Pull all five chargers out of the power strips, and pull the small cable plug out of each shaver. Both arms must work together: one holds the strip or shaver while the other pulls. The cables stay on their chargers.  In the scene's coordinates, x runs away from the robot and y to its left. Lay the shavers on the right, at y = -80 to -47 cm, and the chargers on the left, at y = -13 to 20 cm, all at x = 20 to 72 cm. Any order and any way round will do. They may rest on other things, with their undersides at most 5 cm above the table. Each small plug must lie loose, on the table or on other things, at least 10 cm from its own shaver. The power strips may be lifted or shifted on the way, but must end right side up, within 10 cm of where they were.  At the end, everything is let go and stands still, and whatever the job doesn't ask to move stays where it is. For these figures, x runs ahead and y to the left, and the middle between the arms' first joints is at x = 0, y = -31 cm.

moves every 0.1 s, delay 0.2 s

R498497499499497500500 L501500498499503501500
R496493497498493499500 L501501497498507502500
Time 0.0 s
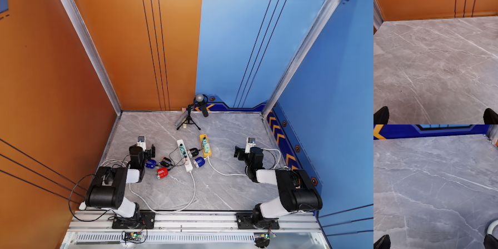C551 R595710373509545589599501489097 L439706374491539592599509506096

R490484494497484498494 L503502492495515504500
R486474492496477497494 L505502488493523505500
R480468490494470496470 L510502484492530507500
R474469487492465495473 L515504482490535508500
R471475482489462494460 L519506481489539508490
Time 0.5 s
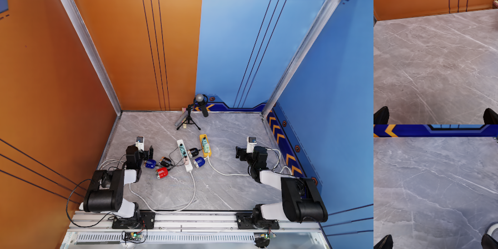C551 R594704372498547588600500502085 L437707372500542591599512495096

R469481477487460494470 L520504482489541508490
R468482474486459495473 L520502481489542508487
R468480472486459496488 L522503477489542507492
R468478470487459496494 L522505474488542507492
R469479469487459496500 L521509470487542506495
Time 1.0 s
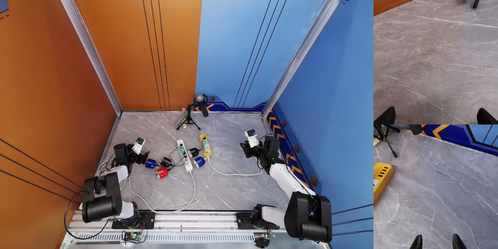C551 R587690370468555577590494542030 L438708368529555578588518455081

R470484467485460497500 L519512468485541505500
R472484465485461498500 L519512465485540504500
R476488466487468499500 L518509464485540504500
R479491467488474500500 L518507463485540503500
R484497471490482502500 L516505462485539503500
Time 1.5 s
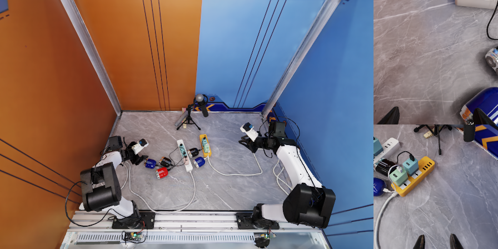C551 R579678366444565551562493578027 L441709363551569551556518419075

R489499478492488503500 L516504461485538503500
R491500483494493503500 L514504460484537503500
R492499488496495503500 L514503461484536504500
R493497491497496503500 L512502465485529503500
R493496493498497503500 L510500468487522501500
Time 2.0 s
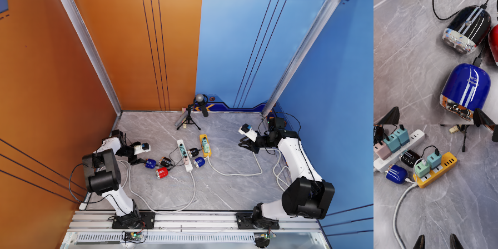C551 R576677360438570537549498587027 L443712357559579518515511402075

R494497495498498503500 L507498473489514499500
R495498496499498502500 L506497479491508498500
R497499498 L506496483492505498500
L506496486493503497500
L506496487493503497500
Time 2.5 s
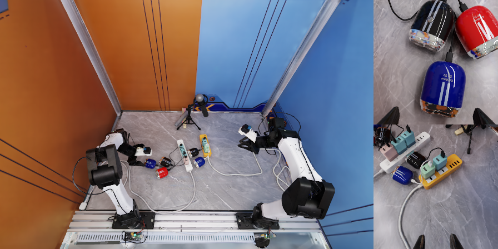C551 R575676359436569534547500588027 L444713352557582500493505400075

L506496488493502497500
L506496489494502497500
L505497491495501498500
L503498494496500498500
L502499497
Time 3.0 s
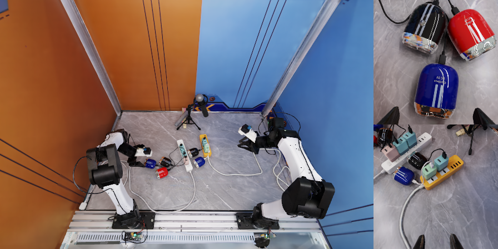C551 R575676359435569533546501589027 L445712349558582496491501400075

hold
hold
hold
hold
L503505501
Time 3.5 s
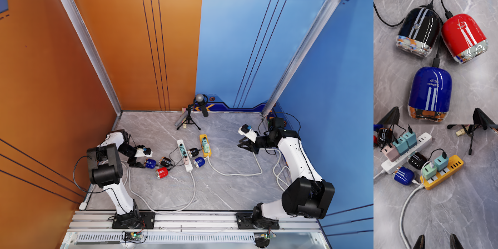C551 R575676359435569533546501589027 L446712348558581493491498400075

L506510502500498498500
L511522502500497496500
L515533502500496495500
L516535502500496496500
L514530506502496497500
R499501500 L510520507503497498500
R497501500 L506514506503497499500
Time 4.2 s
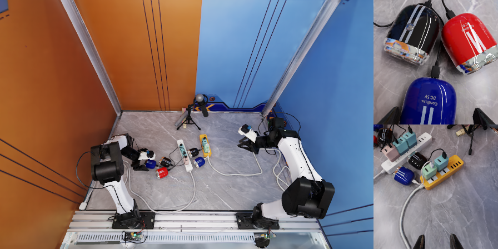C551 R575676359435569533546501589027 L450721347562578492492496400075

R481501499499496501500 L504509505502498499500
R467502499500493501500 L503506503
R446503500500489502500 L502505501500498500460
R433504502500487502500 L502504501500498500460
R425506503500486503500 L502503500500498500460
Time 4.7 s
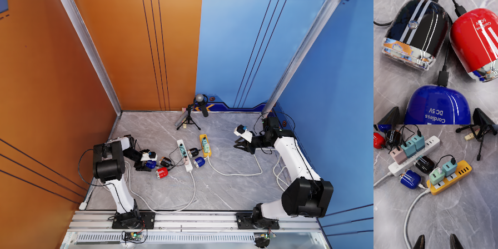C551 R567676357432568528539501592027 L452724349563578494493499400067

R424506506500487503500 L501503500501499500460
R424502510502488503500 L500503500501500500460
R423499512504488503500 L499502499
R422498511504488503500 L499495499
R422499510503487503500 L499488499500500501490
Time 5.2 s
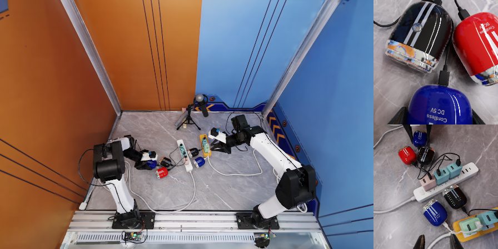C551 R534679354425566506513505599027 L452724349564577495494499400059

R423500510503487503500 L500477499501497498490
R424501509503487503500 L500467499501494495490
R429502507502488503500 L502459499501489490490
R434501504501488503500 L504455499502486484490
R442503501499489502500 L505456499501483481490
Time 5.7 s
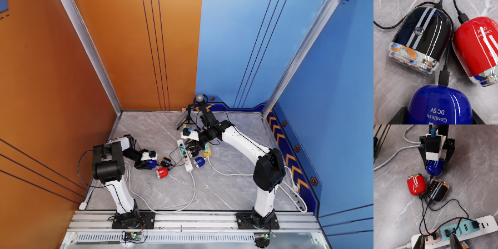C551 R500680356423563490489502599027 L452721349564576497496499400059

R448506499498489502500 L507457500501482479490
R458514495497492501500 L508457501502482478490
R465522493497493500500 L508457503503482478490
R474529491497496499500 L505462505504485482490
R476530494 L504466508505487485490
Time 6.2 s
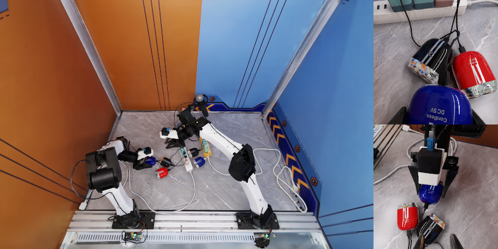C551 R475682356423561480474499597027 L454711348577563511516498401059

R482524497 L502472508505491489490
R486520501 L501477507505494492490
R492516503 L500481507505496494490
R496513505 L499483506505497496490
R498511505 L499484505504498496490
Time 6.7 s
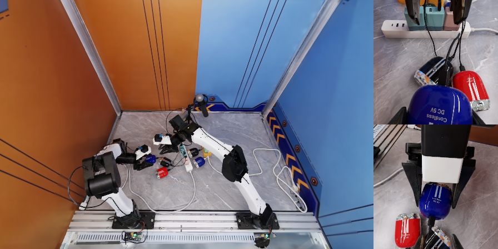C551 R467690352424561476470501595027 L455706348582554520527496404059

R499510505 L499484505504498497490
R499511504 L499486504504499497490
R500511504 L500489503503499498490
R500510504 L500493502
R500507503 L500495502
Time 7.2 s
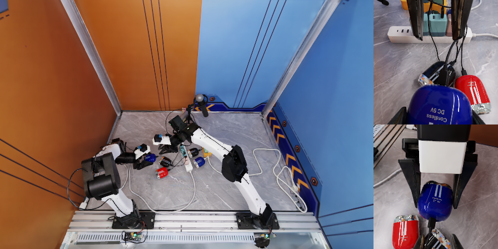C551 R467691353424560476470501596027 L455703349583551524529498404059

R500503503 L499497502
R501500502 L499499501
hold
hold
hold
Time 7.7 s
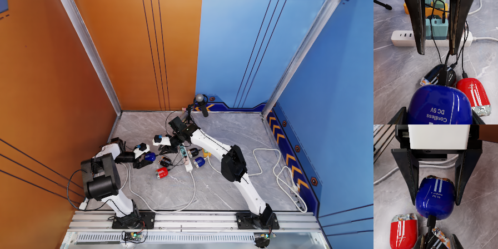C551 R466693353424561477472502596027 L455701349583550525529499404059

hold
R499501498
R496504496
R492507494
R488508491
R486509490
R486510491
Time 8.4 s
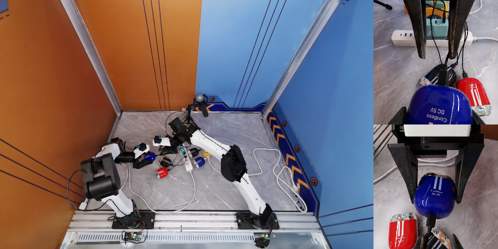C551 R466695353424561477472502596027 L455701349583550525529499404059

R489506496
R492505499
R496504500
R497502500
R497501499
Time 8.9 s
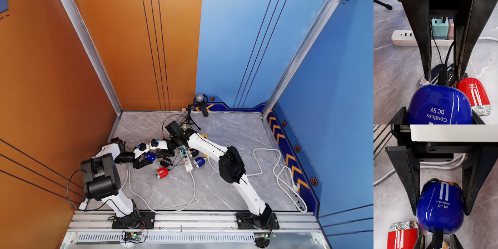C551 R462698350424561477472502596027 L455701349583550525529499404059

R497501499
R497501499500500500474
R497501499500500500474
R498499499501500500490
R498499500501500500492
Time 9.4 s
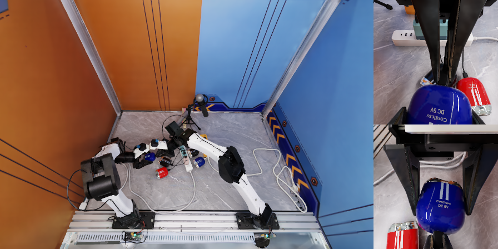C551 R462698350424561477472502596010 L455701350583550525529499404059

R498499500501500501492
R498499500501500501492
R502498500 L498501499
R505497501 L495501499
R512494502 L489501497
R520491503 L486502496
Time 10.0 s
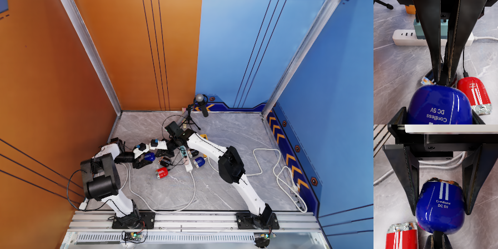C551 R462698350424561477472501596009 L454702350583550525530499405059

R527488504 L482502496
R534483506 L478501499
R541480510499502497492 L473500501
R547481512498503496492 L468503502502499503490
R542482511498502497492 L475503501501500503490
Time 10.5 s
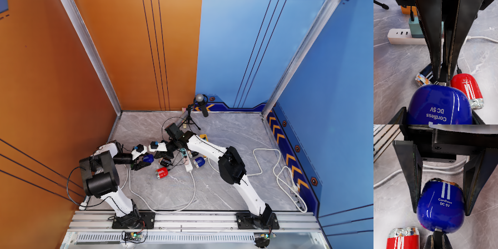C551 R462698348423559476469499595009 L451702347585548523528496404059

R528478503 L487505495498503502490
R517475497 L495506493497503502490
R511474494501498502492 L497505494496503502490
R509474494501498503492 L497505496496502502490
R509475495501498503492 L497505497496501501490
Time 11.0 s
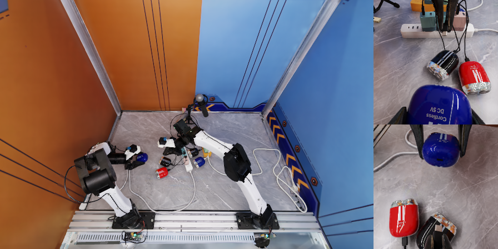C551 R472699354425563478474503596009 L444701348583548527530502405059

R508475495501498503492 L496505497496501501490
R508475495501498503492 L496505498496501501490
R506477495501498503492 L497504498496501501490
R504483496500499503492 L499503498
R502493498 L500501498
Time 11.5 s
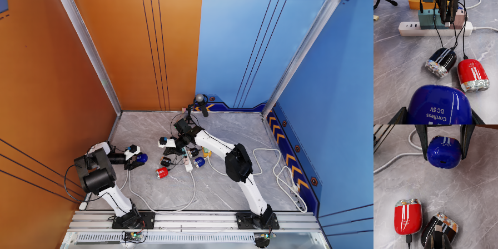C551 R474696353425562477472502596009 L443702348583549525529500404059

R502502500
R501506502
R501506502
R501506502
R500506502
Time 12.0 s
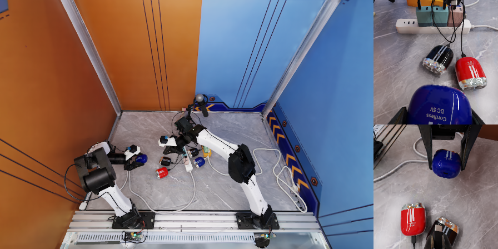C551 R474691351424560476471501596009 L443703347583550524528498404059

R500505501
R499505501
R499505501
R499505501
R499504501
R500506500500501499492 L500492501500499503490
R501507498500502498492 L500485501499499506490
R505514490500506493492 L499474500498500510490
R509517483502511490492 L499463499498500513490
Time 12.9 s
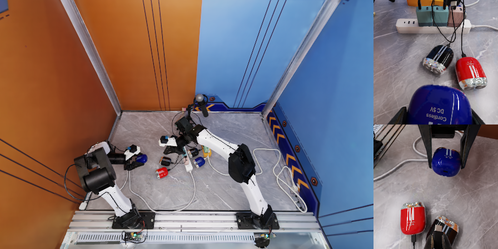C551 R475693351424561476471502596009 L443703347583551524529498404059

R514519474504518485492 L501467498497500510490
R513512468508521483492 L503478495496499507490
R510507469511524483492 L503491494495499503490
R511511474512526482492 L503497494496499502490
R512518483510525484492 L502496497
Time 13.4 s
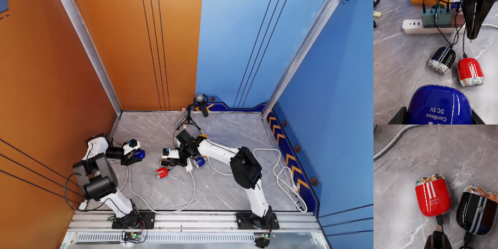C551 R482708339437575483487512598009 L442693348577560523529500404059

R512522490509523486492 L502496498
R507516502509517493514 L502495498
R502507508508512497500 L503495499
R497493511508508501513 L502495499
R494486510507505503500 L502496499
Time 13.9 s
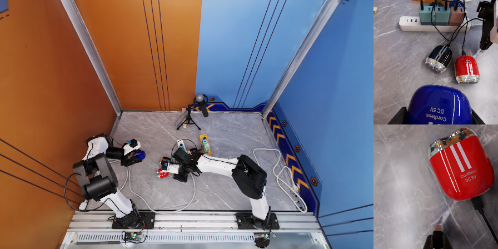C551 R488721328453588499510507599016 L442693347576561522529497404059

R500471506506503503506
R505457503505502502505
R518436501506503503500 L507500500
R528420501506504503500 L514499501
R549422502507510504500 L537495503501499499490
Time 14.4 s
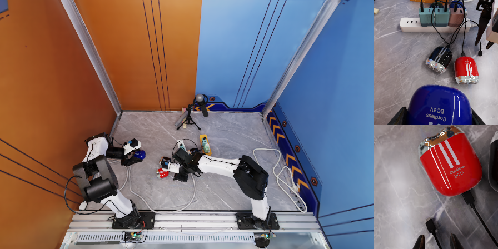C551 R490717329453588502514505599027 L442692347576561522530498404059

R570435504506515503500 L555493505501498499490
R589455504505521502500 L574489508502496498490
R597467503505524502500 L581486515503493496490
R598470503505525503500 L584486521503490495490
R596468504506525504500 L584486527502487495490
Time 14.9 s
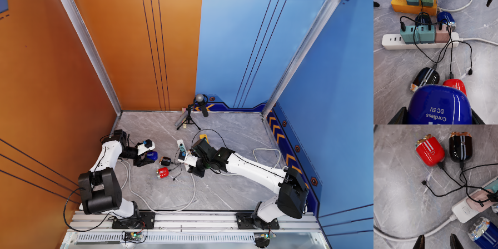C551 R512692330448584515529501596027 L464689344576563518524498403059

R595467504506525504500 L584487531503486495490
R594470500505524504500 L584485534504485495490
R593474495504521503500 L585484535506484495490
R590476492503518503500 L588484537506484495490
R582479490502514502500 L591481540508485494490
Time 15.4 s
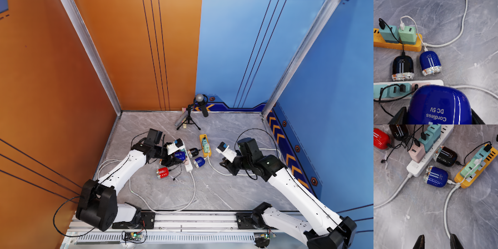C551 R553678334452577542565498576027 L500686343576563516525494403059

R572477489502511503500 L594478541510485492490
R557473489504506503500 L595480539510486491490
R548473490505503503500 L596483536510487491490
R530479491505498502500 L595485534509488491490
R517484493505496502500 L595486532509488491490
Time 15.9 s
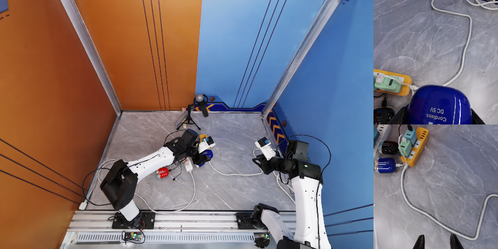C551 R591670335466574558587501549027 L537686348574564521532494405059

R502490494504494500500 L587494530509489491490
R495489494504494499500 L580503528508490491490
R494489496504495498500 L567518525507491492490
R496490497503497498500 L560527524506491493490
R496491497503498498500 L556532522507492493490
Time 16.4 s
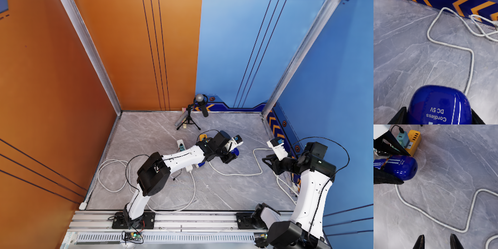C551 R599668334464572559587503549027 L571689352574561528538496407059

R497491498503498498500 L558531521507493491490
R497492498502498499500 L558529520508494490490
R498495498 L558527519508494490490
R499498499 L549525518508495490490
L539524516507495491490
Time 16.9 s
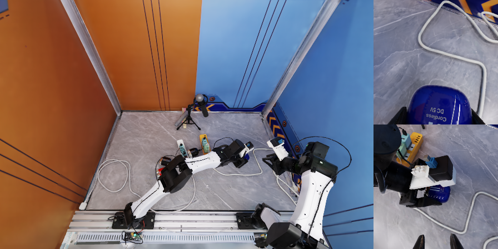C551 R598666333464571560586501551027 L591707355572562531541497409059

L523523514506495493490
L514520515505495494490
L510513514505496494490
L510506514506497492490
L511498514507497491490
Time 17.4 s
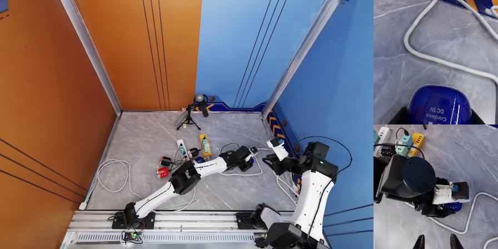C551 R598666333463571560586501551027 L600720356572561533543497410059

L511494514507497491490
L510496513507497492490
L509497513506497492490
L509497513506497492490
L509497512506497492490
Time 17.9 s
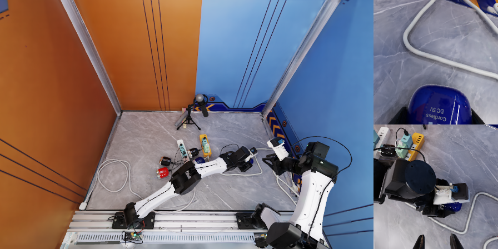C551 R598666333463571560586501551027 L601721356573560533543497410059

L508498511506498493490
L507496509505498494490
L506492507504499495490
L504493504503500496490
L503494502502500497490
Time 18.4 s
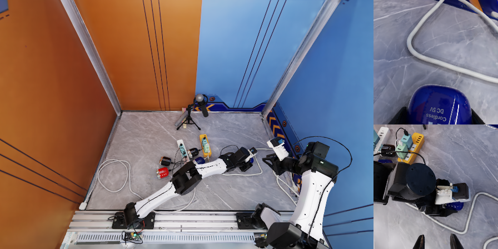C551 R598666333463571560586501551027 L602722358574556537545499411059

L502495501
L501497500
hold
hold
hold
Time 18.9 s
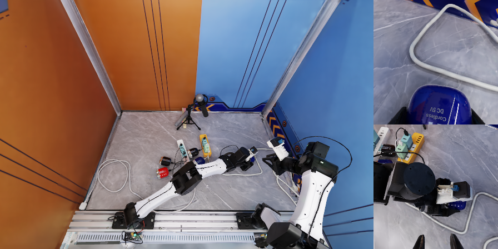C551 R598666333463571560586501551027 L603721359576553538546499411059

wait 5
L499500499499500501514
hold
L495491498499500501508
L492483496
L481467492
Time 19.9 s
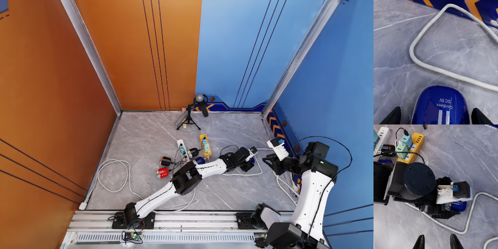C551 R598666333463571560586501551027 L603721359576553538546499411071

L473443491
L461420491501501497500
L454407493502501495500
L442412495502501496500
L435426494501502498500
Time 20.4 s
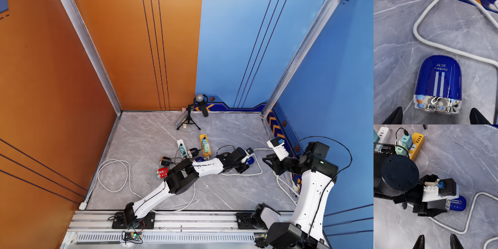C551 R598666333463571560586501551027 L592715354571560536546499411068

L428448491500502502500
L424465486499503504500
L419480483498504506504
L416486481497504506500
L415489481497504505505
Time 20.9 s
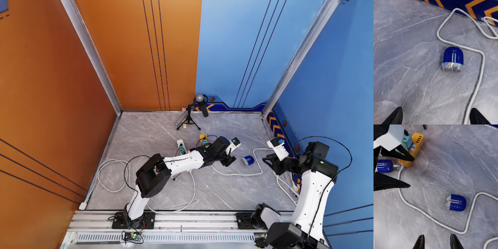C551 R598666333463571560586501551027 L564691352571559537547500412068

L415490480497505505500
L417496479497505505500
L417502478497506505500
L417510476496507506500
L417514474495507507500
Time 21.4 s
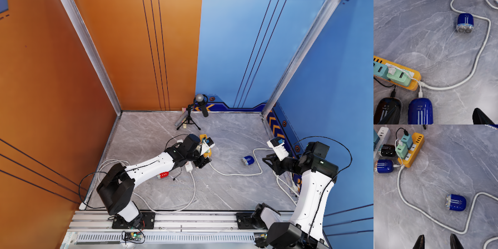C551 R598666333463571560586501551027 L528687347568564536547500412074

L423518473495508506500
L427521471495508506500
L437529471495509505500
L446534472495509504500
L454538473495510503500
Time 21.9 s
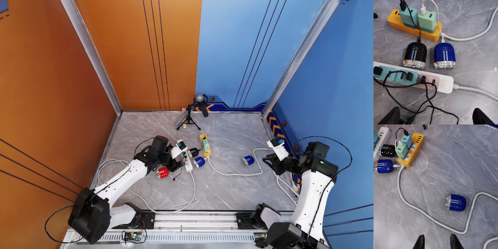C551 R598666333463571560586501551027 L494691343562570536549501413074

L458538475496510502500
L461534477497510501500
L465532478498509500500
L475526480497509499500
L485521481497509498500
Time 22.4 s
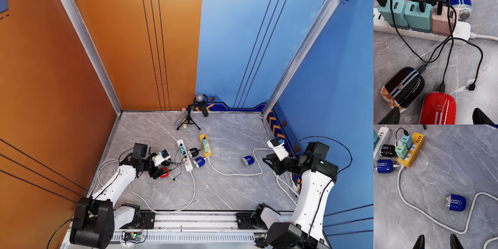C551 R598666333463571560586501551027 L472706338558575532547501412074

L497511484497508497500
L503504485498507496500
L506502486497505496500
L506502486496503496500
L505502487495502496500
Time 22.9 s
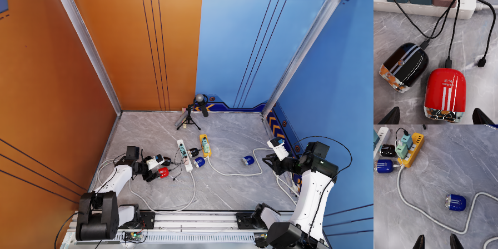C551 R598666333463571560586501551027 L465712337558576530543504410074

L505501487495502496500
L505500490496502496500
L503500492497501497500
L502500495
L501500498
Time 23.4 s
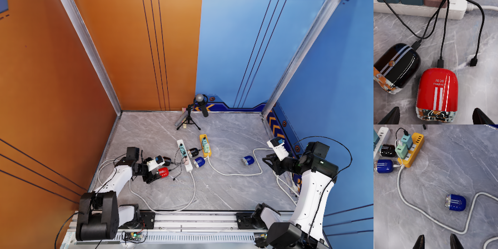C551 R598666333463571560586501551027 L466712334560575527541500409074

hold
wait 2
L502505503500501500500
L505511505500502500500
R499500500 L511522508500504500495
L516531511501506500495
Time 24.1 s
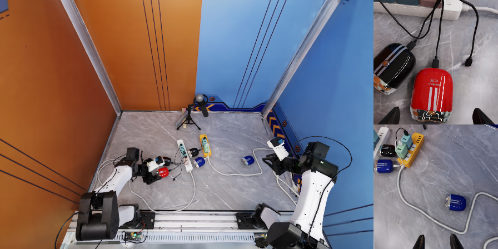C551 R598666333463571560586501551027 L466713333562575525540498408074

R486502501501495500500 L516530512502505500500
R473503503501490501500 L513524515503503500500
R448507505501482502500 L509514514504500501500
R431511506500476503500 L506508513504499501500
R421514508499473503500 L502504509503499501489
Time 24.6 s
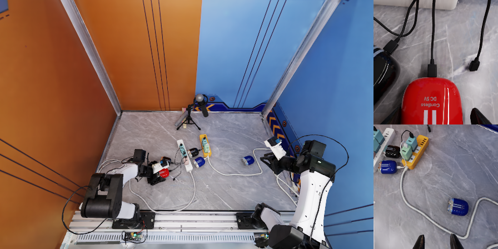C551 R593665334459570558582500557027 L471723334564575518533495406069

R421514511500474503500 L500504507502498501489
R422515515500475503500 L499504504500499501460
R422515518501475503500 L499504504500499502460
R421514520502475503500 L499504503500499502460
R419511520504474503500 L499504503500499502460
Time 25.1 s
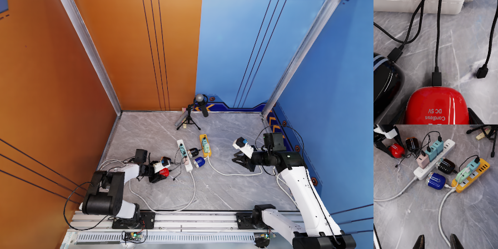C551 R558669335434568532547505588027 L473724336564574521533498406057

R417505520506473504500 L499501503500499502460
R415500519508471506500 L498499502
R419499515507471507500 L498487501500500501490
R423501511506471507500 L499476501500500499490
R431502506505473506500 L501459501503501493490
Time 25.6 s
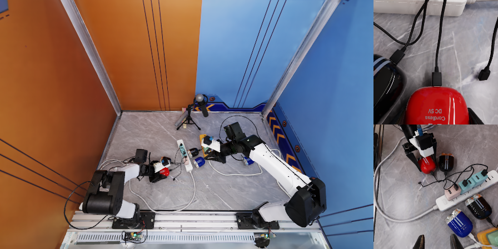C551 R524676340425566503511507599027 L473724337564574521534498406057

R437504503504474506500 L504445503506502487490
R448512497503479504500 L507438502508504480490
R456520492501483503500 L510436499509506476490
R466529487500489501500 L511445496507506477490
R470532488500493501500 L511451495507507480490
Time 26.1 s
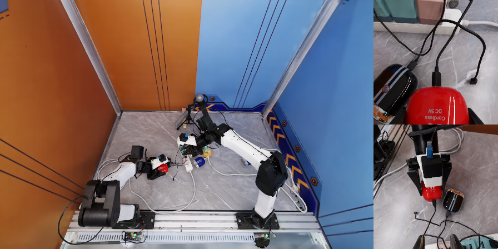C551 R497678345423561483480501598027 L472712338569568524535498406057

R477527491501496501500 L510463497506506485490
R483524493 L508471498506505489490
R490520496 L506476499506504492490
R495516498 L505479500506503494490
R497514498 L504480501506502494490
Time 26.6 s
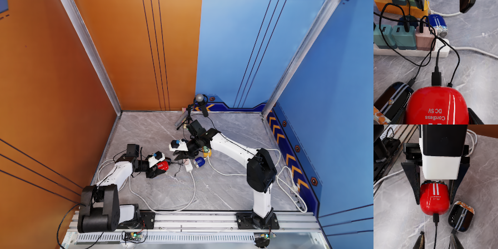C551 R488686342423560477472500596027 L474703337580556523531495405057

R499514497498500498500 L503480502506502495490
R499514496498500497500 L503483502505502495490
R499515496497500497500 L502489501503501497490
R500513496498500497500 L501495500
R500509497
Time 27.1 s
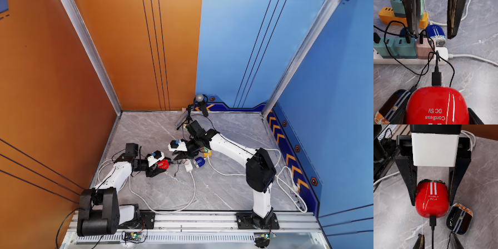C551 R487687342423559478472499596027 L475699337582551524530498404057

R500504499
hold
hold
hold
hold
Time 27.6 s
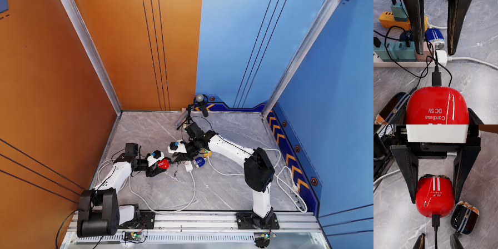C551 R487690341424561477472501596027 L475698337583550524529498404057

hold
R498501499
R495504498
R491509495
R487514494
R487515495499501500496
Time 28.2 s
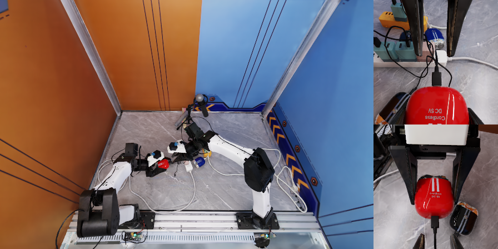C551 R486690341424561477472500596027 L475698337583550524529498404057

R488512497
R492507500
R494503502
R497501502
R499501501
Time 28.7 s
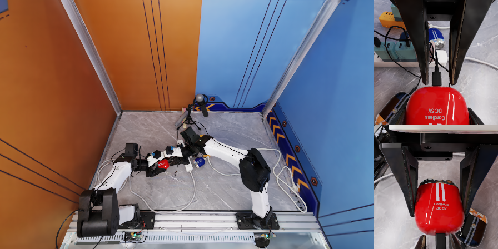C551 R482695338424561477472502596024 L475698337583550524529498404057

hold
hold
R500501500500500500476
R500501500500500500476
R500501500500500500492
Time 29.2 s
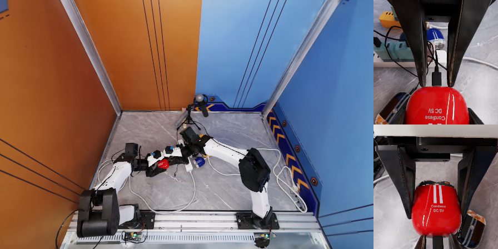C551 R481695339424561477472501596017 L475698337583550524529498404057

R500501500500499500493
R500501500500499500493
hold
R503499501 L498500499
R506498502 L495500498
R513496504 L489500496
R519494505 L484501494
R526493506 L481502493
R534494509498502496493 L478506492
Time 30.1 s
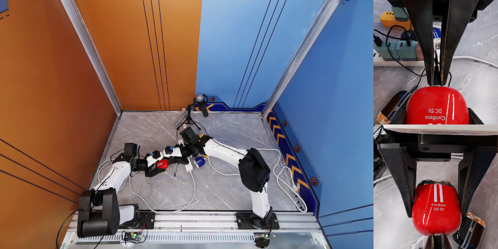C551 R480694339423559477470499596008 L474697337583550524529499404057

R541494511497503494493 L476506491
R535487507499502497493 L482504488
R525479501 L489505485498504500490
R520477500502498502493 L493505485497504499490
R514478500502498503493 L498503487497504499490
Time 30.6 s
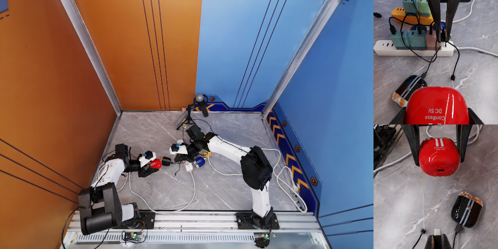C551 R490696343425562476473504596008 L464697337582550529532502405057

R510480500502499503493 L500502490497503498490
R507480499502499503493 L502502491496502498490
R505479498502499504493 L502503492496501498490
R505479498502499504493 L503502492495501498490
R505479499502499504493 L503502493495501498490
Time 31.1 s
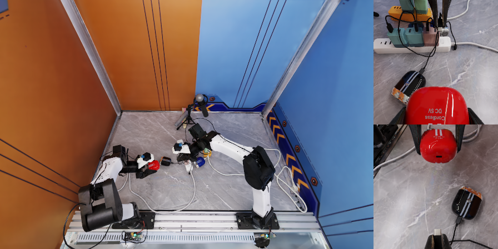C551 R493696343426563476472504596008 L463697335582551527529503404057

R504481499502499503493 L502502494496500498490
R503488499 L501501496497500498490
R501496499 L501500497
L501501498
hold
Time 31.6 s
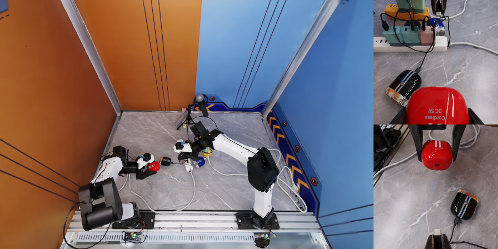C551 R494691343424561477472502596008 L463698333583551525529499404057

hold
hold
hold
hold
hold
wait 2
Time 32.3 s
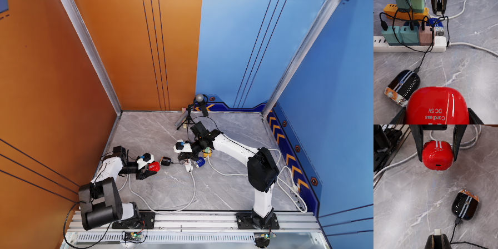C551 R494691342425561476471502596008 L463698333583550524529499404057

hold
hold
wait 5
R501502500 L500495500499500503490
R502504499 L500491500499500506490
R511512496501500495493 L499484500498500510490
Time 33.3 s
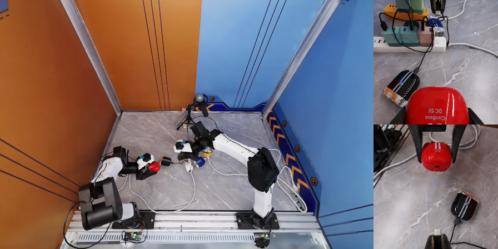C551 R494690342424561476471501596008 L463698333583550524529498404057

R520520492502500491493 L498478501497500514490
R534533487504500486493 L498480501497500513490
R544540483505500481493 L497488498496499511490
R546542483506500480493 L497497496495499508490
R544543485507500480493 L497499497497499506490
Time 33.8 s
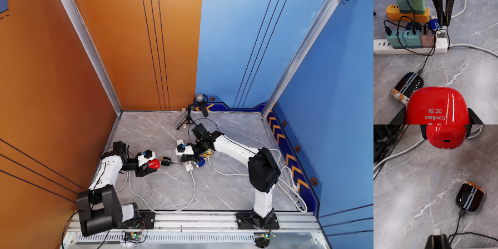C551 R499696341429566477471502596008 L464692334579556524529500404057

R536542488506500484504 L497497499499500505490
R528540492505500487500 L497496500500500505490
R518529497504500492514 L497496501501500505490
R512520499503501494508 L498496501501500504490
R511507500502501495516 L499498500
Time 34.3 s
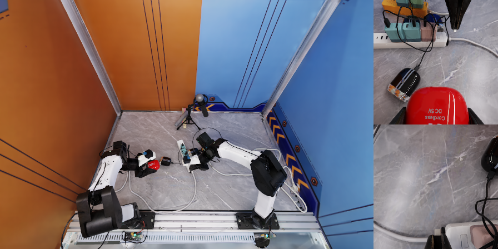C551 R510709336441578480471502596010 L463692333577560522529497404057

R513498499501501496509
R519476500501501496507 L501500500
R523455502501501497500 L502499501
R535441501502506498500 L517497501
R546440497501512499500 L530496502
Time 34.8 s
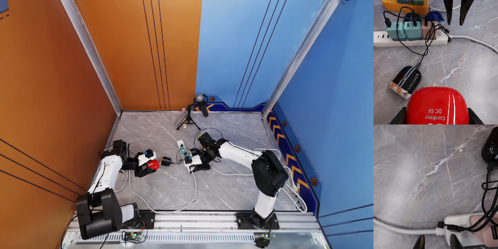C551 R514708337442580482472502596027 L463692333575562522529498404057

R565456488498522498500 L554493504502499498490
R576470484496530499500 L569495507500495497490
R583484481494536499500 L580498512499492497490
R582487484494539500500 L583498521500489496490
R580487487495541501500 L584501528502486495490
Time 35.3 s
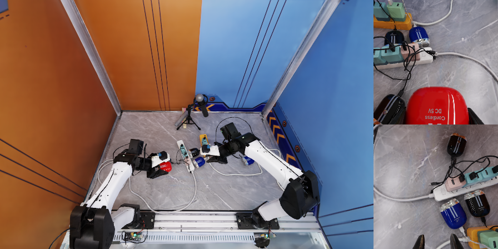C551 R534683339436576503497493600027 L483689329577563515521498402057

R579487488494541502500 L586504531503485495490
R579489487493540503500 L588504532504485494490
R577490485493539504500 L592497534507485493490
R571491483492536505500 L595490536510486490490
R564489483494533507500 L597488534510487489490
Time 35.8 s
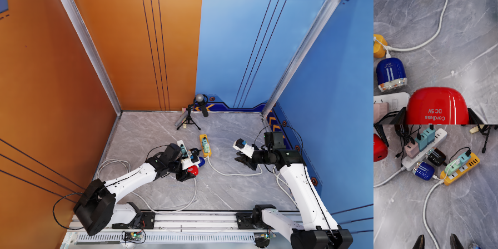C551 R570672338445572542552491585027 L517696328574566512522493403057

R550488486496526507500 L596492531509489489490
R539488488498520506500 L596497528508490490490
R520493491498510505500 L595500525508491490490
R507497494498504504500 L593502522507491491490
R499502496498499503500 L587505520506492491490
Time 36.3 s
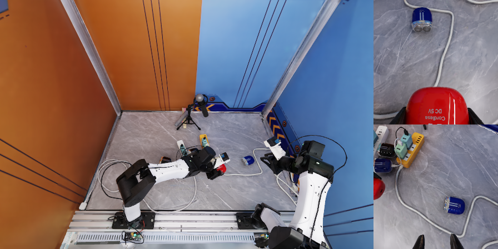C551 R597666334465571561586497552027 L555700334575564519528496404057

R497504497498498502500 L581507519506492492490
R497503498498499502500 L571513518505493493490
R497503499 L565519516504493495490
R498503499 L559524514503494496490
R498503499 L557526513503495497490
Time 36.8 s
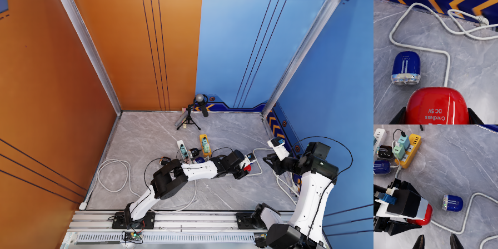C551 R598665333465571562587499550027 L589704337578558524531498405057

R498503499 L545529511502495498490
R498502499 L535530510502495498490
R498501499 L518533509502496500490
L508532509502496499490
L503526509502497499490
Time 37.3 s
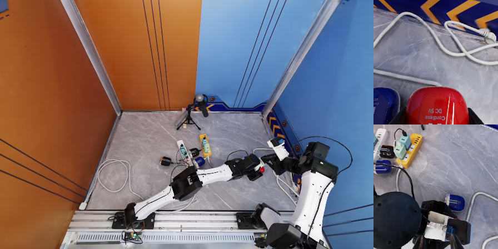C551 R598666333464571561587501550027 L610712339579555526533497406057

L503519509503497497490
L504515509503497497490
L504513510504497496490
L504512509504497496490
L504511509504497496490
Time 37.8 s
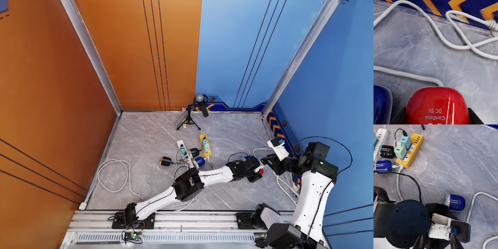C551 R598666333464571561586501550027 L610718339577558526533497406057

L504511509503497496490
L503512509503497497490
L503511507503498497490
L502506506502498497490
L503498505502499497490
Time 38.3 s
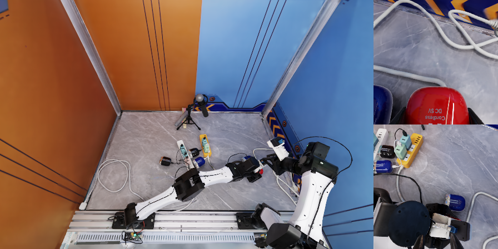C551 R598666333464571561586501550027 L610720340578557528535498406057

L502499503
L501500502
hold
hold
hold
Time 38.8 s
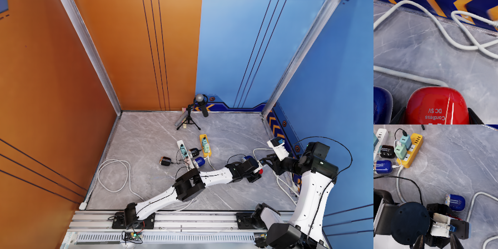C551 R598666333464571561586501550027 L611721341579554530536499407057

hold
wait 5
L500499500500500500514
hold
L496491498500500500510
L493483497
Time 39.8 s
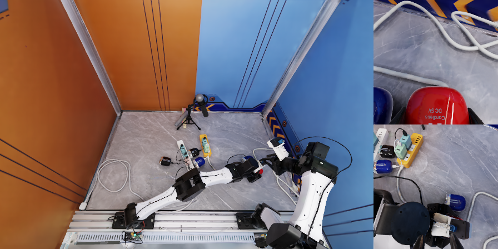C551 R598666333464571560586501550027 L611721341579554530536499407063

L480469496500501501500
L471446497500502499500
L455429500501505499500
L444421507502508497500
L433424513502510497500
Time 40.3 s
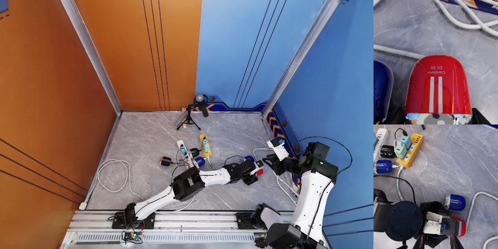C551 R598666333464571560586501550027 L603723338575560528535499406068

L428432514502512497500
L425442510502514499500
L424450503502516500500
L422455498501518502504
L420459496500519503500
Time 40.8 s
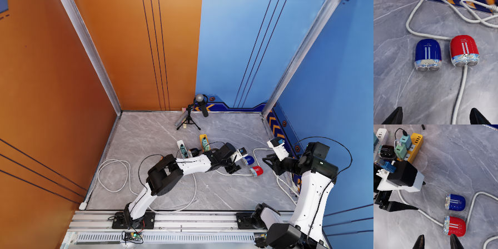C551 R598666333464571560586501550027 L574702346576561523529500404068

L418462495500519504505
L415467492499519505500
L413474488498520506500
L412479485497521506500
L411484483496521506500
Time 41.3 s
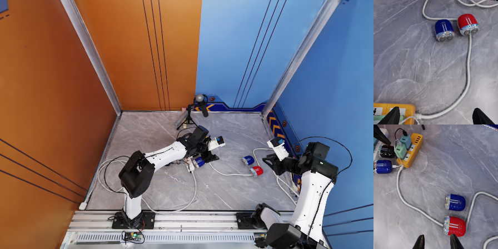C551 R598666333464571561586501550027 L543688353576564514516503401074

L411485481495521506500
L417485480496521504500
L422483479497521502500
L435498477496520501500
L446513475495519500500
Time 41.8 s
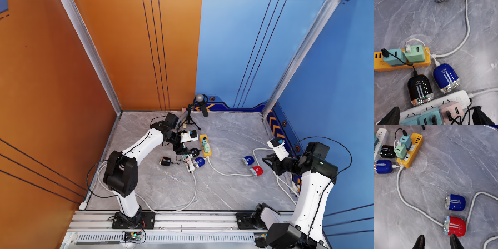C551 R598666333464571561586501550027 L507685359570571503501503400074

L457530476493517500500
L462537478493514499500
L464540479494513499500
L464540482494511499500
L465538484495510499500
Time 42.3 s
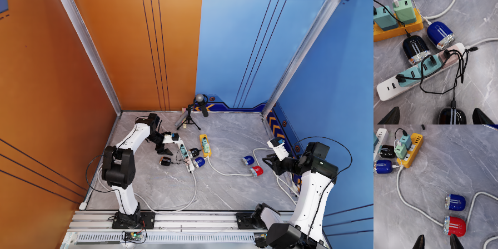C551 R598666333464571561586501550027 L484695359566575493486503401074

L467536485495509499500
L474527484495508499500
L482518484496507499500
L492507483496506498500
L498500483495504498500
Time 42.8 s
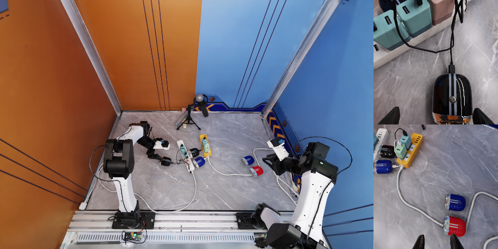C551 R598666333464571561586501550027 L470711360564576487478502402074

L501497483494502498500
L501496483493501498500
L501496483493500498500
L501495483493500498500
L501495484493500498500
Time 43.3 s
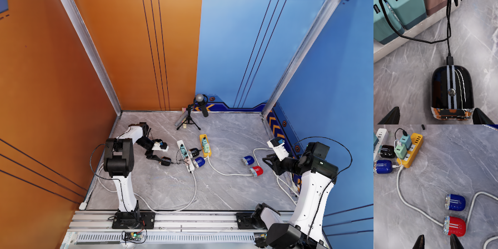C551 R598666333464571561586501550027 L469713359563576486474504403074

L501494487494500498500
L502494491496500498500
L502495494497499498500
L502495497
L502496500
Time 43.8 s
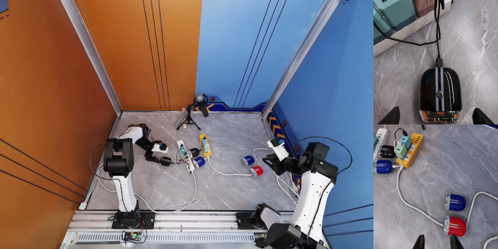C551 R598666333464571561586501550027 L468713356563575482474499404074

L501496501
L501497502
L500497502
L500498502
L500498502
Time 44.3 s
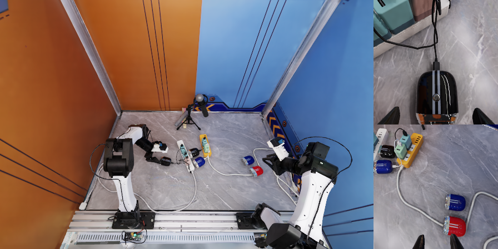C551 R598666333464571561586501550027 L469713355565574481474497403074

L500498502
L500498501
hold
hold
hold
hold
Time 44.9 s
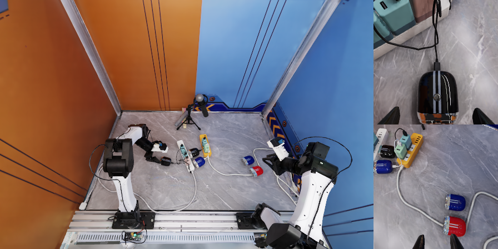C551 R598666333464571561586501550027 L469712355565574482474498403074

hold
L502507500
L505513499
L510523496
L514531496
R495501501500498500500 L516532497501500500500
R489502503500496500500 L516530500
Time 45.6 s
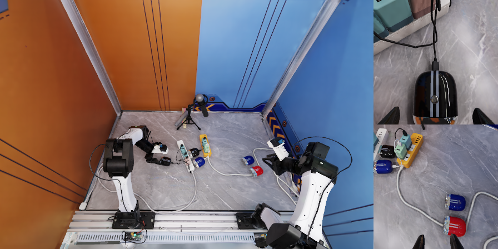C551 R598666333464571561586501550027 L470715354565574482475497403074

R468504507501491501500 L512524504
R452505511501486502500 L509519504
R436507515501483502500 L506515503500499499494
R432507521502483502500 L504514500499500500494
R429508525502484502500 L503513498498500500460
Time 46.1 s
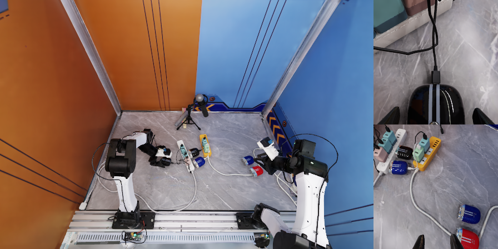C551 R585667334453570554577502564027 L474721353564575484476500403073

R429506529503485502500 L503511498498501500460
R429505533504486502500 L503511498497501500460
R427505534505485503500 L503511498497501500460
R424503534507485504500 L503509498498501500460
R421498535508483505500 L501508498
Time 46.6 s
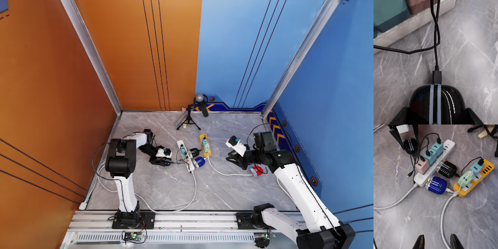C551 R552673338436569533551507586027 L474722354565574485477501403057

R419492536510482506500 L500500498
R419490535510481507500 L500491498498500500490
R423491529509481507500 L499477498498497496490
R427492524508481507500 L498464498497494493490
R434495519507481506500 L498452501498490487490
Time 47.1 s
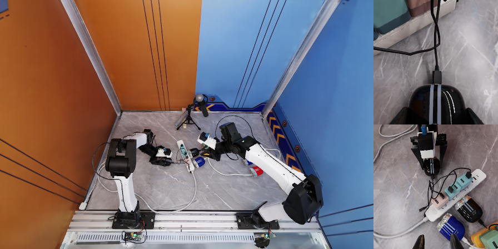C551 R521678347427567515526507596027 L474722353566574484477500403057

R438497516507482506500 L497443504499486482490
R446506512505485505500 L497441504500484480490
R452513508504488504500 L498443502499484479490
R461521505504493503500 L501453498498488481490
R466524504504496503500 L502462498497490484490
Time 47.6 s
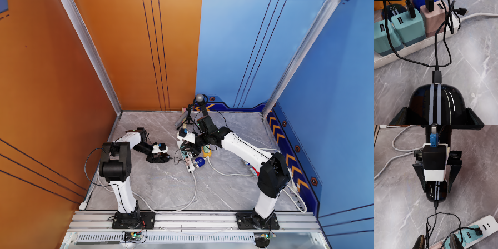C551 R497680353422563501505504600027 L472709354577564493491500400057

R473519504504498503500 L503473498498494488490
R479516506503499502500 L503480498499496492490
R487513506 L502484498500498495490
R492510506 L502486498500498496490
R494506505 L501486498501499497490
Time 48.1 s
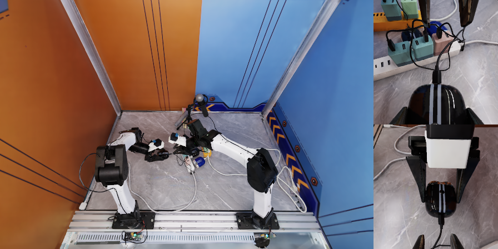C551 R487687353421561497498502600027 L472701354585553499500498400057

R494505504 L501486499501499497490
R495506504 L500488499501499497490
R496506504 L500492500
R497504503 L500497501
R498501503
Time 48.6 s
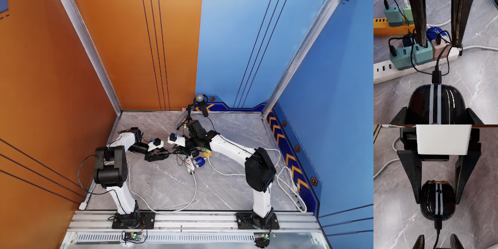C551 R485689353421561498499502600027 L472698353586551500501498400057

R499498502
R499497501
R499497501
R499497501
R499497500
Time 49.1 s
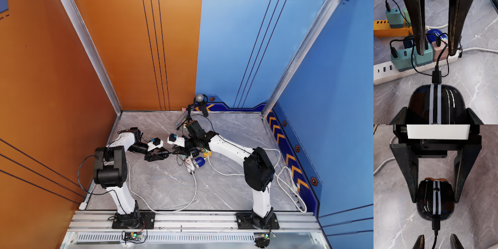C551 R485690354421561498499502600027 L473698353587550500502498400057

hold
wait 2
R499504499
R497507499
R493512499500500500496
R490518499
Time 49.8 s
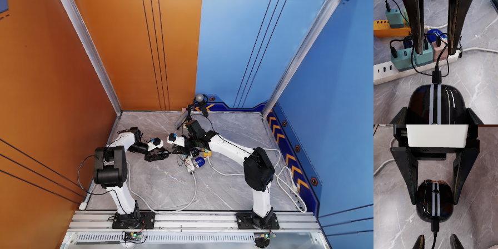C551 R485689354421561499499501600027 L473698353587550500502498400057

R490519499
R491518500
R494513500
R497510501
R499506500
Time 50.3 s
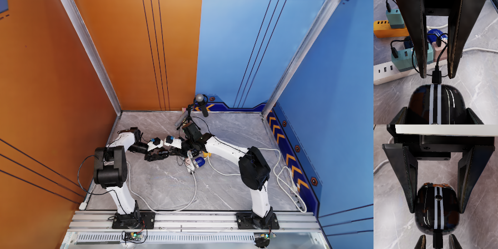C551 R481694354421561498499501600025 L472698353587550500502498400057

R500505500
R501505500
R501505500
R502505499499501499476
R502505499499500499476
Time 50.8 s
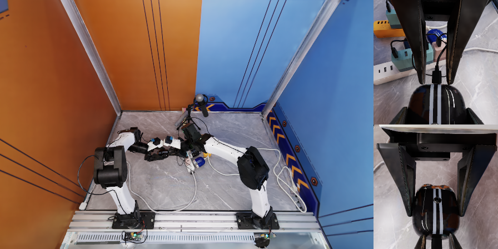C551 R480695354420561499499501600025 L472698353587550500502498400057

R502505499500500499491
R502505499500500499492
R502505499499500499492
R502505499
R506503499 L497500499
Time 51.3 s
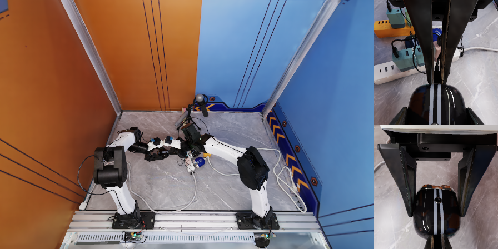C551 R479695354420560499499500600009 L472698354587550501502499400057

R509502499 L494500499
R516499499 L489500499
R522497498 L483501499
R528495497499501497492 L479501499
R535492498498501496492 L474502500
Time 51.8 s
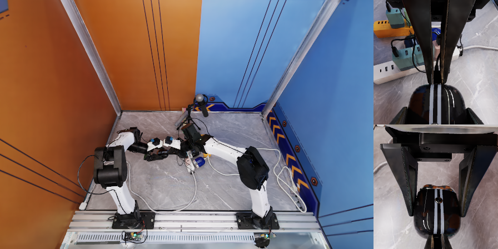C551 R479695354419558499498500600009 L472698353587550500500499400057

R542492500497502495492 L469504501
R543492501496502495492 L469504502
R528484498 L482506494498502502490
R517476495502498502492 L490508491496503502490
R509474494503497503492 L494508490495503502490
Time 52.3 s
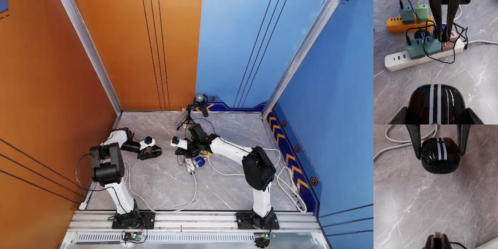C551 R490698355422563499501503600009 L462696356587548505504503400057

R506475496503497504492 L495507492495502502490
R504477498502498504492 L496507493495501502490
R504478498502498504492 L497507493494501502490
R503478498502498504492 L497508493494501502490
R503478498502498504492 L497507493494501502490
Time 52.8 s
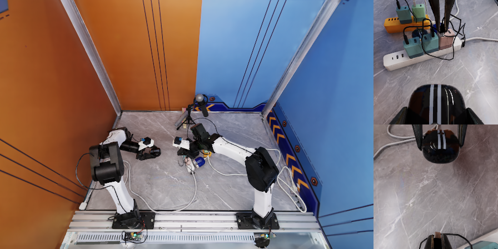C551 R492697354423564499501503600009 L461697355587548503502504400057

R502480499502498504492 L498506495495500502490
R501486499501499503492 L499504496497500501490
R500493500 L500502498
L500501498
hold
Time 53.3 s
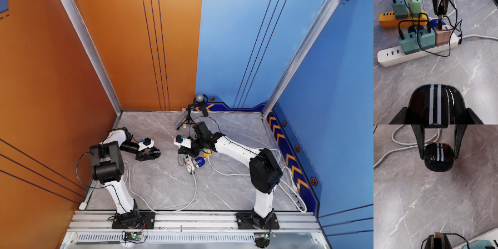C551 R493691353421561498499502600009 L460698354587550501501500400057

hold
R499499502
R499499502
R499499502
R499499502
R499499502
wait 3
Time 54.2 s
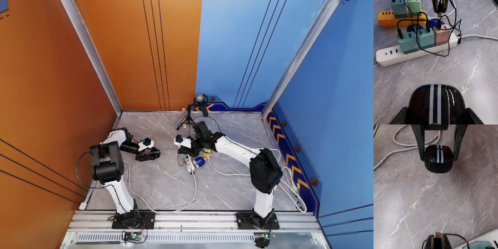C551 R493691353421561498499502600009 L460698353587550501501499400057

hold
R499503500500500498492 L493496501500500502490
R499504499500501497492 L485492501500500505490
R495513495499503489492 L473485501500500510490
R492524490498504480492 L464478502502501513490
R489536485497506470492 L470481500502502512490
R487549479495508462492 L480486496501503509490
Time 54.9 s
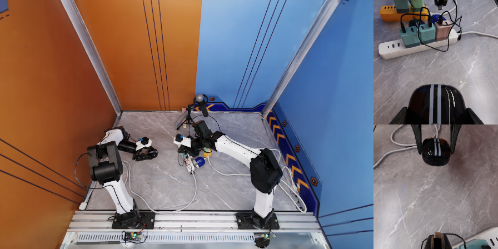C551 R493690354422563500500500600009 L455696354584554502504497400057

R493560476493511456492 L492492494500504506490
R500564477492513453492 L498493496501504504490
R507563479493513454492 L499493499503504503490
R512561480494513455492 L499494500504503502490
R518557482495510463505 L499494501504503502490
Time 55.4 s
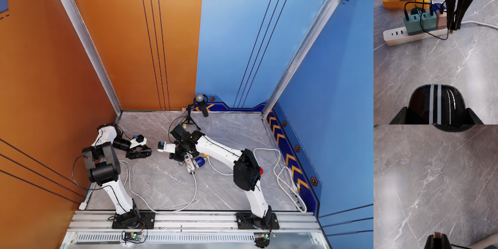C551 R481700348451587503506500600009 L448694353580560501505495400057

R522551484496508471500 L499493501504503502490
R525539487496506479514 L500493501504503502490
R519527492498504486510 L500495501503502501490
R515507495499502491515 L501496500
R515494495499502493509 L501496499
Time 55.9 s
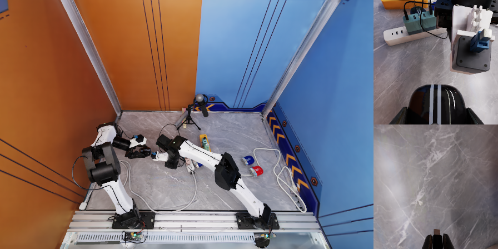C551 R481714343480598502515501599016 L448693353579561500503497400057

R523469493499502494506 L501497500
R531446492500502495500 L500497500
R551430491503507499500 L501499500
R568420492505511504500
R588428490508517507500 L514496502500499500490
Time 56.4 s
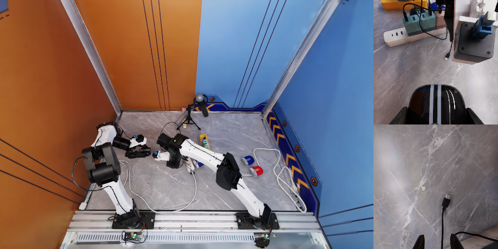C551 R486707342484599501516501599027 L448692353579562501502498400057

R592441493510520510500 L528493504500497500490
R593459494511523511500 L555486508500493500490
R591468497511524512500 L575482511499488498490
R591474498511524513500 L588480518499484497490
R592475497512524514500 L592479525499480495490
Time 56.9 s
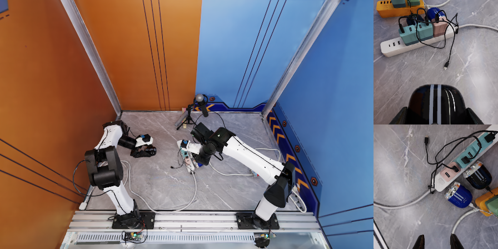C551 R523679337473595515539496592027 L459689352576565500500500400057

R592478494511523515500 L593480531498477495490
R592481492510521515500 L592482535498476495490
R586488491509517513500 L592483538498475496490
R579496489507513512500 L592482541500474496490
R566507486504508511500 L595483545502474496490
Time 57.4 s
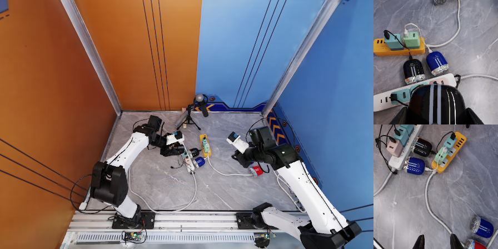C551 R566665337467582546574493567027 L498681352575565505509498400057

R556512486504504512500 L598487548503474496490
R534513488503498510500 L598493547503474496490
R519510491503495509500 L598495545503475496490
R499508494502491507500 L591502542504476495490
R493508496500492506500 L585508540504477494490
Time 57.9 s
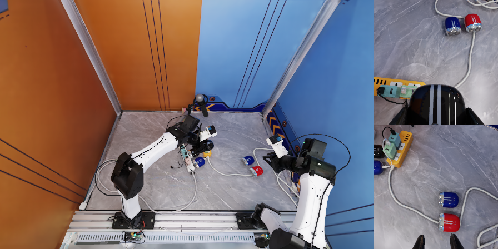C551 R599664334473574562590496544027 L537678358571568517526497403057

R490508496499493505500 L569526536503479495490
R491509497498495504500 L559539534503481495490
R493510497497497504500 L550549531503483495490
R494510497497498504500 L550551530504485494490
R495508497497498504500 L553547529506487492490
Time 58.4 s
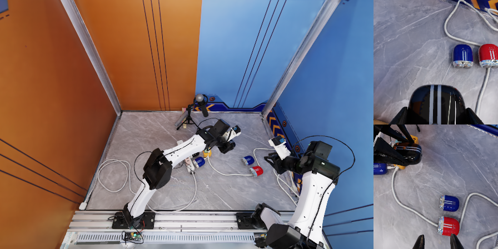C551 R599664334467571563587497549027 L566687364566570528541498409057

R496505498498498502500 L555543527507488491490
R498502499 L549539525507489490490
L542536523506489490490
L529531521506491491490
L520526521506492491490
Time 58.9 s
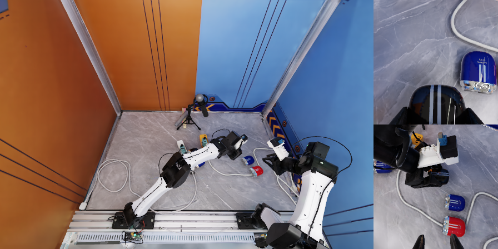C551 R598666333464571560586501551027 L582710367562572533548499412057

L514517520506493491490
L513511519506493490490
L512508518506494491490
L510510516505494492490
L508511514504495493490
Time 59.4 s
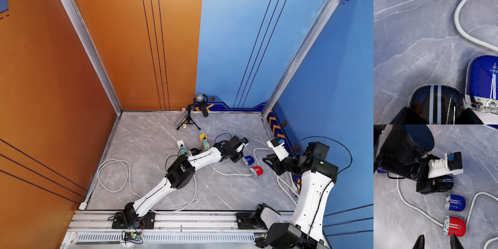C551 R598666333464571560586501551027 L586718368562570536551499414057

L508513513503495494490
L507513513503495494490
L507512513503495494490
L507509512503496494490
L506503510503497494490
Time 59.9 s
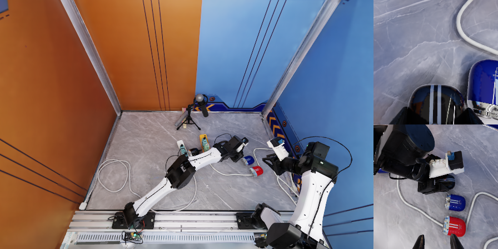C551 R598666333464571560586501551027 L587719369562569537552499415057

L507494509504498494490
L505494506503499496490
L504495504502500497490
L503495502
L502495501
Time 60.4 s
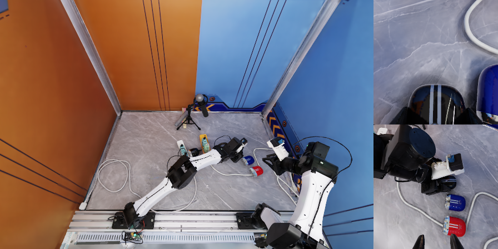C551 R598666333464571560586501551027 L588721371563566541555499416057

L501497500
L501498499
L501498499
L500498499
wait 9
L500498500500500500514
L500498500
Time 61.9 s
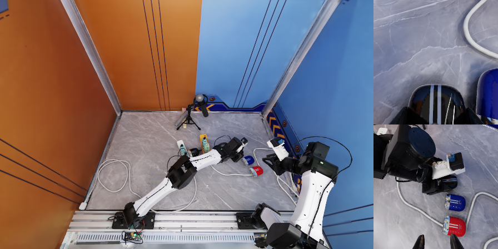C551 R598666333464571560586501551027 L589721372564565541555499416057

L497490498500500500510
L495483496
R499501500500501501500 L487466493499498501500
R497502501 L482443491499496500500
R484509502498505507500 L471421490496488499500
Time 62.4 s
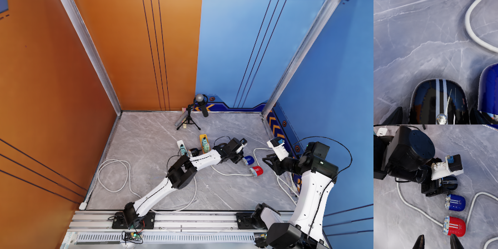C551 R598666333464571560586501551027 L587723371563567540555499416068

R472515503496509512500 L463411489493482500500
R453524505494516520500 L452421488488474502495
R445528510492523525500 L444438484484470505495
R441530515490529530485 L439461481480468508488
R443527522490535532485 L436474479479466510490
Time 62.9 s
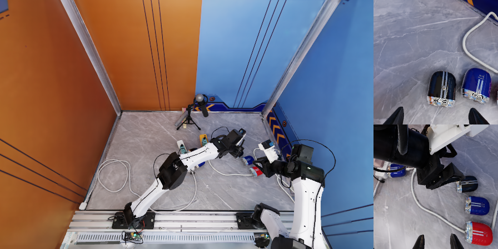C551 R585674331456570556586516548027 L577695368557568546568493427064

R444524528491539534485 L433480478478465510487
R440523531492542536493 L431481478479465510492
R438520534493544538492 L429482477479464510494
R436515537495545540500 L427483477480464509500
R437510540497545541500 L426488477480464509500
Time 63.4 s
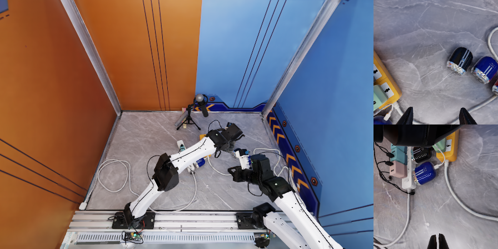C551 R556693328447568551584550521002 L558686362533583545591485460046

R437503540499544542500 L423494478480464510500
R438495539502541543500 L426501479481464510500
R439489537504539543500 L429509477482465510500
R445486533504534541500 L435519476482468509500
R447482530504531539500 L441525476483471508500
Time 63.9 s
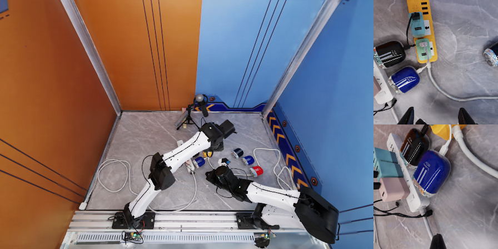C551 R531714332451564559567571478000 L537684356510594533599488503044

R457474528506525535500 L455520481487477506500
R468474523506520528500 L467513485490482504500
R483476518505514520500 L481503490495488502500
R491479513505510514500 L487496492497493501500
R495483510505507509500 L489493493498496501500
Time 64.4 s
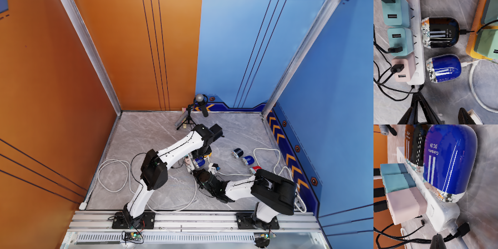C551 R515717338451551571535586462000 L520694351495598517594499533044

R497486508505506506500 L489492493498497501500
R497488507504505505500 L488493493498497502500
R497489506504504504500 L488493493498498503500
R497491506503503503500 L489495493498498503500
R498493504502502502500 L491497494498499503500
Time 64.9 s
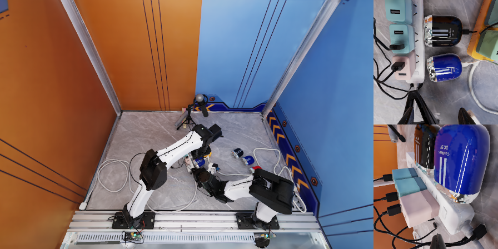C551 R514714339452547574526588461000 L520694350496598517593498537044

R499497502 L493499496
L496500498
L498501499
hold
hold
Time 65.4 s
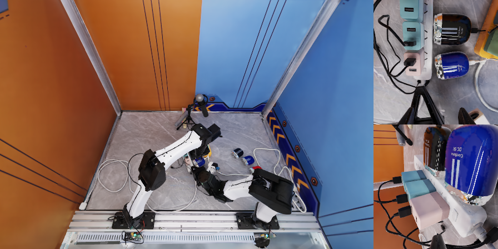C551 R513712341452543577523590463000 L517692349493599515592500538044

hold
R499503502 L500506503
R497505505 L500512505
R494509511 L501524509
R493512515500500501500 L502532514501502499500
R493513514 L500533513502502498500
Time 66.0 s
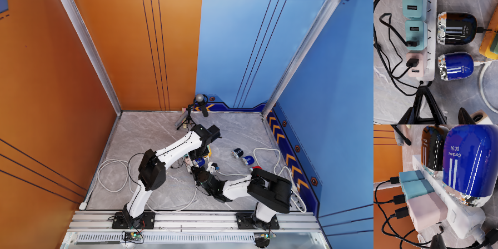C551 R513713341453544576523590463000 L516695348492599513592503539044

R496513512501500501500 L499531512503503497500
R498511506500499500500 L494520507503503497500
R500511502500498498500 L491507505504503495500
R505514499498498496500 L488497504505503495500
R508520496496498494500 L487495504504502495500
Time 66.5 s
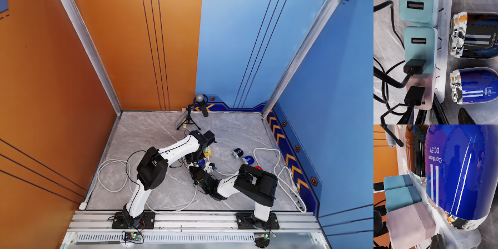C551 R511720344454545577523589462000 L511708349489599511592506539044

R512527493494497490500 L492503506503503496500
R517535490492497487500 L495513508502503498500
R519537489491497486500 L497520510
R520540488490497485500 L499522510
R520539488490497485500 L499521508
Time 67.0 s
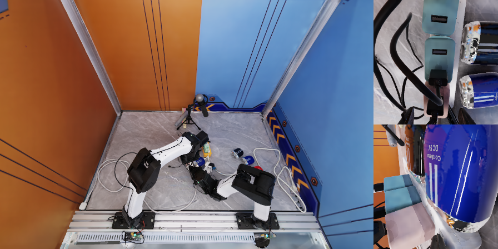C551 R510720345453543577522590463000 L506709349493599514592501539044

R520539488491497485500 L499521507
R522541487490497484500 L497519505499501502473
R525543485489497483500 L497516505499501502473
R536556477485497477500 L499514506499501501469
R547569470481496471500 L500514506500501501476
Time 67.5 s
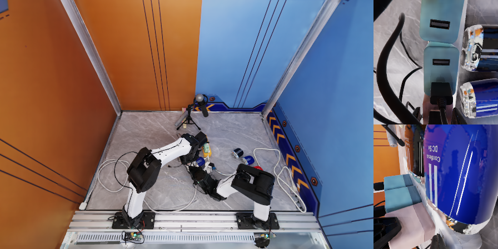C551 R510720345453543577522590463000 L506712350495599515593499538028

R561585460475496464500 L500514506500501501476
R574600450470495456500 L500514506500501501476
R584611443466495451500 L499512505
R595623436462494446500 L500510506
R597625434462494444500 L501505508502500500490
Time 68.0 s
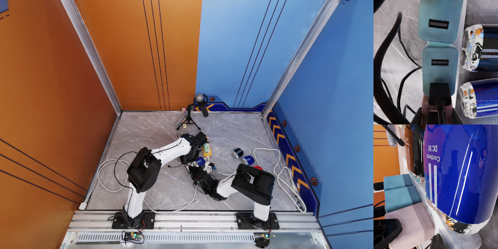C551 R510720345453543577522590463000 L506712350495599515593499537025

R599626433461494444500 L503499511504500499490
R599624433461494444500 L505493514506500498490
R599624433461494444500 L506487517508500497490
R599624433461494444500 L507483519509500496490
R599624433461494444500 L509479521511500495490
R599624433461494444500 L509476521511500495490
R599624433461494444500 L509473522511500495490
R599624433461494444500 L508466519510500496490
R599624433461494444500 L506459517508500497490
R599624433461494444500 L504450512505500498490
R599624433461494444500 L502440508504500500490
R599624433461494444500 L495433501504500499490
R599625433461494444500 L489426494504500499490
R600626432461494443500 L482421485505501497490
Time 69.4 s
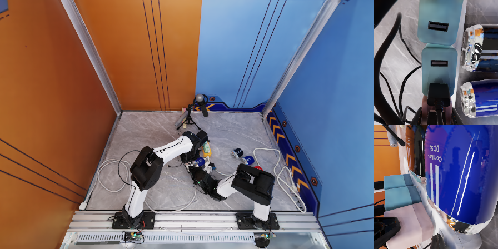C551 R510720345453543577522590463000 L506711351492599511593504537025

R602628433461495442500 L476417477506501496490
R500500500500500500500 L500500500500500500490
R500500500500500500500 L500500500500500500490
R499502500 L504520502496500503490
R501504500 L502499498
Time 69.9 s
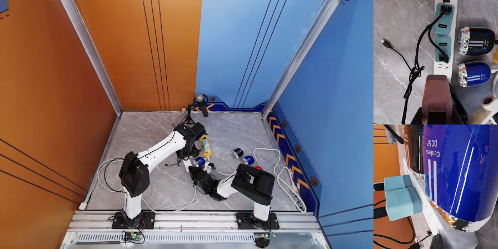C551 R509720345452543576522590463000 L503694349495599515592499538025

R502504499 L504484499503501497490
R502504499 L504484499503501497490
R502504499 L504484499503501497490
R502504499 L504484499503501497490
R502504499 L503485500503501497490
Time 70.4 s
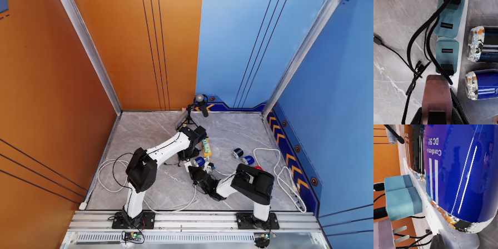C551 R509720345452543576521590463000 L502701349491599511592505538025

R502504499 L503489500
R502504499 L502495500
R502504499
R502504499 L500502499
R502504499 L500502499
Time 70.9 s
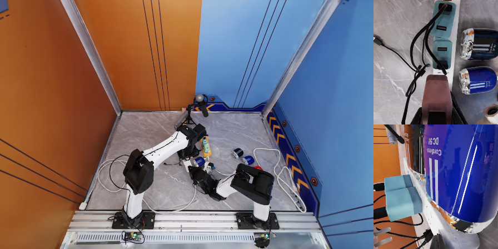C551 R509720345452543576521590463000 L503697350494599514592500538025

R502503499 L501502499
R502504499
R506509497498500496500 L500499499
R509514495496500494500 L499496499
R519528490493499488500 L498489498
R528542485489499482500 L497483497
R534552482487498478500 L495480494
R540562478484498474500 L492479491500501501490
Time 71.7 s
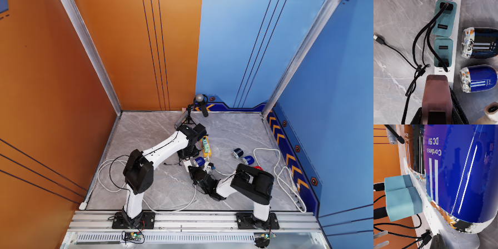C551 R509720345452543576521590463000 L503695349494599514592501538025

R540563476484497474500 L488480487
R540563476483497473500 L486481485
R539561478484498474500 L485484484
R538559478485498475500 L483489483
R533549482487498479500 L485496485
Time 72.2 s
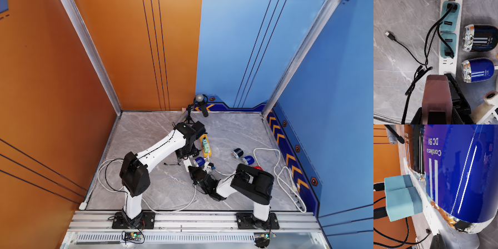C551 R509720345452543576521590463000 L500687346495599515593500537025

R527540486490499482500 L487500488498500503490
R520528491493499487500 L492502493
R514516496496500492500 L494504495
R512514497496500493500 L495504496
R509509498497500494500 L495504497
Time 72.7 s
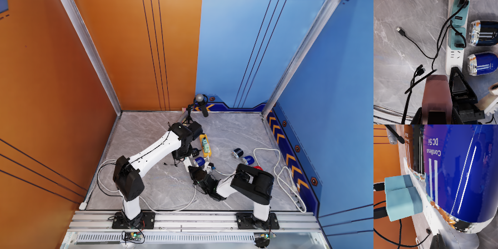C551 R509720345452543576521590463000 L497684343495599514593500537025

R509509499497500494500 L496504497
R509510499497500494500 L496504497
R509509498497500494500 L496503498
R509510498497500494500 L498501499
R509510499497500494500
R509510499497500494500
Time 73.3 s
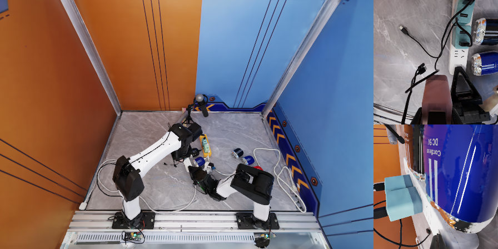C551 R509720345452543576521591463000 L496685342493599513593502537025

R509509498497500494500
R509509498498500495500
R507509498498500495500
R506509498498500496500
R506509498498500496500
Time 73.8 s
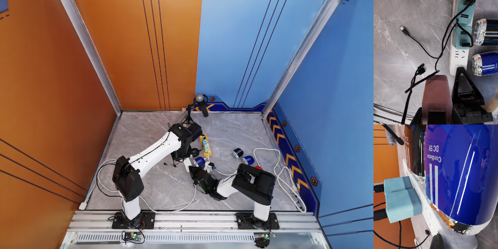C551 R510720345452544576523590463000 L496685342493599514593502537025

R505509498498500497500
R505509497498500497500
R505509498499500497500
R505509497499500497500
R505509497498500497500
R504508498498500497500
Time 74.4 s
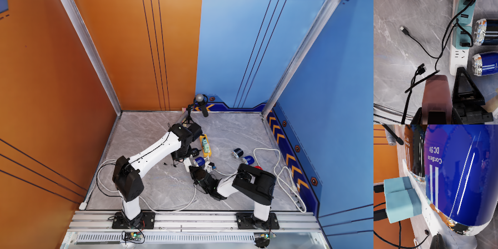C551 R510720345452544576523590463000 L496685342493599514593502537025

R504508498498500497500
R504508498498500497500
R504508498498500497500
R504508498498500497500
R504508498498500497500
R507514495497500495500 L491502505504500501490
R511520493495499492500 L482504510507501502490
R519534487492499487500 L461509522514501504490
R525547482488498482500 L447510535521502505490
R529554479486498479500 L434512546527502507490
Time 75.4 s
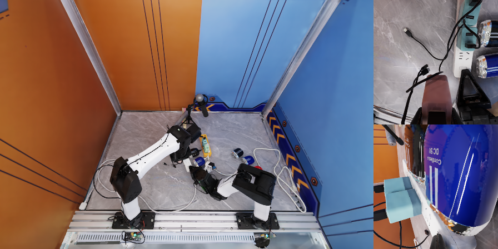C551 R510720345452544576523590463000 L493686341491598516593503537025

R534562476484498476500 L432511554531504508490
R534561476485498476500 L433511559533506508490
R534561476485498476500 L434509563535507509490
R534561476485498476500 L435506566536508510490
R534561476485498476500 L437502568538509510490
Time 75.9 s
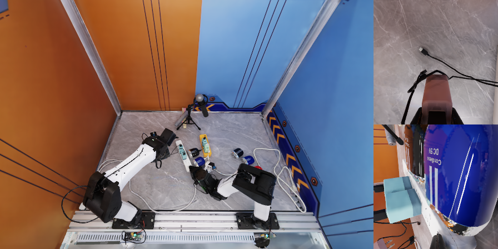C551 R510720345452544576523590463000 L462696351481590539592503538025

R534561476485498476500 L437498569539509511490
R534561476485498476500 L437493570540510511490
R534561476485498476500 L443487569540511510490
R534561476485498476500 L445486568539511511490
R534561476485498476500 L452485562537511510490
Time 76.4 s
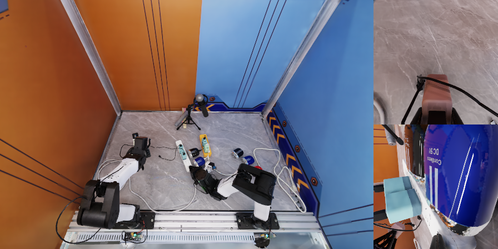C551 R510720345452544576523590463000 L432707366472570566593502537025

R534561476485498476500 L457481556536511510490
R534561476485498476500 L468482547533511509490
R534561476485498476500 L477486539529510509490
R530553479487499479500 L490495529523509507490
R526546483489499482500 L498501521518508506490
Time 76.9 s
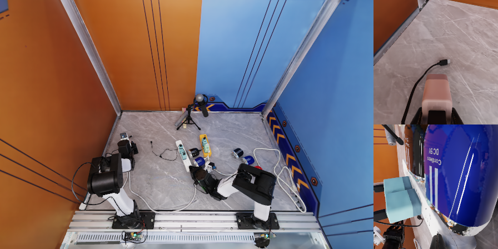C551 R510720345452544576523590463000 L410714380470548582594500534025

R517531488492500488500 L501499516515506505490
R509515494496500493500 L501498512513505504490
R505501496498500496500 L500498508509504503514
R501486499500500500500 L501499506507503502500
R500478498 L500499504505503501522
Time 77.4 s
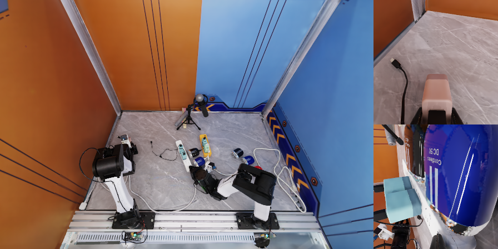C551 R510720345452544576524590462000 L409719385472535589595500530025

R497471498502500502500 L500498504504503501511
R494465499504502503500 L502493500504503501508
R490458501506503503500 L503488496504503501500
R484440508510509498500 L509475485503503501500
R474419516515513494500 L514459479503503501500
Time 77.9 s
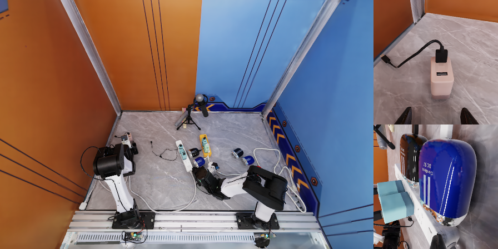C551 R516720342459554573533584457000 L409719385472534590595500530049

R466412522519516492500 L530449478499502499500
R473423523520519489500 L545451480493501497500
R487465517517519488500 L564466479482500494500
R493500513514517490500 L569484475473497491500
R493517509512513496500 L570498474467494491496
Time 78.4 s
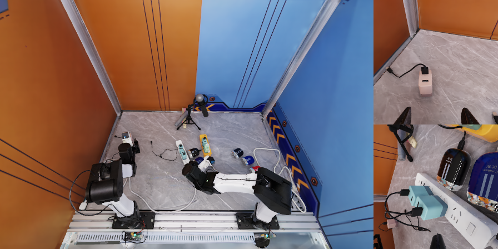C551 R510704346481553582547578460000 L421699378475532591597500526050

R486512509512510504500 L568506471463492491500
R476491511513507513500 L566512466462490492494
R470477511514505518500 L565511464462489493500
R466468511513503521500 L565514464463488494500
R466467510513502521500 L566514464463489495500
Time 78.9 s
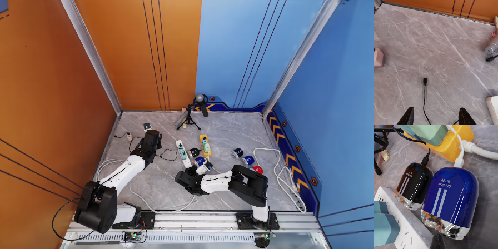C551 R517721347506553584563564455000 L457687373485561578597495522044

R466467509512501521500 L565514464464489495500
R466468509512501521500 L566512464466489495500
R466468509511501520500 L563516465467490495500
R467469509511501520500 L560519466469491495500
R469471508510501519500 L552523468471492496500
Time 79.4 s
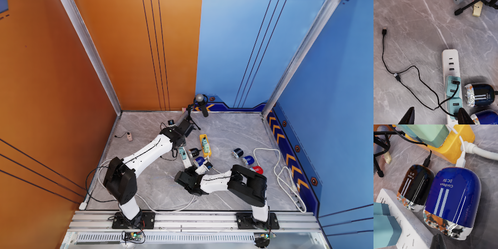C551 R517720347506552585562565456000 L490686365488586549596497529043

R477478507508501516500 L548524470472493496500
R485485506506501512500 L536522475477494497500
R490489505504501509500 L527520479481495498500
R492492503503500507500 L512516484486496500500
R494495502502500505500 L506512490490497501500
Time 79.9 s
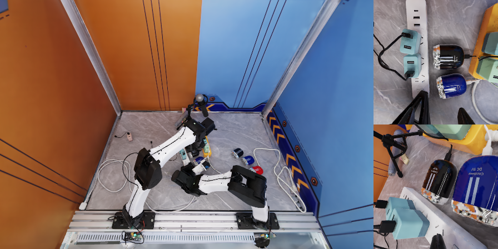C551 R510714349501546589553575461000 L513689358494597524594497534043

R496497501 L502511493493498501500
R498498500 L502512496495498501500
R500500500 L502513497495499501500
L502513498495499501500
L502512498496499501500
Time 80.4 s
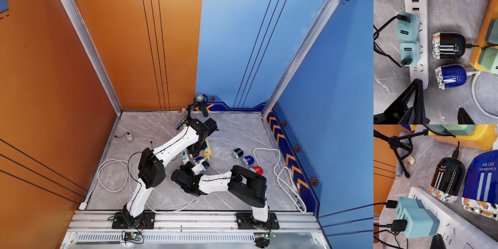C551 R508713349499543590549579463000 L514690355494598518593499536043

L502508500
L501502501
L500498501
L500498501
L500498501
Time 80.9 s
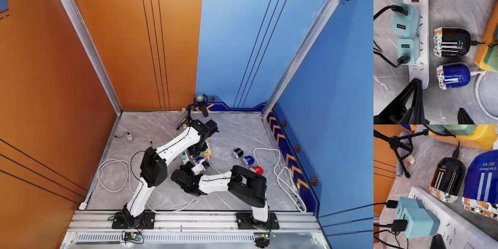C551 R508713349499543590548579463000 L515693354493599514593502537043

L500498501
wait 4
R499503502 L498506501
R497505505 L498512502
R495510509499498499500 L495526504
R492515512 L494535505501499499500
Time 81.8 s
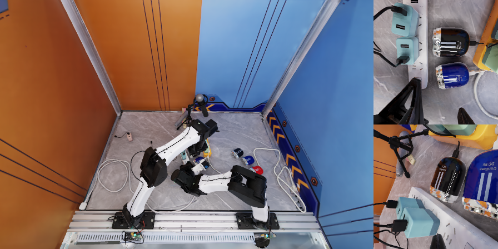C551 R508713349499543590549579463000 L515694355493599514593502537043

R491520511 L491532506503499498500
R493521509 L490521507505499496500
R496520504498498500500 L488503506507500494500
R498520501496497499500 L484492505507501493500
R502522499495497497500 L482488505507502494500
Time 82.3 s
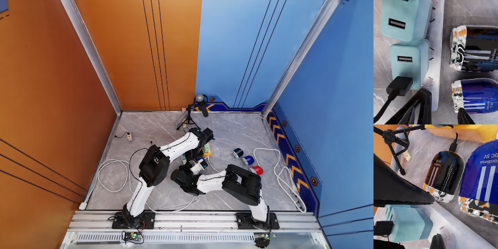C551 R507718351498544590551578463000 L510710353487599508592509539043

R505527497493497495500 L481490506506502495500
R508529496493497493500 L486498511505502496500
R509533494491497492500 L489505516504503497500
R510533494491497492500 L493509520503503498500
R510533494491497492500 L495512520503503498500
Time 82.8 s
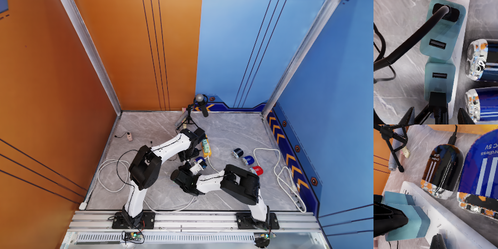C551 R506719351497544590551578463000 L502710354491599512591503540043

R510532494492497492500 L497515516502503499500
R510532494492497492500 L498518513
R510532494492497492500 L498516508500503500485
R510533494491497492500 L498513505499502500485
R515539490489496489500 L498510503499502500470
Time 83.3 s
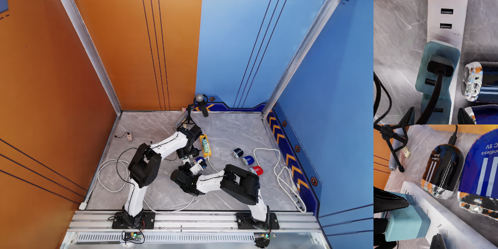C551 R506719351497544590551578464000 L500712360493599515592500540039

R519546486486495487500 L499509502500502500478
R526559480481494482500 L500508502500502500476
R533572474477493478500 L500508502500502500476
R540583468472492473500 L500508502500502500476
R546595462468491470500 L499507502
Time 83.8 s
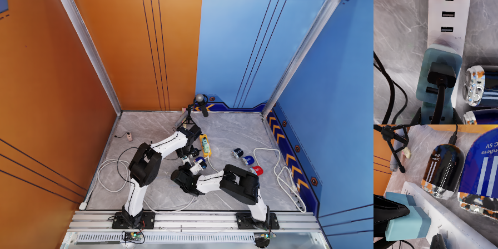C551 R506719351496543590550579464000 L500713361493599515592501539025

R548597460467490469500 L501502504501501499490
R550602458465490467500 L502498506503500498490
R550600458465490468500 L504490509506500497490
R549598458466490468500 L505483513508499496490
R549597458466490468500 L507478515510499495490
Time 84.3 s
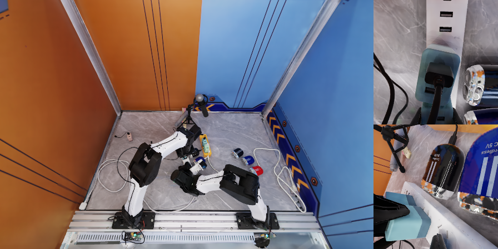C551 R506719351496543590550579464000 L500713361493599515593501538025

R550597459466490468500 L508473518511499494490
R550597459466490468500 L508470519512499494490
R549598458466490468500 L509467520513499493490
R549598458466490468500 L508461518511499494490
R549597459466490468500 L507455516510499495490
R550597459466490468500 L504446511507499497490
R550598458466490468500 L502438506504500498490
R549598458465490468500 L498430500504500498490
R549598458465490468500 L492424493503500498490
R549597458465490468500 L481436481
R549598458465490468500 L471448471
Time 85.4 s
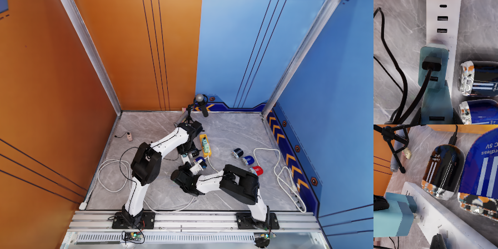C551 R506719352497543590549579464000 L501705362493599513593502538025

R549598458465490468500 L468456467
R549597458465490468500 L469461468
R545588462468490471500 L477468476
R540579466471491474500 L483475482
R526553479481494483500 L489481488
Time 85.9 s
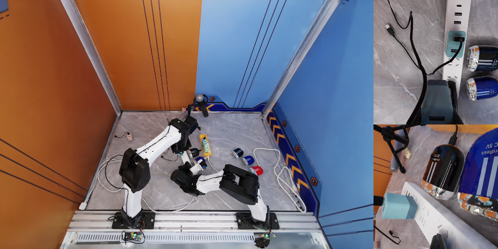C551 R506719352497543590549579464000 L494691355494599514593500538025

R512528491490497491500 L492483491
R506516497494498495500 L493483493
R501505502498499498500 L493482493
R501506502498499498500 L493482493
R501506501497499498500 L493482493
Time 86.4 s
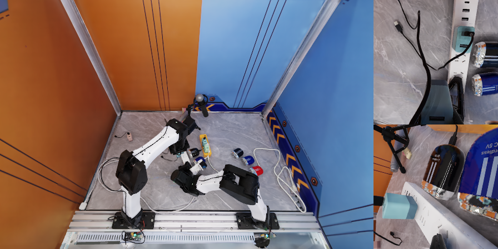C551 R506719352496543590549579464000 L492690353493599513593501538025

R501507501497499498500 L494484494
R501507501497499498500 L496488497
R501507501497499499500 L498495499
R501507501497499499500
R501507501497499498500 L502500502
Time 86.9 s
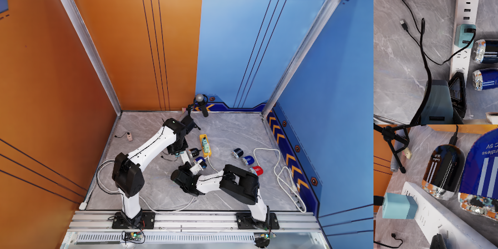C551 R506719352496543590550579464000 L490686350494599514593500538025

R501507500498499498500 L502500503
R502506499 L502500502
R502506498 L502500502
R502506499 L502500502
R502506499 L502500502
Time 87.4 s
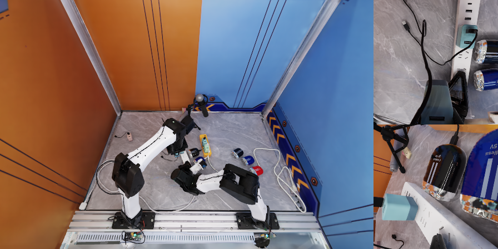C551 R506719352496543590549579464000 L490685350493599514593501538025

R502506498 L501500502
R502506499 L501502501
R502506499 L501502501
R502506499 L501502501
R504510497497499497500 L494504505503500501490
R505514495496499496500 L488506508506501502490
R509525491492498492500 L473512517514503504490
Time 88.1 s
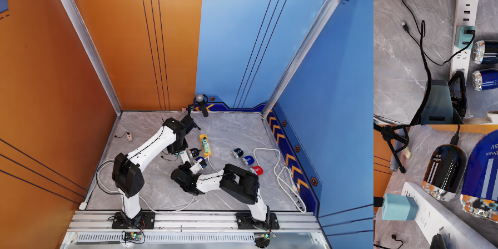C551 R506719352496543590550579464000 L490685351494599515593500538025

R514536487489496489500 L459513523521506505490
R516543484487496487500 L450510533528508505490
R519549482485495485500 L450506542534510505490
R519550482485495485500 L452506549537511506490
R520550481485495485500 L454506552538512506490
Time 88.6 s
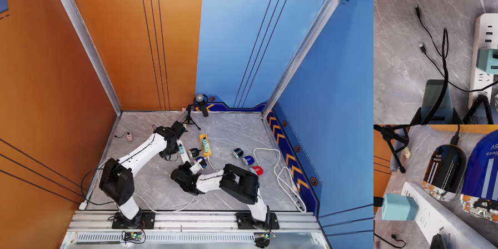C551 R506719352496543590550579464000 L475693354488595529594501535025

R520550481484495485500 L454504554540512507490
R520550481484495485500 L455500556541513507490
R520550481484495485500 L457495556542514507490
R520550481484495485500 L459489557544515507490
R520550481484495485500 L464485556544516507490
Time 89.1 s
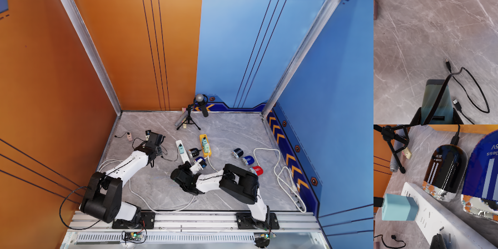C551 R506719353497543590550579464000 L451705366483578561596499527025

R520550481484494485500 L467485555544516507490
R520550481484495485500 L475488548539516507490
R520550481484495485500 L481488540536515507490
R518546482486495486500 L493488530531513506490
R517543484487495487500 L503490520526511504490
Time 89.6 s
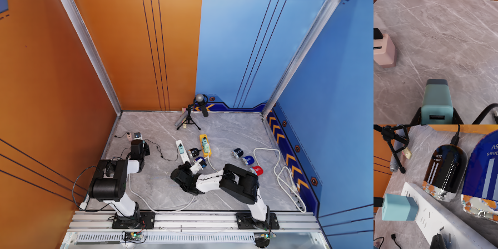C551 R506719353497543590550579464000 L432715380484553584598499519025

R513532488490497491500 L508490513520509503490
R508521492493498494500 L509495507515507502490
R505508494496499497500 L508496503511506502490
R502495497498500499500 L507498500508505501490
R501485496499500500500 L507498498505505501516
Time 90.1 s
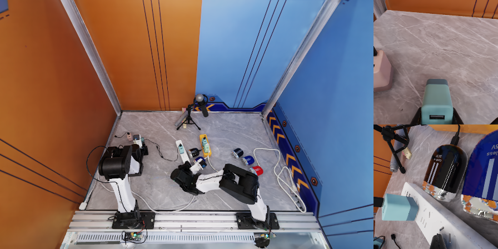C551 R506719353497543590550579464000 L429719386488535593599499513025

R501475495500500501500 L507498497504505501516
R501470494 L507496495503504501524
R499466493502501504500 L506495494503504501511
R496451496503502506500 L507485486503504501505
R494437500504503508500 L507475480503504501500
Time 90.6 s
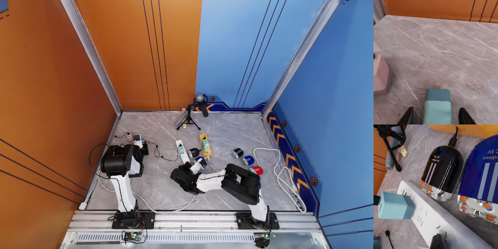C551 R507719351498547588555574461000 L429719387489532594599499512047

R488416508505503510500 L516460475500503500500
R484401514505503512500 L524450475497502499500
R484419519504503511500 L541454477486499496500
R490445522502503509500 L552469477475496494500
R496487519501503505500 L557485479464493493500
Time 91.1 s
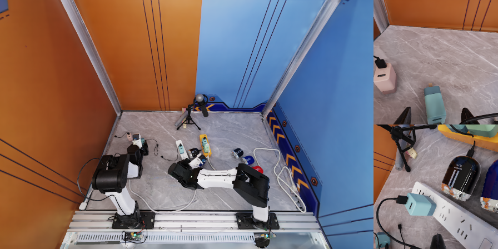C551 R504704352497551586556572459000 L434704381490531595599499511050

R497515515501503504500 L554496477457489493500
R493527511503502505500 L550507471452487494500
R490525509505502507500 L548509466451486495500
R490506509507502510500 L547515464450486496500
R488489511509502512500 L546515462451486497500
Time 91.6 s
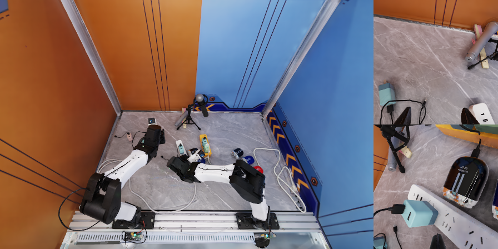C551 R504712356500558582557567453000 L463683381494558581599491514050

R488477511510503512500 L543521461454486497500
R489473511510503511500 L542526461457487497500
R491474509510503509500 L537537462460489497500
R491475508509503509500 L534544465464491497500
R492475508509503508500 L524540468471492498500
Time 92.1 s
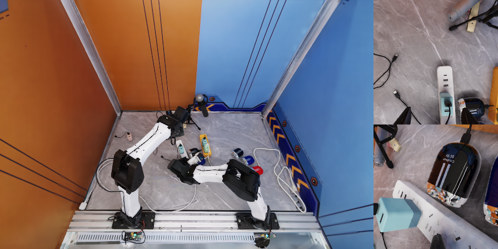C551 R504718357499558581556567452000 L487683378492589545595493529050

R493475508509503508500 L518531474478494498500
R494476507508503507500 L511517480486496498500
R495478506507503506500 L506508486491497498500
R496482504506502505500 L503505489494499499500
R497484503504501504500 L503506492495499499500
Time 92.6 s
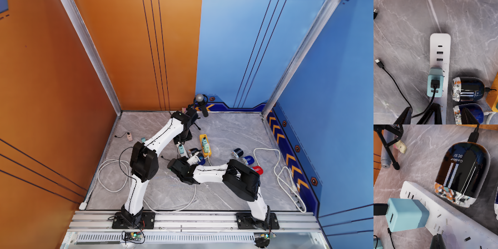C551 R503716358498555583553571454000 L496693372492598520593500537050

R497487502503501503500 L503507493495500499500
R499491500 L503507494496500499500
R499495500 L503506495496500500500
L502505496
L501504498
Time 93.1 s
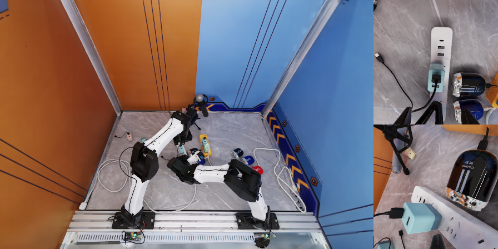C551 R502712359498551586550575457000 L496694371493598516592500538050

L500501498
hold
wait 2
R499503502 L499505501501501500495
R499506504 L499510501501501500495
R498512507499501500500 L499524502
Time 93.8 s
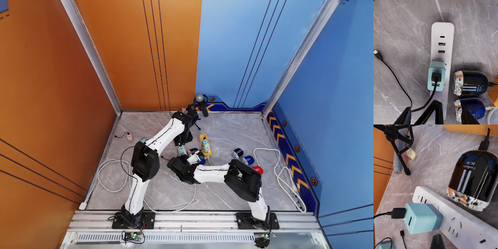C551 R502712360498551586550575457000 L496695370493599514592501538049

R497519509499502500500 L499532503501502499500
R498525509 L499534506503503499500
R502534507498502497500 L501531509504503497500
R505536503497501496500 L502524512505503497500
R505533501496500496500 L503519512505503497500
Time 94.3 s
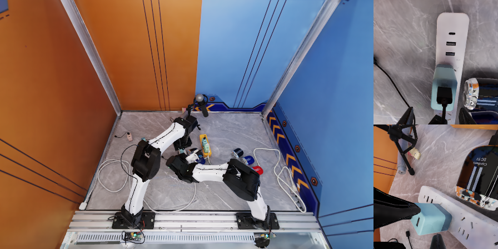C551 R500712362497550587547577457000 L495708368491599510592505538046

R505527500497500497500 L502515511505502497500
R505526500497500497500 L500515509503502498500
R505526499496500496500 L499511507502501499483
R506527498496500496500 L498507506502501499483
R510534495493499493500 L497507505501501500469
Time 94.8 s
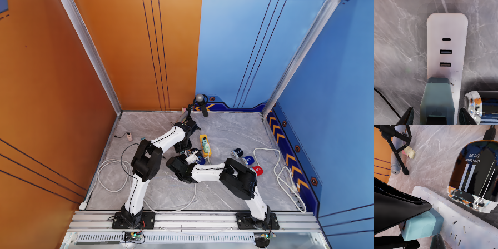C551 R500715362498550586548576456000 L496714369493599513593502536041

R514541491491498491500 L496507503501501500478
R521555484486497487500 L496506503501501500475
R528568477481496483500 L496506503500501500475
R533577472478495480500 L496506503500501500475
R537586467475494477500 L496506503
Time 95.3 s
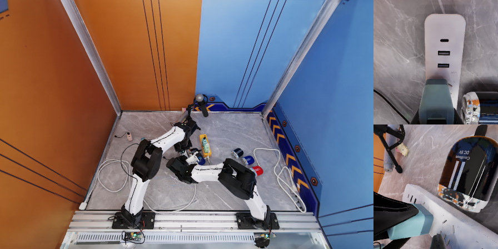C551 R501719361498553585550574455000 L497714370494599514593501536026

R542593464473494475500 L497502505502501501490
R546600460470493473500 L498499506503500500490
R546600460470493472500 L499491510506500499490
R546600460470493472500 L501485513508500498490
R546600460470493472500 L502478516510500498490
R546600459470493473500 L503472519512500497490
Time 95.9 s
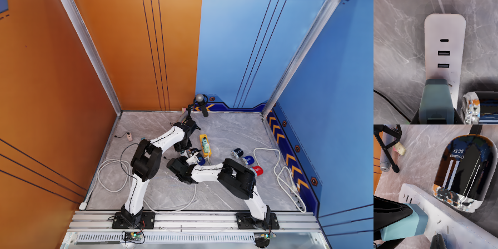C551 R501719361499553584550574454000 L497714370495599514593500536026

R546600459470493473500 L504468520513500496490
R546600459469493473500 L505465522514500496490
R546600459469493473500 L505461522515500496490
R546600458469493473500 L505458522515500496490
R546600458469493473500 L503452518512500497490
R546600458469493473500 L502446515510500498490
R546600458469493473500 L500439511507500499490
R546601458469492473500 L499435506504501500490
R540588464473493476500 L497441501502501500490
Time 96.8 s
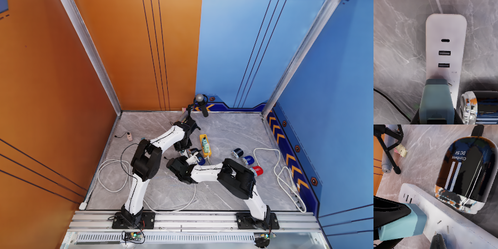C551 R501719361499553585549574455000 L497712371494599513593500536026

R534575470477494480500 L490462490497501503490
R522550482485496487500 L487481486495500505490
R511527493493498494500 L490488489496500504490
R506517498497499496500 L493490494498500503490
R501507503500500499500 L496491498
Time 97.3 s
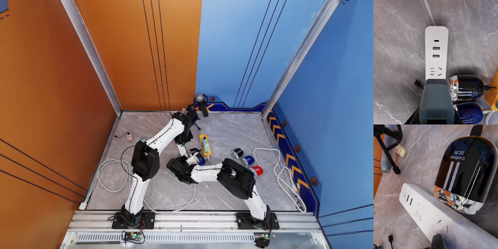C551 R501719361499553585549574455000 L497697372496599516594499535025

R501509502 L497491500
R501509502 L497493501
R501509502 L497495501
R502510502 L498498501
R502510502 L498499501
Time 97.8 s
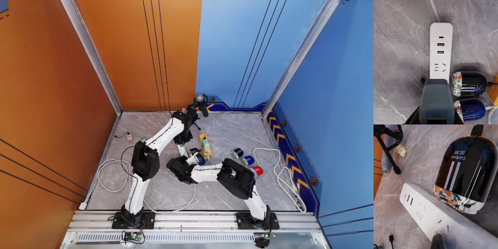C551 R501719361499552585549574455000 L497695371494599514594500535025

R502510502
R502510501
R502510500
R501510499
R501509499
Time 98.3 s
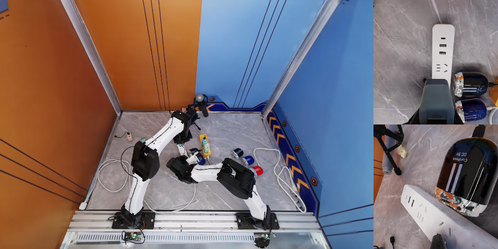C551 R501719362499552585549575455000 L496695371493599514594501535025

R502509498
R503508497498499498500
R503508497497499498500
R503508497497499498500
R503508497498499498500 L497501502504501500490
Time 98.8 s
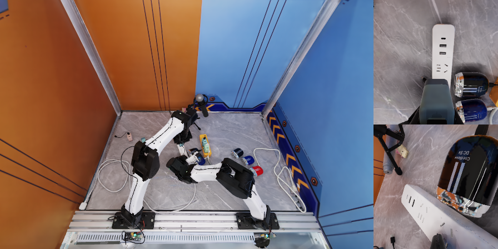C551 R501719363499551586548575456000 L496695371493599514594501535025

R503508497498499498500 L493502504507502500490
R503508497498499498500 L482504507514505501490
R503508497498500498500 L474498512522508500490
R503507497 L468489520532510499490
R503507498 L469484529538512498490
R503506498 L471486534541513498490
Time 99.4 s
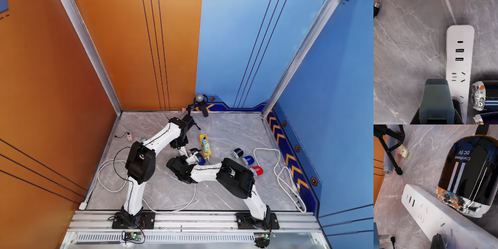C551 R501719363499551586548575456000 L488703369489597520595505530025

R503506498 L474488538542514499490
R503506498 L475488539542514499490
R503506498 L475484540543515499490
R503506498 L476479540544515499490
R503506498 L477475539545516499490
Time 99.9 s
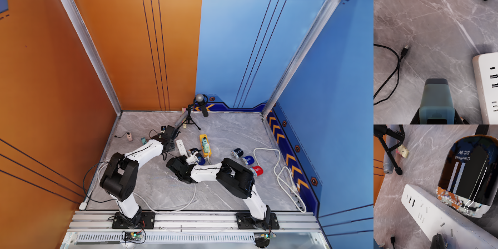C551 R501719363499551586548575456000 L471709373492584553599499516025

R503503498 L480471538546517499490
R503500498 L481468537547518499490
R502490497499500499500 L486469535545518499490
R501481497 L491475530541517499490
R501474495500501500500 L501483522533515499490
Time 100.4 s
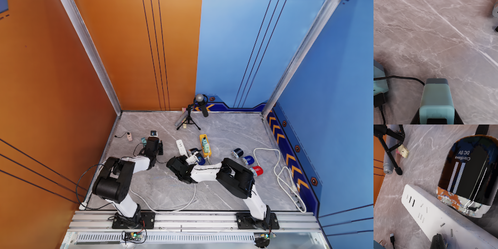C551 R501719363499551586548576456000 L455714380498559581600499503025

R500468494 L508486516528512499490
R503463493502498500500 L512485512523510498490
R506458495504495500500 L511488507518508498490
R515446497506487498500 L511490502513506498490
R520434500509481496500 L508492499510505498490
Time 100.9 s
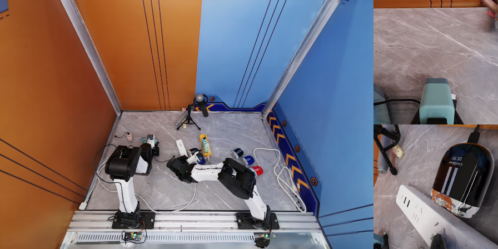C551 R503719361501555584553570453000 L451720387506539592600500493025

R524422506512475496514 L507492497507504498514
R523413513515471497506 L507492496506504498512
R521414513516468497507 L507491495504504498524
R519418511517465495500 L507490494504504498513
R519424509517464493513 L506482488504504499508
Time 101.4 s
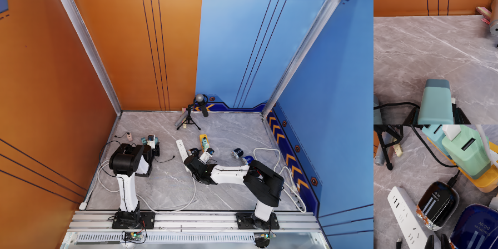C551 R521710357489559580575557467007 L452721388507533594600500492040

R520429507517463492509 L505474481504504499500
R522432505517462492511 L509462475504507499500
R525436502517461490507 L515453473504509500500
R526441499516461489506 L531462476500517502500
R526445497516460488500 L544479477495523505500
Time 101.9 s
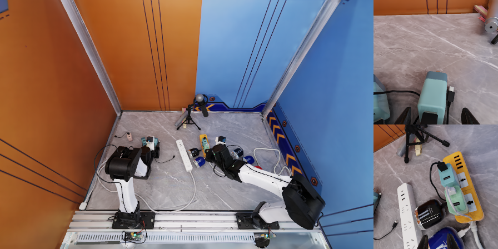C551 R537696360466559574588547503022 L452716383508534594600501491050

R526447495516459487500 L558498478489530508511
R525442496518458488500 L565506480486534509511
R525440496520458488500 L567503482486536509516
R526443495521457487500 L568500482487537509510
R528454493520457486500 L567500479487537509508
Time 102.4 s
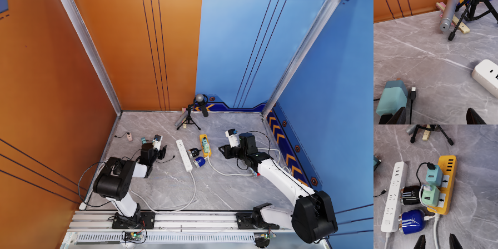C551 R555689360449565557586533540026 L467710377529544585593506465063

R530466492518457485500 L567500476486537509500
R528473490517460485500 L565503475485537509500
R524475490517463486500 L564509474484537510500
R514474490516471490500 L560513472483535510500
R507475492515479493500 L556513469483534509500
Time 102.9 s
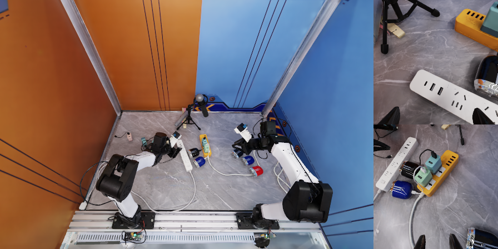C551 R571682361438569537564517575026 L492708376553561559569509429074

R501475495514486496500 L543509471486528506500
R499475500513492497500 L532506474488522504500
R499475505512495498500 L518505478491514502500
R499474507512497498500 L511502483494509499500
R500474509512498499500 L508500487497507497500
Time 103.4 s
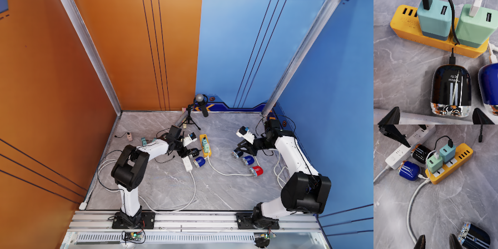C551 R574682357435572526547511587026 L509712371559575529542502409074

R500474509512499499500 L509497490498505496500
R500477507511500499500 L509496492499505496500
R500482504509500499500 L509495493499504496500
R500488503506500499500 L508495495500504496500
R500494503504500500500 L507496496500503497500
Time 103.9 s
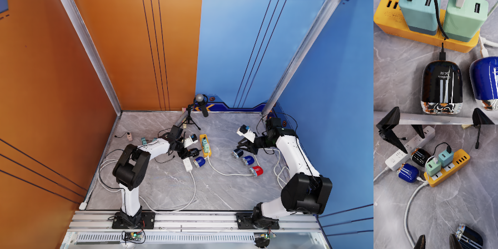C551 R574678358435570529546506589026 L510713369559577524539499408074

R500499503 L504497498
L502498500
L501498501
R500502499 L500499502
R500502499 L500499502
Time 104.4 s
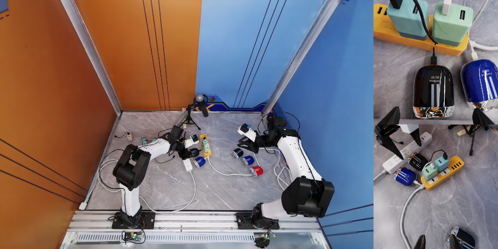C551 R574675359435569532545501589026 L512712367562576521536497407074

R500502499
R500502499
R500502499
R500502499
R500502499
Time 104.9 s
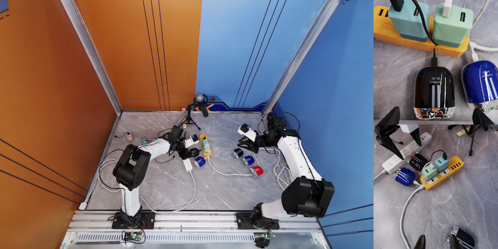C551 R574675359435569533545501589026 L512712368562575522536498407074

R500502499 L502505502
R500502499 L505510503500499500500
R500502499 L512521506500498500496
L517532508
L516535508499497501500
L514529510500496501500
L509516511501495500500
L507508511502496499500
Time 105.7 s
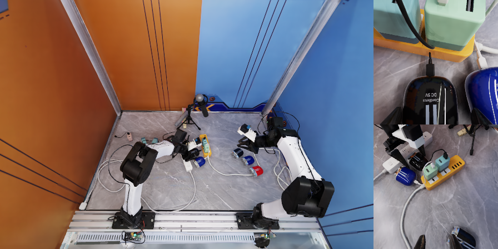C551 R574676359435569532545501589026 L517722368562576520534497406070

L505502509501497499495
L503501508501497500495
L502501506
L501502505
L500503504
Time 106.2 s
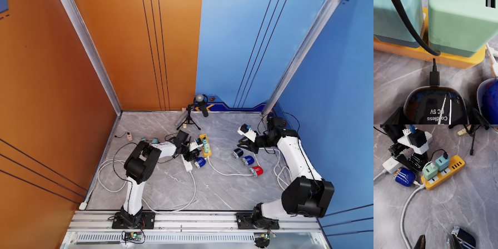C551 R574676359435569532545501589026 L519724370562575522536498407065

L500503504
L500503504500498501462
L500502502500499501462
L500501501500499500472
L499501500499500500471
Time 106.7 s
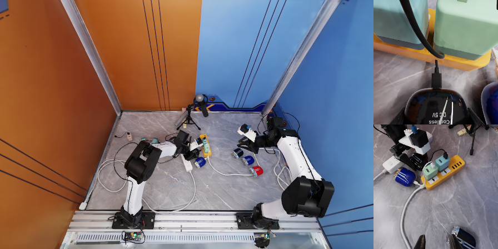C551 R574676359435569532545501589026 L519724371561575524537499407057

L499501500499500500471
hold
hold
R490501504500496501500
R480501507500492501500 L499500499
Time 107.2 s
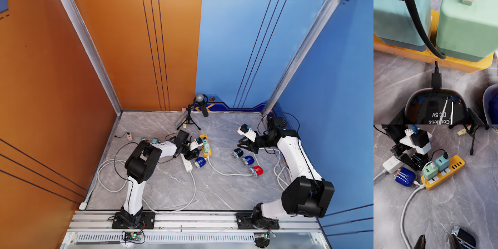C551 R574676359435569532545501589026 L519724371561575524538499407057

R459503516500482503500 L499492499
R441502525501474504500 L499484499
R430501529502469506500 L496471499501503496490
R426502527502467507500 L494457500503506492490
R430503522502469507500 L491444500506510485490
R435504518501470506500 L489432501508513480490
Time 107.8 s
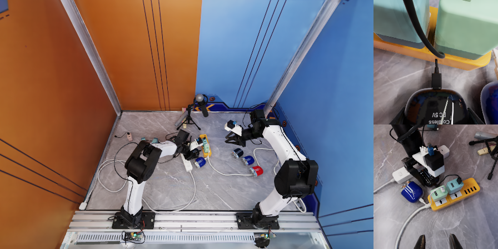C551 R555678367426566514521503598026 L518724370561577521537496407057

R446511508500477505500 L490430499510516477490
R455517500499483504500 L491434493509518477490
R466525491497490502500 L496447489508517480490
R471528493498494501500 L499454487507516483490
R478526496499497501500 L502463488506512488490
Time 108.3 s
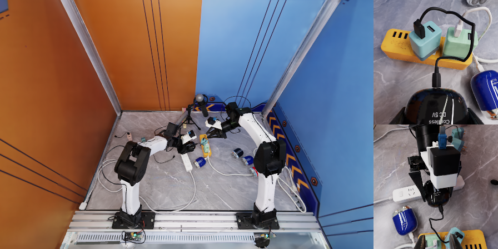C551 R532682374421561491490501599026 L512708374576563518528495404057

R482524499 L503469489506509491490
R488515502 L503471492506506493490
R491510503 L503472494506505494490
R493508501 L502473495506504494490
R494508499 L502474495505504495490
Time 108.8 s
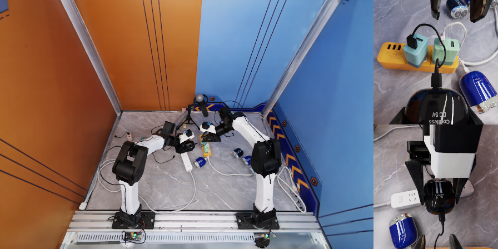C551 R526688373421560489486500599026 L512704372582556512519494402057

R495509498 L501478496505503495490
R495509497497499499500 L500487497503502497490
R495508497 L500497499
R497506498 L499504500
R499502499 L500505500
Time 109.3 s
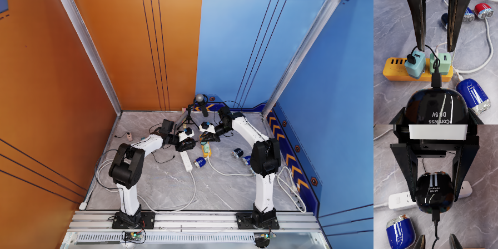C551 R525689373421560488486501599026 L512697371585551512515498401057

L500505500
L499505500
L500505500
L500504500
L500503501
L500503501
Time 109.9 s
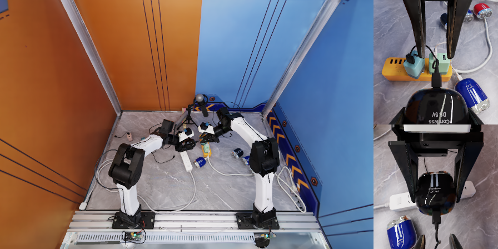C551 R525690373421560487485502599026 L512697370585551512515498401057

L500503501
R498501500 L500503501
R495503499 L500503501
R489507498 L500503500
R484510496 L500503501
R483511496 L500503501
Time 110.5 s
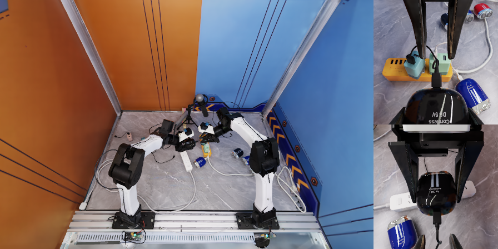C551 R524691372421560487486503599026 L512697370585550512515498401057

R485510499 L500503501
R490506503503501500500 L500502500
R494505504503501500500 L500501500
R497504503
R498503502
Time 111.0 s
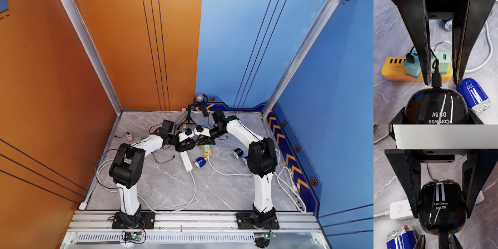C551 R519694370421560485485505599026 L512697370585551512515498401057

R498503501
R499503501
R499502501502500499474
R499502501502500499474
R500500500501500499490
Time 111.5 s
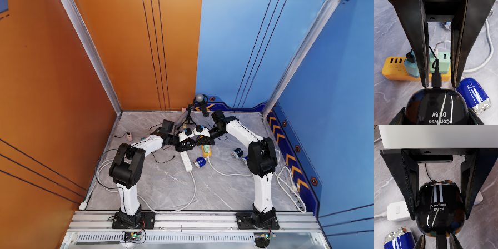C551 R518694371421560486486503599018 L512698370585551512515498401057

R500500499500500499493
R500500499500500499493
R500500499500500499493
R503499500 L498499501
R507498500 L496499500
R513495501 L491498499
R520493502 L487498499
R525491502 L483498498
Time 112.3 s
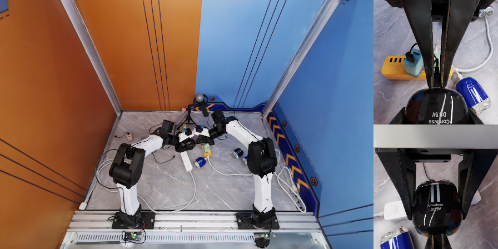C551 R518695371421560487485502599008 L512698370585551512515498401057

R530489504 L478497500
R536488506 L474497500
R542488509499503499493 L469499501500497503490
R543490510499504498493 L467501502499495504490
R533490507 L476496500500497503490
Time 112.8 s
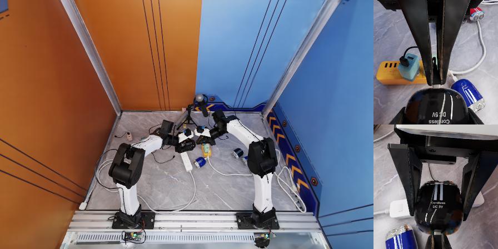C551 R521693370421560485482501598008 L511697369587548509512497401057

R515492500 L492491494
R505492498 L499489491502503500490
R503492500 L500488492502502500490
R503492502 L500488493502502499490
R503492503 L500488493502502499490
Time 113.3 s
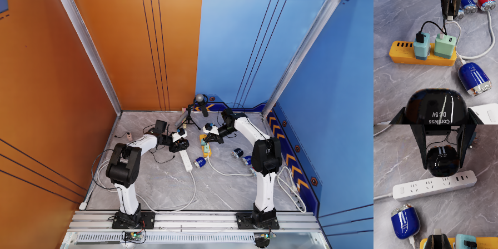C551 R531692373422561487486504599008 L503700371585552513518496402057

R503493503 L500488493
R503495502 L500490494
R502497501 L501494496
R501498501 L501499497
R500498501 L501501497
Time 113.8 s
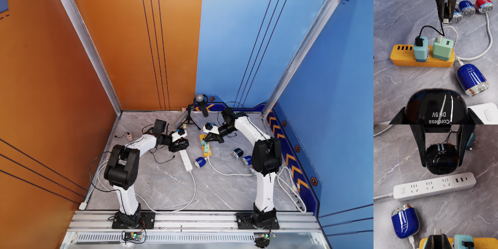C551 R531691373422561487485502599008 L503697370585551514517498401057

L501501498
hold
hold
hold
hold
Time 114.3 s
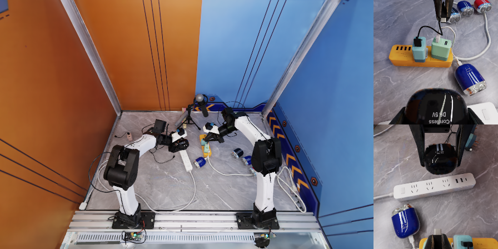C551 R531690373422561487485502599008 L503697370585551513516498401057

hold
R501501501 L500498501500500503490
R502503502 L500496501499500506490
R507511509500501496492 L500491501499500510490
R512519516501500492492 L499485505500499513490
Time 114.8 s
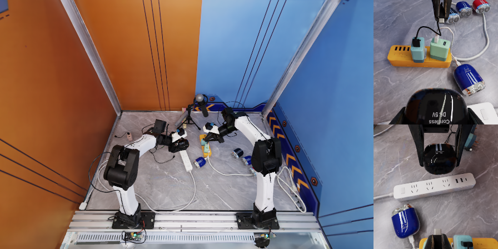C551 R531690373422561487485502599008 L503697369585551512516496401057

R520532525502500486492 L497488506501498512490
R526545529501500481493 L495493504500498510490
R529551528500500479493 L494500502499498508490
R529553525500500479492 L495499503500498506490
R524548516500499483504 L497498505502498504490
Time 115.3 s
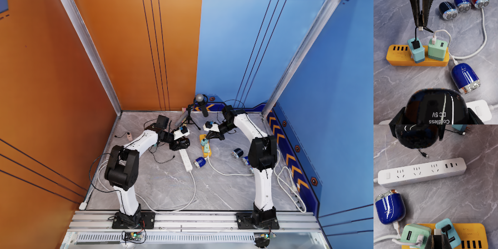C551 R536697381428569490486500599008 L504693368580559509514496401057

R519543509500499486500 L498497506503498504490
R514534504499499490514 L498496507503498503490
R509527503499499493507 L498496507503498503490
R507514502500499496515 L498495506503499502490
R507502502502500498509 L499496505
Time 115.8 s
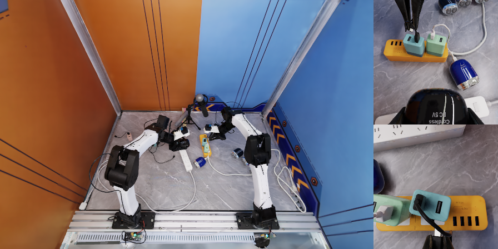C551 R542710387440579490486502599015 L503694368578562509515495401057

R512479503504500499508 L500498502
R517459503506500500500
R526441495507505501500 L511493496500499501490
R533430484508510502500 L521486492499498501490
R541435462506521503500 L543476485499496501490
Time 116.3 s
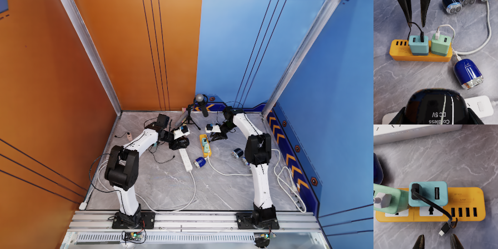C551 R545707388441580492486500599027 L503693369577563511516498401057

R545446449503529504500 L557467481499493502490
R548459444502536505500 L570473479499490502490
R548463451504539506500 L575482480499487502490
R549467453504541506500 L575499483498485503490
R549467452503542506500 L575511487498483504490
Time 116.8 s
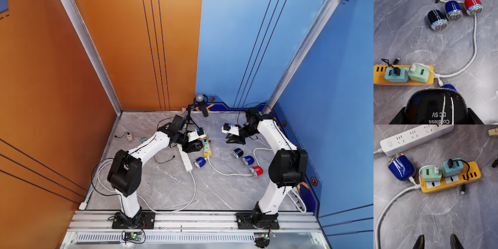C551 R564686369439578513517497598027 L524685359574566510515498401057

R549469451502541506500 L576526492498482504490
R549472450500540506500 L576539493497481505490
R545478450498537506500 L570546494497482505490
R540483450496534507500 L567545496499483504490
R528491458495525507500 L558545499500484502490
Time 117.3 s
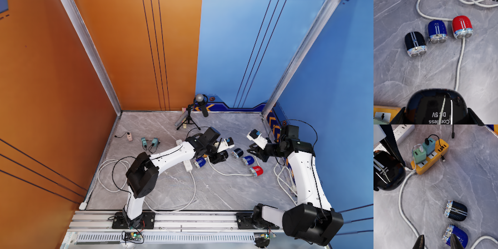C551 R586671347452572549566493575027 L557689346569571515523498403057

R519495467495518507500 L551547501501485501490
R506500480495509506500 L543550502501487500490
R499501490497503505500 L540552502501488500490
R496499496 L532549504501490499490
R497498499 L527545505501491499490
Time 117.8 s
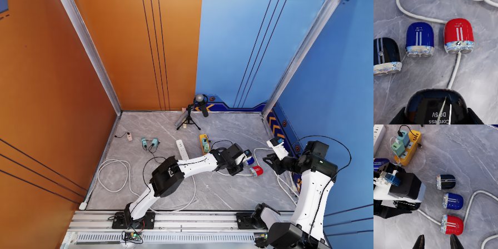C551 R599666333465573559586500550027 L578706340562575521533499406057

R498497501 L516538507501493498490
R499497502 L511532510501494497490
R499497502 L507526510502495497490
R499498501 L505525509501495498490
R500498501 L502524507501496499490
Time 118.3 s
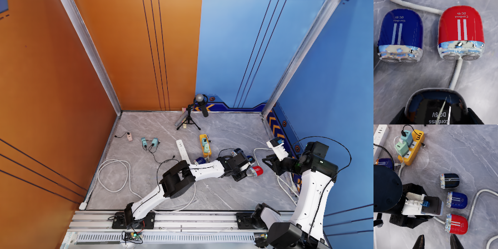C551 R598667332463573558586503551027 L586719338561576523537499407057

L500525506500496500490
L499524505500496500490
L499524505500496501490
L498525505500497501490
L498524504500497502490
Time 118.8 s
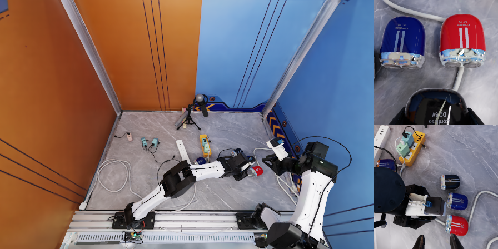C551 R597666332463572559586502551027 L587719339562574525538499408057

L497523503499497502490
L497516502
L498506502
L498506501
L498506501
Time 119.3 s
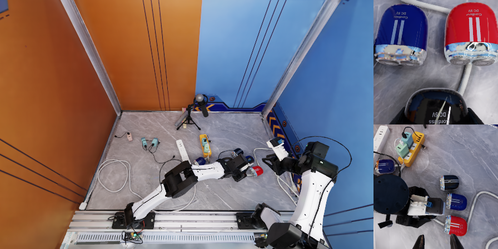C551 R597666333463572559586502551027 L587723340561575526541499409057

L498506501
L498506501
L498506501
L498506500
L498506500
L498506500
L498506500
L498506500
L498506500
L498506500
L498506500
L498506500
L498506499
L498506499
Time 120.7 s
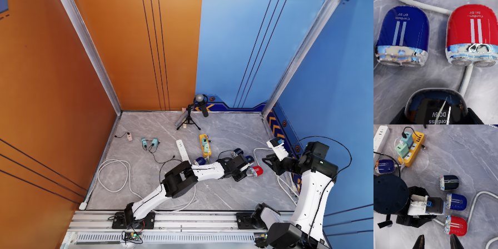C551 R597666333463572559586502551027 L587723341562574527541499409057

L498506499
L498506499
L498505499
L498505499500500501514
L498505499
L496498498500500502509
L495482498
L488466496
L483450494
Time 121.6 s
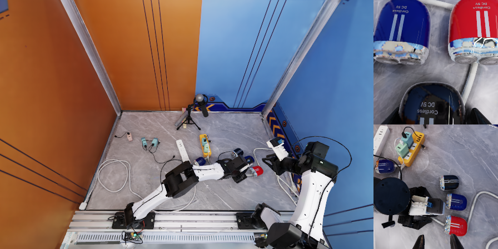C551 R597666333463572559586502551027 L587726341561574528542500409068

L473430495499499501500
L469409498499498498500
L463393506501495494500
L456387512502493492500
L443403515502491493505
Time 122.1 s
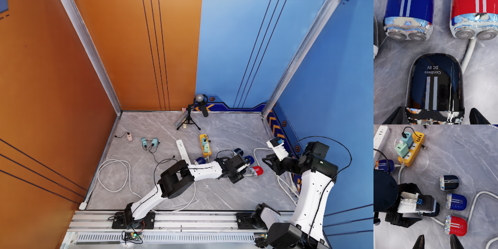C551 R597666333463572559586502551027 L578719338555580526542500409067

L433424515502489495505
L424450514501488496505
L422465514502488496500
L429478515503489495500
L441483516505490492500
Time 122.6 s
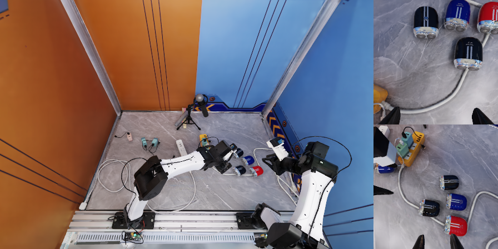C551 R597666333463572559586502551027 L553699344551580532554500416073

L458490515506492490500
L469497513507494490500
L481499513508496489500
L486499514509497489500
L495488515510499488500
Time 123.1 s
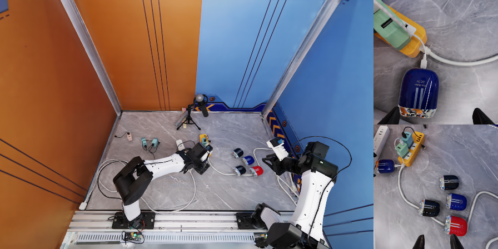C551 R597666333463572559586502551027 L526712347541584536566500425074

L501479516510500488500
L509470514510501488500
L512467511509502489500
L512468508507502491500
L511469507506502492500
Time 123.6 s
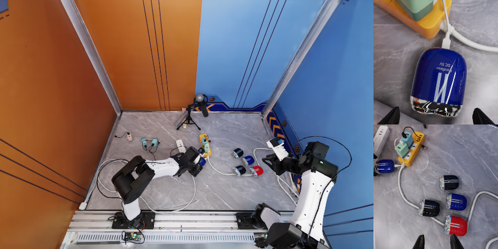C551 R597666333463572559586502551027 L519720349542582540569500428074

L510470506506502493500
L509470506506502493500
L509471505505502493500
L507474505505501494500
L505483504503501496500
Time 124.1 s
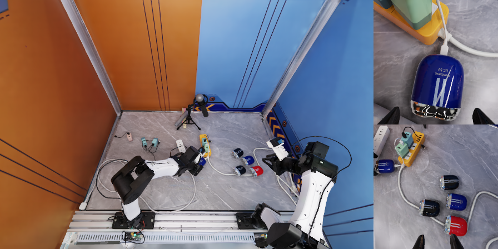C551 R597666333463572559586502551027 L521717349545579541568500427074

L503492503
L502498502
hold
hold
L499502500
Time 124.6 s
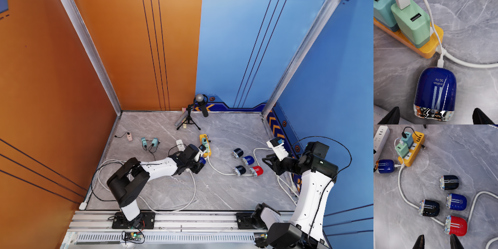C551 R597666333463572559586502551027 L522712350549575544567499426074

L499502500
L499502500
L499502500
L499503499
L499503499
L499503499
L501509501499502501500
L504514503500503501500
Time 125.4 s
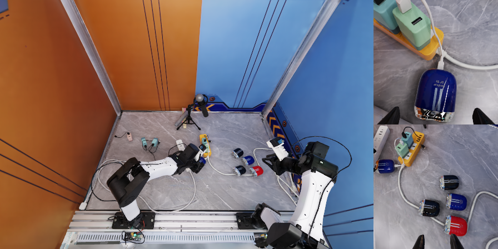C551 R597666333463572559586502551028 L522711351549575544567499426074

L509526506500507501500
L514535509500509500500
L516533510500509499500
L516525510501507498500
L515512508503505497500
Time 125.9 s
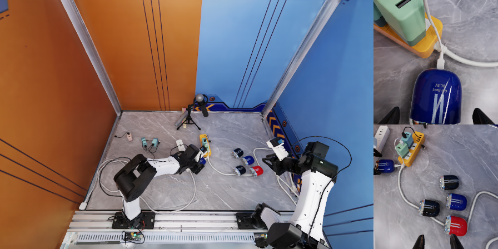C551 R597666333463572559586502551028 L524720352549578539563499422074

L513505507503503497500
L508504504502502498494
L506503502501501498494
L504503501
L503504500
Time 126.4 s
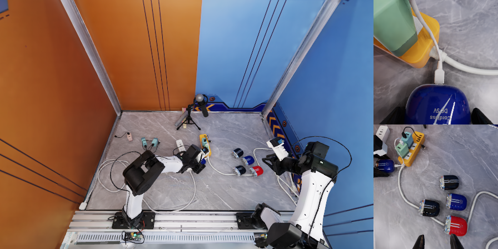C551 R597666333463572559586502551028 L527725354552577538559499420070

L503504500
L502505500
R497501501500499500500 L501504499500501500460
R494501502500497500500 L501503499500501500460
R480504507501489501500 L500502499500500500460
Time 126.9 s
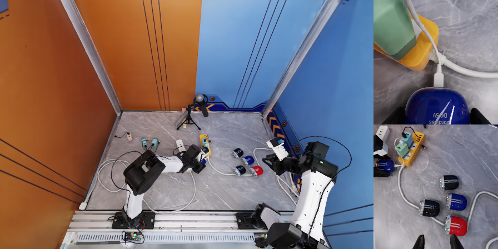C551 R597666333463572559586502551028 L528725355553576538559499419063

R468507512501482502500 L500502499500500500460
R453511518501474503500 L500500499500500500460
R445516521501470505500 L499499499
R440517523502467507500 L498490498500501500490
R439516524502467507500 L498481498
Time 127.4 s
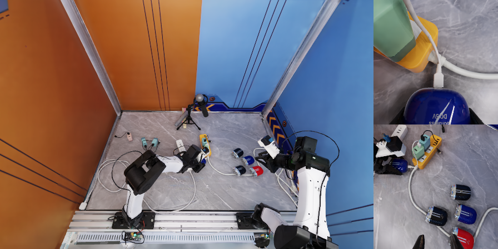C551 R587667336452571551573501568028 L528725355553576538559499419057

R438514524503466507500 L494471496501506497490
R437511524504465507500 L490460495502510494490
R437506524507464508500 L486452494505515489490
R437504524508464508500 L484451491506519486490
R438506520507465509500 L484454487507522485490
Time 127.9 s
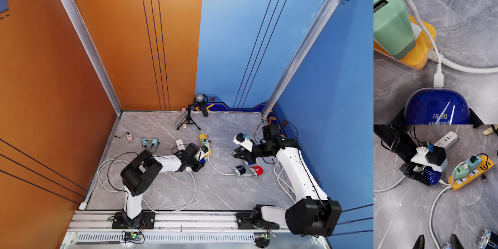C551 R563675344431569522536507593028 L526721354557575535555497416057

R439509517505466508500 L487456485507525484490
R446515510503472507500 L489456484508526484490
R452520504502478506500 L490455483508526483490
R462525495500486505500 L492461482507523486490
R467527494500492505500 L494468480505519488490
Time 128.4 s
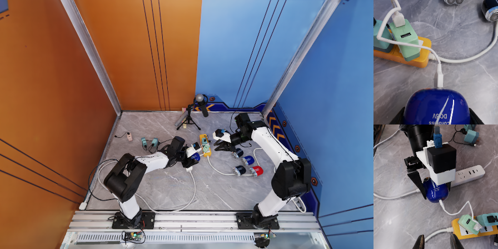C551 R540680354423564495495502600028 L518708354574563524535495406057

R475524495500496504500 L498478481503514492490
R480523495498498503500 L500483484502510494490
R487515497497500503500 L500486487501507496490
R491512497496500502500 L499487489500505497490
R494510495495500502500 L499488491500503497490
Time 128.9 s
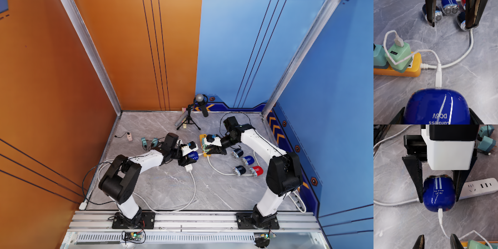C551 R531687353423562490486498599028 L516702352583554515519498402057

R494509494495499501500 L499488492500503497490
R495510493494499501500 L499489493501502498490
R495510492494499501500 L499493495
R496509492495499501500 L499499496
R497505494496499501500 L500502498
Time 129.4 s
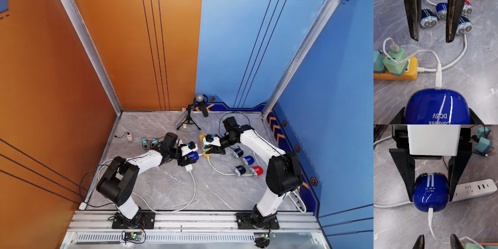C551 R530688353422562491487498599028 L516698350585552513516498401057

R498501498 L500503499
hold
hold
hold
hold
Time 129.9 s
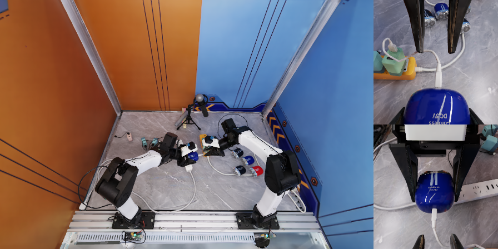C551 R529690352421561488486502599028 L516698349585552512516498401057

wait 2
R500498501
hold
R500498501
R497500500
R494501499
R488504497501500500496
R484507496
R485510495
R488512496
R494510499
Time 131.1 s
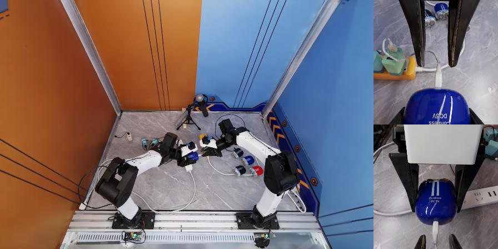C551 R524691350421560487484501599025 L516698349585552512516498401057

R498508501500503498500
R501507502500502498500
R502507501500502497500
R503508500500502497500
R503508500500501497500
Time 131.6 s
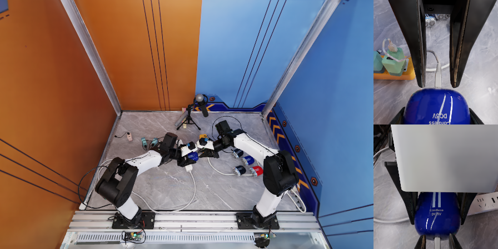C551 R521692350420559487485501599025 L516698349585552512516498401057

R503507500500501497476
R502503500501501498476
R501503499500500499491
R501502499500500499494
R501501499500500499494
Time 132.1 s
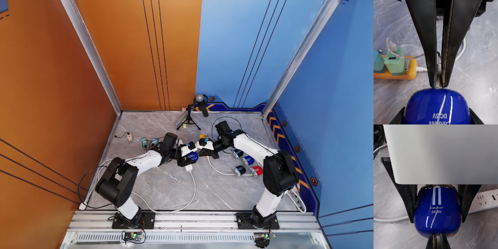C551 R522693350421560488485501599007 L516698349584552513516498401057

R502502499500500499494
R504500500 L497499499
R507499500 L495499499
R512497501 L490500497
R516495501 L485500497
R520493501 L480500496
R525491503 L475500496
R530490505498503498494 L470502497
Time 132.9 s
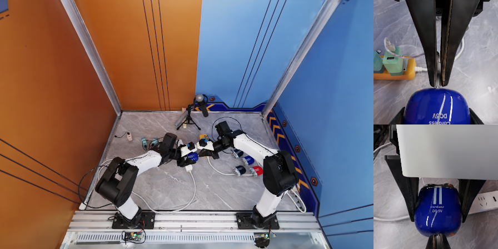C551 R522693349421559487483500599007 L516698349585551511514498401057

R534490506498504497494 L468503498499497502490
R522487502 L480497494
R512483500502498501494 L488495491
R505483500503498502494 L494495490500503499490
R503485500503498503494 L496496491
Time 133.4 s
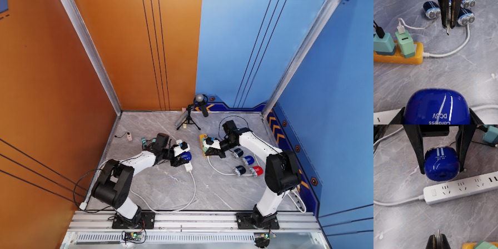C551 R531694351423562488487504599007 L506700350584552514518498402057

R502486501502499503494 L497496492
R502486502502499503494 L497495493
R501486502502500503494 L498495494
R501485503503500503494 L498494494
R501487502502500503494 L498495495
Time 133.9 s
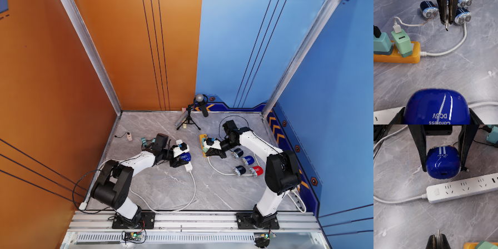C551 R532693350423562486485504599007 L506700349585552513517498401057

R500488501502500503494 L499498496
R499491500501499503494 L499501498
R498494499 L500502499
R498497499
hold
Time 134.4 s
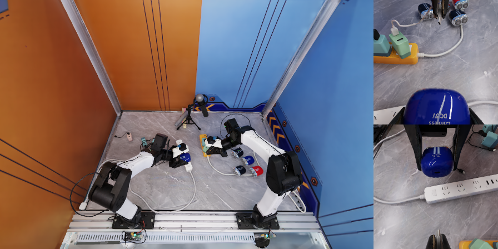C551 R532690351422562488485501599006 L505699347585551512516498401057

hold
hold
hold
hold
R500504500500500499495 L500496501500500503490
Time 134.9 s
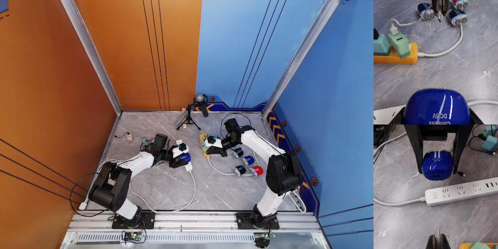C551 R532689351421560487485501599006 L505699347585551512516498401057

R500505500 L500492501499500506490
R500517500501501494495 L500485501499500510490
R501530500501500490495 L500478505500499512490
R502549500502501483495 L500481502501499511490
R503563500502501478495 L498489500500499510490
R502571501502501476495 L496498498499499508490
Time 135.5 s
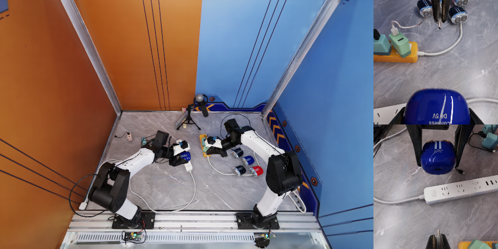C551 R532691351423563488485500599006 L505695348582557511515496401057

R504574504502502477495 L497500500500499506490
R506563506502503482509 L499498502501499504490
R506552505502503487500 L500496503502499503490
R505536504501503491514 L501495504503499502490
R504527502500502493514 L501495504503500501490
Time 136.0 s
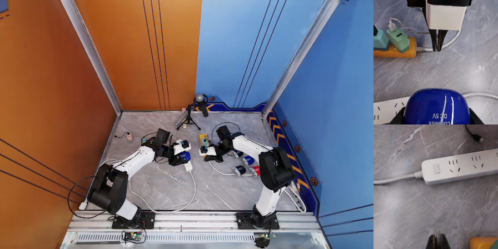C551 R532711351437577489484500599007 L504694347578562509516495401057

R507511500499502494516 L501496503
R509498500499501495509 L500497502
R516475500499502495505
R522453501500503496500
R536441499502511497500
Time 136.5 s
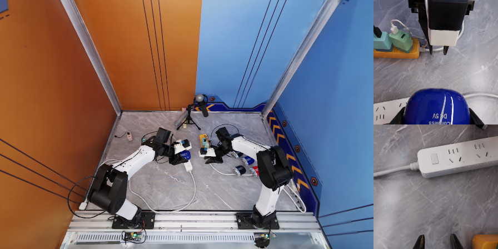C551 R533713351440579489485502599027 L505693348577563511516497401057

R546442492502517498500
R558456480500526499500 L508496500500498500490
R563470473497533500500 L516493501500497501490
R567478471495538501500 L538483504499493503490
R566477475496541502500 L555474509499489504490
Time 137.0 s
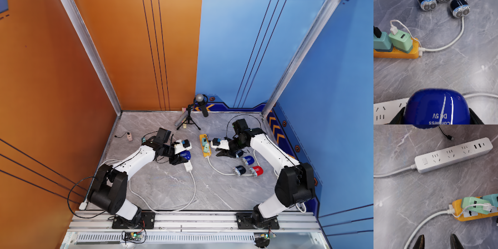C551 R548689350437577507504494600027 L506693347576564511516497401057

R565476478497541503500 L571472514497485506490
R564478478496541504500 L575482517494480508490
R563480477495540505500 L575499519491477511490
R560481477495539506500 L573510518490475513490
R551483479495533506500 L565525518491475513490
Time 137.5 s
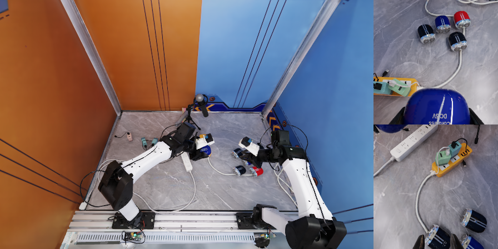C551 R577674341446573542555493583027 L534677348574565517521502402057

R543482482497528506500 L557537517492476512490
R528486489498518505500 L539556516493479511490
R516492493498511504500 L527568515494482509490
R505498498498504502500 L518575514496485508490
R502500501 L520573514498488505490
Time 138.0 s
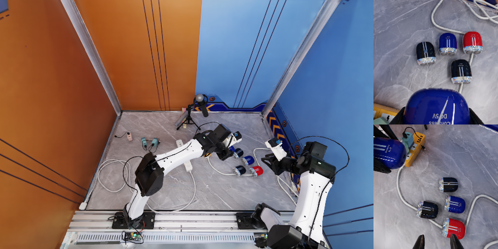C551 R597666333464571560585499553027 L561683351563574525539499408057

R502501502 L522571513500490502490
R503500503 L524572511500491501490
R503500504 L520568509500492501490
R503500504 L515563508500493501490
R504501503 L509552508501494500490
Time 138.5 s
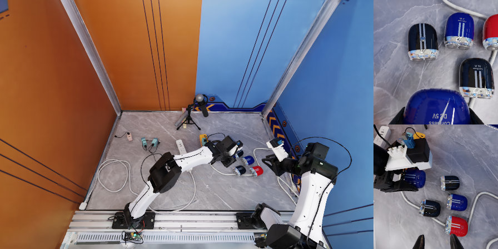C551 R597666332463571560586501552027 L569707353555579528547498412057

R504501503 L505543508501495499490
R503500502 L502535507501496499490
R502500502 L500533506501496500490
R502500501 L498530505500496501490
L497529504500496502490
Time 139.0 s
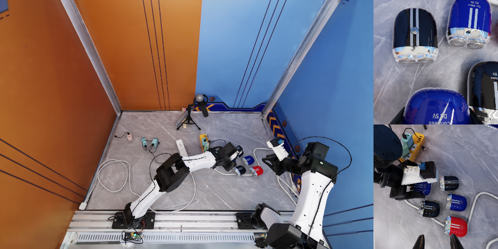C551 R597666333463571560586501551027 L572718353555578529549498413057

L497527503500497502490
L496527503499497503490
L496528502499497503490
L495528502499497503490
L495525501499497503490
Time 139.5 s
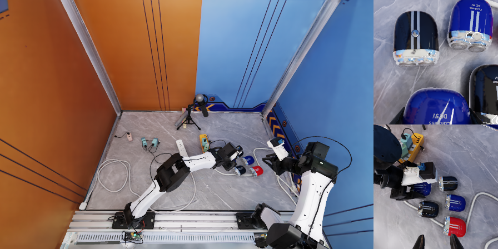C551 R598666333464571560586501551027 L573719354556577530550499413057

L496516501499498502490
L500503502
L499502501
L499502500
L499502500
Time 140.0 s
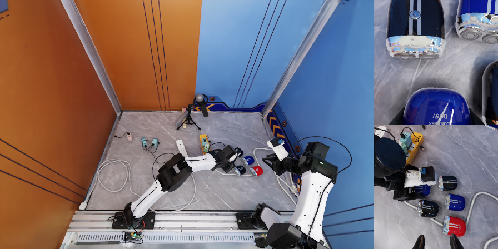C551 R598666333464571560586500551027 L572725354553579531551499414057

L499502500
L499502500
L499502500
L499502500
L499502500
L499502500
L499502500
L499502500
hold
L499502500
L499502499
hold
L499501499500500501514
hold
L497493498500500501510
L495485497
R499500501 L490468497499500500500
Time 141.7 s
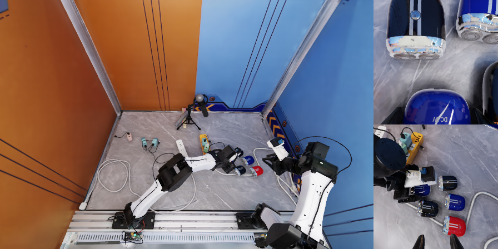C551 R598666333464571560586500551027 L572725355553579531552499414069

R497500502 L486450496
R487498511497503499500 L480427501496500496500
R476497520495505498500 L479404508495500492500
R461497534492509497508 L476390520493500486494
R457498545491516496508 L475385526491500483494
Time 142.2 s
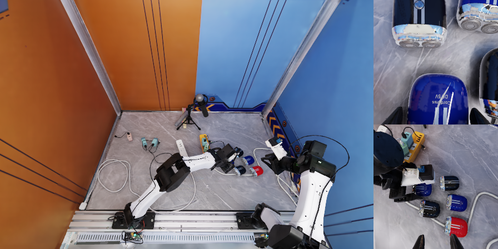C551 R594666334463573558585502552027 L567721353550582528552498415068

R455506555489521495518 L466403529486501480466
R457512560490526494515 L458423528481503479469
R457519562490527493516 L448452531475504477460
R456520560492526493508 L444468535473505473475
R455518559494524494505 L447480535473505471482
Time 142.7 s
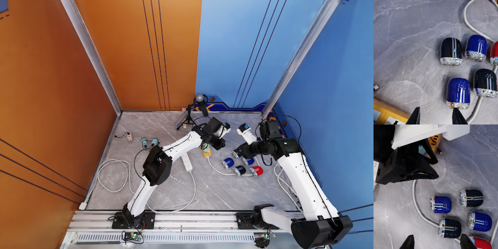C551 R570670349470585544587505549050 L554692371563575520555475420025

R454521557494523494500 L453491534473506469500
R457526550494520495500 L464503527474508471500
R460531542493517495500 L470506521476508473500
R468533532493515495500 L486508510481508478500
R472533528493513495500 L497509502485507482500
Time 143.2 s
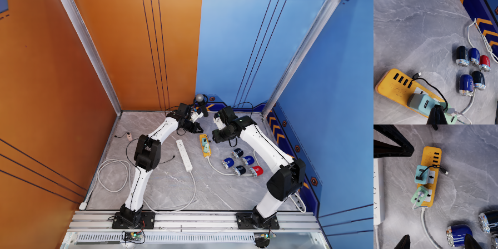C551 R547680371485592536595504530056 L528695393583556503545436438000

R480528520494510495500 L511514494489507488500
R485523514495508495500 L519521491492506492500
R494514505497506496500 L520516493495504495500
R499508501499504496500 L519508493498504495500
R503505498499503497500 L514494496500503495500
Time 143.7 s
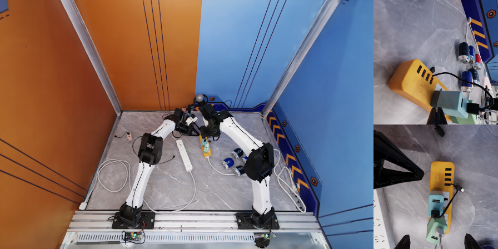C551 R535691382492595530598503519056 L525711395589546491536420452000

R503504499500502497500 L509486499502502495500
R503504499500501497500 L505483500502502495500
R502504500500501497500 L505483499502502495500
R502504499 L504483499502502495500
R501504499 L504483499502502495500
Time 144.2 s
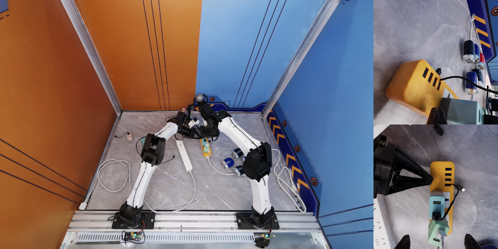C551 R535692382493595529599502516056 L529715394588545489536419454000

R501504499 L504484498502502495500
R501504499 L503486498502502496500
R501503500 L502488499501501498500
R500503499 L501490499
R500502499 L501491499
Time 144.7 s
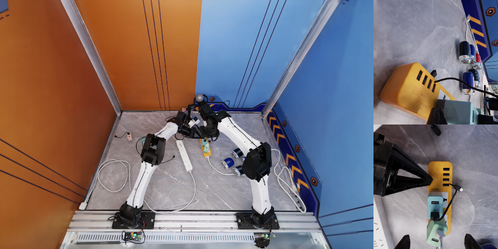C551 R535692382495595530599500516056 L529714394590542488532418453000

L501491500
L501492500
L500492500
L500492500
L500493501
L500496501
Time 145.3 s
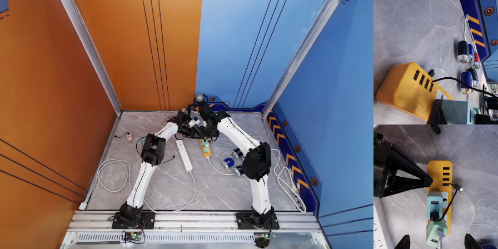C551 R535693382496596529599500516056 L530713394590542487532418453000

hold
L500503500
L500503500
L500503500
L500503500
L500503500
L500503500
L499503500
L499503500
L499503501
R499505501 L501505500
R499510501 L503508499
R497522503 L507514499500501500500
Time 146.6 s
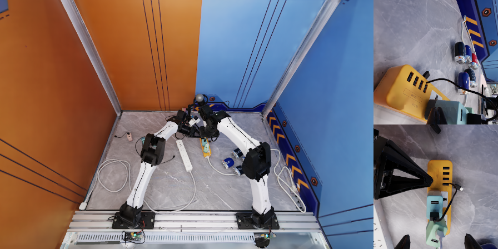C551 R535693382496596529599500516056 L530711394590542488531418452000

R494530507 L509519498
R492533510503501502500 L508525498
R491532514504501502500 L505530499
R491528515504501502500 L500536499497499502500
R493525515504501502500 L497540499496499504500
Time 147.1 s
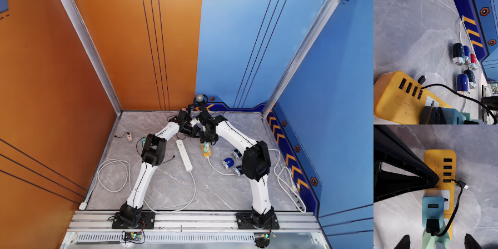C551 R535704380498597526599498516056 L533710393591541488529419449000

R495518513504501502500 L496540498495499504500
R496514512504501502500 L496538498495499504500
R496509511503501502477 L496536498495499504500
R497506510503501501477 L496534497496499504500
R498505508502501501460 L491547493493498508500
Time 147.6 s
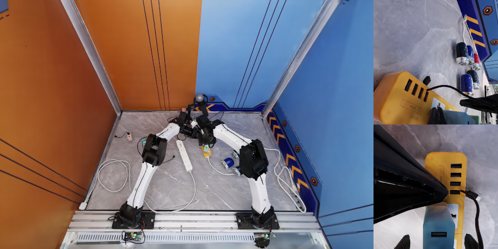C551 R534712382497596527599499515052 L533713393590541488530419450000

R499503507502501501471 L487561489490497511500
R499503506501500501476 L480581482486496517500
R499503506501500501476 L474597476483496522500
R499502506502500501476 L467616470479494529500
R498502506 L459639463475493536500
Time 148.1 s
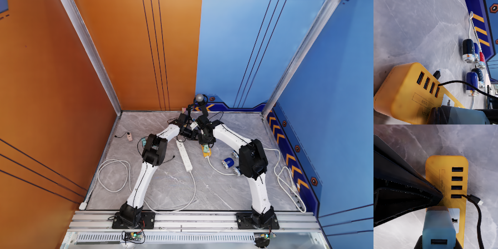C551 R534713383496596528599499515025 L532717392589543487533419452000

R497496508503500502490 L455650459472492539500
R495491511505500503490 L451661455470491542500
R493481515508500504490 L451661455470491543500
R490471520512500506490 L451660455471491543500
R488463524515500507490 L451660455473492544500
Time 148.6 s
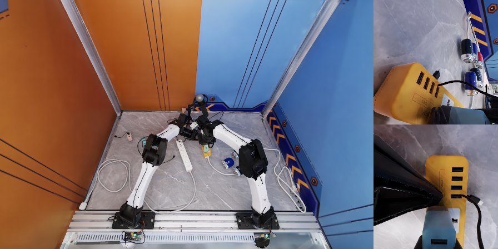C551 R534713383497596528599499515025 L532717392590542486531417453000

R486454528518500509490 L451660455473492544500
R485449531519501509490 L451660455473492544500
R484443533521501510490 L451660455473492544500
R484440533521501510490 L451660455474492545500
R484436533521501510490 L451660455474492545500
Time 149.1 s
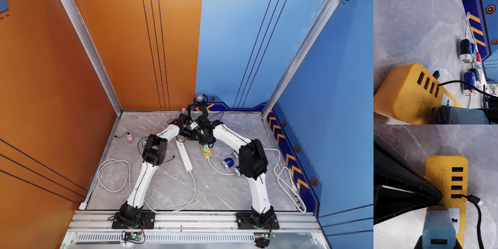C551 R534713383497596528599499515025 L532717392590541486530416454000

R487433529518501509490 L451660455474492545500
R489430524515501507490 L451660455474492545500
R492427517511500505490 L451660455474492545500
R495425510507500504490 L451659455474492545500
R497425507507500504490 L458640461478493539500
R499432502506500503490 L464620467481494533500
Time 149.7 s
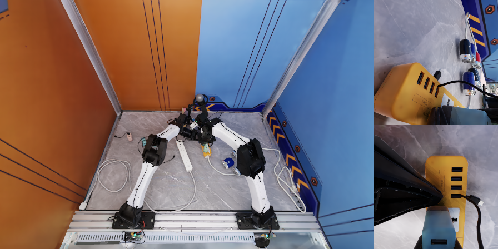C551 R533711383499597524599498515025 L532717392590540486530416454000

R505462490 L478580480489496522500
R511482482495500497490 L491542492496498511500
R510485486496500498490 L496527497498499507500
R507484491 L502512502501500503500
R504483493 L502513502
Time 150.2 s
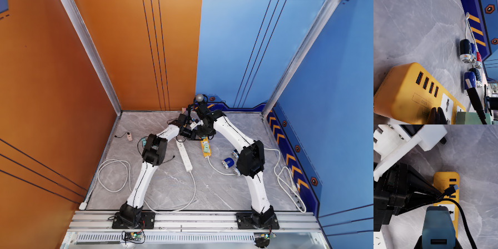C551 R532696386495595530599500515025 L532717392591540486530417452000

R503484493 L500515502
R503485494 L499518500
R503487496 L498519500
R501487498 L498519500
R500488499 L498519500
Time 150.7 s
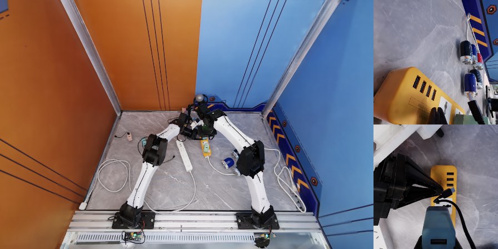C551 R533696385497596527599499515025 L533716393590542487531418452000

R499490500 L498518499
R499495501 L498516498
L498514499
R500503501 L498514499
R500504500 L498514499497499502500
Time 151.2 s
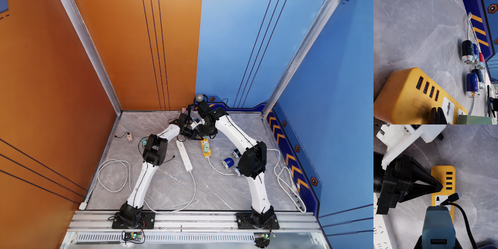C551 R533691384495596529599500515025 L533717393590542487531419451000

R500504500 L497513499497499502500
R500504500 L497513498497498503500
R500504500 L498512498497498503500
R500504500 L497512498498498503500
R500504500 L497512498497498504500
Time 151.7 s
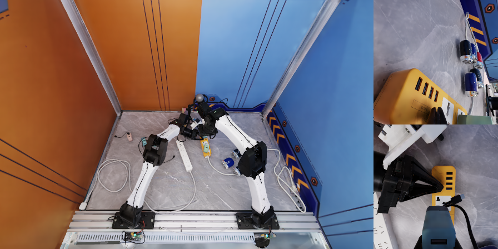C551 R533691384495596529599500515025 L533717393591540486528418450000

R500504500 L497512498497498504500
R500503500 L497512498497498505500
R500503500 L497512498497498505500
R500503500 L497512498497498505500
R500503500 L497512499497498505500
R500502500 L497512499498498505500
L498511499498498505500
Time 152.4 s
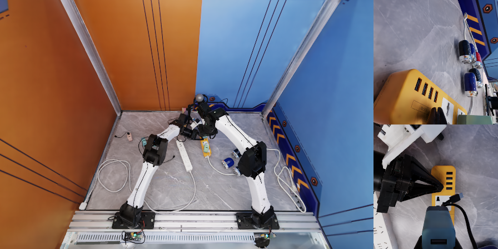C551 R533692384495596529599500515025 L533717393591539486527418450000

L498512499498498505500
R500499501 L497506499498498505500
R500497501501500500490 L497500499498498504500
R500491501502500501490 L496486500498498504500
R500486501503500501490 L495473500499498503500
R500480501504500502490 L492462501
R499473501506500502490 L490452502
R498467501507500503490 L478446498504497502500
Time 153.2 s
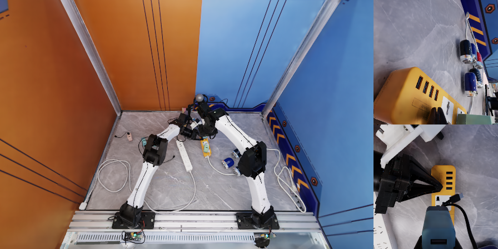C551 R533692384496596529599500515025 L533717393590541486530418452000

R497462501508499504490 L467439494508494502500
R486461497512496506490 L446431485513488506500
R474464493514492508490 L433421481520483509500
R454471488518487511490 L425414481527480512500
R437478487522483513490 L424414484531479513500
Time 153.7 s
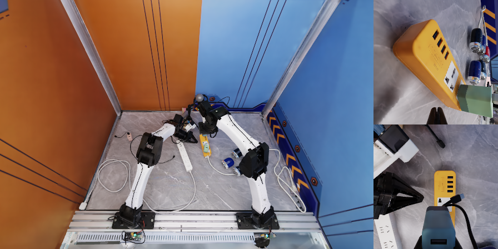C551 R531686384492594534599503516025 L519716385583554489547420462000

R427487489525480515490 L422423485531478515500
R423490493527479517490 L420433481528477517500
R422491497528480519490 L417440478526476519500
R420488500530480521490 L416442475525476520500
R418487499530480522490 L415443472524476520500
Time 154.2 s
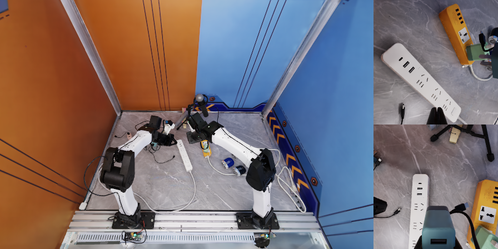C551 R509688374472584546591508540025 L486697372564573526576446464000

R416485497531479523490 L415446469522477521500
R417488497530479523490 L420451467520478520500
R418498496529479522490 L425455467518480519500
R426511495526481519490 L433460468517482517500
R432516493524482517490 L439462470516484516500
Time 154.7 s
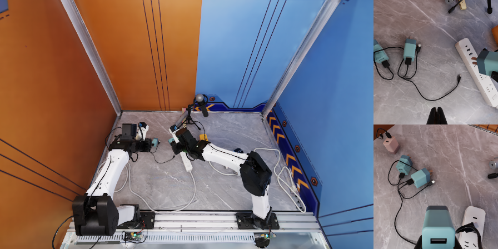C551 R482692369443560556575510565025 L451683360527577557596478485000

R440514493522484516490 L454466476514488513500
R445511493520485517490 L466468481513492511500
R457510495517488515490 L484473489511497507500
R465508498515491514490 L494476493510500504500
R475505500512494512490 L502477497510502502500
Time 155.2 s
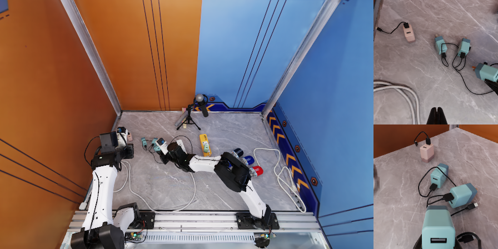C551 R461709364426541553559503581025 L429676350499575567600497505000

R481503502509496511490 L504477498511502501500
R486500501507497509490 L504476499511502500500
R487499501506498508490 L504476499511502500500
R489495501505498507514 L504477501511502500500
R489493500504498506500 L504482502508502500500
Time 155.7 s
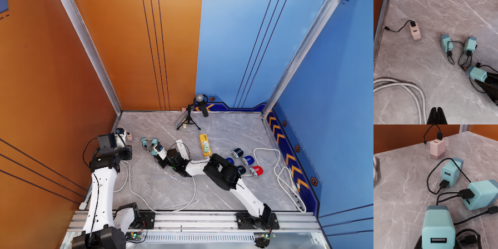C551 R456718364421533551555501584025 L427676348496574567600500506000

R490492500504498505523 L503489503506502499500
R491493500503499505511 L502494503503501499500
R492495499503499504506 L501496503
R492497499502499503500 L500498501
R494499499
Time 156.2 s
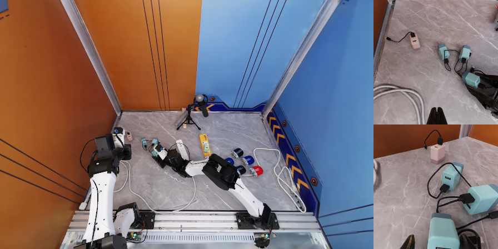C551 R455717365420529552554501584047 L428671348498569573600499504000

R496500499
R502495497
R507491495
R515481490
R522469485
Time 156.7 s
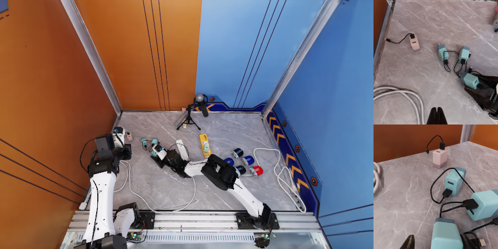C551 R453717364419526552554501584048 L428671348498568573600499504000

R520457486
R514449490503500504500
R508461494502499503500
R507480496
R506491497
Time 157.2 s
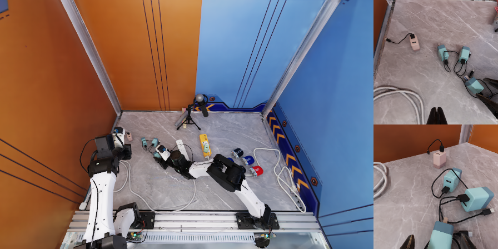C551 R459710360419527552554500584048 L428671348498568573600499504000

R506494497
R506493498
R506493498
R505492499
R503491501
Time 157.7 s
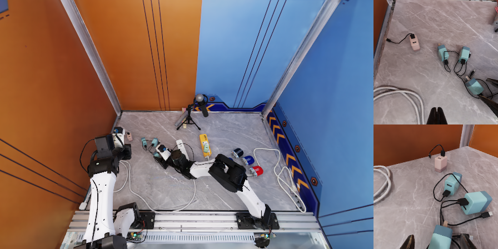C551 R460709359418526551553500585048 L428671348498568573600499504000

R502494501
hold
R501504500
R501504500
R500503500
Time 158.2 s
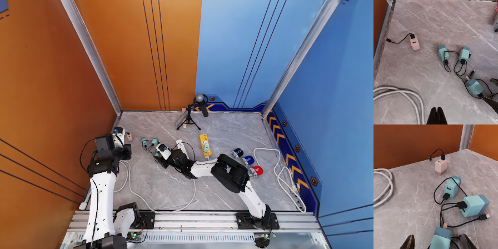C551 R460706359418526551553500585048 L428671348498568573600499504000

hold
hold
R506497502497503499500
R513493503495506498500
R527483505488513496500 L503501501499501500500
R538470508483519495500 L505502502
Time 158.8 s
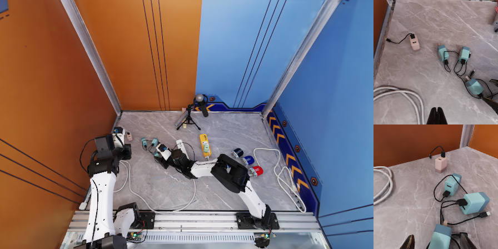C551 R461707359418528550553501585048 L428671348498568573600499504000

R549466512478524494500 L521508508496506496500
R557472515475528492500 L536514513494511492500
R564490517472530488507 L556523521490518487500
R565501516469531486507 L568527525489521483500
R565504513469531486506 L577526528489523480500
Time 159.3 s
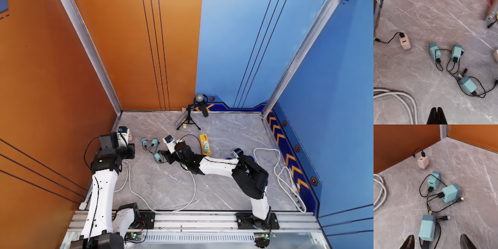C551 R475692360431543558569513572049 L435674351505571570600496497000

R567502509469530486500 L580524529489524479500
R568501507470530486500 L582522529490524478500
R569500505470530487500 L583521530490524478500
R569502503470530486500 L584521528490525477500
R569506501469530486500 L584521528489525477500
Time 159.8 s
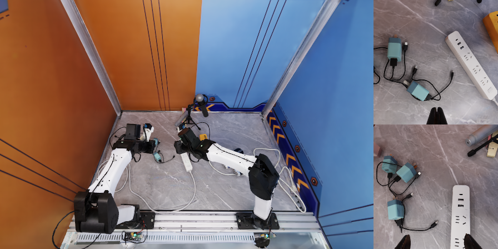C551 R496689367459571557590521538056 L463687361540578548591472470000

R568516499468530485500 L585521526489526476500
R568528496466529483500 L585522524488527476500
R565536492466527483500 L583522520488527477500
R562535490467525485500 L580522517487526477500
R549529488473520488500 L573520511487525479500
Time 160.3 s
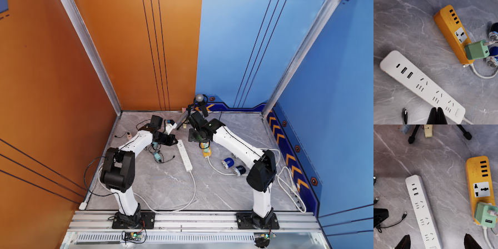C551 R519684373486590542599517499056 L494699375569569520569445452000

R536522488479515490500 L567519506487524480500
R521516487485509493500 L559519501486523482500
R512512489490505495500 L554520498485522484500
R507511492493504496500 L541518492486518488500
R504510494494503496500 L529516486486514491500
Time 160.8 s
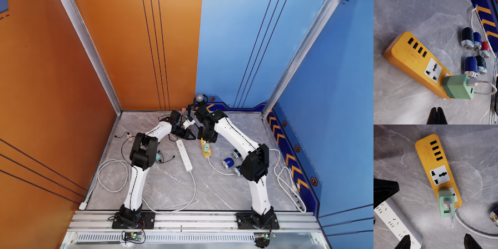C551 R533690372501598521597504476056 L521706387585552493539428442000

R504510496495502496500 L514512481487509494500
R503510497496502496500 L507508483489506496500
R503510498496502497500 L503508484491505497500
R503507498498501497500 L503508487492504498500
R502502500 L503510488493503498500
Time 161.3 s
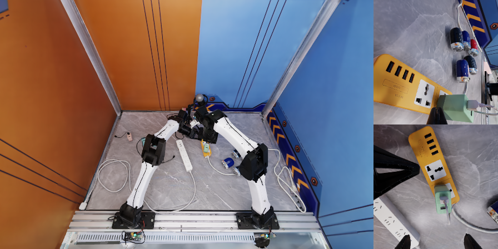C551 R534691371503599517597502475056 L529709388587545480527422443000

L503513488492503498500
R501498501 L503513489493503499500
R501499502 L502512491495502500500
R501499502 L502505495
L502496499
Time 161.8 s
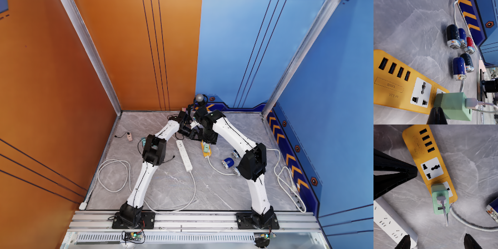C551 R534693370505599515596499474056 L530711386587542476524419447000

L500494501
L500495501
L500495501
L499495502
L499494502
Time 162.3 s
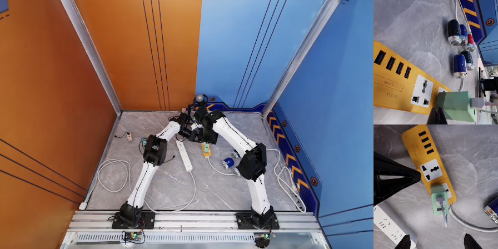C551 R535693371505599516596499474056 L530713385587542474524418448000

L500494502
L500494502
L500494502
L499494501
L499494501
L499495501
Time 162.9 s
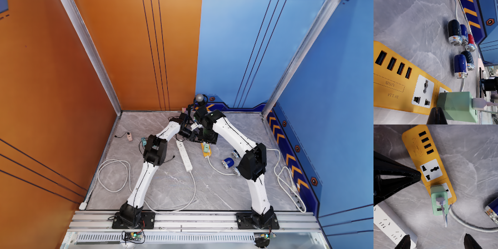C551 R535692371505599516596499473056 L530713385587541474524418448000

L500497501
hold
hold
hold
R500506500 L502503499
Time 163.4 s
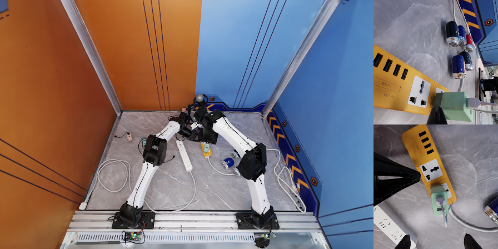C551 R535692371505599516596499473056 L531711385587541474523418447000

R501511500 L504505499
R502525499 L509511497
R503535499 L514514496499499500500
R502535500 L514517495
R500529504503499503500 L513516497
R497520507505498504500 L508514501501498501500
R497515508505498504500 L503514503
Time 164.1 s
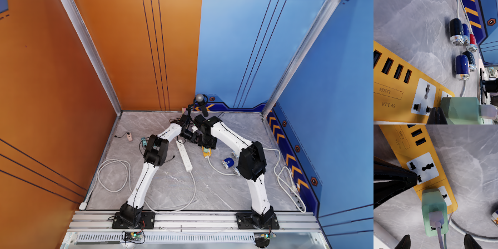C551 R536706369508599511596495474056 L533716383587541474523417449000

R498510507504499504500 L501513502501498502500
R499507506504499503500 L500515502500499503500
R501504504502499502480 L499516501500499504500
R502502502501499502480 L499517500499499504500
R502499501501499502460 L495528497498498508500
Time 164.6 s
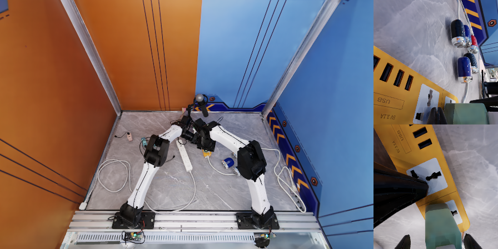C551 R535714371506599515597498474052 L534717383588540475523417448000

R502500499500499501470 L491539494496498512500
R501500498500499501475 L484561489493497518500
R501500499500499501475 L477581484490496525500
R501499499500499501475 L470601479487495531500
L462622474484494538500
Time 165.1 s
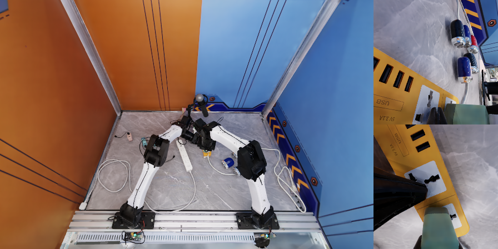C551 R535714371506599515597498474026 L534717383588540475522418448000

R500495501501500502490 L459632471482494541500
R499492502503500502490 L455642468480494545500
R497485506505500503490 L455643468480494545500
R496478509507500503490 L454643467480494545500
R494471512509500504490 L454643467481494544500
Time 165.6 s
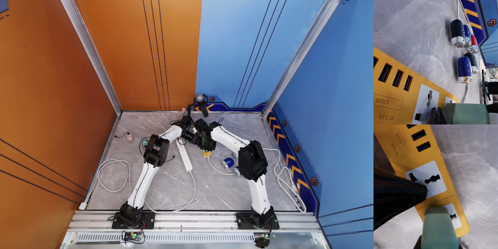C551 R536714371505599515597499475026 L535717383588540475522418448000

R493465515511500505490 L454643467482494544500
R492461517512501505490 L454641468482494544500
R492457519514501506490 L454641468482494544500
R492454519514501506490 L455641468482494544500
R492451519514501506490 L454641468482494544500
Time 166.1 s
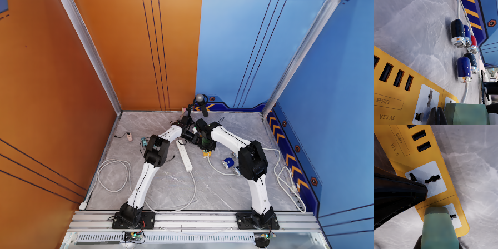C551 R536714371504599516597500475026 L535717383588540475523417449000

R493445516512501505490 L454641468483494544500
R494439512509501504490 L454641468483495544500
R496432508506500503490 L455641468483495544500
R498433503503500501490 L455641468483495544500
R505454492498500498490 L460624472485495538500
R511474483492501495490 L466608476487496533500
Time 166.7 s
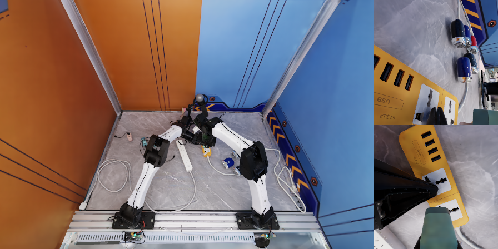C551 R533702375501598521597504475025 L535717383588540475523417449000

R510489483492501494490 L479572486492497522500
R507495488494501496490 L491538495497499511500
R505501492495500497490 L496526498498499507500
R503502495496500497490 L500512502500499503500
R502502497497500498490 L500513502499499503500
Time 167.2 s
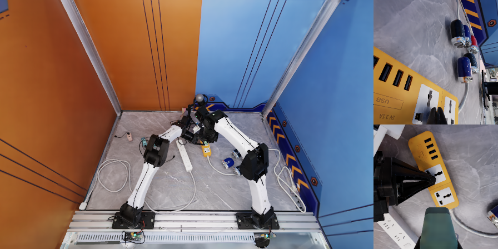C551 R535692372502598519597502475025 L535717383588540475522418448000

R501502498498501498490 L500514502499499504500
L499515501499499505500
L500515501499499504500
L500515501499499504500
L500515501499499504500
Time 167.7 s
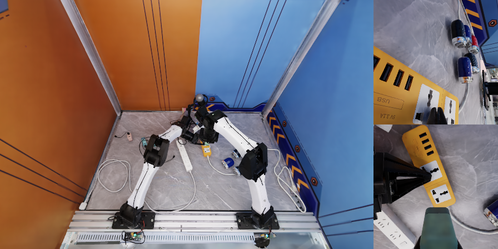C551 R535693371504599516597500476025 L534717383588540475523418448000

L500514501499499504500
L500514500498500503500
L500514498497500502500
L499513497497500502500
L498513496497500502500
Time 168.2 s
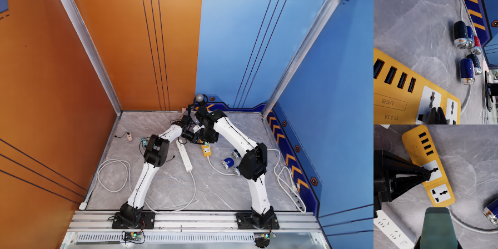C551 R536692371504599516597500475025 L535717384588542477525419447000

L498513496497500502500
L499513496497500502500
L498513497497500502500
L498512497498500502500
L498511498499499503500
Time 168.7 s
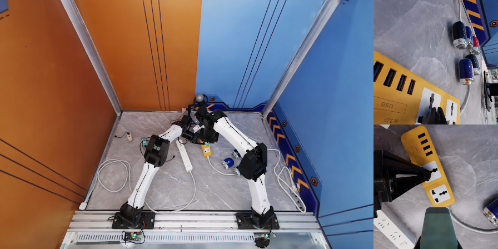C551 R536692371505599516597499475025 L535717384588541476523418447000

L498511498499499503500
L497511499499499503500
L497511499499499504500
L497511499499499505500
L497511499499499505500
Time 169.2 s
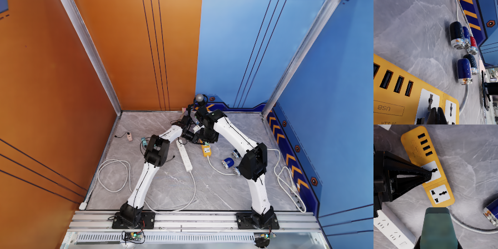C551 R536692371505599516597499475025 L535717384589539475521418447000

L497511499499499505500
L497511499499499504500
L497510499499499504500
L497511499499499504500
R499496500 L497504499499499504500
R499493500501500501490 L497498499499499504500
R500484500503500502490 L496484500499499503500
R501477499503500503490 L494470501
R497471497506498504490 L491460502501499502500
R493467495508496505490 L489450504
R480476488512490506490 L474443501507496500500
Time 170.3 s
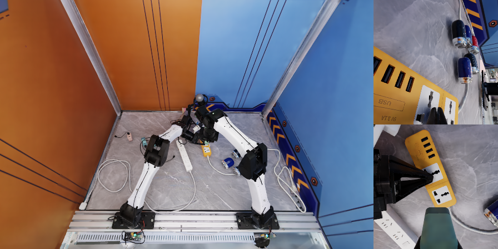C551 R535690373504598518597501475025 L534717383587542475525417450000

R467481483516484508490 L461435498511492501500
R452491479520478510490 L437427491517484505514
R441495484524474512490 L426415493525479507509
R437497490527473513490 L420407494532475509529
R434495495528473515490 L421407499537474510522
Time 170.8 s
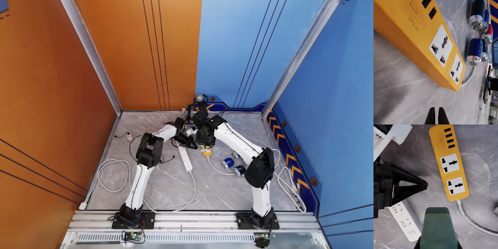C551 R527689365496596528599507490025 L518717374579557479546421459007

R433492496529473516490 L420415497536473512535
R432489496529473517490 L418425495533473514523
R431486494530473517490 L415431491530472516517
R430484493530472518490 L413433488529472517506
R430482492530472518490 L413435483528473517500
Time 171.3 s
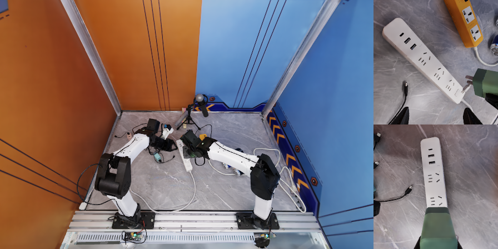C551 R505699356474586543595516526025 L482697364559577523579451462056

R430482491529472518490 L415438479527474517500
R429485490528472518490 L422442479525477517500
R428493487527471517490 L429446479523480517500
R430499483526470515490 L441450482521484515500
R431499480526470515490 L450453484520487513500
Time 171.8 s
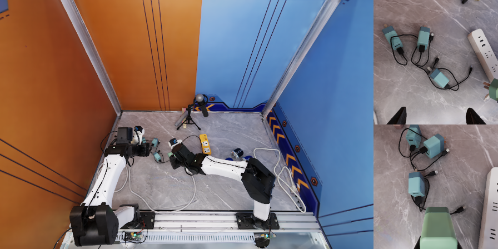C551 R482701350446566552578516561025 L445684354520580557598483490060

R435495479525471516490 L469458490518493509500
R439493479524472516490 L483461496517498506500
R452496484519478515490 L497465501516502503500
R462497489515483514490 L503466503515504501500
R474498493511488513490 L505465504515504501500
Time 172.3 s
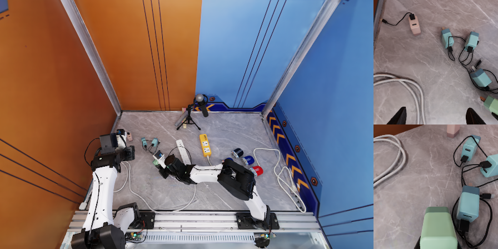C551 R461713344426550545554505584025 L427679348496577563600499508060

R481499495509492511490 L506463505516504500500
R485495495507494510490 L506463505516504500500
R487492495506494509490 L507463505516505499500
R488486494505495508514 L507466506515505499500
R490486494504495507511 L506472507512504499500
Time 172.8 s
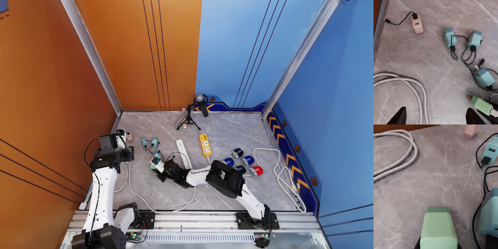C551 R456721343420543542546501589025 L426678347494577564600501508060

R491485493503495506525 L505480507508503499500
R492486493503495506515 L503487505505502500500
R499478490503495505508 L501493502
R506470487503495505500 L500498500
R520456485501497503500
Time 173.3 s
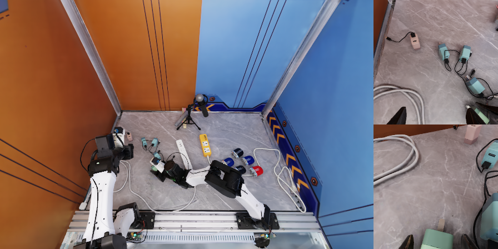C551 R455720343419540542546500589049 L428671348497569572600499504060

R530436484501498504500
R543421492499503502500
R554421498497506498500
R566434503494510493509
R577449509490514488509
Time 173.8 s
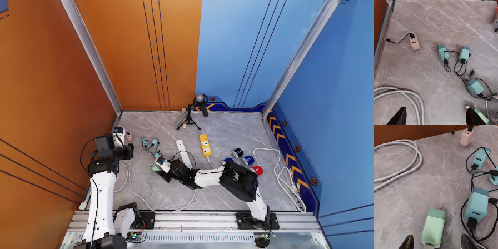C551 R466706338420543542546501589050 L428671349498568573600499504060

R582462508488515484507
R583469505486515482500
R576473502487513483500
R568471501488511485500
R552477498491508489500
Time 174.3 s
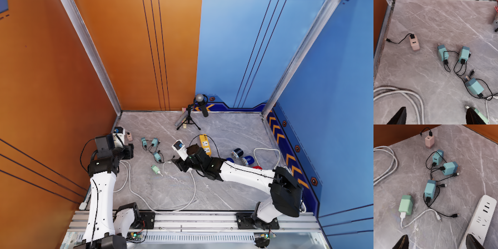C551 R493682344434555551562501579059 L428671349498568573600500504060

R539484495492506491500
R524493493494503495500
R513495494497501498500
R507493496
R504488497
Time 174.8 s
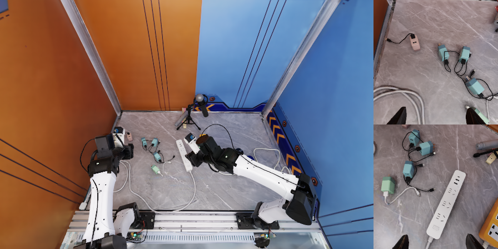C551 R509677345448569551570499572059 L428671349497568573600500504060

R502487498501500504500
R502486499501500504500
R501488499501500504500
R500491499
R498496499
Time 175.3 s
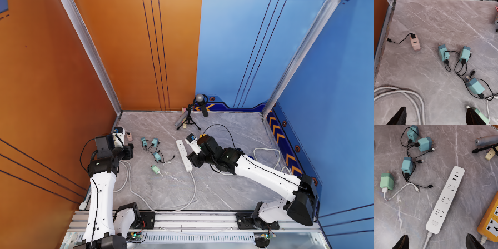C551 R511676344449570551570499571059 L428671349497568573600500504060

R498499500
hold
hold
hold
hold
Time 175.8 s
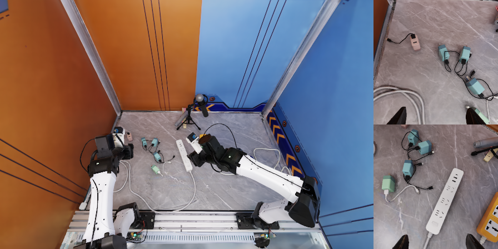C551 R511674344448568551570500571059 L428671349497568573600500504060

hold
hold
hold
hold
hold
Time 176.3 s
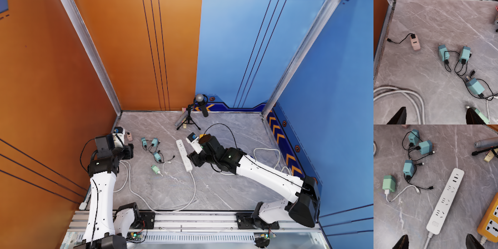C551 R511674344448569551570500571059 L428671349497568573600500504060

hold
hold
hold
hold
hold
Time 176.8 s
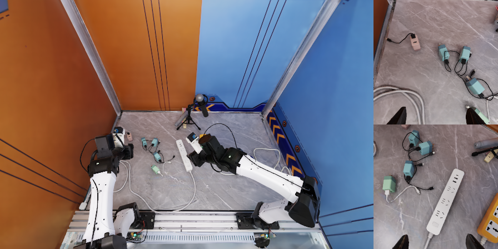C551 R511674344448568551570501571059 L428671348497569573600500504060

done
